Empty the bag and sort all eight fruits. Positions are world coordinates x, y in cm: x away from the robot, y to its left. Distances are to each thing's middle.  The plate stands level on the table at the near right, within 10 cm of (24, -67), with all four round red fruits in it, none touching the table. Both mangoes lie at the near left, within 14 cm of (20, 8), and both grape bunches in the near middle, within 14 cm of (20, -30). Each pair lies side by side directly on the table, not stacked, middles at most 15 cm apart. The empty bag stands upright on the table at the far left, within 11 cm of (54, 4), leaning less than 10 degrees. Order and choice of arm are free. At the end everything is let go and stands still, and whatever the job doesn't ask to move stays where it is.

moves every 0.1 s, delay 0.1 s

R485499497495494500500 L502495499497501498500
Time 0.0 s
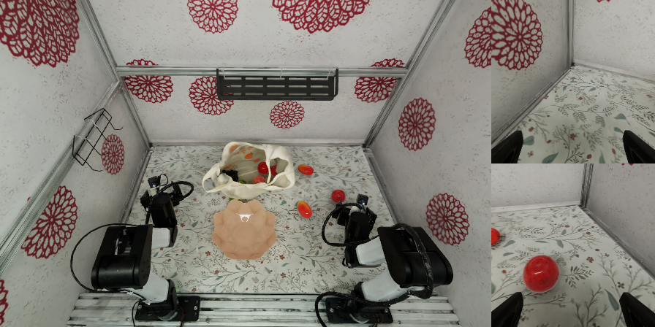C550 R606705368536529589593496463094 L415693380459522588590498543093

R470497493491487501500 L504489498495502496500
R445495487483475501495 L508476497491504492500
R426499481475465500495 L512465498488506489500
R417508477468459497494 L518465495481509486500
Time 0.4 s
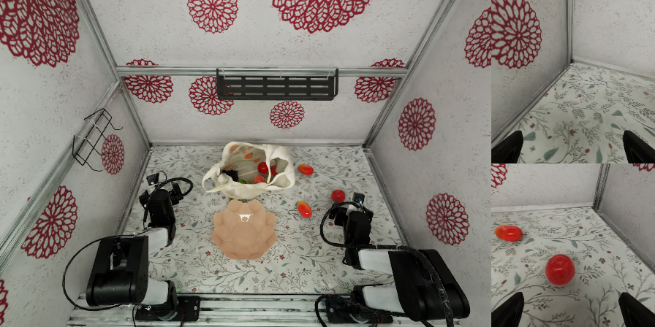C550 R596700366523533592597496477091 L416687379461527588591496541093

R417518472464457494494 L521474490474511483500
R431527470465461492494 L525488483468513482500
R443526469469466492494 L527495477465514481500
R466520476479478494494 L530502473466514482500
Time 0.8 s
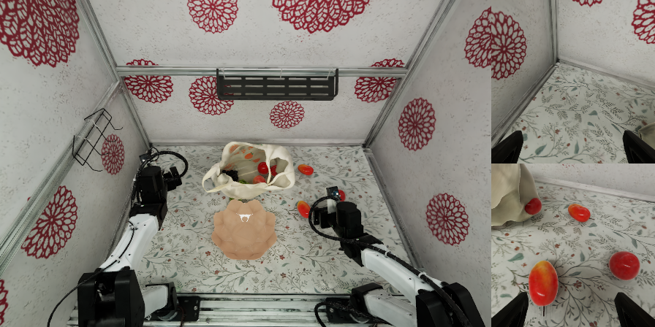C550 R569699362485557581597492523082 L422669380477547585594489531093

R482513484487487496500 L531503471469514484500
R493508490493493498500 L523512476476510488500
R495502496496496499500 L514518481482506492500
R496499499498497500500 L508516486489503495500
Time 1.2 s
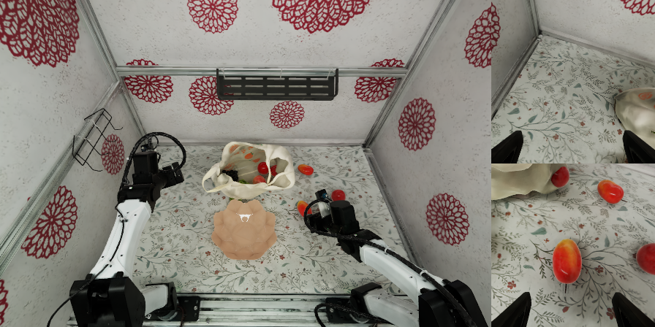C550 R566702358480566573594493533079 L428667375491565576596484524093

R496497500 L504508493494501497500
R496496501 L502501497
R498496502
R498498501 L500497501
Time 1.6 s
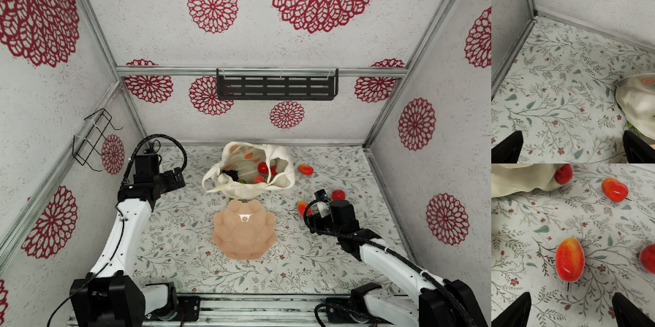C550 R565702357478567571594493535079 L430670372494571570596483524093

L500496502
L499496502
L499498501
hold
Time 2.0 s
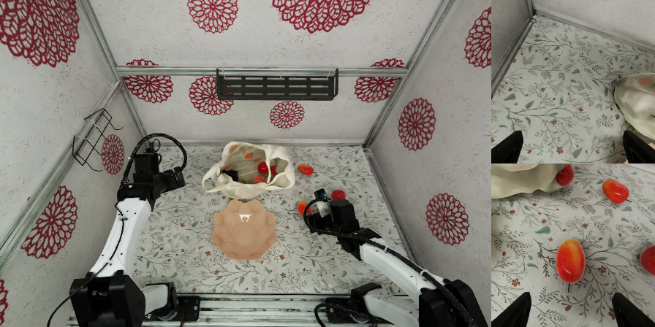C550 R565702358478567571593493535079 L430670373495571571596483524093

hold
R498515508
R495530517
R492544528
R489548535
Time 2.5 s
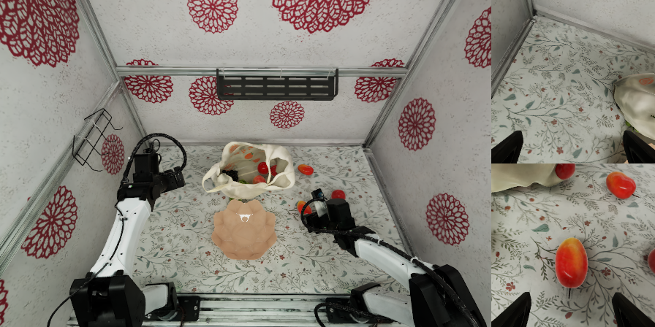C550 R564709360479570568593494535079 L430670373495571571596483524093

R489533536506500501500
R489517536509500502500
R500500500500500500500
R500500500
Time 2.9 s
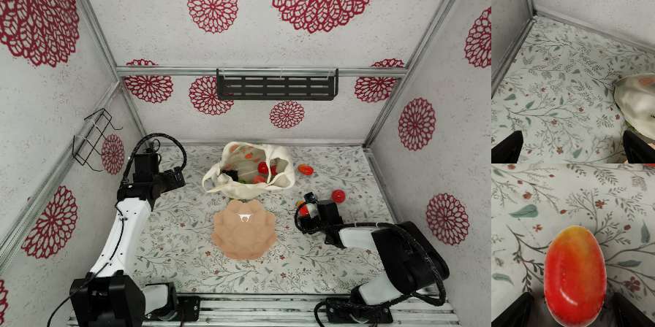C550 R562723365479574564593495536078 L430670373495571571596483524093

hold
hold
R502501499
R502501499
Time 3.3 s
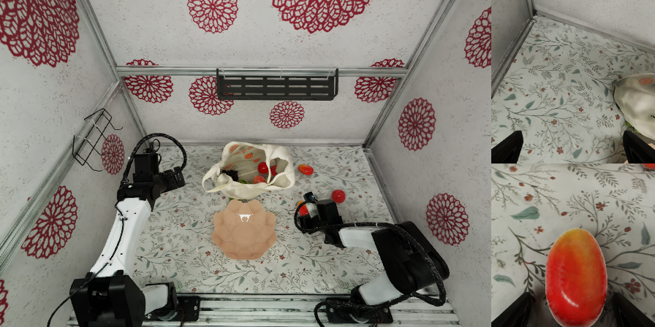C550 R562723365479574564593495536078 L430670373495571571596483524093

R502501499
R501501499
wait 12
R500497504
R499494508501500501500
R498493513
R497493518
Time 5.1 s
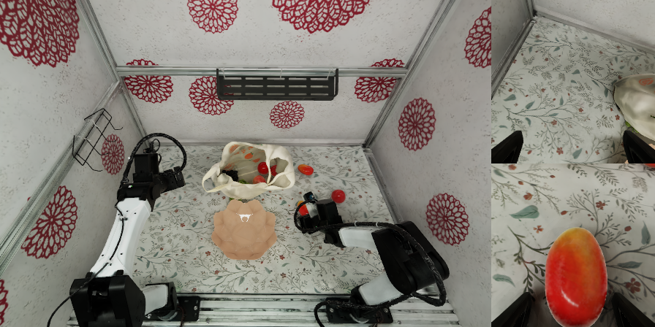C550 R562722365480574564593495536078 L430670373495570571596483524093

R496497517501499500500
R497501515
R499503511
R499502510501500500500
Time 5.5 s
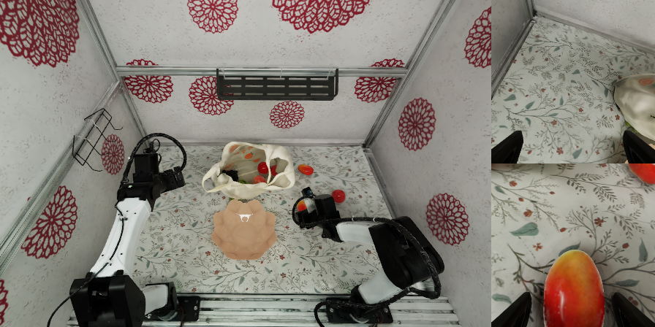C550 R560721370479573565593494537078 L430670373495570571596483524093

R500500508501500501495
R500499507501500501495
R500497507502500501494
R500497507502500501494
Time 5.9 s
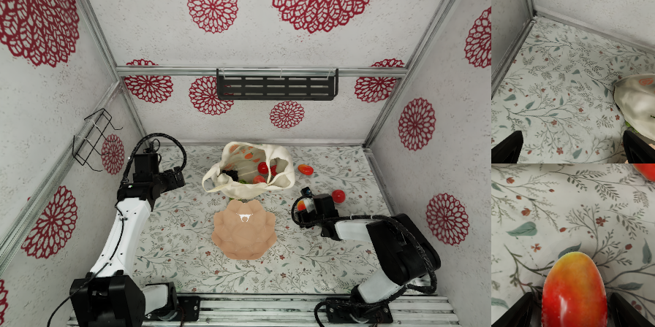C550 R560722370479574564593494537073 L430670373495570571596483524093

R500497507502500501494
R500497507502500501494
R500497506502500501494
R500497505502500501494
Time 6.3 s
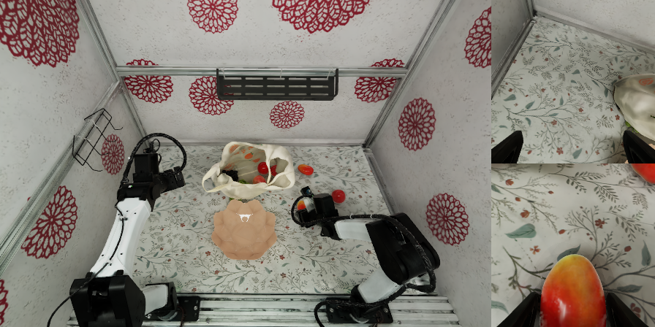C550 R560722371480574564593493537065 L430670373495570571596483524093

R500498503501500501494
R500499501500500500494
R499500500500500500494
R499501499500500500494
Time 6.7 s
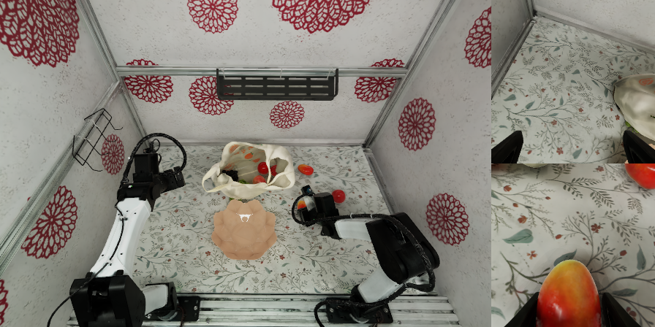C550 R561721372480573566593493536056 L430670373495570571596483524093

R499501499499500500494
R500501498499500500494
R500501498499500500494
R499501498499500500494
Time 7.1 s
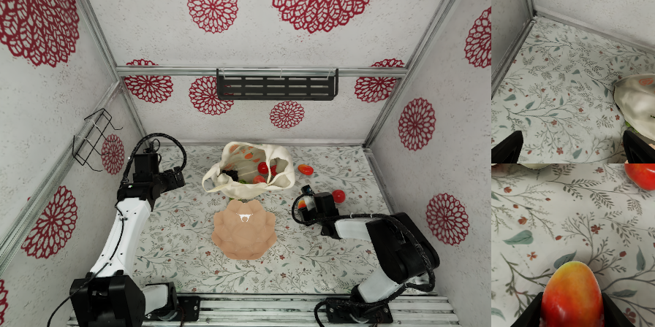C550 R561721373480572566593493536050 L430670373495570571596483524093

R500501498499500500495
R500501499499500500507
hold
hold
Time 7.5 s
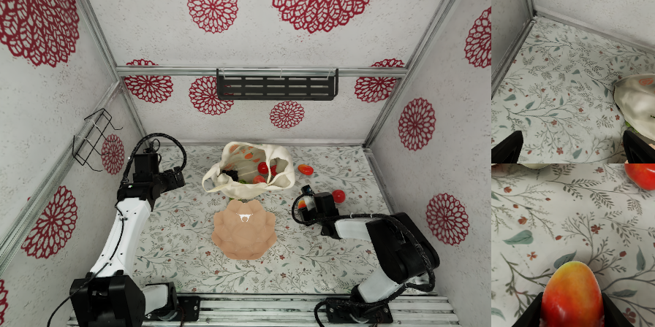C550 R561721372480573566593493536049 L430670373495570571596483524093

hold
hold
R507489490501500500500
R514477481
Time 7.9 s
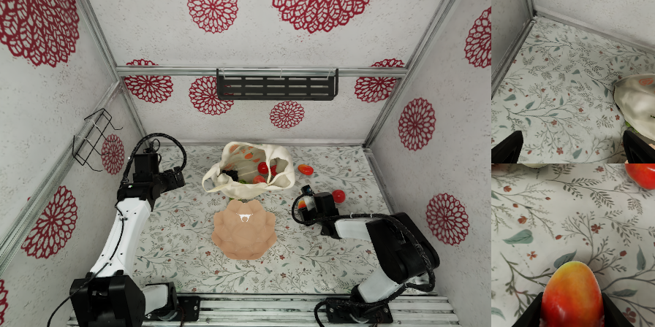C550 R561721372480573565593493536049 L430670373495570571596483524093

R512470452499495500500
R508471427495490499500
R490481412492480497500
R476491407489472495500
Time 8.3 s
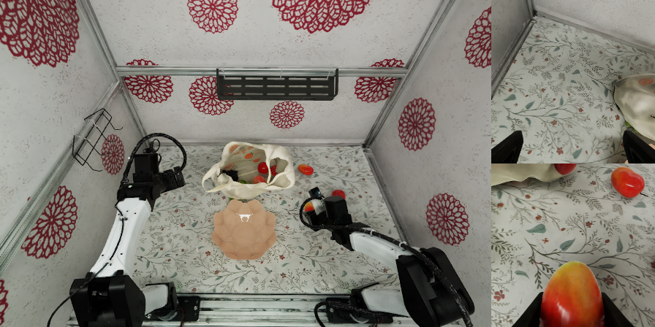C550 R563708360476569568592493540049 L430670373495570571596483524093

R459494416489465494500
R453492424490463494500
R446483440493463495500
R439468454498464498500
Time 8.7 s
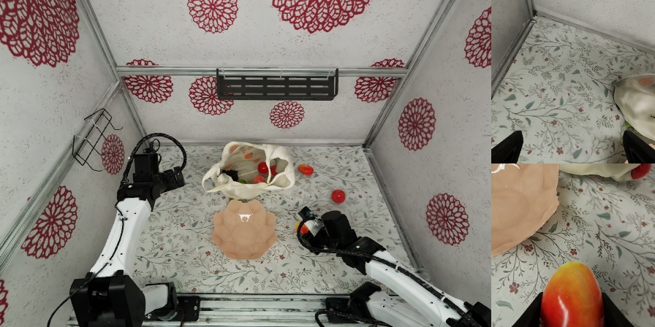C550 R548701337456574551571493570049 L430670373495570571596483524093

R431458466503467502500
R426458471504469504500
R421467475504472504500
R418473479503474504500
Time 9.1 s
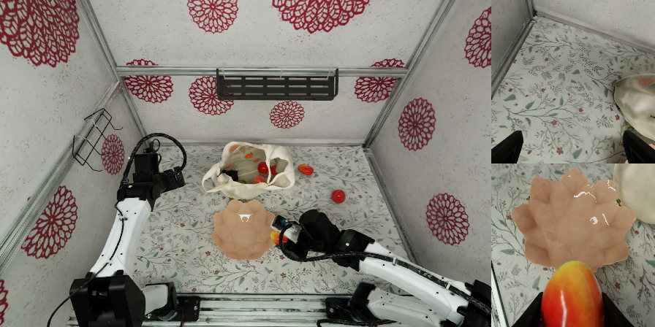C550 R525689326440573533541493591049 L430670373495570571596483524093

R416484485503477504500
R414490490503480505500
R415500495503483505500
R415507498502485505500
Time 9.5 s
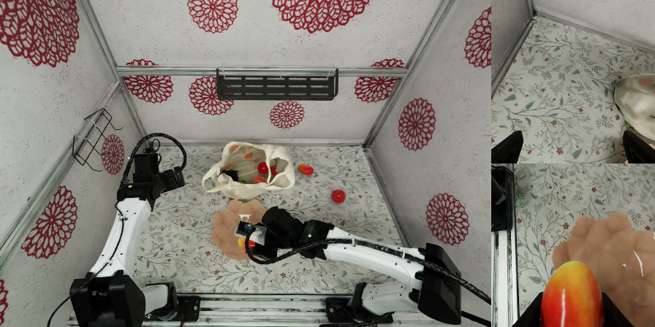C550 R498687321435574517518493598049 L430670373495570571596483524093

R418515501502488503500
R421520504501489502500
R423524505501490502500
R425527505500491502500
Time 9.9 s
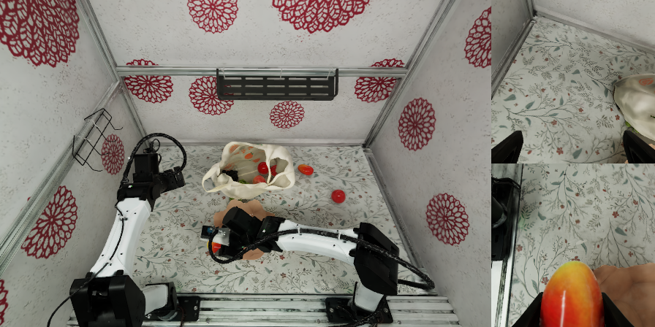C550 R470697323435576507505494600049 L430670373495570571596483524093

R427527506501492502500
R427527505501492503500
R435526504501493504500
R443527503501494504500
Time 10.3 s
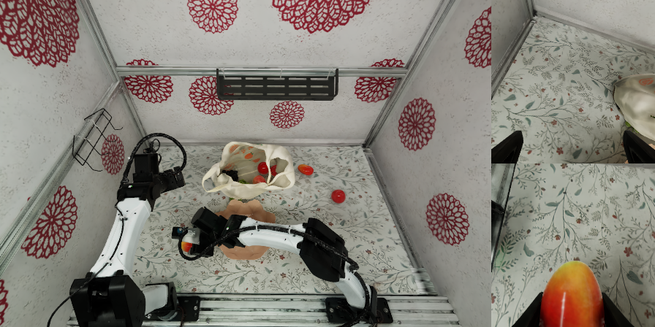C550 R448706327433574504499493600049 L430670373495570571596483524093

R458528500501496502500
R468528497501496502500
R481524495
R488520494500497500500
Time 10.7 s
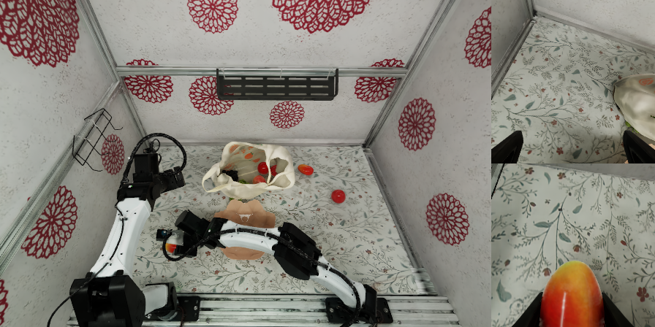C550 R434715329431572503497492600049 L430670373495570571596483524093

R492512495500498500522
R494506496500498501522
R496503496500498501513
R497504495
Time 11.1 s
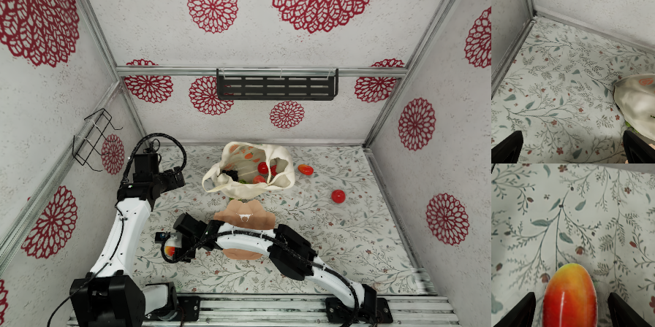C550 R432718329431573503496493600070 L430670373495570571596483524093

R497504496
R497504495
R497503495
R497504496
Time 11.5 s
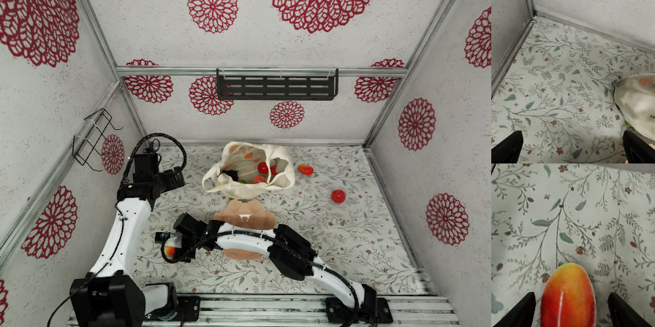C550 R432718329431573502496493600070 L430670373495570571596483524093

R497503497
R498501499
R498499500
R498497501
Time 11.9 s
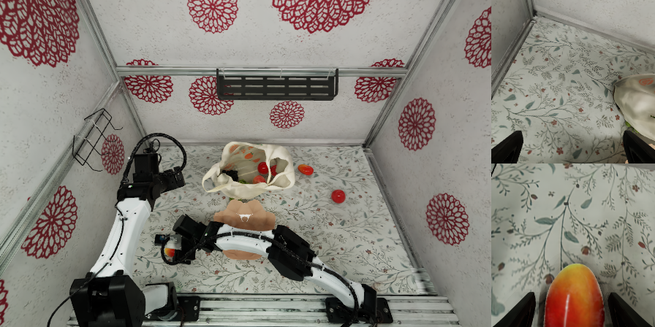C550 R432720328431573501494493600070 L430670373495570571596483524093

R499497501
R499498501
hold
hold
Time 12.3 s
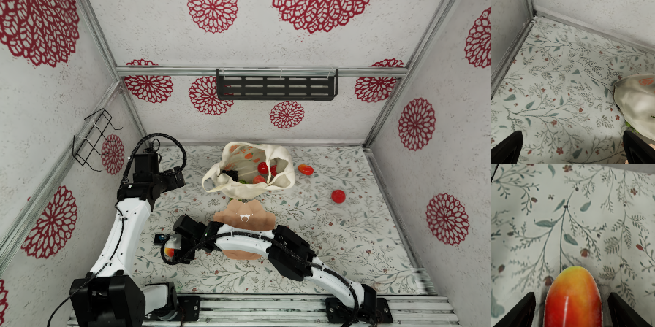C550 R431719328431572501494493600070 L430670373495570571596483524093

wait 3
R504475502502501503500
R507449504503501506500
R530437503508501503500
R550425502514502499500
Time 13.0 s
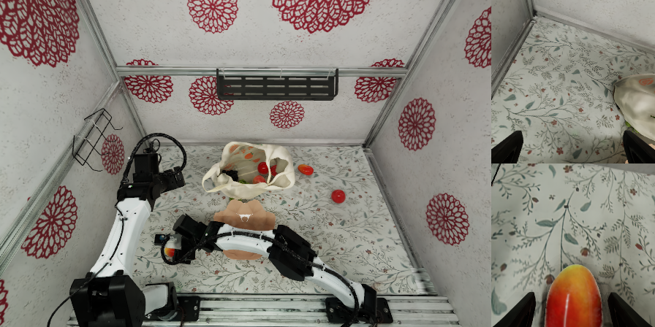C550 R433717327431572501494492600070 L430670373495570571596483524093

R571434499520503492500
R582450501525505486500
R596476499526506477495
R605495496526506470495
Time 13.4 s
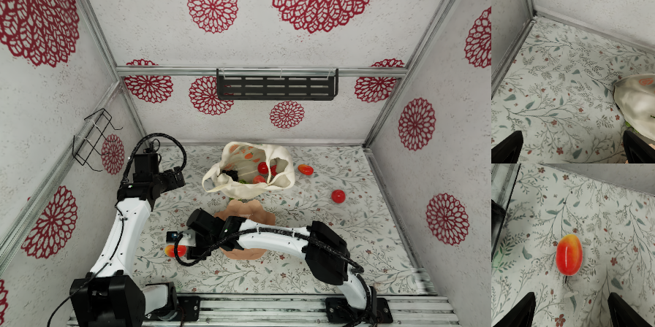C550 R456696325437576517494474596069 L430670373495570571596483524093

R606497494526506469494
R606490495526506471500
R597480496527506477495
R589475496527506482500
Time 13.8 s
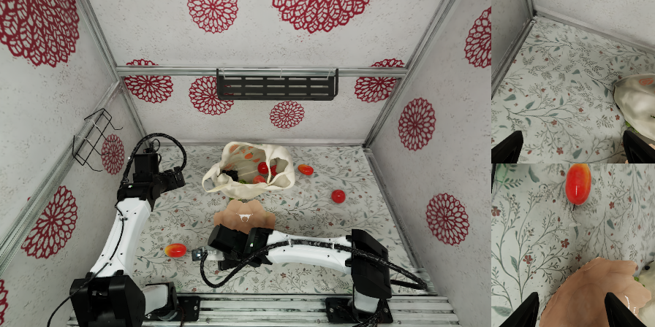C550 R481695320457584533488458590063 L430670373495570571596483524093

R576489493524504485495
R567506491521503485500
R556525491516501483500
R549535492512500482500
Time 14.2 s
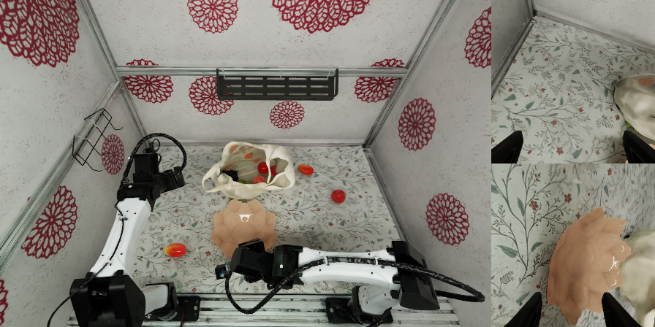C550 R500693314467580549480443580058 L430670373495570571596483524093

R535523499508502487500
R524509504506503493500
R515499507505504497500
R513498506505503498500
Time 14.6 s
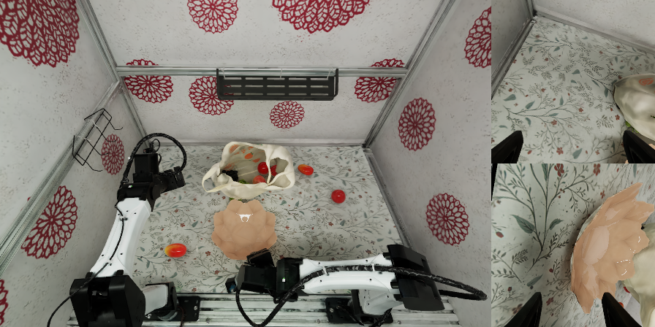C550 R507700311475581553472442576058 L430670373495570571596483524093

R513499506504503498500
R513499505504503498500
R512499504503503499500
R509498503502502499500
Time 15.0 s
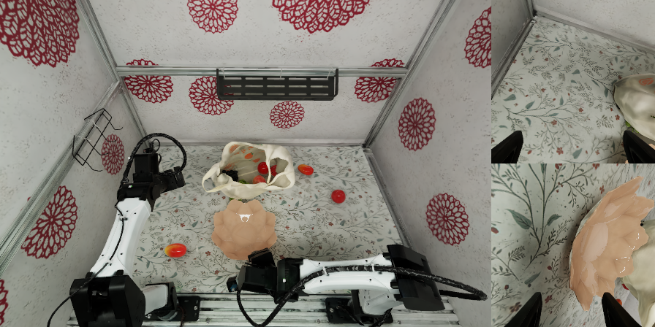C550 R509700312477580555472440575058 L430670373495570571596483524093

R505497502
R502499501
hold
hold
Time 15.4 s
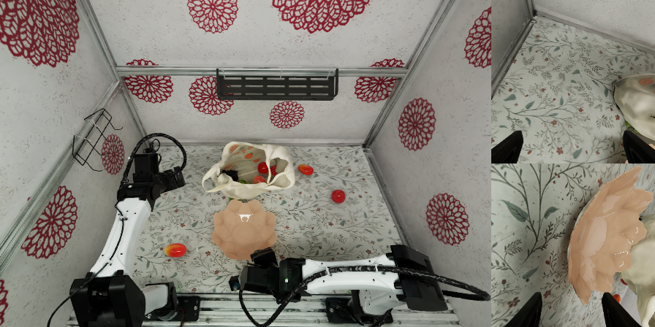C550 R510700312478579557473439575058 L430670373495570571596483524093

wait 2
R487506507500497505500
R474511514501495509500
R477524520501495506500
R483534524500497502500
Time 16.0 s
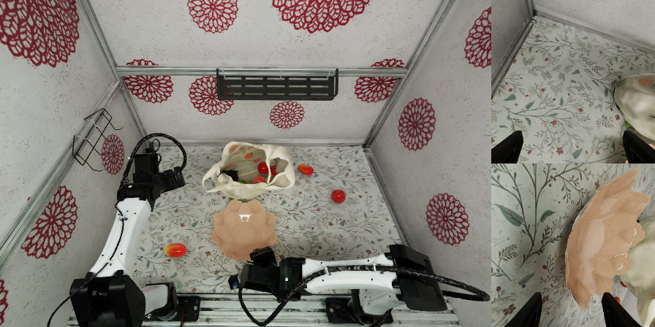C550 R509701315475578557474437574058 L430670373495570571596483524093

R491537520499498498500
R496534515498499496500
R494521508498498498495
R494513504498498500495
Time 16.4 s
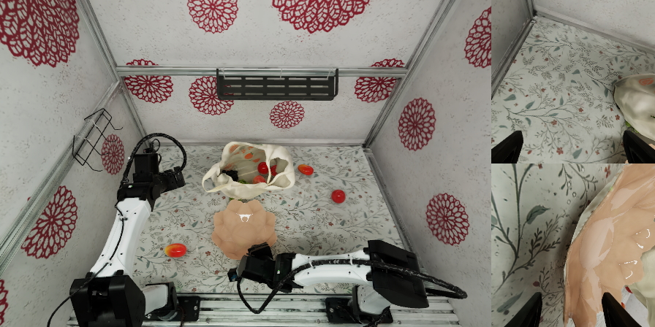C550 R508711321478578558474438574057 L430670373495570571596483524093

R494508501498498500494
R496508500498498500494
R496508500498498500494
R496508500498498499494
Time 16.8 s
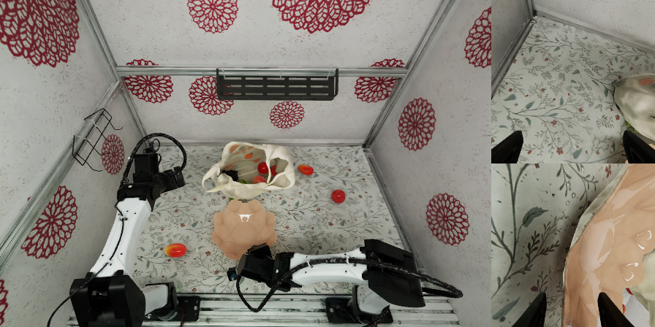C550 R508712322478578558474438574048 L430670373495570571595483524093

R498507500498498499494
R499505499499498499494
R499501499499499500494
R499501499500500500494
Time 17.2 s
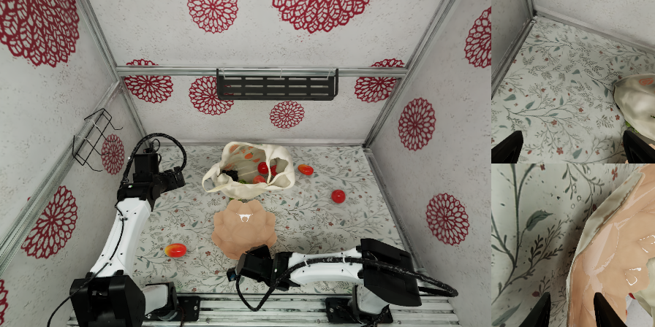C550 R507714322477579556472439574039 L430670373495570571595483524093

R500500500500500500494
R500500500500500500494
R500500500500500500494
R500500500500500500494
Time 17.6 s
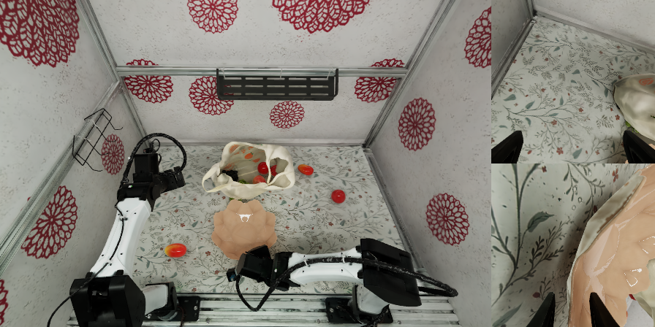C550 R507714322477580556472439574032 L430670373495570571595483524093

R500500500500500500494
R500500500500500500494
R500500500500500500494
R500500500500500500494
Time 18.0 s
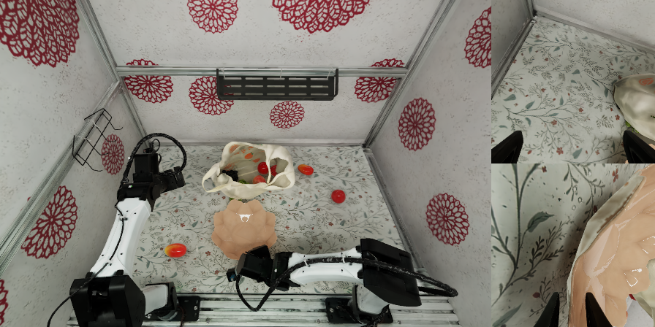C550 R507714322477580556472439574022 L430670373495570571595483524093

R500500500500500500494
R500500500500500500494
R500500500500500500494
R500500500500500500494
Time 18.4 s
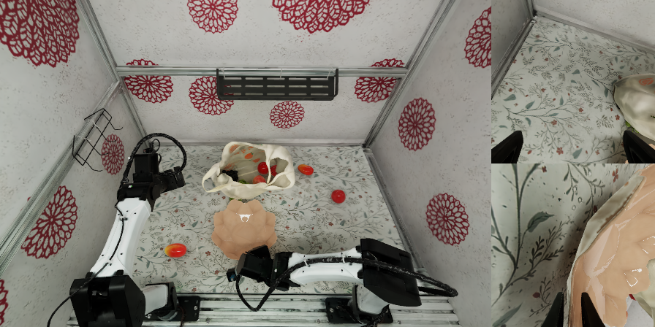C550 R507714322477580556472439574014 L430670373495570571595483524093

R500500500500500500495
R500500500500500500495
R500500500500500500495
R500500500500500500495
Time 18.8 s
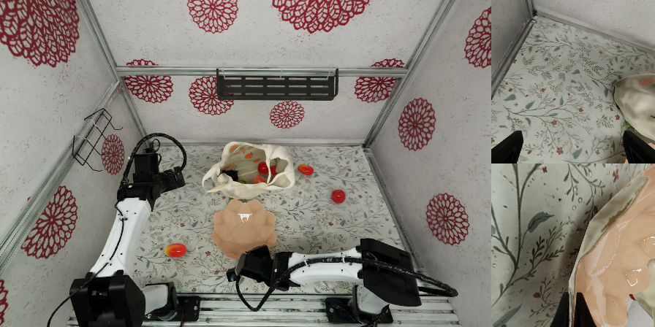C550 R507714322477580556471440575003 L430670373495570571595483524093

R500499501
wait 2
R505485499501504501507
R510471497501508503500
R541470487500526502500
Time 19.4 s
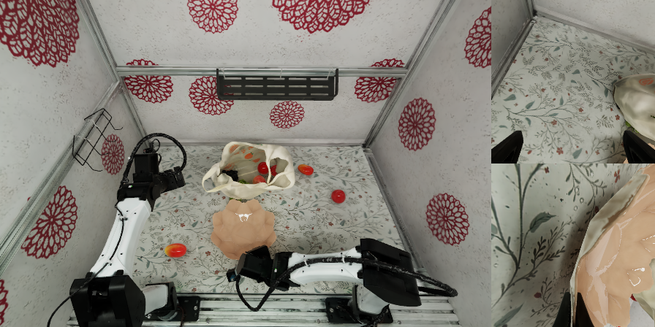C550 R508714321478580555472440575003 L430670373495570571595483524093

R569470479500543502500
R587477475501553502500
R598484477502559500500
R600489490504558498500
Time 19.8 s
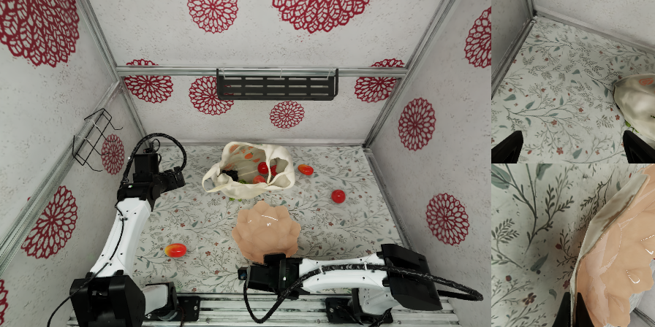C550 R526708313499583555506445583003 L430670373495570571595483524093

R600491499505554495500
R593491514505549495500
R586491524505545497500
R575494530505542500500
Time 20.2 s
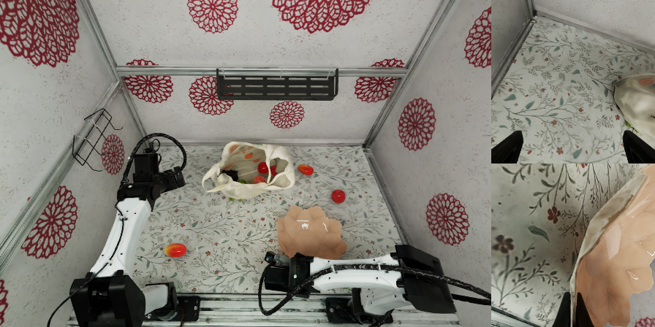C550 R550708314526582550541443571003 L430670373495570571595483524093

R566498530504538501500
R553504524503531500500
R543510518503524500500
R529512507501513497500
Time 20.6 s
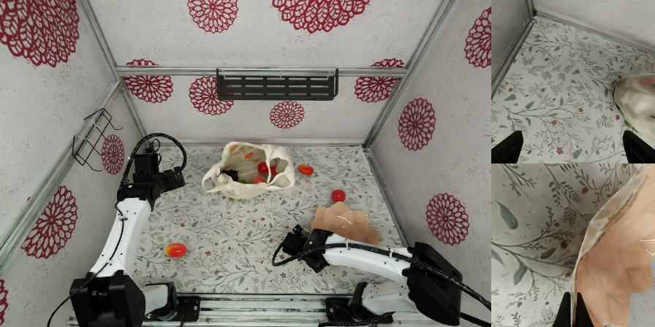C550 R570710323544582536569444546003 L430670373495570571595483524093

R520513499499505494500
R511507497499500494540
R508504497499499495540
R506499498500499496523
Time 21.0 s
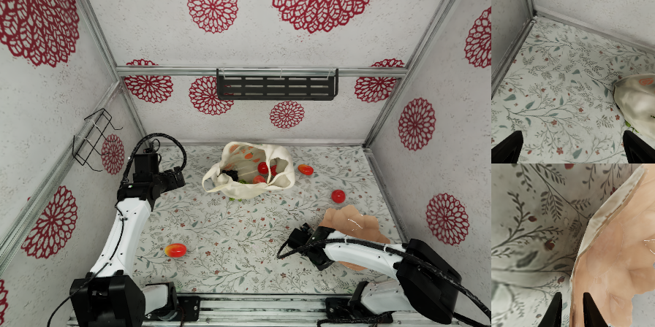C550 R576714324548582531571442540030 L430670373495570571595483524093

R505498499500500497500
R506498498500499496500
R506498498500499496500
R506497498500499496500
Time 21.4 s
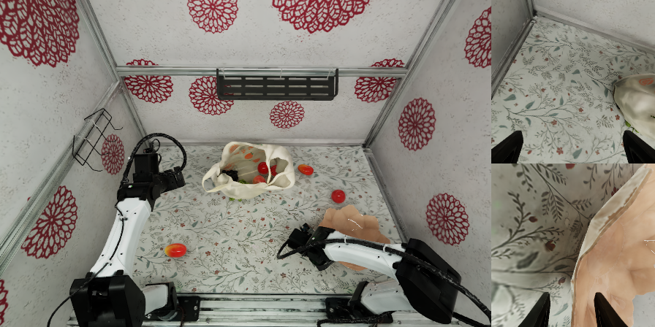C550 R576715324548582531571442540042 L430670373495570571595483524093

R505497498500500497500
R504498498
R503498498
R502499499
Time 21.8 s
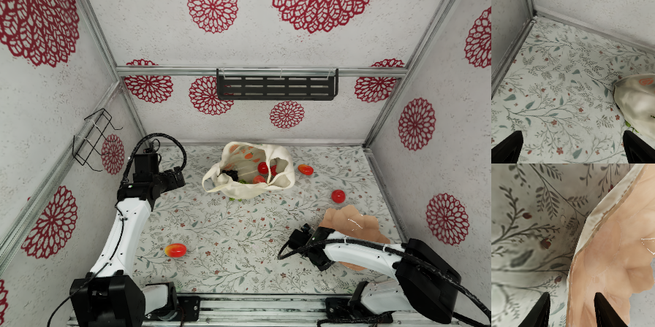C550 R577714324550580532570441541042 L430670373495570571595483524093

hold
hold
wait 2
R487488498502497501500 L502495487491500501500
R475476496505495502500 L505490474483500502500
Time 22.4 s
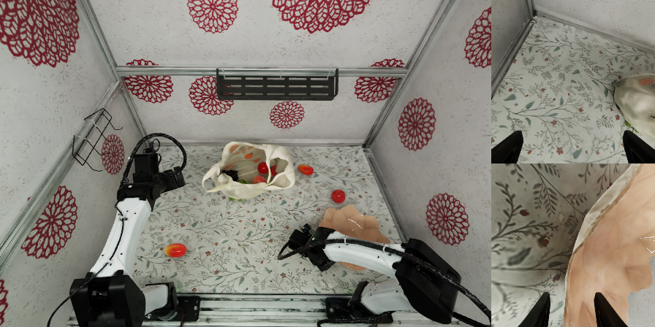C550 R577714323551580532569440541042 L430670372495571570595483524093

R459457496500483501500 L510461478484502503500
R452443497494473500500 L514438485487503505500
R453437498482461497505 L528428495494507506500
R457438496472451494505 L538429499498510507500
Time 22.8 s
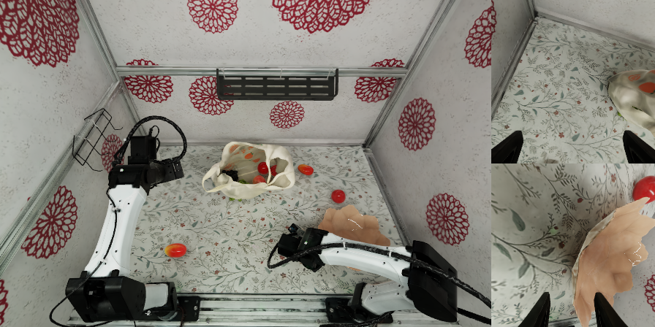C550 R563701323542581542560441553043 L433652371495575566597487523093

R466437502473456500510 L557450499500515506500
R471436507477464509508 L568465500501519506500
R509453506485488515510 L577489496500521506500
R540469501492505519506 L579500496501522506500
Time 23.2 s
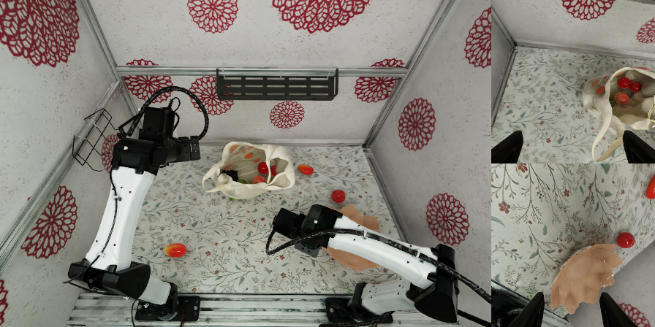C550 R552680328523589539540455580055 L454631373506569572600490502093

R561488499497520520508 L579507495502521506500
R561498503500527521505 L579506498504520505500
R551508519501531520507 L581504502506519504500
R543514535502533520505 L582503504507518503500
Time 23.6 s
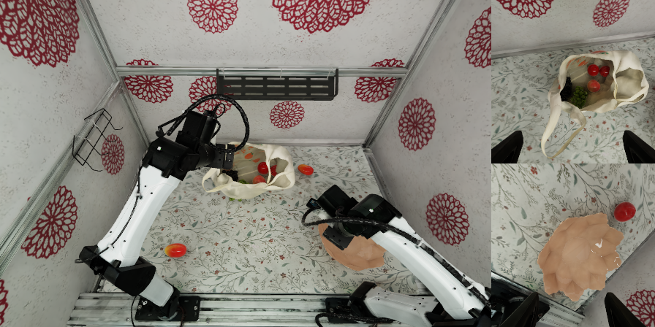C550 R575675328518593533567464565064 L481633369521569569597494476093

R533521552499530518508 L582503504508516503500
R528526563497526517506 L581501504509514503500
R517529571494518516507 L559522501504508507500
R509525576495513516505 L537543500498503511500
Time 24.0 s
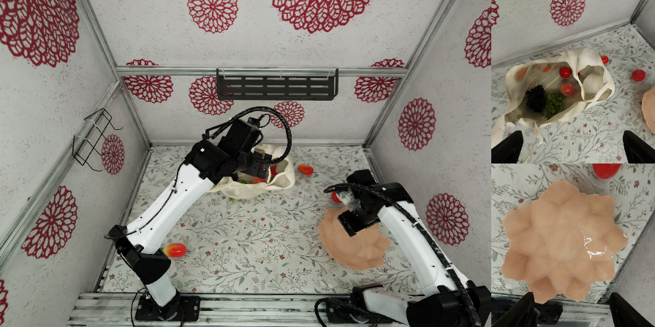C550 R592684338519597515591477534073 L507638368532568566590499457093

R503520579497509515507 L497561499492495516500
R501518578497508515505 L469570500489489519500
R503519576497508514506 L449573500485485521500
R504520572496508513500 L438568500484483522500
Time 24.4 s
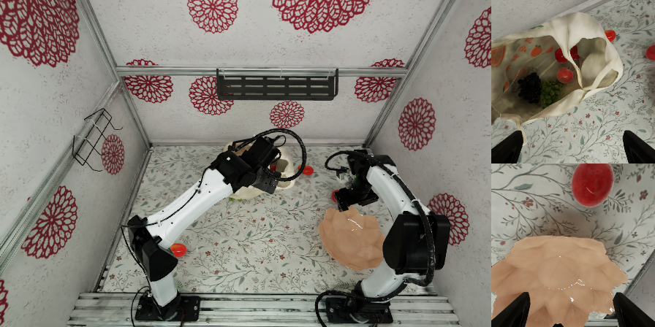C550 R597694362510599502597490524081 L509658366519579558590510458093

R505516565499506511500 L454550521486482514500
R505512559503505509500 L475541540487483508500
R501505536504503507500 L497541560489483496500
R498499519503502506500 L508543567490484486500
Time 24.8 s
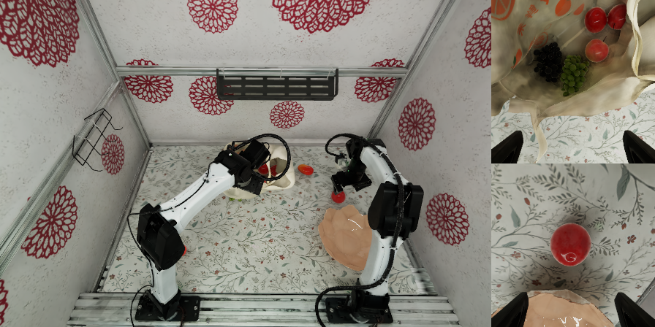C550 R601701382505600499598496517084 L496675375498588548595517473093

R495497507502501505500 L497553543487485481500
R495496507503501505500 L488560523485486480500
R496498508503500505500 L483558503484488484500
R496499508503500505500 L484554496485490488500
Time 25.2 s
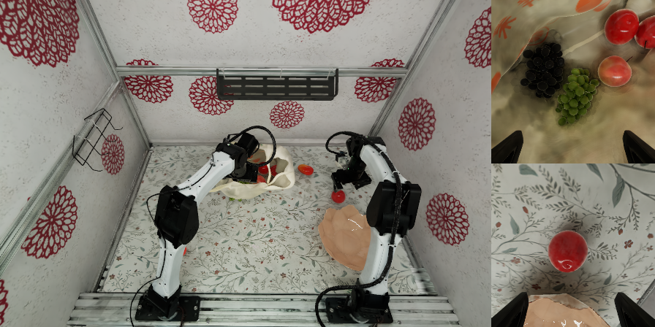C550 R601701383504600499599496516084 L492692390503593536599500490093

R497499508503500504500 L495534497491495492500
R498500506502500503500 L502520498495498495500
R499501505 L506510499497500497500
R500501504 L505508498
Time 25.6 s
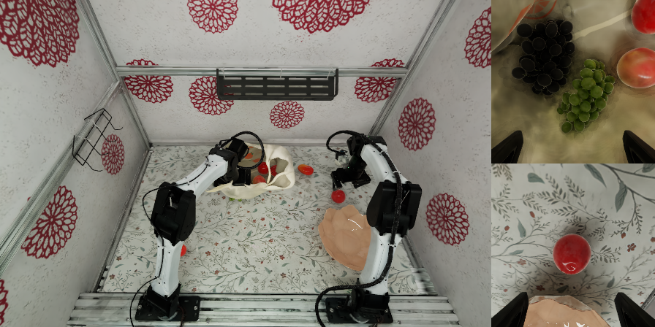C550 R600700385500600500599500516084 L488701389508595529600492497093

R501501503 L503509497497500500500
R501500502 L502508497497500501500
L501508497497500501500
L501506497
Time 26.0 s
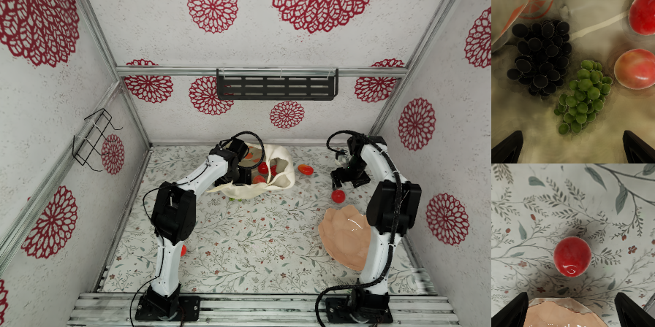C550 R600700385500600501599500515084 L489702389509596528600491497093

L500502497
L500499498
L499499498
L499499498
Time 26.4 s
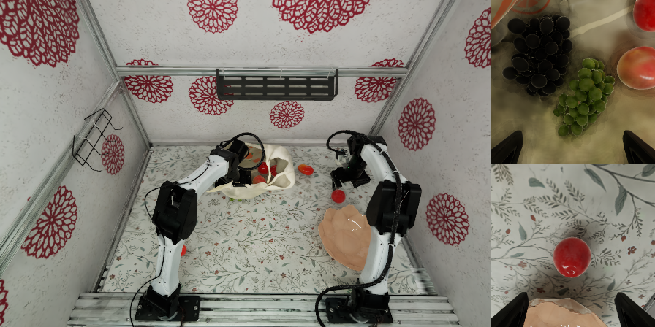C550 R600700386500600501599500515084 L489703389509596527600492497093

L500498499
hold
hold
L500498501
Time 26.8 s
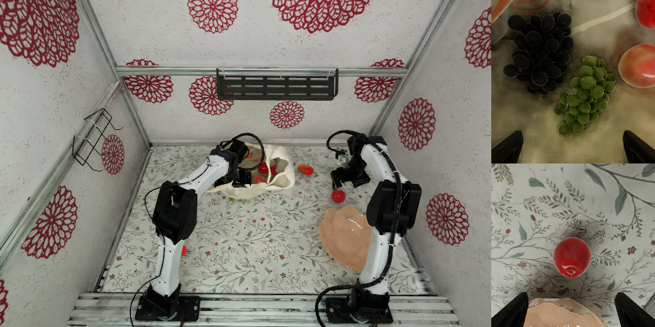C550 R600700386500600501599500516084 L488703389508596526600492497093

L500498501
L500498502
L501498501
L501498501
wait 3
R501514514506500500500 L494499515
R502528528512500499500 L488500528501501500500
R501546518507500499500 L483502541500502501500
R500557504501500500500 L474509544498503502500
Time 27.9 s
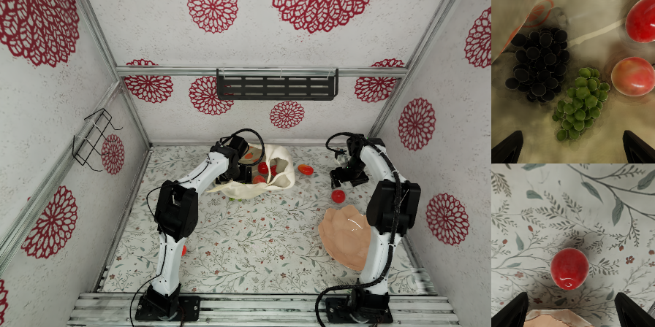C550 R600704389500600507599499516084 L489701395510595529599490497093

R499551493496500500500 L474515540497505503500
R498543489495500500500 L476519533496506504500
R498524493497500500495 L486527520496506503500
R499513496499500500495 L494535512495505503500
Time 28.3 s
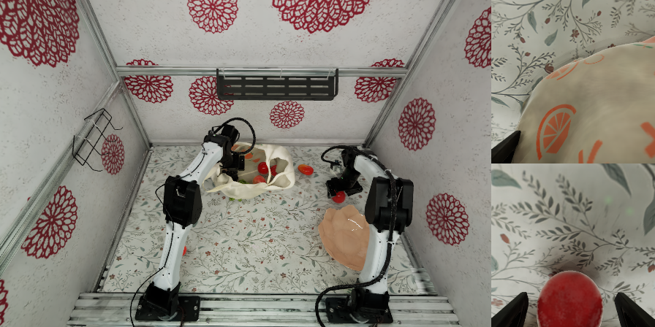C550 R600720387499600502599500516083 L482703411509595531600491497093

R499506498499500500494 L498540504495504502500
R499506496499500500494 L501539506497503501500
R499506495498500500494 L501534507499503500500
R499505495498500500494 L501532508
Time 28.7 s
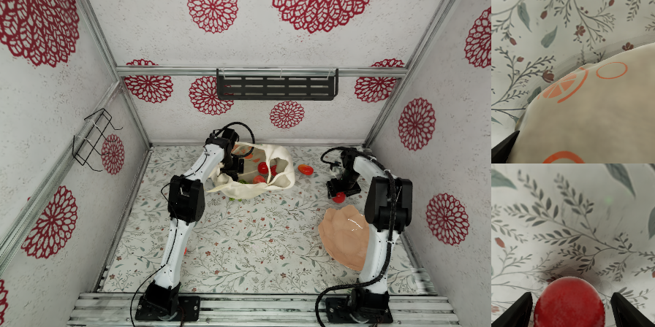C550 R600721388499600503599500516075 L481712413508596527600493495093

R499505494498500500494 L501531508
R498505494498500500494 L500530506
R499505494498500500494 L499526504
R499503496499500500494 L499522503
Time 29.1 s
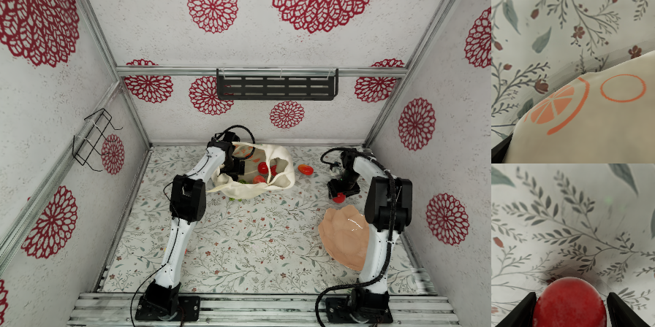C550 R600721387499600502599500516067 L482717415509596528600492494093

R500501498500500500494 L498519502499501501495
R500500499500500500494 L498518501498501501495
R500499500500500500494 L498517500498501501494
R500499501500500500494 L497514500498501501494
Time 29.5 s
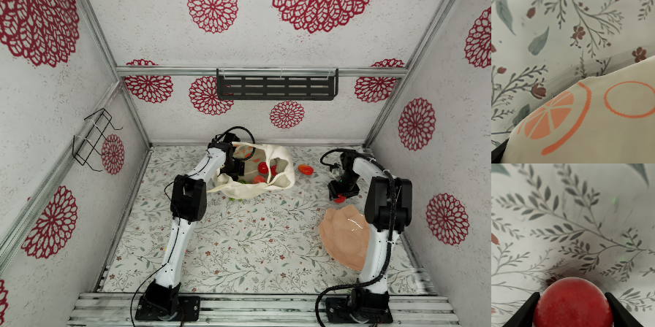C550 R600722386499600501599501516060 L482719416509596528600492494089

R500499501500500500495 L498511501499501501494
R500499501500500500495 L498509501499501501494
R500499501500500500507 L498509501499501501494
L498508501500501500494
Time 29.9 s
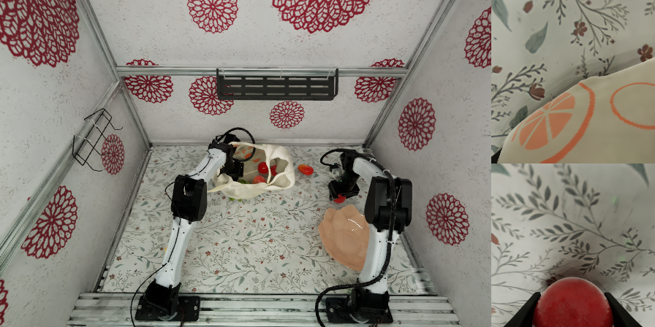C550 R600722386499600501599501516058 L482721416509596527600493494080

L498506500500501500494
L499504500500501500494
L500502499500501500494
L500501499500500500494
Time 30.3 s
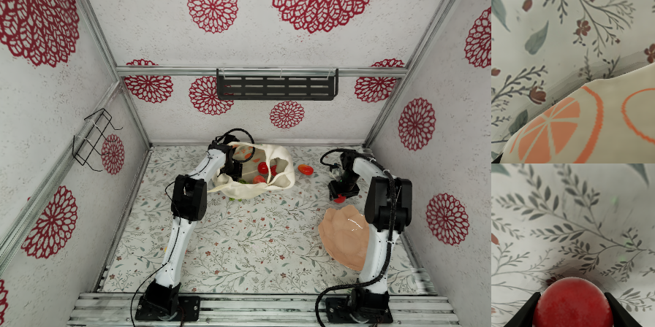C550 R600722386499600501599501516058 L482722416509596527600493493072

L500501499500500500494
L500501499500500500494
L500500499500500500494
L500500499499500500495
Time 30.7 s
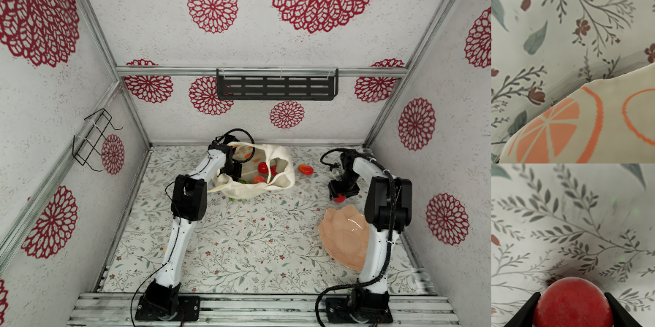C550 R600722386499600501599501516058 L482723416509596527599493493068

L500500499500500500495
L500500499500500500507
R500476507507500499500 L503458510510499497500
R501453513513499499500 L507415521521498493500
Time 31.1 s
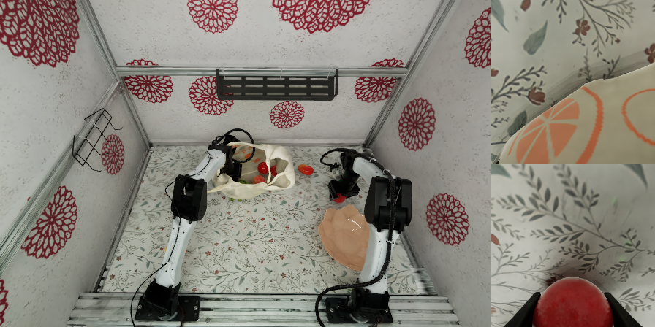C550 R600722386499600501599501516058 L482723416509596527599493493068

R502426511518498498500 L508392509522497492500
R502402508522497498500 L509374495522497492500
R503400495528496497500 L515384470515498494500
R504411482530497496500 L520407451507500496500
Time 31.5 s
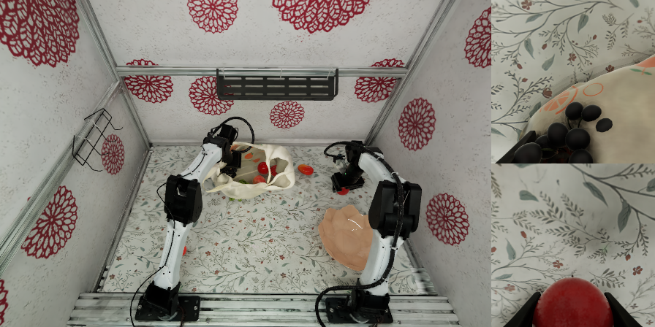C550 R600705389501599515598497517058 L482700417514590541599488493068

R505455455526498496500 L527433435499502499500
R507490442523499496500 L527448429495503500500
R507520439520500496500 L529450432497504500500
R507529447520501496500 L531446436500504499500
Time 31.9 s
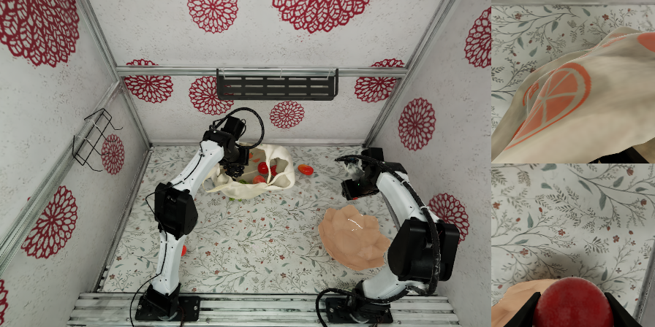C550 R600693369503594534598490517058 L492680400519589541598486487068

R506533468519502497500 L541442444507506494500
R506536482516502497500 L551441449512507491500
R505535497511501498500 L542474448509507492500
R503535502506500498500 L533506448505505495500
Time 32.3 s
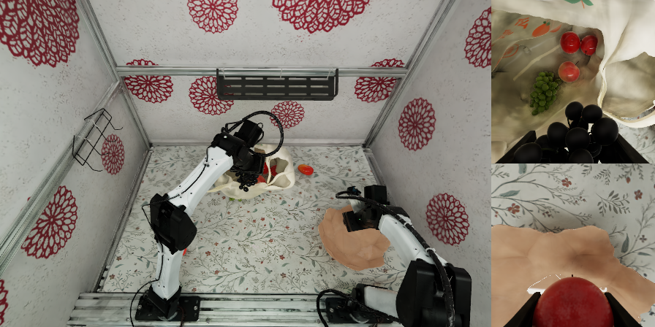C550 R600709350505592539598488515058 L507668382526587541595483475068

R502524506505500499500 L513542454499502499500
R502520505503500499500 L505556465498499501500
R502510505504500499516 L499560475499497501500
R502504505504500499516 L499557479501498501500
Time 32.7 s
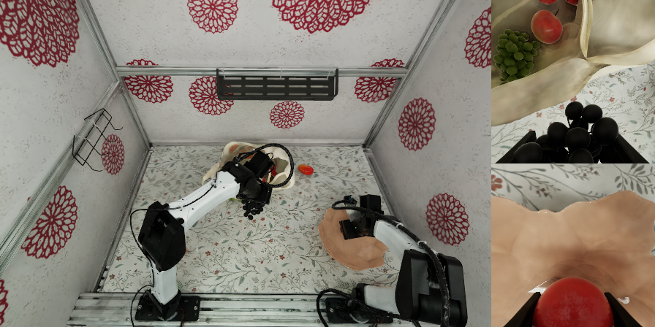C550 R600718349505593537598489515061 L510689363523593530595486471068

R502500505505500499510 L501548484502499500500
R501500504504500499500 L502541488503499499500
R501501503504500499500 L502532496503498499500
R501501502503500499500 L500532499502498501500
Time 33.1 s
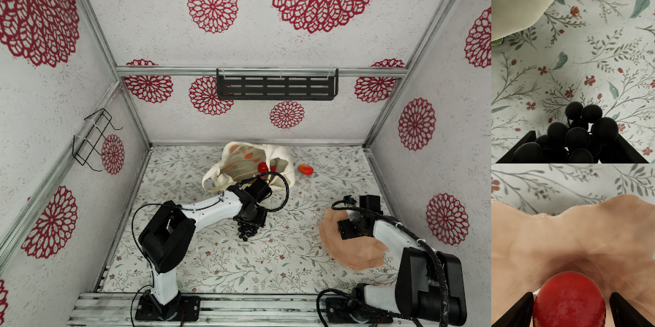C550 R601719349505592538598488515073 L506714353517596523595490471068

R501500502503500499500 L501525502501498502500
R501498502 L500520501
R501498502 L501508502502498501525
R500498501 L501501502502498500525
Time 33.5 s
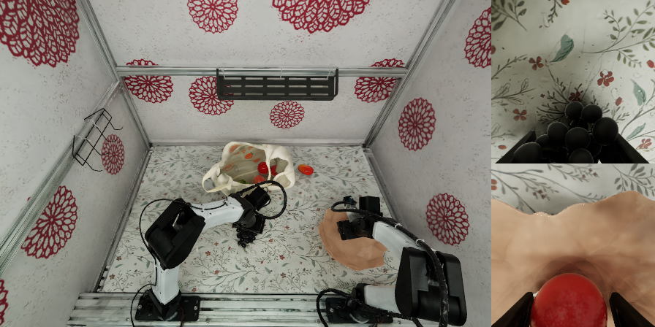C550 R601720350506592539598487514073 L505722352515597521595492471073

R500498501 L502497503502498500515
L502498502
L501498501
L501498501
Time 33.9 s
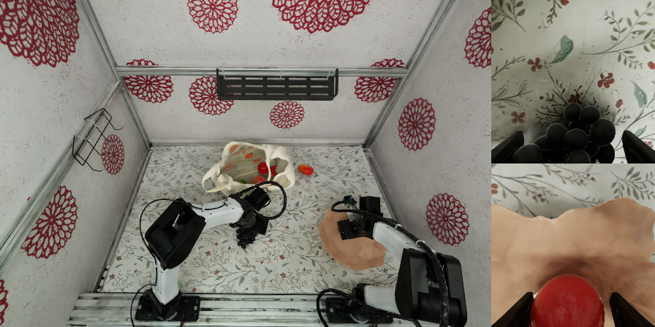C550 R601719350506591541598487514073 L505722352515596522595491471092

L501498501
L500498501
L501498501
L501498501
L501498501
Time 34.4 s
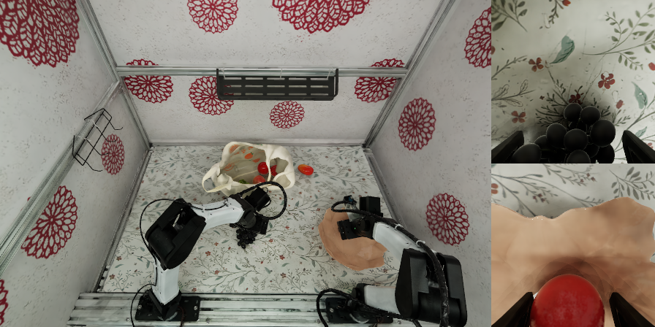C550 R601719350506591541598487514073 L505722352515596523596492472092

L500498501
L500497501
L500498501
L500498501
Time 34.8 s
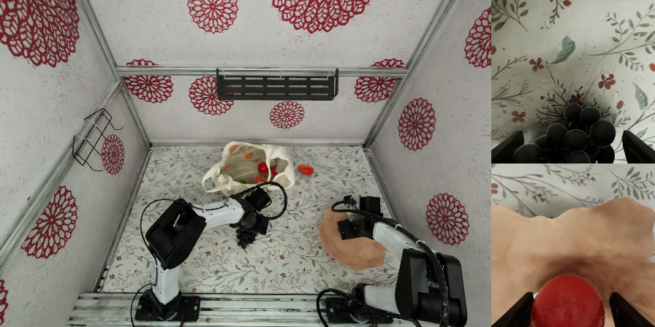C550 R601719350506591541598487514073 L505722352514596523596492473092

hold
hold
hold
hold
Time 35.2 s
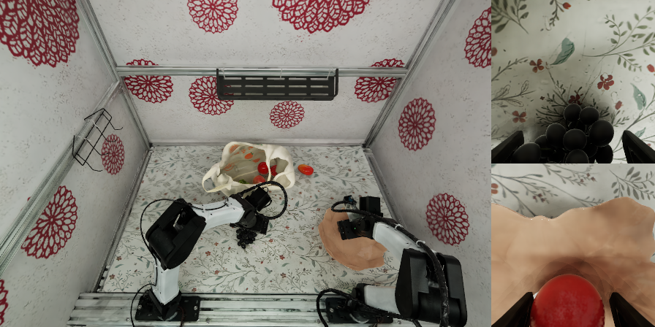C550 R601719350506591541598487514073 L505722353514596523596492473092

R500487496 L501482500501500499500
R499475492 L502465501503500498500
R498458485498500501500 L498443510503501497500
R498446482497500501500 L493426519504501496500
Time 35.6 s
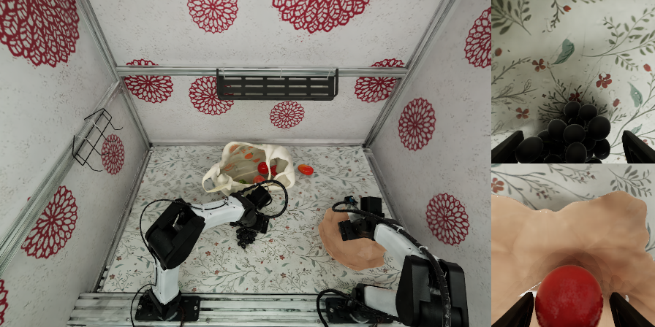C550 R601715348506591541598487514073 L505718353514596523596493473092

R499446488497500501500 L487424531503502496500
R499454491497500501500 L479432538501503498500
R499476493496500501500 L476446541499505500500
R499491493495500501500 L478456541497507501500
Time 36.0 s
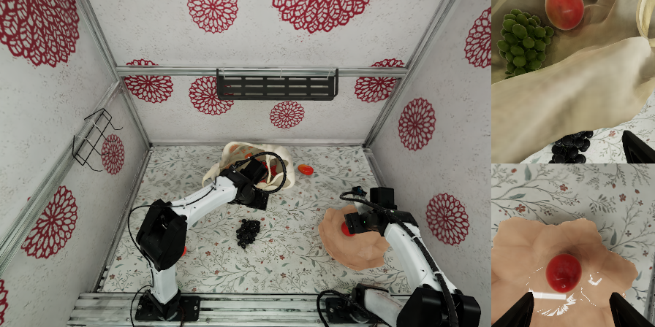C550 R601698347507590544598485513073 L504693367519593531596489474092

R499498494496500501500 L477484538494513503500
R500497498 L474505535493519503500
R500495502 L477535512492522503500
R501494503 L484553494492523502500
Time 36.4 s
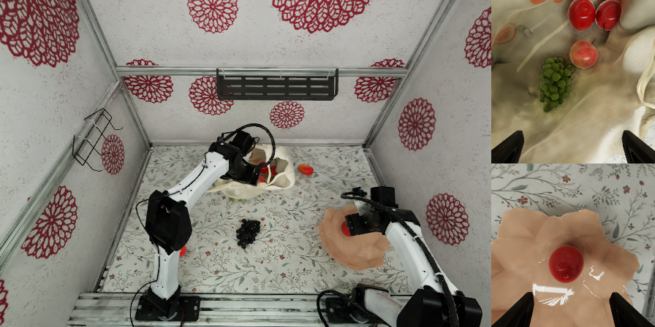C550 R600698345507592540598487514073 L496685383520593530594490467092

R501495504 L494554483494520500500
R500497503 L502543486498518498500
L507518498503512495500
L509502504505508494500
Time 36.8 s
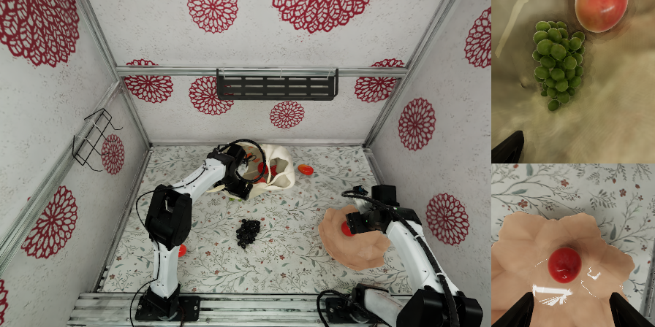C550 R601697345507591540598486514073 L490704377518597515587491452092

L509493506505505494500
L507494504504503495500
L505494502503503495500
L504495501502502496500
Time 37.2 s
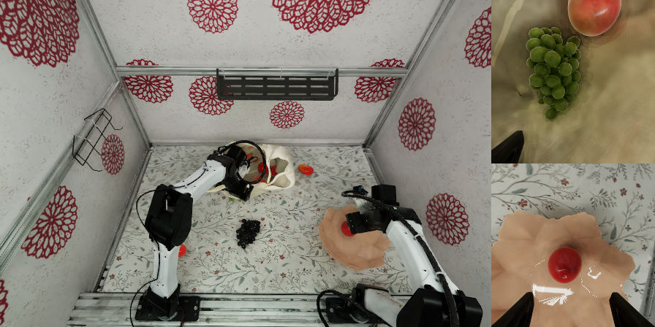C550 R601697345507591540598486514073 L492704379521596517586490449092

L503495500502502496500
L501494500502501497500
L500494500
L500495501
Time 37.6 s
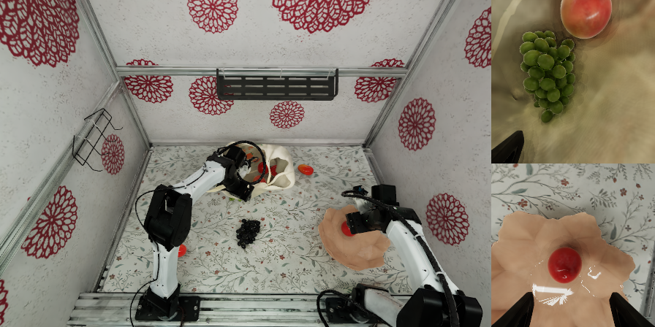C550 R601697345507591540598486514073 L493704379524595518584488448092

L499498501
hold
L499502499
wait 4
L498500509498500501500
L497499518497501502500
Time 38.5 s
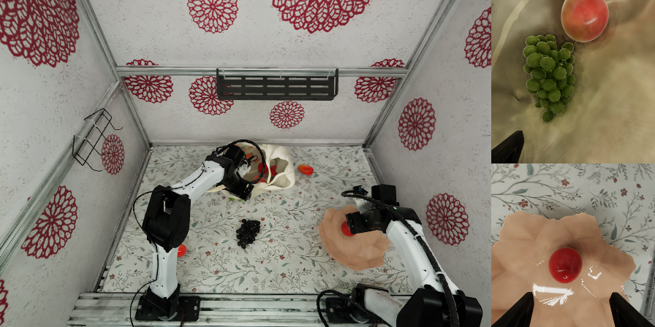C550 R601697345507591540598487514073 L493702379525595519584488448092

L500501536499501501500
L501509546499500501500
L503523539498500501500
L505532531498500501500
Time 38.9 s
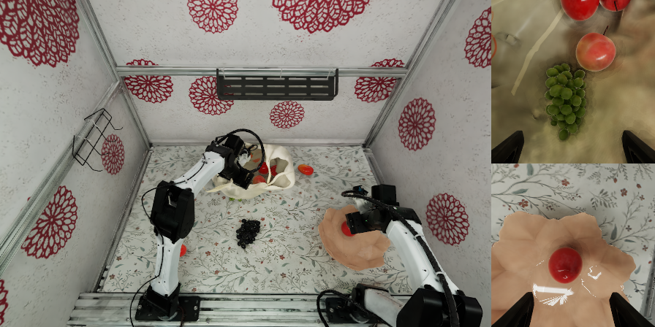C550 R601697345507591540598487514073 L493699392526594523585489448092

L506537516496501501500
L509538511497501501500
L509536509
L510534508
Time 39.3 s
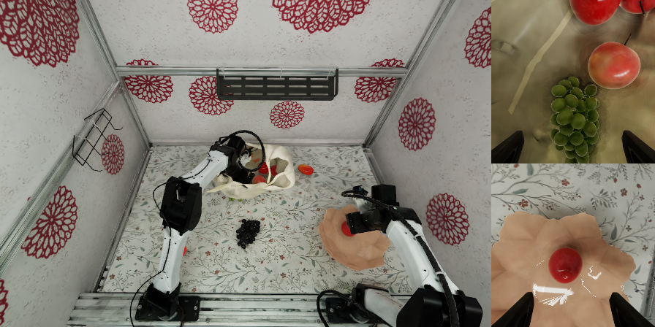C550 R601697345507591540598487514073 L494708397525595521585489448092

L510534506498501500500
L509536503497501501500
L508536502496500501500
L507532501497500501500
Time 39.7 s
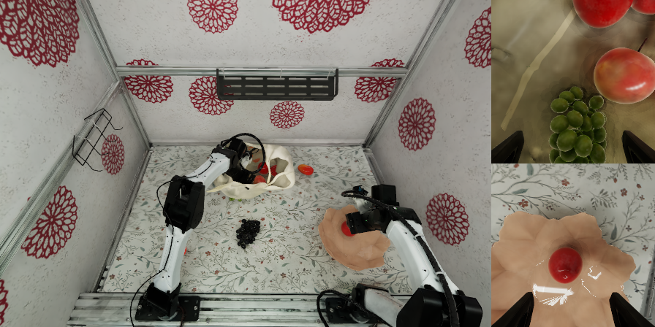C550 R601697345507591540598487514073 L495713399526594521585489448092

L507527500497500501500
L507525498497500501500
L506524497496500501495
L506523496496501502495
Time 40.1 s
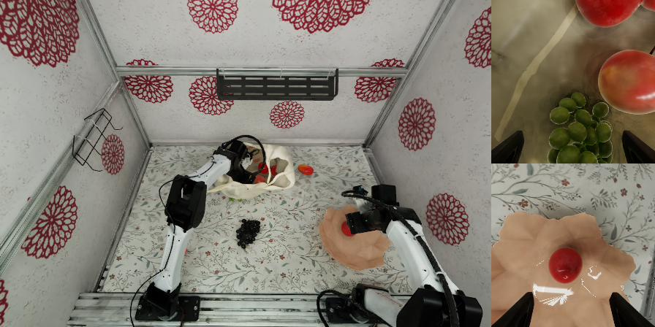C550 R601697345507591540598487514073 L496716400526594522585489448091

L505522496496501502494
L505520496496500501494
L505518496497500501494
L505518496497500501494
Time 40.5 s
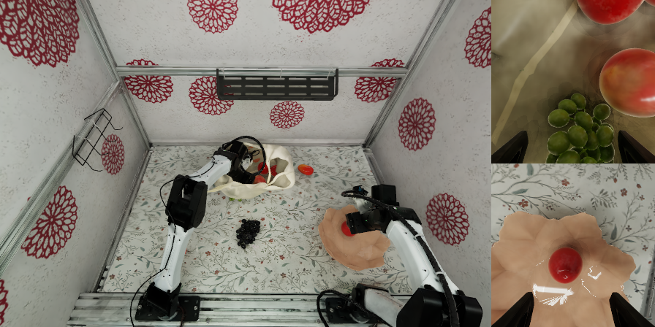C550 R601697345507591540598487514073 L496718400525594521585489448083

L505516497497500501494
L503512497498500501494
L501505499499500501494
L499498501500500500494
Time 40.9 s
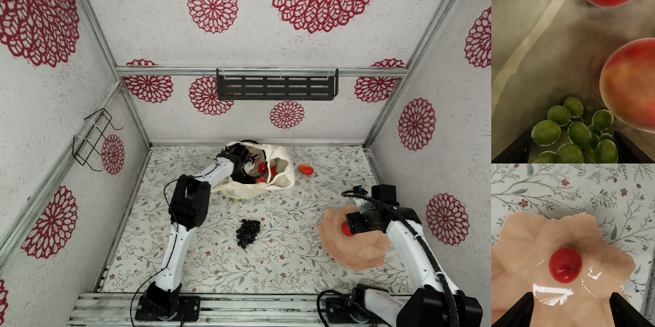C550 R601697345507591540598487514073 L497723399524595518585488448075

L499497502501500500494
L499497502501499500494
L499497502501499500494
L498497502501500500494
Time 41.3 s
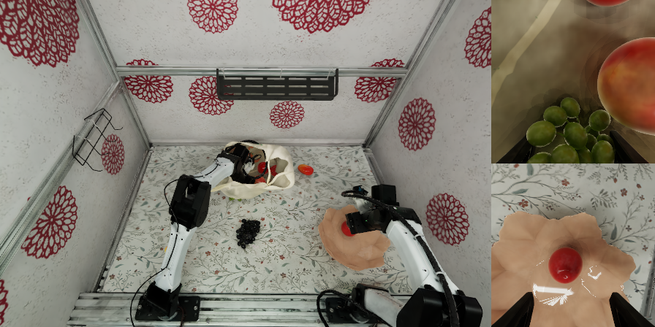C550 R601697345507591540598487514073 L498723399525595518585488448066

L498497502501500500494
L499497501501500500494
L500497501501500500494
L500497501501500500494
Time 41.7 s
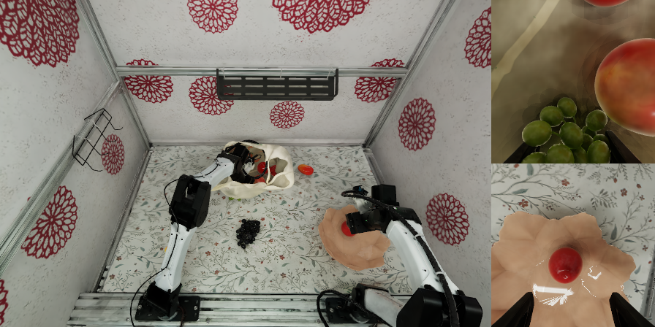C550 R601697345507591540598487514073 L498723399525595518585488448059

L500497501501500500494
L500497501501500500494
L500497501501500500494
L500497501500500500495
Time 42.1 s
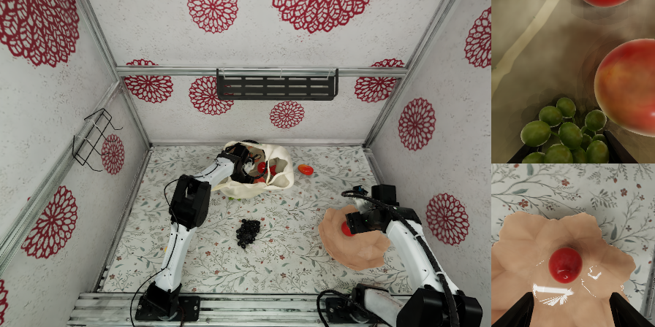C550 R601697345507591540598487514073 L498723399525595518585488448056

L500497501500500500507
L500498501
L500498500
L500498500
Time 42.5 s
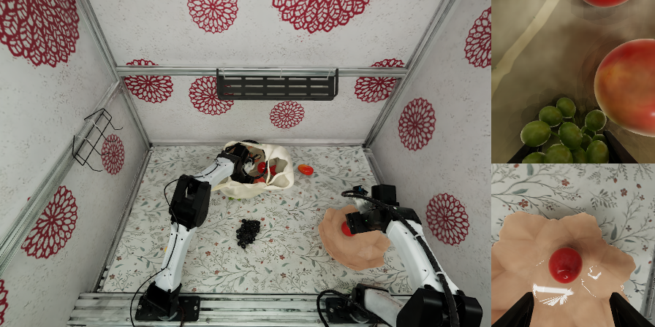C550 R601697345507591540598487514073 L498723399525595518585488448055

L500498500
L501471505504498498500
L502445510508496497500
L499422501507492497500
L495406491506489496500
L493407475503487497500
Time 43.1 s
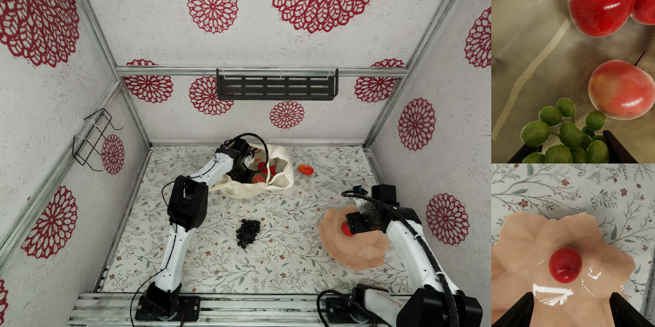C550 R601697345507591540598487514073 L498710401525594524587489451055

L494418464500487497500
L503434452497490498500
L512446446496492499500
L531454447499496497500
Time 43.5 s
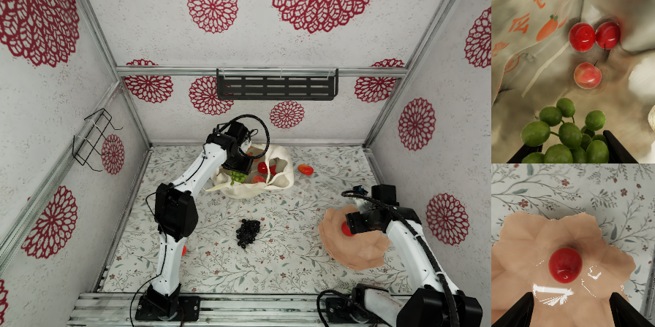C550 R601697345507591540598487514073 L497682393526591532591488460055

L545458452502500495500
L555472453504502493500
L559484453505504492500
L552512451502503494500
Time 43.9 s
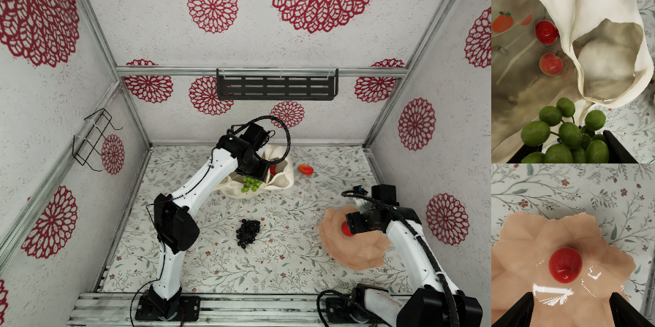C550 R601697345507591540598487514073 L515670374532589532588484455055

L545533453500502496500
L536552457498501499500
L532560462498500500500
L528560466498501499500
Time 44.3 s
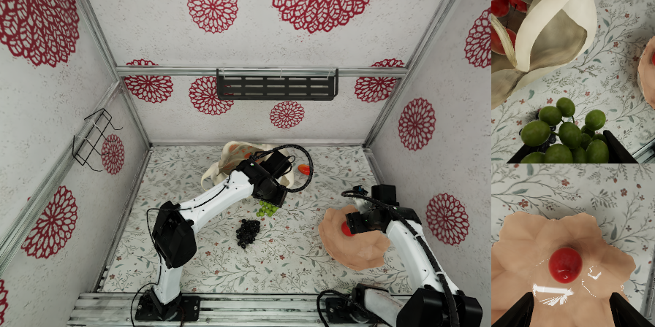C550 R601697345507591540598487514073 L526684357531591526586484451055

L527559469499501499500
L522555477500502499500
L519555482500502500500
L510555490499500502500
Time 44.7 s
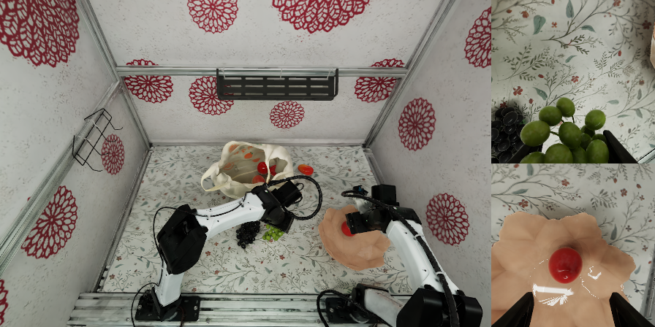C550 R601697345507591540598487514073 L532702344530593521584485448055

L502556495498499504500
L497546498498499504500
L496537498498499503500
L497525499499499502525
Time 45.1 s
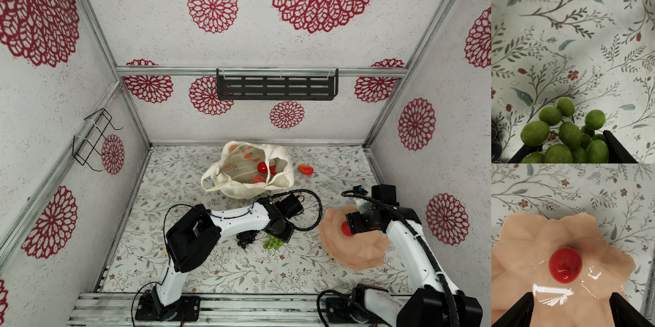C550 R601697345507591540598487514073 L533716342526595518584487447055

L497520499499499502525
L497517498499499502515
L495518498499499503500
L494518497499499503500
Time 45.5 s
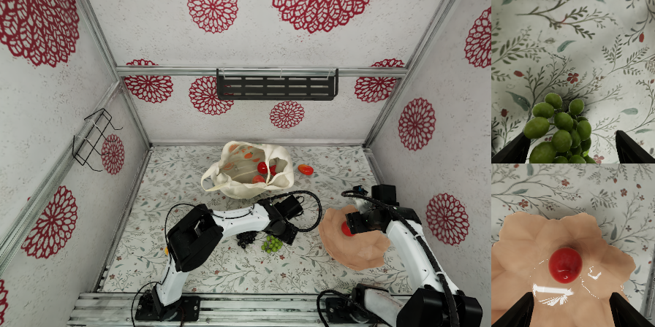C550 R601697345507591540598487514073 L533716342528594519584486447080

L494518497498499504500
L495516496498500503500
L497510498
L499503499
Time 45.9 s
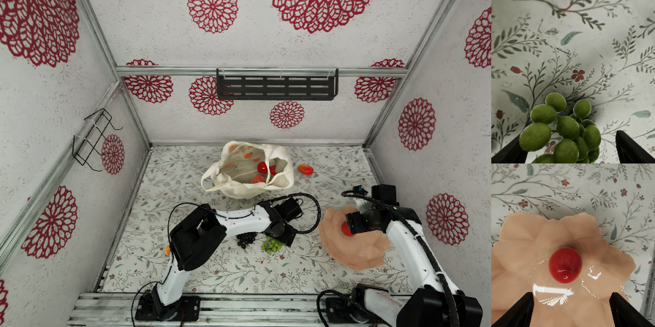C550 R601697345507591540598487514073 L532720342525595518585488448080

hold
L501498500
hold
hold
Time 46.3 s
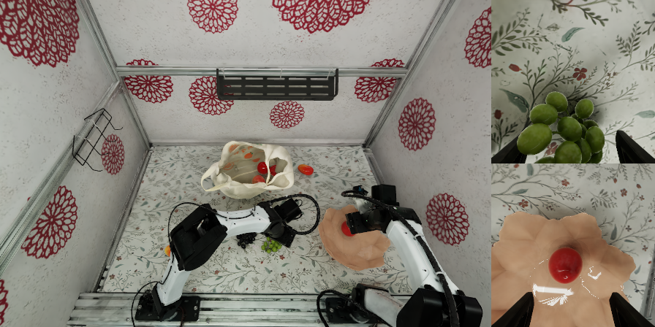C550 R601697345507591540598487514073 L532721342525595518585488448080

R484496500499495501500 L501477499501500498513
R468492501498490502500 L502456499503500496513
R444483506497483502500 L486439483502501496507
R429478508497479503500 L472424468502503496500
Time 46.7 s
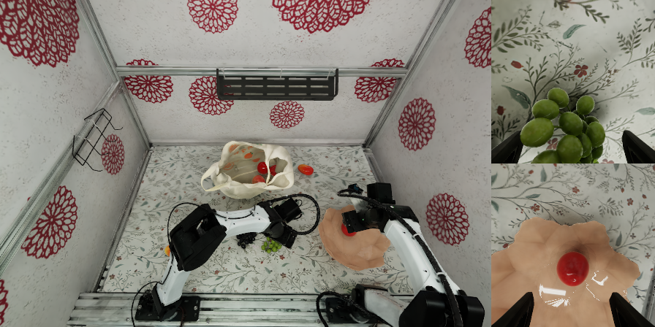C550 R594694347503591542597487522073 L531718341524595518585488448092

R423476509496479503500 L453431450500505499500
R424478507495481502500 L439452437497506503500
R426479506494484501505 L425476434494506508500
R427480505494485501505 L418486437493505509500
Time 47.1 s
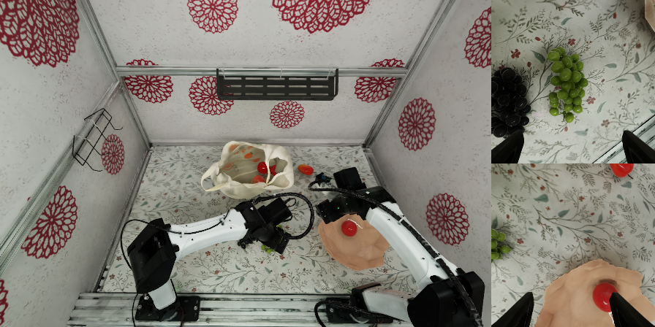C550 R567685354488591541586489549074 L519697327530593519581486443092

R429480505493488500500 L414488456494498506500
R431480504493490499500 L414488472496492503500
R429479507494493499500 L416491494498481500500
R429480509495495500500 L418495509499473498500
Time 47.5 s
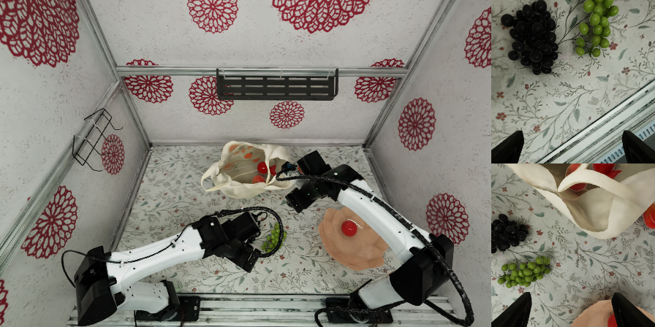C550 R540675360479591536575492565078 L493693315526595518583487446092

R423478525501498505500 L423499519499467498500
R418478538505501509500 L428501523499465498500
R429493553508506512505 L440503520499468499500
R442508561509510514505 L450505515498472499500
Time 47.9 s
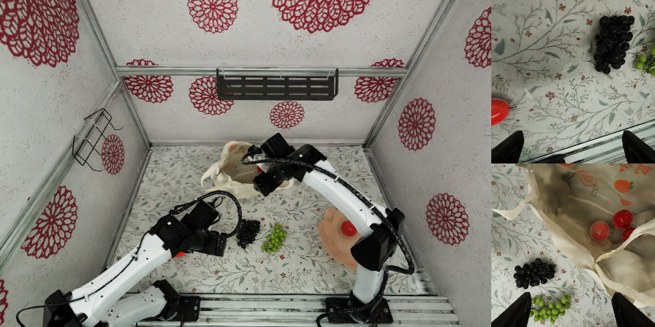C550 R512665371468586539571495570079 L468692324519594529597485482092

R474543553502514508505 L471503505498485499500
R493565547498516503500 L486501500498493499500
R513577532493516498500 L497500496
R523583519489515494500 L499500495
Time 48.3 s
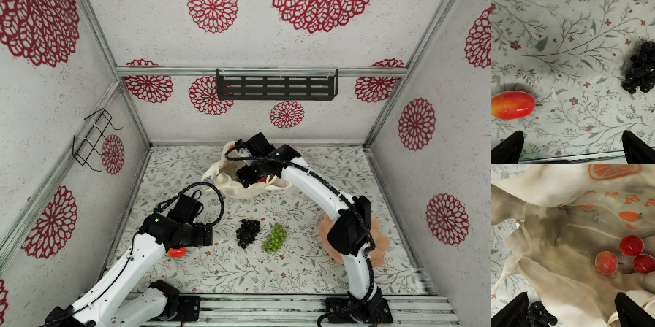C550 R501678385465583543577499564084 L459693328513594532599486501092

R524573509489513493500 L500499495
R521561503490510493500 L500500495
R514539502495507495500 L500499495
R509523502497505497500 L499499496
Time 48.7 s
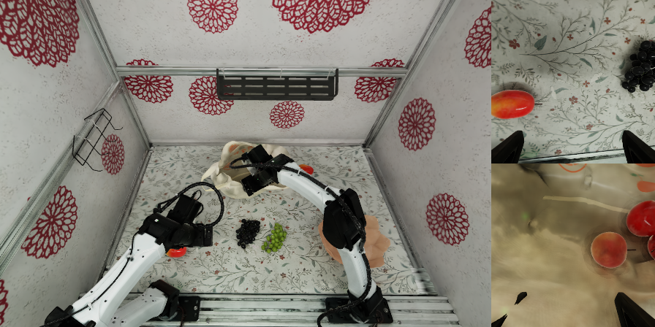C550 R508700387475590535583501555084 L459693327514594531599485501092

R507513502499504498500 L499500497
R507511502499504498500
R507512502499504497500
R508512501499504497500
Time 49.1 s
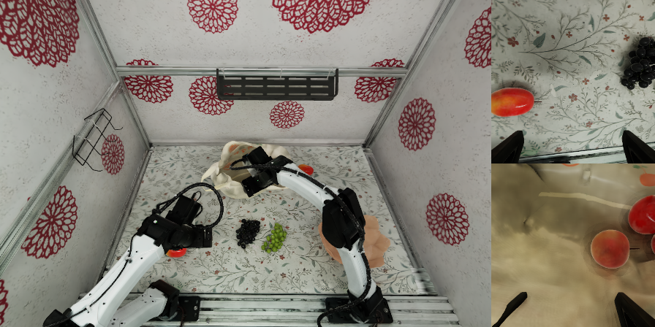C550 R508700387475590535584501555084 L459693327515594530599484500092

R507512501499503497500
R506510500498502498500
R503506500
R501502500
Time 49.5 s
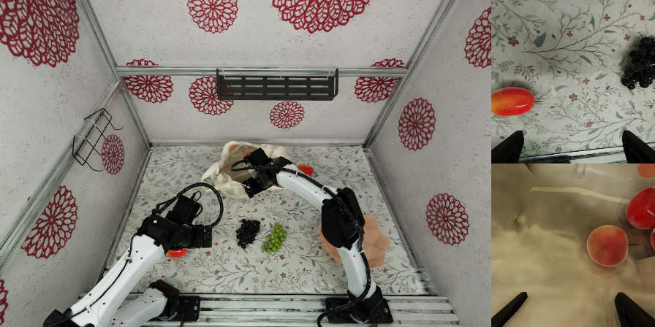C550 R509703388478591535585500552084 L459693327515594530599485500092

hold
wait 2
R491502512502498501500
R482504525503497502500
R494510540503498502500
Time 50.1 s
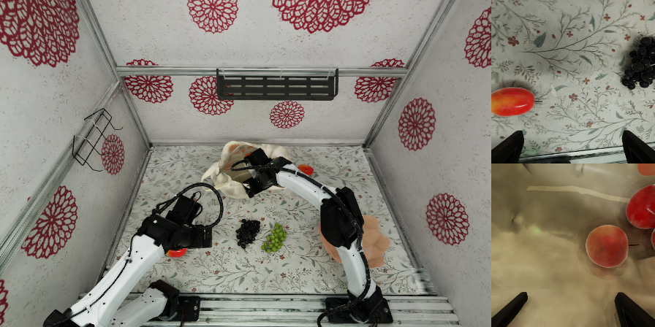C550 R509704389478591535585500552084 L458693327515594530599485500092

R513513547502499501500
R526522537499500499500
R525529528498500499500
R508530515
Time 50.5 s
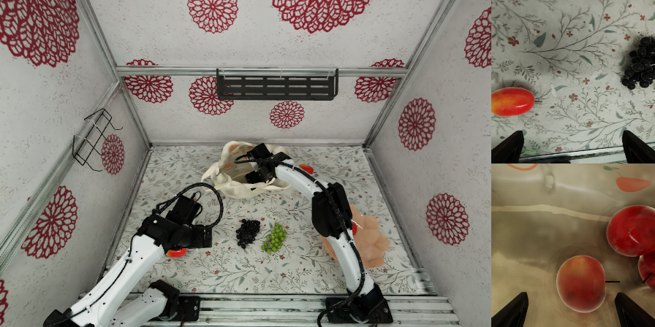C550 R514712403481591537588499548084 L458693327515594530599485500092

R491527509500495501500
R484516504502494502495
R485504503502495503495
R485493503503495504494
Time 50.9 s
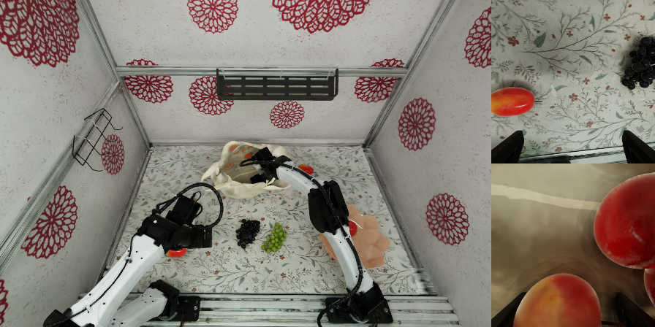C550 R517723406483593534588498547080 L458693327515594530599485500092

R487491502503496504494
R488492501502496503494
R488492500502496503494
R489493499502496502494
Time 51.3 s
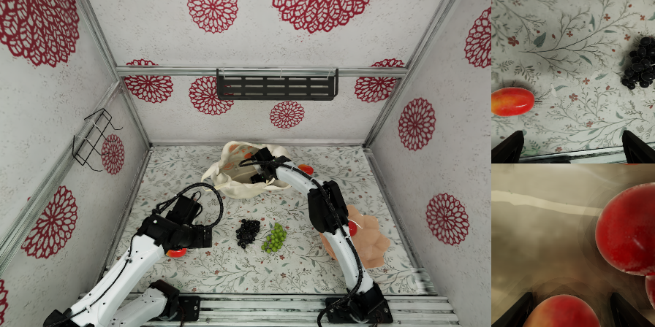C550 R517723406482592535588499548073 L458693327515594530599485500092

R490493500502496502494
R492493500501497502494
R496494501501498502494
R499495502501499501494
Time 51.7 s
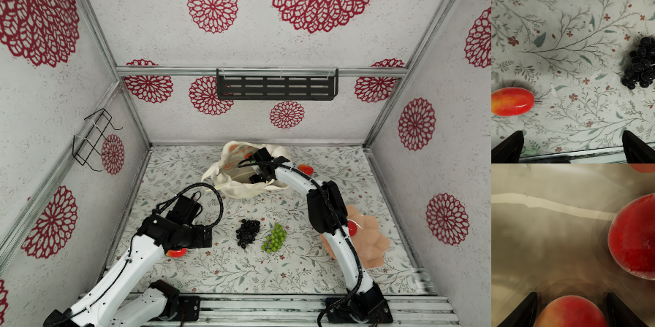C550 R514722406480591535586500551065 L458693327515594530599485500092

R501497501500500500494
R501497501500501500494
R501498501500501500494
R502500500500501500494
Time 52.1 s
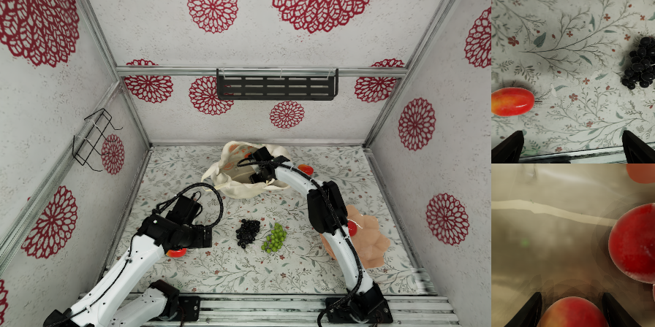C550 R514721407479591536586500551057 L458693327515594530599485500092

R502501499499501499494
R502501499499501499494
R502501499499501499495
R502501500500501500507
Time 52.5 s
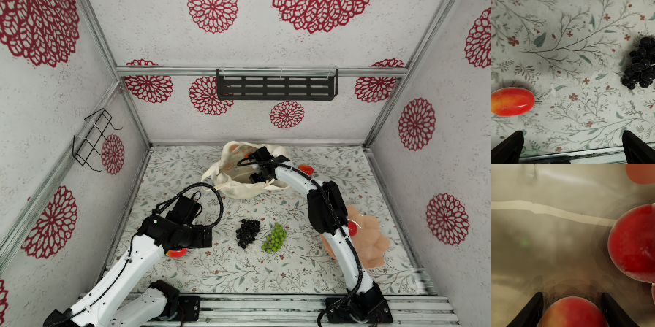C550 R514721406479591536586500551055 L458693327515594530599485500092

hold
hold
R499473502503500502500
R497445505506500504500
R495419500508500505500
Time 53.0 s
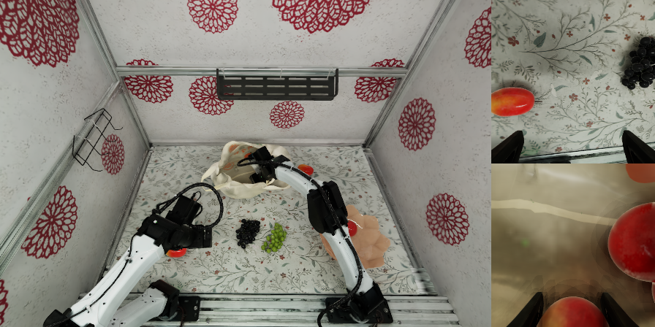C550 R514720406479591535586500551055 L459693327515594530599485500092

R492397494509499506500
R487399477509496506500
R480411462508494506500
R492438436498493499500
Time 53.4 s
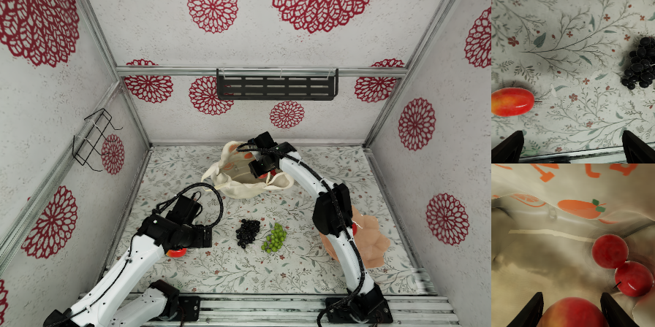C550 R511694406473586544585500553055 L459693327515594530599485500092

R507458421489493493500
R528468427486497490500
R541468437487500491500
R548471450490503494500
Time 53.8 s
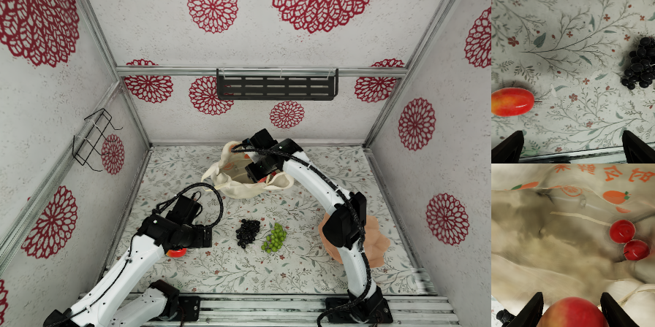C550 R511677384474590536580499560055 L459693327515594530599484500092

R550474456494504497500
R556490459495506498500
R558503459496507499500
R561520457496508499500
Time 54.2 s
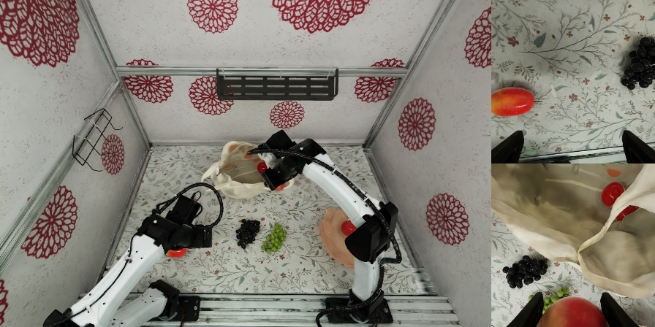C550 R526672371480593531583499556055 L459693327515594530599484500092

R560529458497509499500
R561535458497511499500
R561535459497512500500
R563533459498515500500
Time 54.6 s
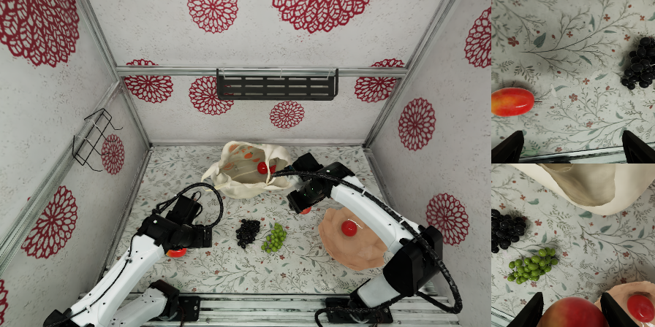C550 R550685351488596524589500546055 L459693327515594530599484500092

R564531458497517500500
R563527461499520500500
R563525465500523501500
R561526474503526501500
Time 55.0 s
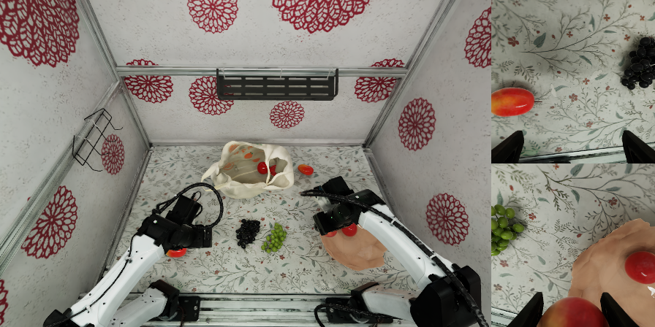C550 R570694338493597523596500529055 L459693327515594530599484500092

R560527481506529502500
R551533489506527501500
R543537495505524501500
R526539498501516500500
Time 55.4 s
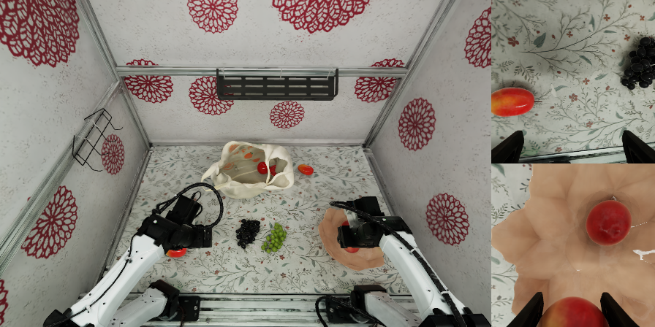C550 R589703330500596526600501497055 L459693327515594530599484500092

R515539498499509500500
R507532497497504500500
R503526496497502500500
R502515498499502500516
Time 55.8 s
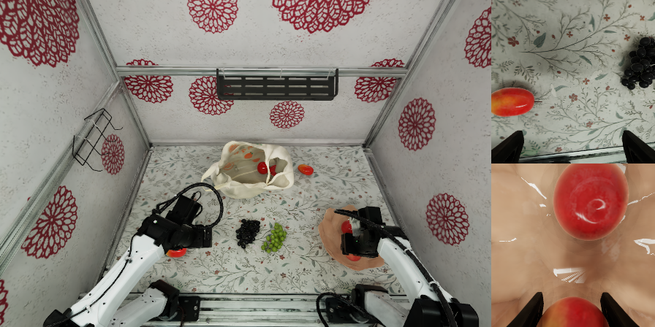C550 R594715328502598522599501487055 L459693327515594530599484500092

R502509498500501500516
R502505498500501500510
R501505497
R501505496
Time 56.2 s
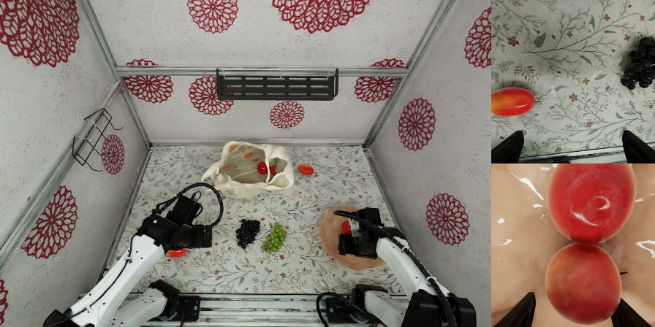C550 R594717328502597522599501486070 L459693327515594530599484500092

R501505496
R500505495
R500505496
R500503497
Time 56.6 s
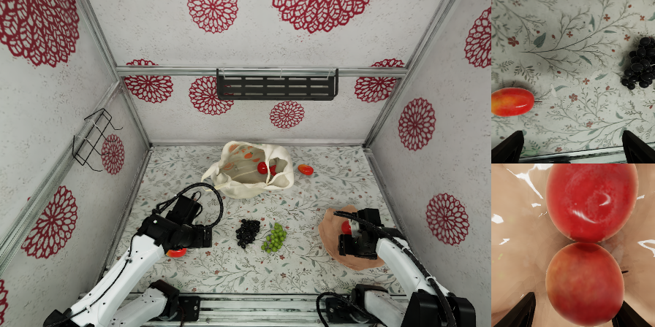C550 R594718327502598522599501486070 L459693327515594530599484500092

hold
hold
hold
R499482501501500500500
R499463502503499500500
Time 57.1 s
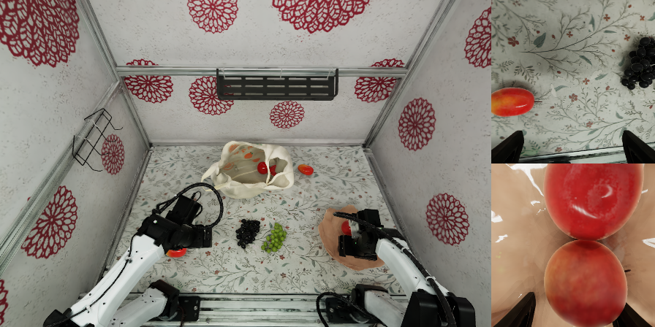C550 R594718327502598521599501486070 L459693327515594530599484500092

R485441505503489499500
R471428507503478498500
R454433507500468498500
R447443506497463497500
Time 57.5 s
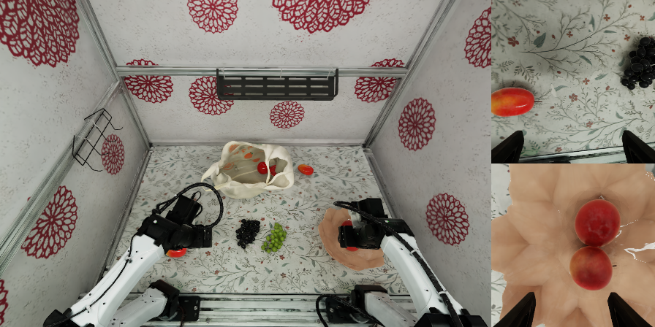C550 R587697333499595530600500503070 L459693327515594530599484500092

R444452511497462496500
R442454517500463495500
R438458525504465496506
R435458530507468498506
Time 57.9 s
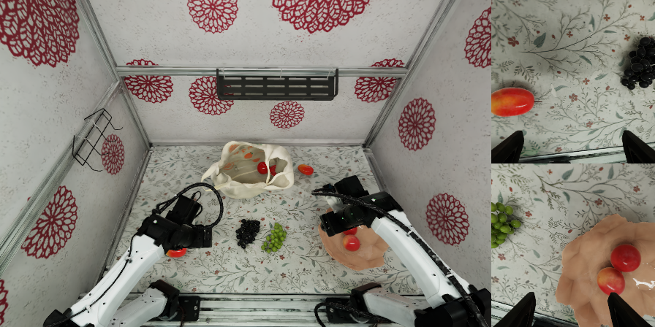C550 R569684339492596528593497537071 L459693327515594530599484500092

R430464536509471499505
R427470539510473500500
R424482540510475500500
R423488541510476501500
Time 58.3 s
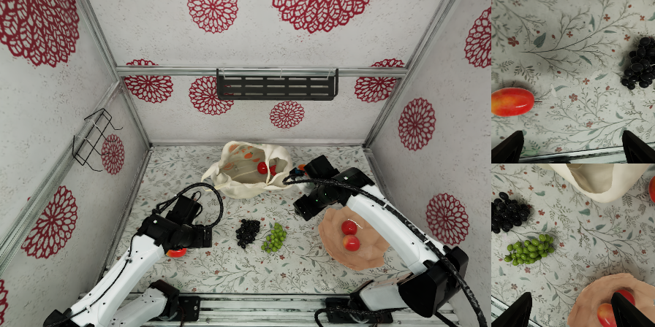C550 R547675351483594531577494563077 L459693327515594530599484500092

R423495544511478501500
R424498545512480502500
R425495554516483504500
R426490563519486507500
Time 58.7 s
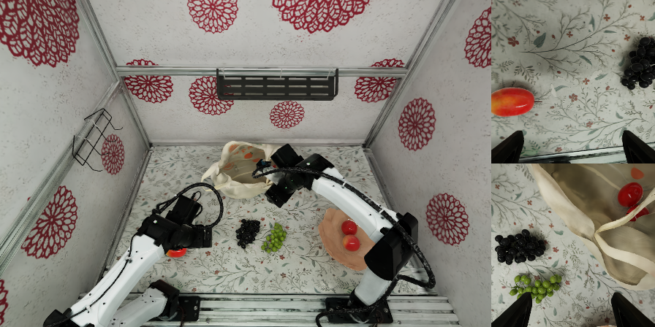C550 R523676365476591533562489577077 L459693327515594530599484500092

R440487575522490508506
R453487582524494509506
R483508576518498504505
R509528571513502500500
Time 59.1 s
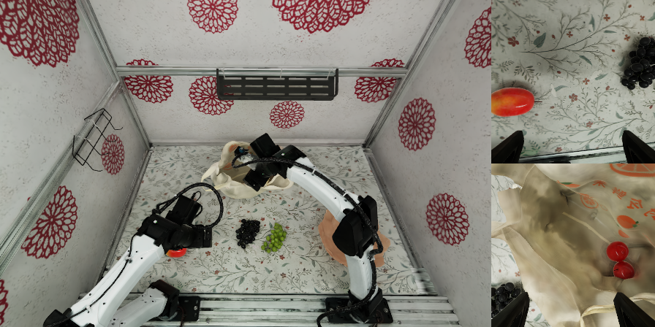C550 R506677386467583545556479580083 L459693327515594530599484500092

R529543557506504496500
R535551546502505494500
R529548532499503494500
R522543523498502495500
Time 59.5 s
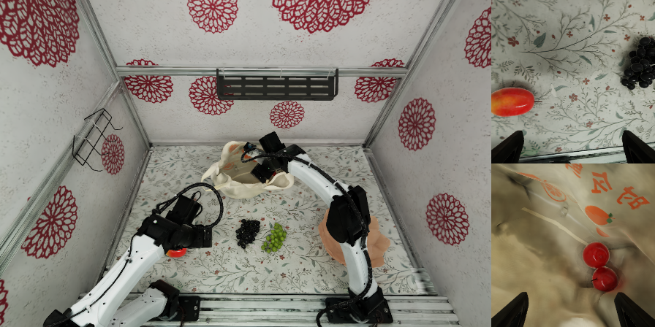C550 R516691403473583549561475576084 L459693327515594530599484500092

R510526514500500497500
R502512508
R497503506503498499500
R496501505503499499500
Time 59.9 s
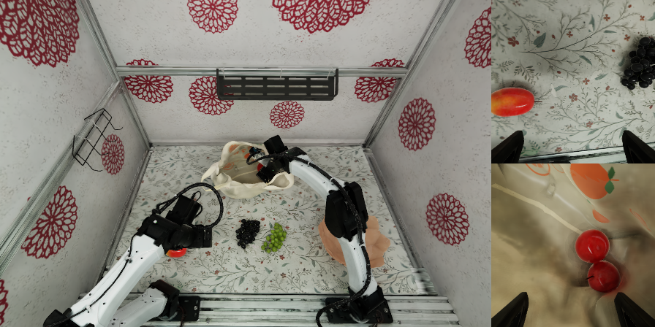C550 R521699407477585547561475575084 L459693327515594530599484500092

R496502504
R496502503
R497502503
R498502502
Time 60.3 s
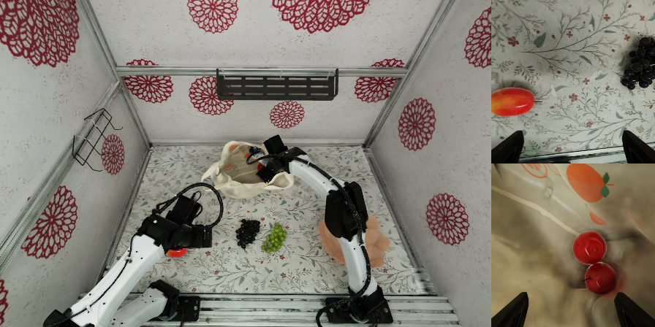C550 R521699407477585548561474574084 L459693327515594530599484500092

R498501501
R498499501
R498498501
R498498500
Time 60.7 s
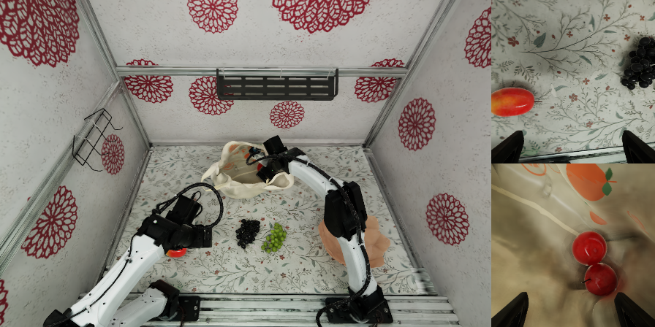C550 R521700408478585549561473574084 L459693327515594530599484500092

R498498500
R498497500
R498498500
R499498500
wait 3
R501499511501499501500
R502500522502498502500
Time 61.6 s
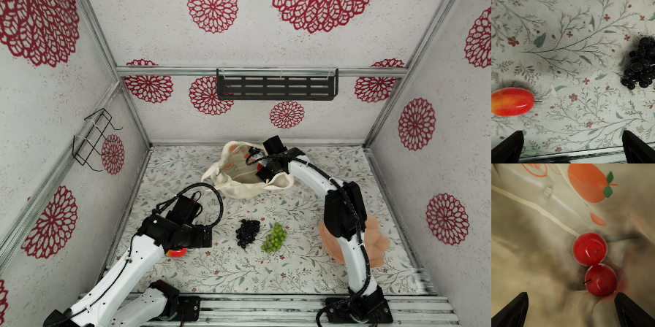C550 R521700408478584549561473575084 L459693327515594530599484500092

R504508531
R508519532
R509530525496500499500
R506536515494500498500
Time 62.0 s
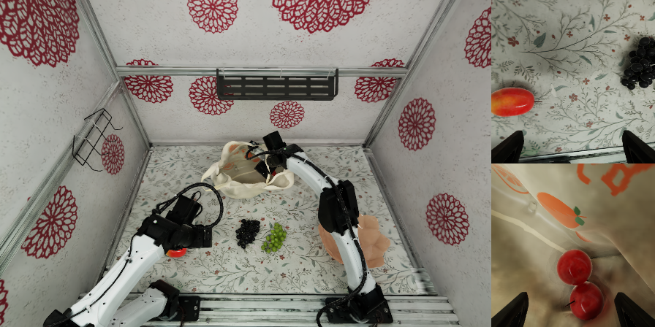C550 R520701419476581553561470574084 L459693327515594530599484500092

R501536507494499498500
R499532506494499499500
R498526506496499500500
R497523506496499500500
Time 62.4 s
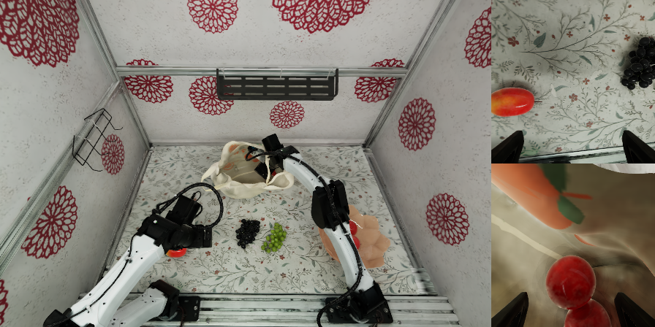C550 R520711424478583551560471574084 L459693327515594530599484500092

R498520504496499500500
R498517504497499501500
R500515500497499500500
R501513499497499500500
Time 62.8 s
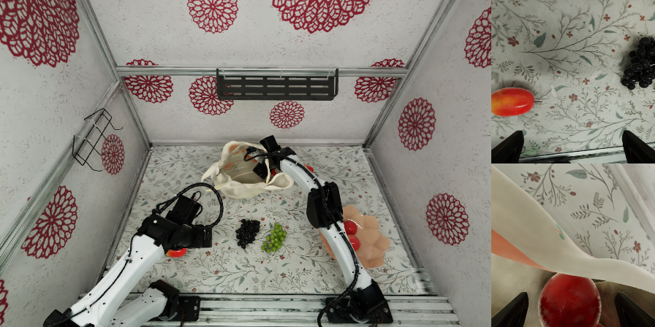C550 R519716427478583551560471574084 L459693327515594530599484500092

R500509500497499501495
R500507500498499501495
R501506498497499501494
R502507496497499500494
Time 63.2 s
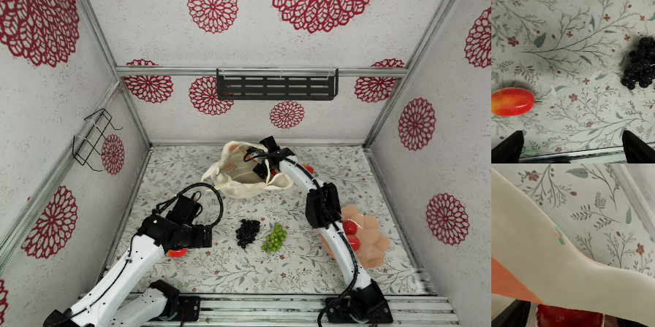C550 R518718428477583551560471574079 L459693327515594530599484500092

R502506496497499500494
R502507496497499500494
R503507496497499500494
R502506496497500500494
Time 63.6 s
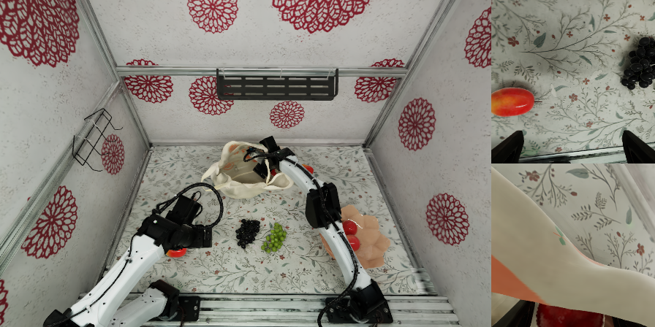C550 R518718428477583551560471574071 L459693327515594530599484500092

R503506497497500500494
R503506497497500500494
R503505498498500500494
R503504500499501500494
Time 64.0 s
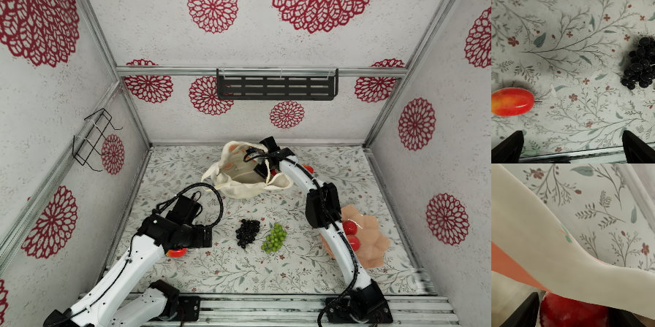C550 R518718427476584549560472575062 L459693327515594530599484500092

R502503500499501500494
R502503500499501499494
R502502500499500499495
R501502500499500499495
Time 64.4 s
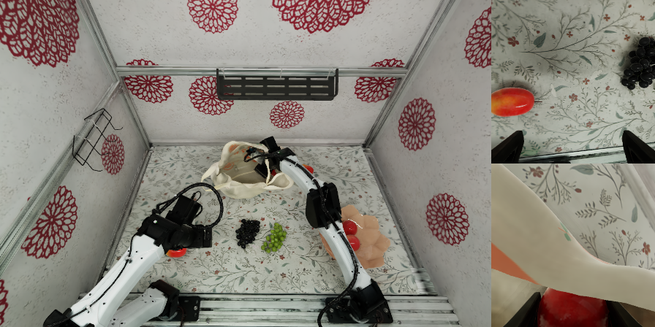C550 R518718427476584549560473576059 L459693327515594530599484500092

R502502500500500500507
R501502500
R501502499
R502502498
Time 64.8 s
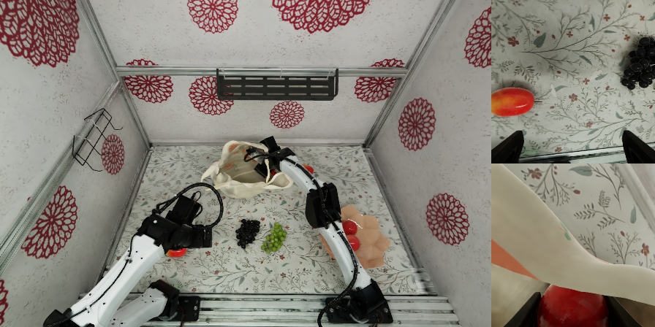C550 R518718427476583550560472575058 L459693327515594530599484500092

R502503497
R502502497
R502502497
R498457503508499503500
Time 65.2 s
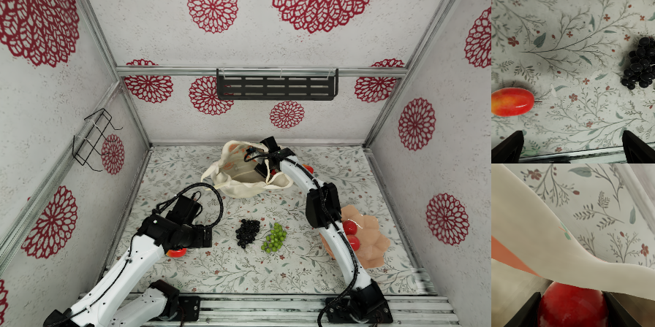C550 R518718427476583550560472575058 L459693327515594530599484500092

R495411510518497508500
R492389494519492507500
R486370482520488508500
R474376462517482506500
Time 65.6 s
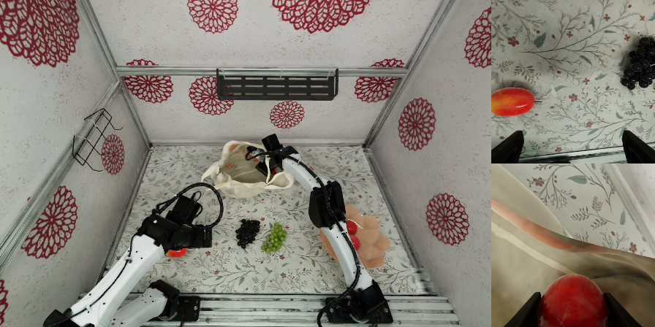C550 R519709425474582552558470576058 L459693327515594530599484500092

R465396448513479504500
R461425431506476500500
R460446421500474496500
R473449419498475495500
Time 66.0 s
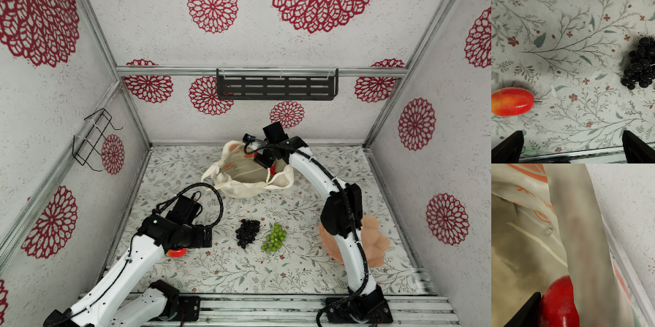C550 R511682411463576553544464582058 L459693327515594530599484500092

R486444420498476495500
R503435424501479497500
R514429428504480499500
R533446434503484499500
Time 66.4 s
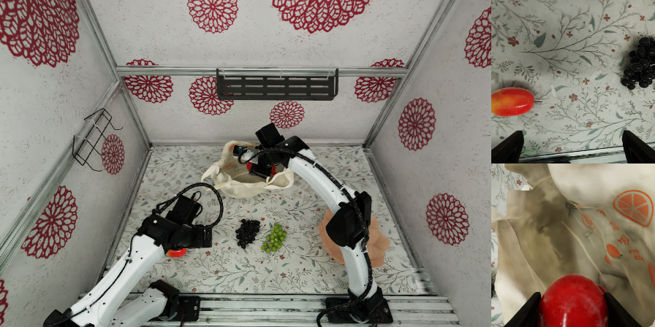C550 R507672389458582540522467592058 L459693327515594530599484500092

R547465438502487498500
R559493445499491496500
R567509456498494496500
R569519464498497496500
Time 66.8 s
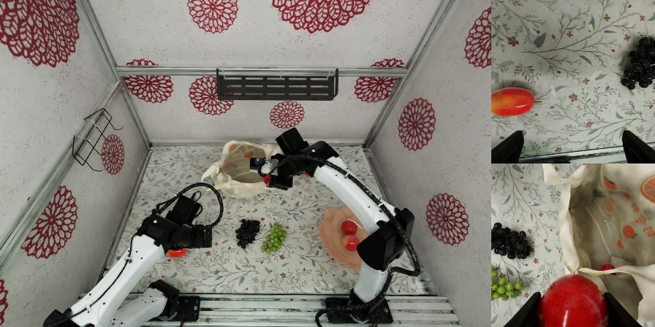C550 R523667370459586532511470595058 L459693327515594530599484500092

R567522467498498497500
R564521468499499499500
R563520470500500500500
R563520473501503501500
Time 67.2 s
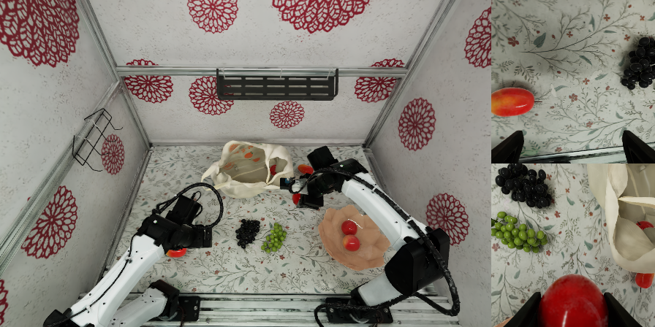C550 R549681358468592523514481597058 L459693327515594530599484500092

R562521476502505501500
R559526482503509501500
R556530487504511501500
R541535491504509502500
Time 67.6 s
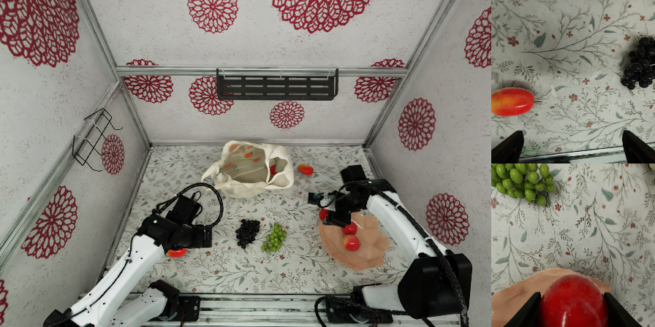C550 R573693348473594520527487595058 L459693327515594530599484500092

R528539494503507502500
R509536497503502502500
R498533499503499502500
R494523502503497502500
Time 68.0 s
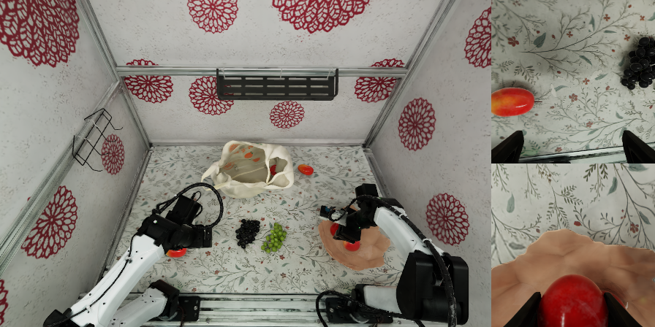C550 R583709342475595517537493593058 L459693327515594530599484500092

R493515503503497502500
R494504506504498502516
R494499505505498502516
R494497504504498502510
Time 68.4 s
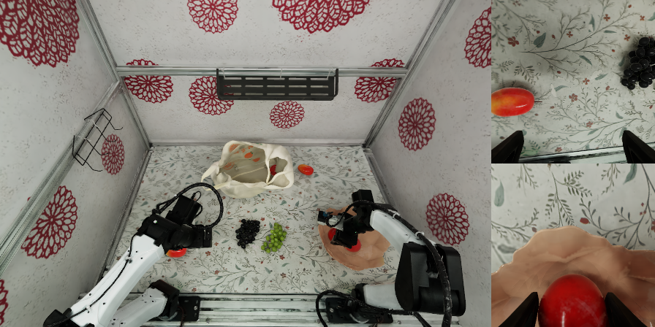C550 R583715341474595516537494593069 L459693327515594530599484500092

R494496503504498502500
R494495503503498502500
R495495502503498502500
R495495501503498502500
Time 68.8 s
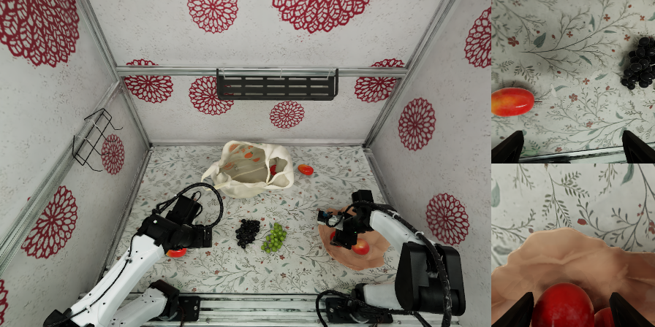C550 R583716342474595517537493593073 L459693327515594530599484500092

R495495501503498502500
R496496501
R497496501
R499497501
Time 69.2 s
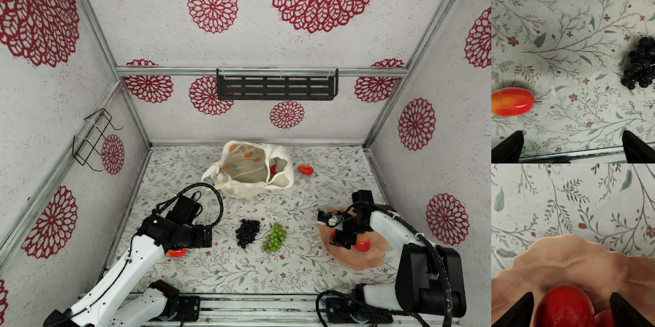C550 R582715342472594519536492593073 L459693327515594530599484500092

hold
hold
hold
R502483501501500499500
R505466501502500499500
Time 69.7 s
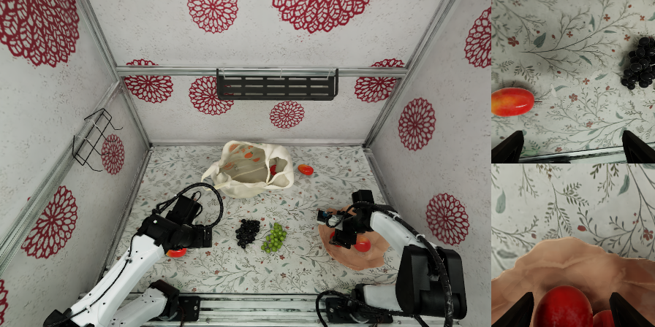C550 R582714342472594519535491593073 L459693327515594530599484500092

R488448499502494499500
R470439495501489498500
R447451490498484498500
R436465486495484497500
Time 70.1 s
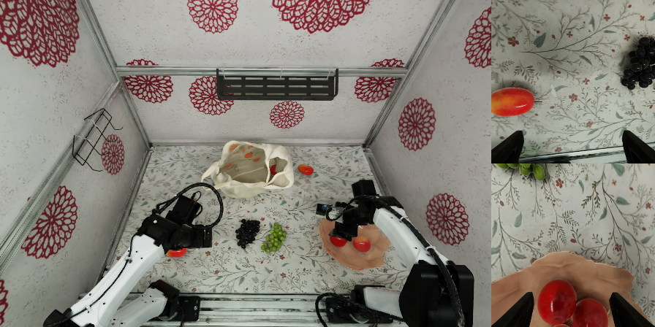C550 R575699344470593523525484596073 L459693327515594530599484500092

R435478491493489496500
R437482500494494495500
R441483514496500494500
R443482523498503494500
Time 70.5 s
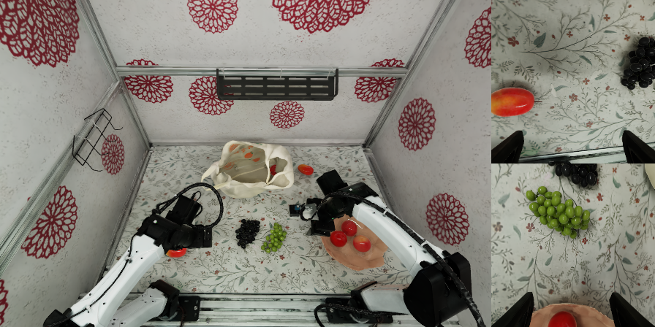C550 R550690341467593512502488599073 L459693327515594530599484500092

R445480537500507495500
R447480546501510496500
R448479559505513500500
R448478566507515502500
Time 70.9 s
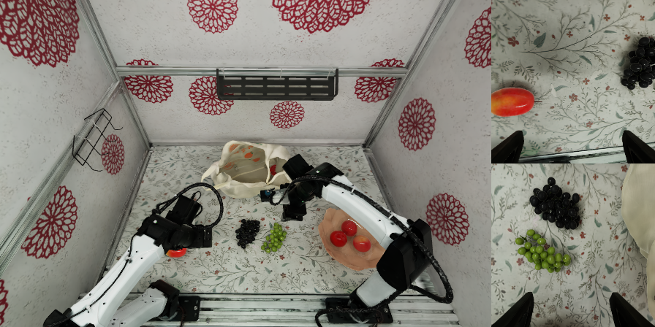C550 R529682353467594513501487599073 L459693327515594530599484500092

R446475578513517508500
R444472588518519513500
R462488586517521513500
R479502584515524511500
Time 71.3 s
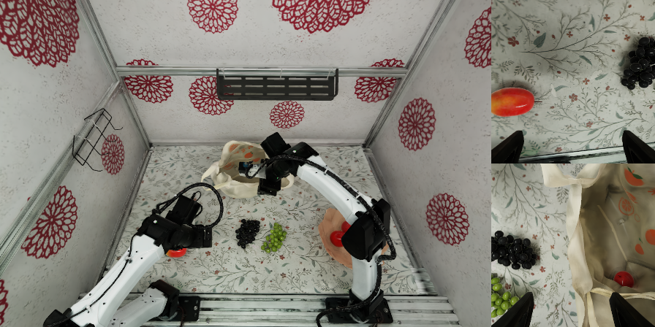C550 R510674376461588528515476596073 L459693327515594530599484500092

R508529571506526505500
R530545565501527500500
R544552555497526497500
R549557544495524495500
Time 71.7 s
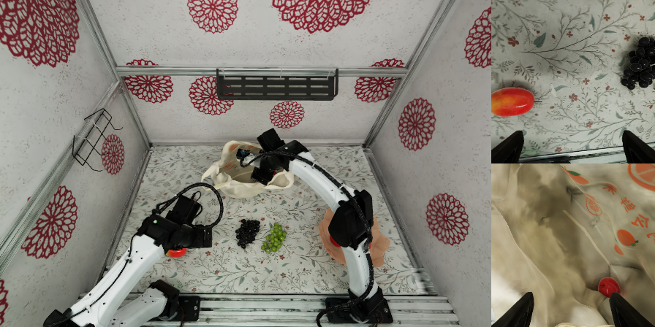C550 R511683393464585539534473590073 L459693327515594530599484500092

R540552533495520495500
R532545526495516495500
R520529521498511497500
R512517516501508498500
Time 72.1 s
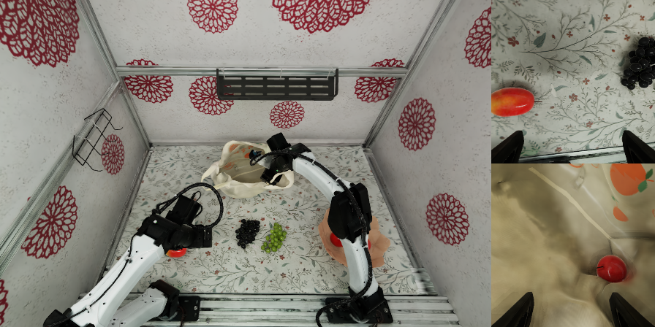C550 R523697400474590536547479586073 L459693327515594530599484500092

R507508514502506499500
R506506512503505499500
R506506511502505499500
R506506511502505499500
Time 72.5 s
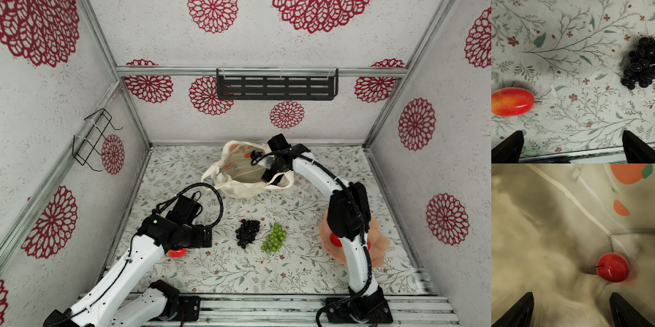C550 R524699401475590536549479585073 L459693327515594530599484500092

R505506510502504499500
R505506507501503499500
R503505505
R502502502
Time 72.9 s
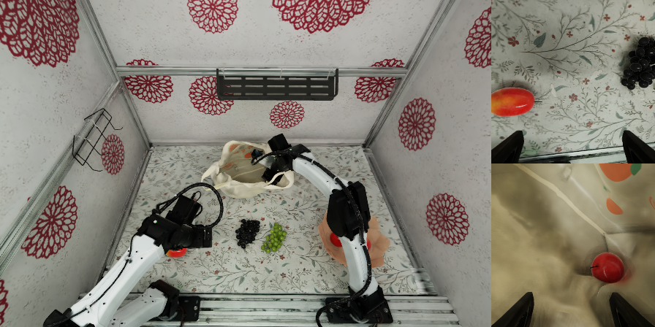C550 R525700403477589539551477583073 L459693327515594530599484500092

R500501500
hold
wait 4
R507503508499500497500
R514507517498500493500
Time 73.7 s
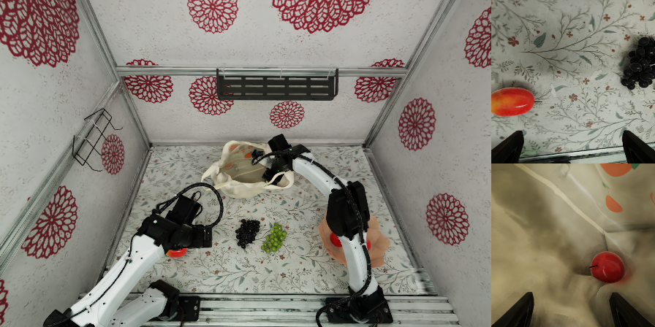C550 R526701404477589539552477582073 L459693327515594530599484500092

R515506533501500494500
R515506542503501495500
R513510536504500496500
R509515528504499497500
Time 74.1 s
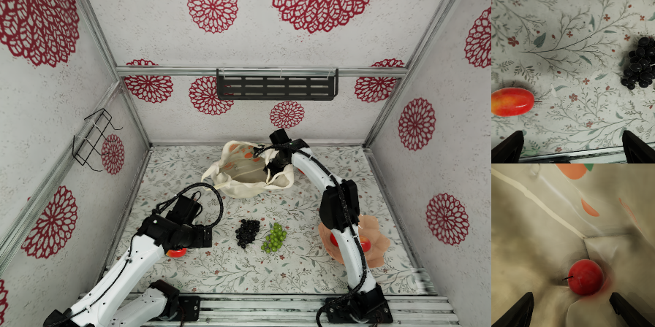C550 R529703418481588544554472579073 L459693327515594530599484500092

R508523513500498497500
R505524509500498498500
R504521507
R504520506501498499500
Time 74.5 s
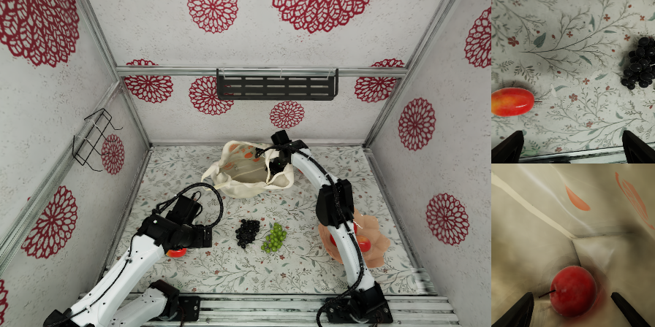C550 R532710421483589542554473580073 L459693327515594530599484500092

R504519504
R503516504
R503514503500498499500
R502513502
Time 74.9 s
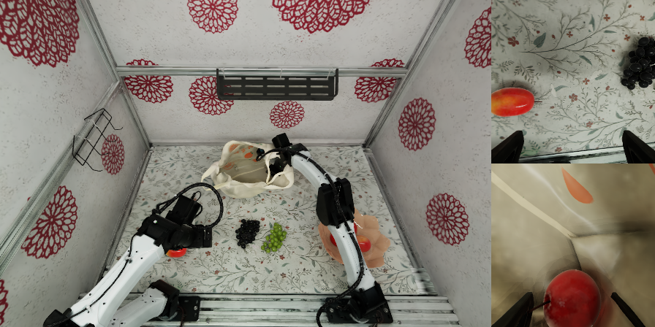C550 R533715422483589542554472580073 L459693327515594530599484500092

R501509502500498499495
R501507501500498499495
R501505501500498499494
R501505500500498499494
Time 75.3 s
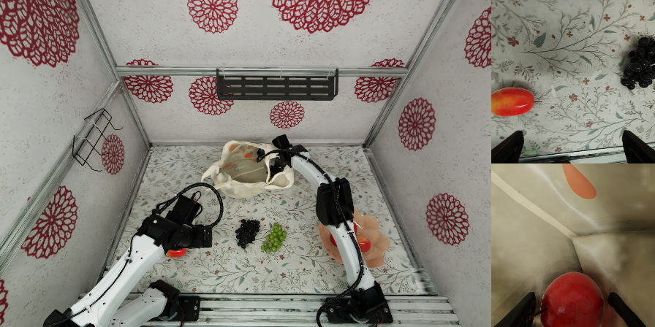C550 R533717422484589542554472580069 L459693327515594530599484500092

R501505499499498499494
R501505499499499499494
R502505499499499498494
R501504499499499499494
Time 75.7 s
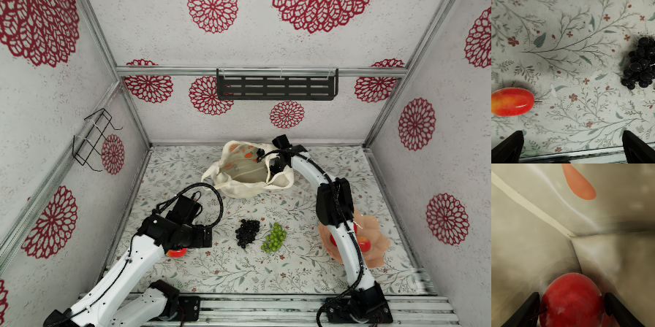C550 R533717422484589542553472580060 L459693327515594530599484500092

R501503499499499499494
R501502499499499499494
R501502499499500499494
R501502499499500499494
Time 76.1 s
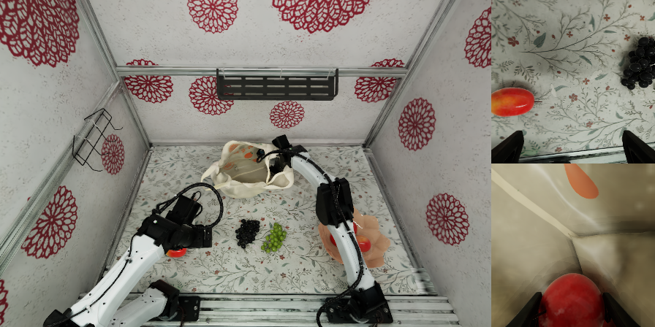C550 R533718422484589542552472580056 L459693327515594530599484500092

R501502499499500500495
R501502499499500500507
R501502499
R501502499
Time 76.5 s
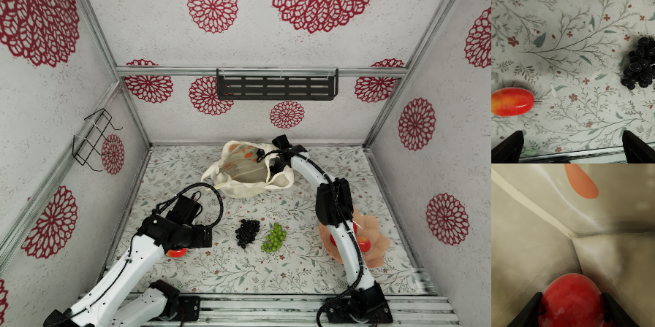C550 R533718422484589542552472581055 L459693327515594530599484500092

R501502499
R501502499
R501502499
R501502499
R501502499
R501502499
R501502499
R501502499
R501501499
R494462505507504505500
R487422511515508510500
R478401498515513514500
R467380485516516518500
R454377470515516521500
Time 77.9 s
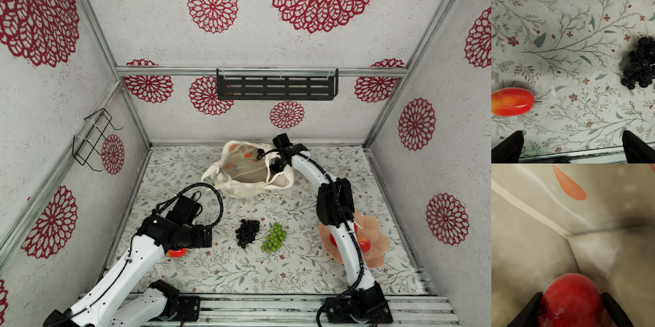C550 R533712422484588544559473576055 L459693327515594530599484500092

R442391457512515522500
R442415447506514521500
R448433445502516519500
R468443437494519515500
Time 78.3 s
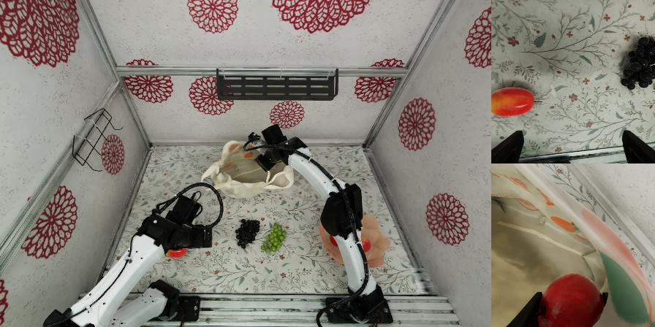C550 R516686409475581553571478567055 L459693327515594530599484500092

R484443431490523512500
R505441423486526507500
R519437420484527503500
R537445419485526502500
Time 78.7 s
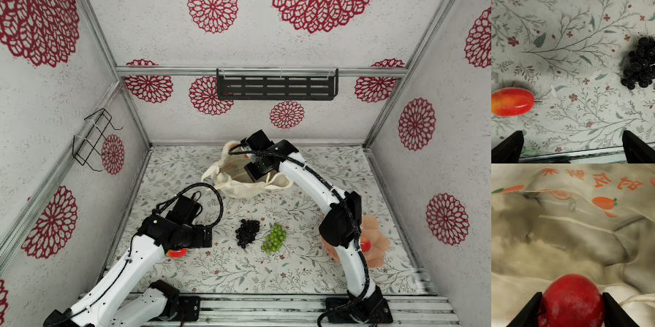C550 R509679389480588543583491555055 L459693327515594530599484500092

R550457418485525501500
R564476424488522505500
R565485436493519511500
R565498452500515518500
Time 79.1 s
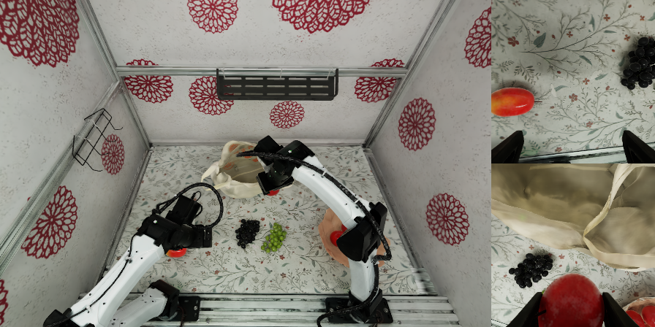C550 R525673364492596528593497537055 L459693327515594530599484500092

R560501470506513525500
R555506478510511524500
R549507481512508522500
R546510479510506515500
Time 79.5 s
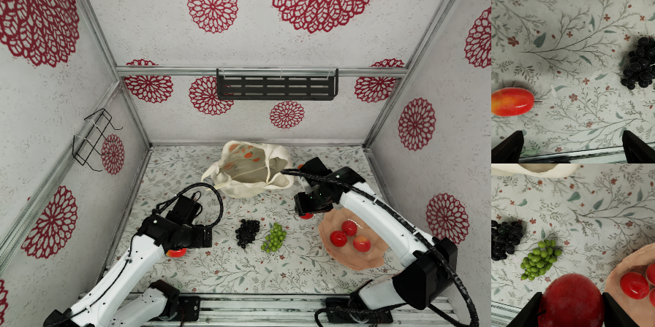C550 R552682348486596524598510518055 L459693327515594530599484500092

R548513476507504508500
R550515471501504500500
R553519465496503493500
R553524461489505489500
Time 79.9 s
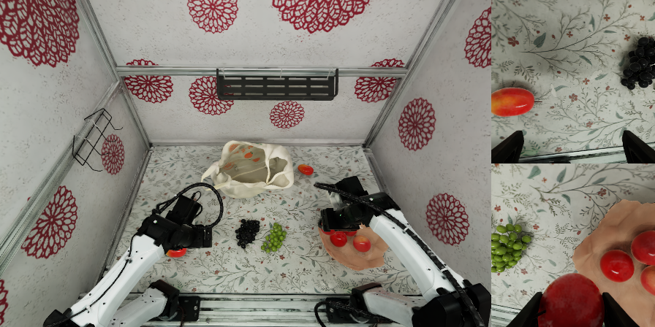C550 R572690338485596524599515505055 L459693327515594530599484500092

R554530457484507487500
R547536465485508489500
R539539472487509491500
R525538485493505494500
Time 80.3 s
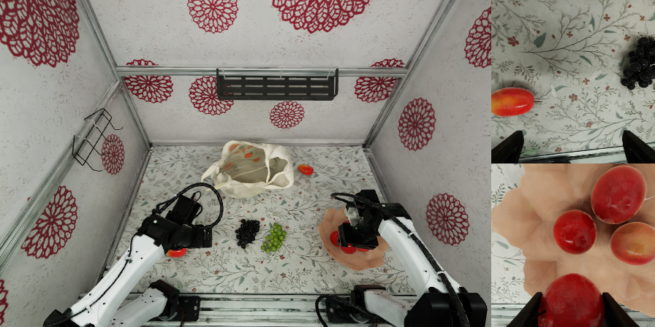C550 R588702325495600505599505491055 L459693327515594530599484500092

R515534499499502495500
R508524510505500496500
R506516515508500497500
R505508513508499498516
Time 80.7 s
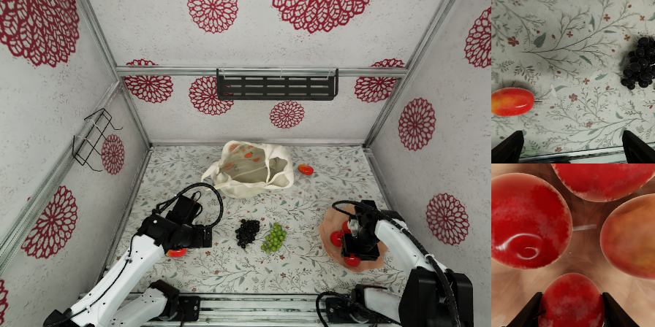C550 R592714321498600495599501486055 L459693327515594530599484500092

R504503510507499498516
R502500508506499498510
R501498507506499498500
R501497506505499498500
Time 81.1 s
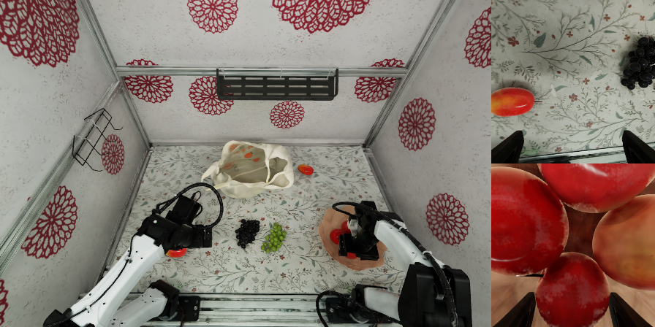C550 R593716322498600497599501485070 L459693327515594530599484500092

R501497505505499498500
R501497504504499498500
R501497503503499499500
R500498502
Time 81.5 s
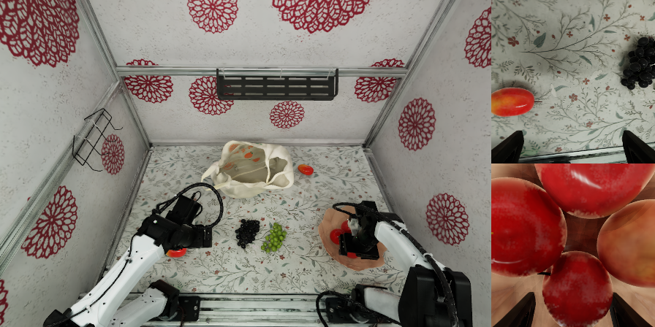C550 R594715323499600500599501485070 L459693327515594530599484500092

hold
hold
R499481505502499500500 L481484500505485509500
R499462509504498500500 L462469498510471518500
R494446535511486505500 L466436507523469518495
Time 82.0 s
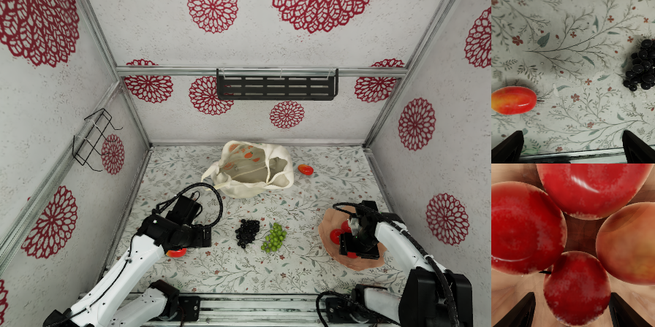C550 R594712324500600502599500486070 L456691327507594533599490509092

R488440556516475510500 L477412516534472515495
R481453576521465513500 L499405530537479511494
R476466586524459516500 L513408540536482508494
R474478595529458516500 L518437551526482510494
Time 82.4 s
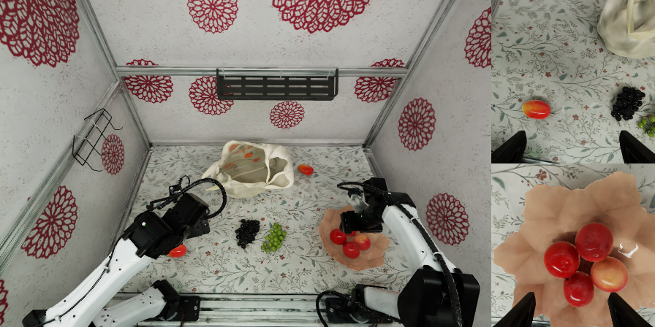C550 R592696342492598518599506509070 L457665332495579561597490521085

R473478606535458515500 L520463558518481512494
R475481608538462514505 L514486551510483512494
R478483606539465513505 L512494543507487510494
R481488601538470511500 L502492525506491506494
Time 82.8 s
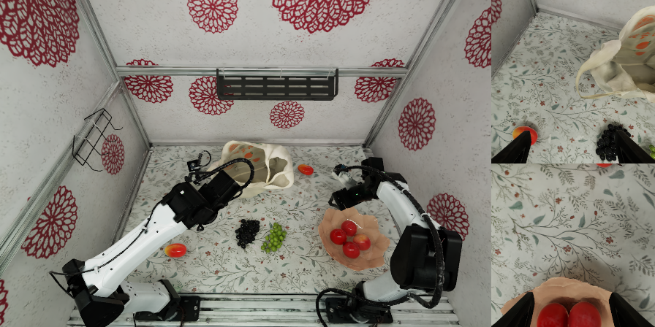C550 R586695371470589535587510548074 L467657349477569568594498533077

R483491598537473510500 L496489514506494503494
R485497590534477509500 L494489506506496502494
R488501583530480508500 L495490504505497502494
R491506565522485507500 L495491504504498502494
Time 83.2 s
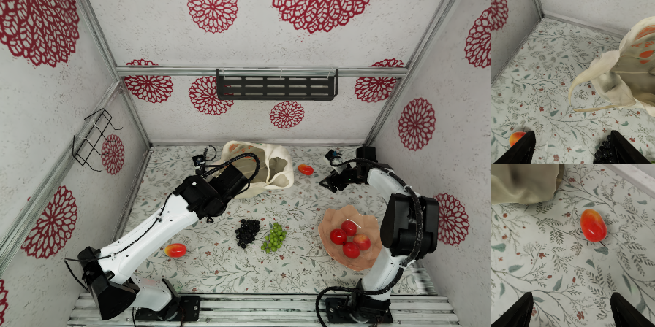C550 R583698398454574549573500569075 L468656353472567568593500537069

R494508552516489506500 L496492503504498502494
R496501532511493505500 L497493503503498502495
R497495519508495505500 L498496502
R497491511506496504500 L499498501
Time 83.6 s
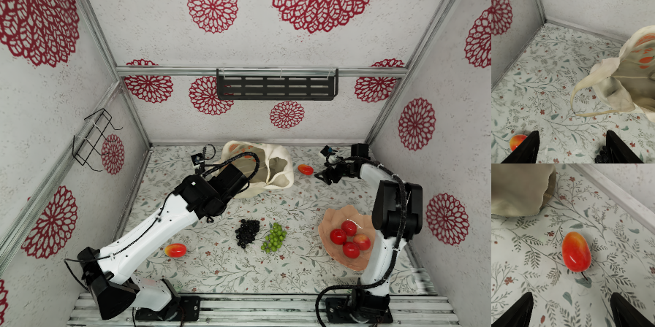C550 R582704411448567553566493574075 L467654353471565570592499539061

R498491510505497504500
R499493509504498504500 L500503500
R499494508504498504500 L500503499
R499497506503498503500 L500502499
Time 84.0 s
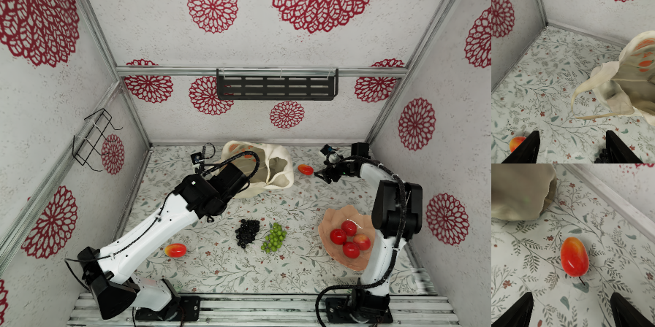C550 R581702412446565554565491575075 L467654354470564571592499540061

R500499504 L500502499
L500502499
hold
hold
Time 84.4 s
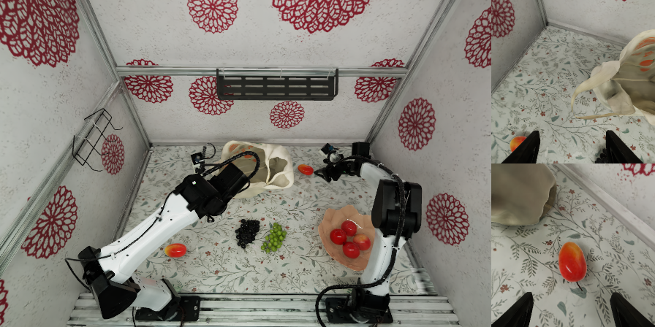C550 R581702414444562555564491576075 L466654354470564571592500540061

hold
hold
R497510511503501499500 L506504515503504497500
R494519523506502498500 L511508531506507494500
R486534526504502498500 L501519537504505496500
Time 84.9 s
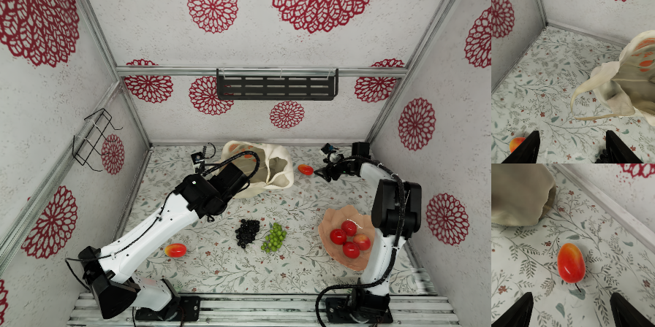C550 R581702415444561556564490576075 L466655356470564571592499539061

R479544524500502499500 L493525534502503497500
R473538521 L490523525500501499500
R474529520499501499500 L490521517499500500500
R481517518 L497513512500501499495
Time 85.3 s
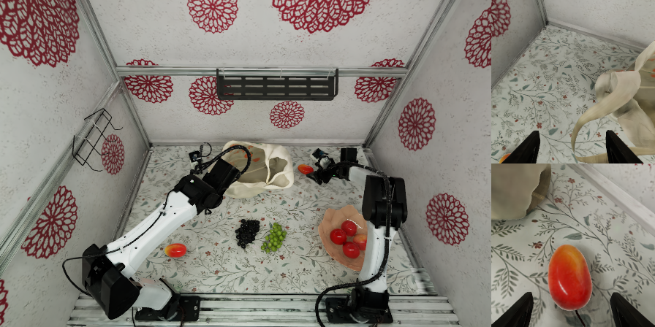C550 R575717421443561554563490577075 L461663364468564570591500542061

R487510515501502498500 L501509508500502499495
R493507509500502498495 L504505506500503498494
R495506505499502499495 L505504504500503498494
R497505503498502499494 L504504503500503498494
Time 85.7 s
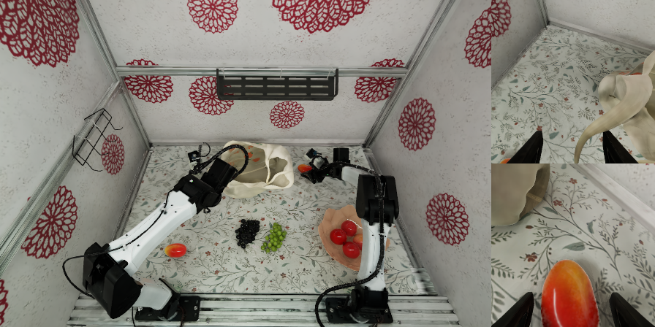C550 R571720425442561555562489578072 L460665366467564570591501542054

R497505502498503499494 L504504503500502498494
R497504501498503499494 L504504502500502498494
R497505500498502499494 L503502502500502499494
R497505500498502499494 L502501501500501499494
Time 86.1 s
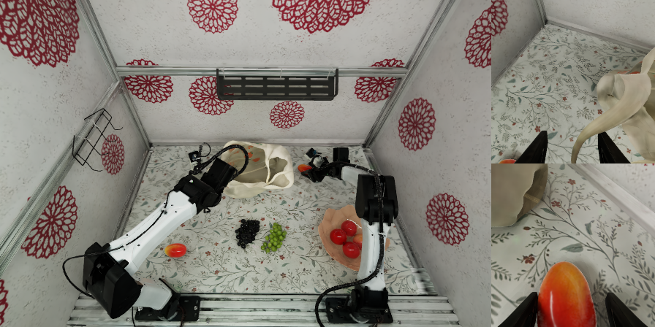C550 R571720426443561555562489577064 L461666366469564570591500541045

R497505499498502499494 L501500501500501499494
R499504499499502499494 L500500500500500500494
R500503499499501499494 L500500500500500500494
R501502499499501499494 L500500500500500500494
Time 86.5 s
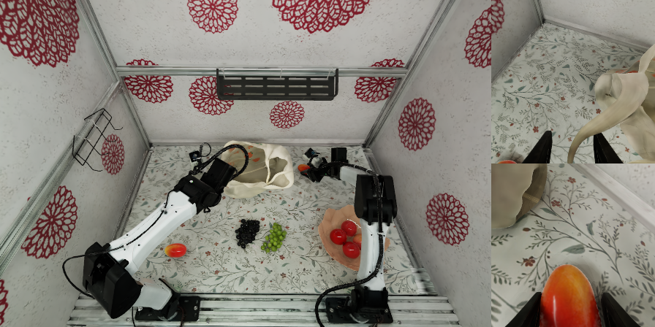C550 R570720426444562555563489577054 L461666366470565570592499540036

R501502498499500500494 L500500499500500500494
R501502498499500500494 L500500500500500500494
R500502498499500500494 L500500499500500500494
R500502498500500500494 L500499500500500500494
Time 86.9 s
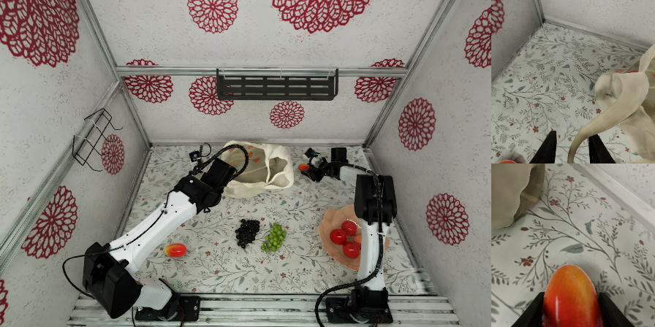C550 R570720426445562556564489576049 L461666366470565570592500540028

R500502498500500500495 L500499500500500500494
R500502498500500500507 L500499500500500500494
L500500500500500500494
R500501498 L500500500500500500494
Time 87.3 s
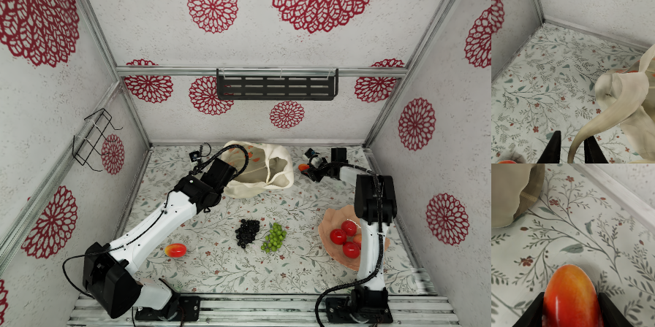C550 R570720426445562556564488576048 L461666366470565570592500540020

R500501498 L500499500500500500494
R500501498 L500499500500500500494
R500501498 L500499500500500500494
R500501498 L500499500500500500495
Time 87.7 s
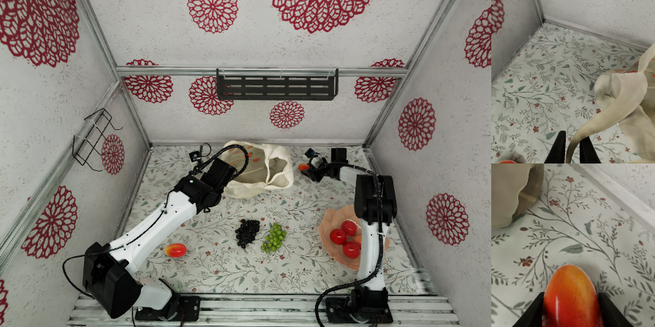C550 R570720426445561556564488576048 L461666366470565570592500540012

R500501498 L500500500500500500495
R500501498 L500500500500500500495
R501459505507500501500 L495488500499503501495
R501418511516500502500 L490476501498506501507
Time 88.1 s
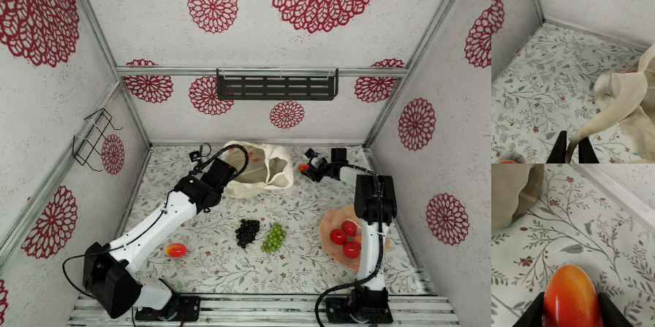C550 R570720426445561556564488576048 L461666366470565570592500540011

R486406495516499502500 L463472501499505501500
R470401479516498502500 L439473498501502500500
R450428462511495502500 L421480495502498500500
R436459455507492502500 L419488495502498500500
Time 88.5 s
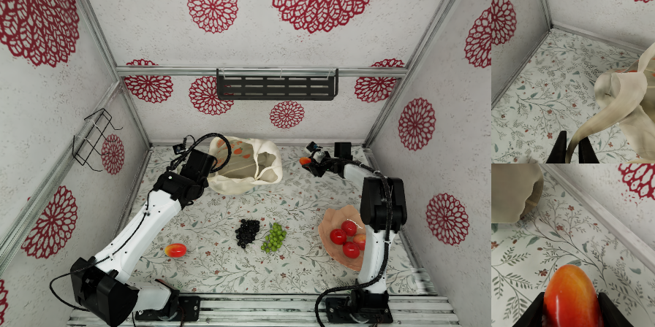C550 R566702421444557560563483576048 L446659367468565569591500542011

R432484454503491502500 L424495499502498501500
R435495454501491501500 L427498502503497501500
R437490457503491501500 L439502502504497501500
R436482459505490502500 L448504502505497501500
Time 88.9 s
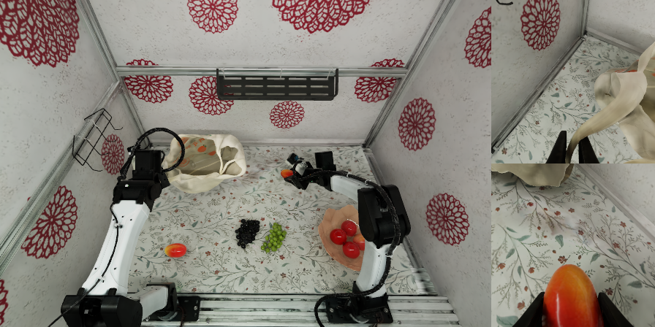C550 R542704401436560548553488584048 L416658364459565564584500554011

R433474463507489503500 L473511502504500501500
R431473465508489504500 L491516503503503500500
R429474467507489504500 L503510505503504500531
R428476467506490504500 L504502505504504500531
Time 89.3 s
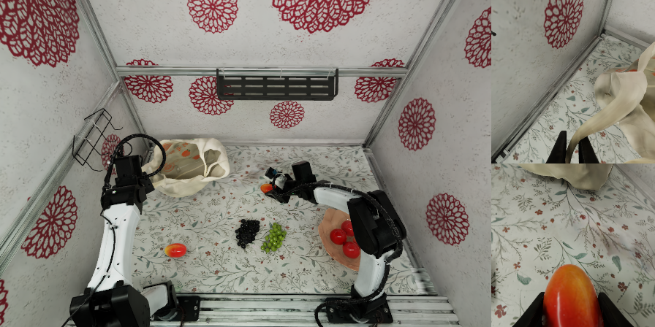C550 R520705385430562537539490591048 L405665362456567560582501558017

R428477470505490503500 L503495506505503501519
R426479473505491503500 L503493506505502501500
R424482478504492503500 L502498500502500500500
R425491479501493501500 L502502495499499499500
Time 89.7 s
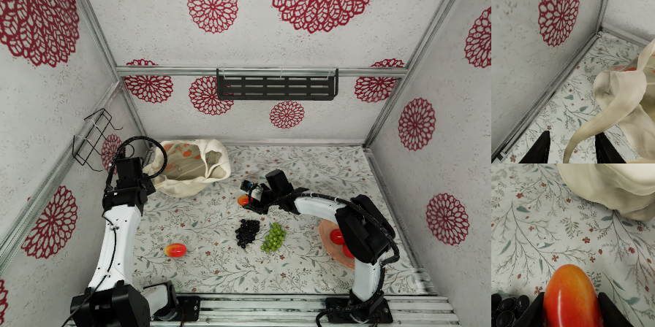C550 R496703370426561526525490596048 L405666363458567561583501556042

R426498479499494499500 L506495485498498499500
R426500480499495498500 L512488476498498499500
R426498481499496498500 L517473472501499500500
R425498482500497499500 L521460472504499501500
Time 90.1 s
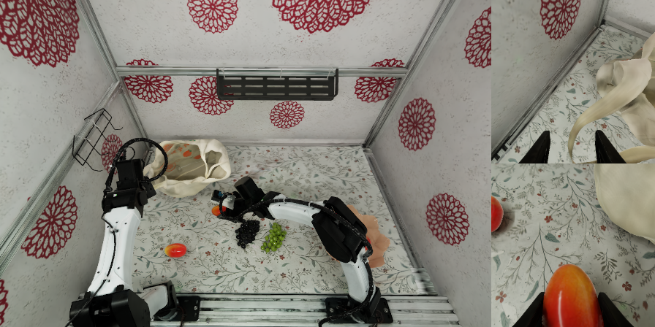C550 R471706361425564517514491599048 L407666359458569559583502556042

R425498484501497501500 L518459479506500501500
R425498486502497502500 L515465484506500501500
R432503491503498504500 L508481489503499500500
R440507496504498506500 L504491494
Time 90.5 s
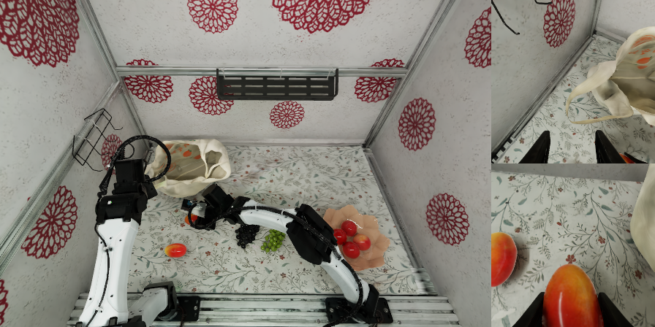C550 R443708353424564511507491599048 L413654353459565564584500554042

R461518501503500504500 L501495496
R475526504502501502500 L500495498
R486520506 L500493499
R488509508502501503500 L500493500503499501500
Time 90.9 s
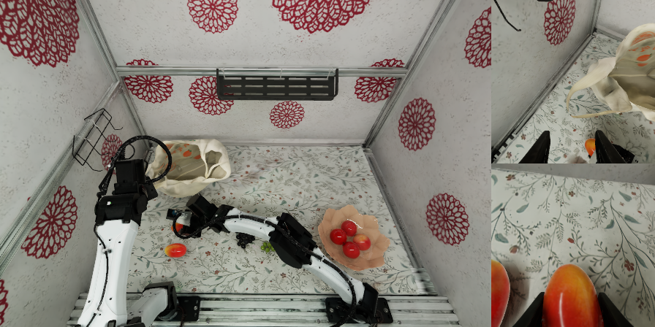C550 R434719350424564509505491599049 L414654352459566563584500555042

R489497508502501504522 L500493500503499501500
R492498507502501503522 L501494500
R493497506502501503513 L500495501
R493492507502501504500 L500497501
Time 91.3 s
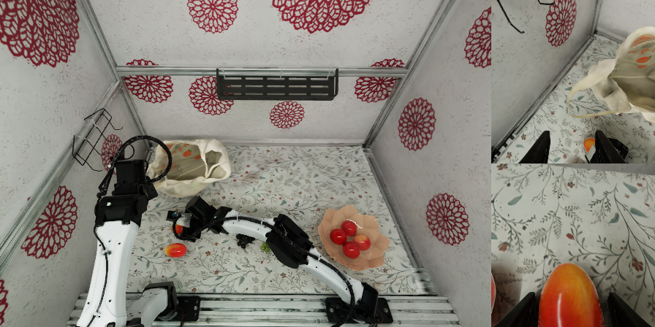C550 R433722351425565510505491599069 L414653351458565563583500555042

R493489507502501504500 L500498501
R493489507502501504500
R492489506503501504500
R493490505502501504500
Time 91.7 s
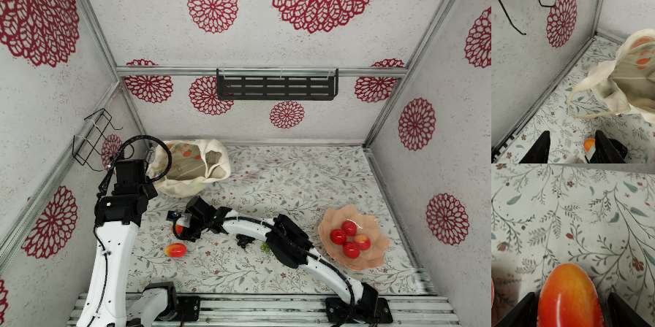C550 R433722351424565510505491599069 L414653351458565563583500556042

R495493504502500503500
R497496503
R497497502
R498498501
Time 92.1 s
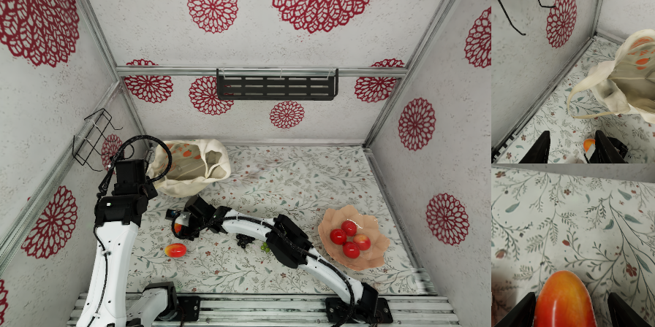C550 R432720352423563511506490599069 L414653351458564564583500556042

hold
hold
hold
hold
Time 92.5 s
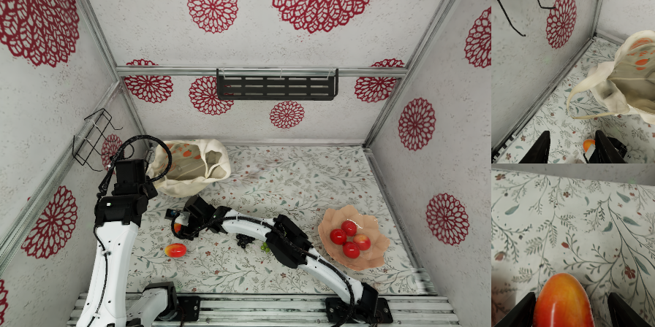C550 R431720352422562511506489599069 L414653352458564564583500556042

R508490499500500500513
R515479497500500500513
R525463496500500499507
R529437497
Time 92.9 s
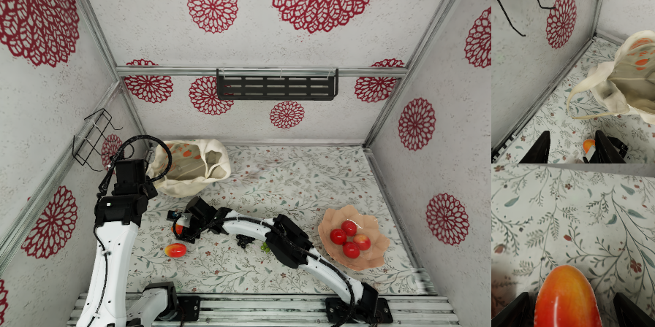C550 R434722351424564511506491599082 L414653352458564564583500556042

R522427499502500503500
R514426501502500503500
R508451499
R508476497
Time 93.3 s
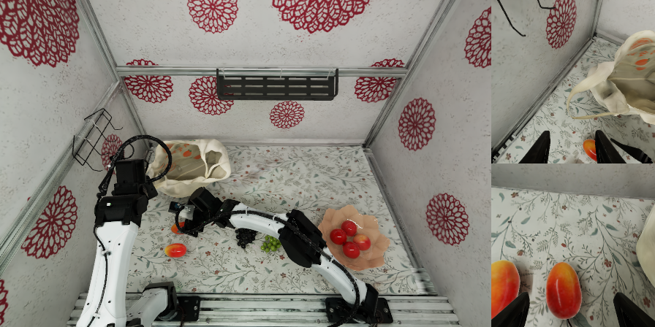C550 R438704352422561513508488599082 L414653352458564564583500556042

R509490496498499498500
R508490497
R507488497
R506487497
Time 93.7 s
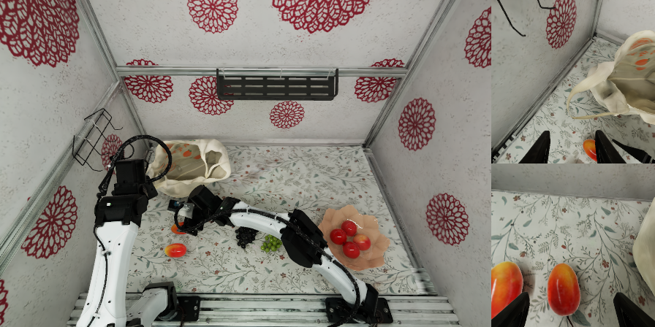C550 R438703351423562513507489599082 L414653352458564564583500556042

R506487498
R504487499
R503491499
R501497499
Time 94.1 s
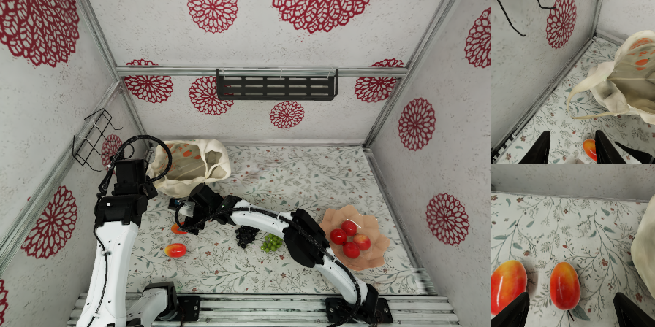C550 R440699351422562512507489599082 L414653352458564564583500556042

R501504499
R500505499
R500505500
R500504500
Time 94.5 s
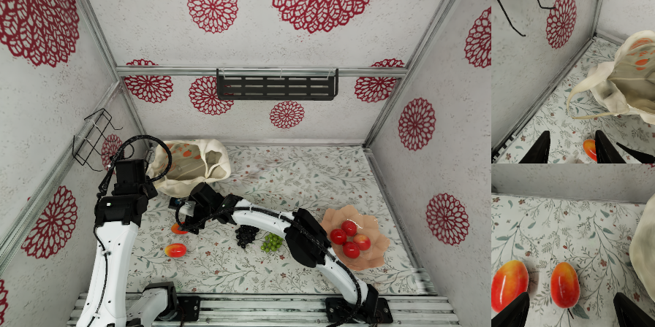C550 R440699351422562512507490599082 L414653352458564564583500556042

R499503500
R499503500
R499502500
R499502500
R499502500
R499502500
R499502500
R499502500
R499502500
R499502500
R499502500
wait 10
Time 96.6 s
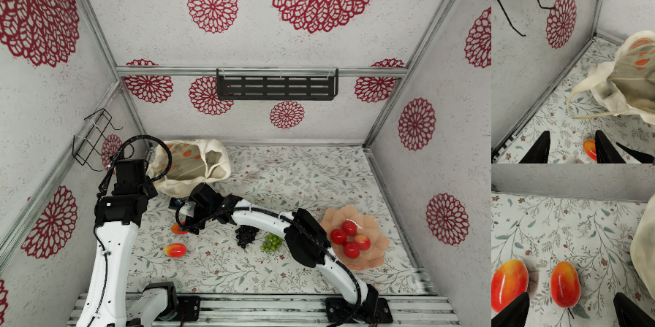C550 R440700351423562512507490599082 L414653352458564564583500556042

done
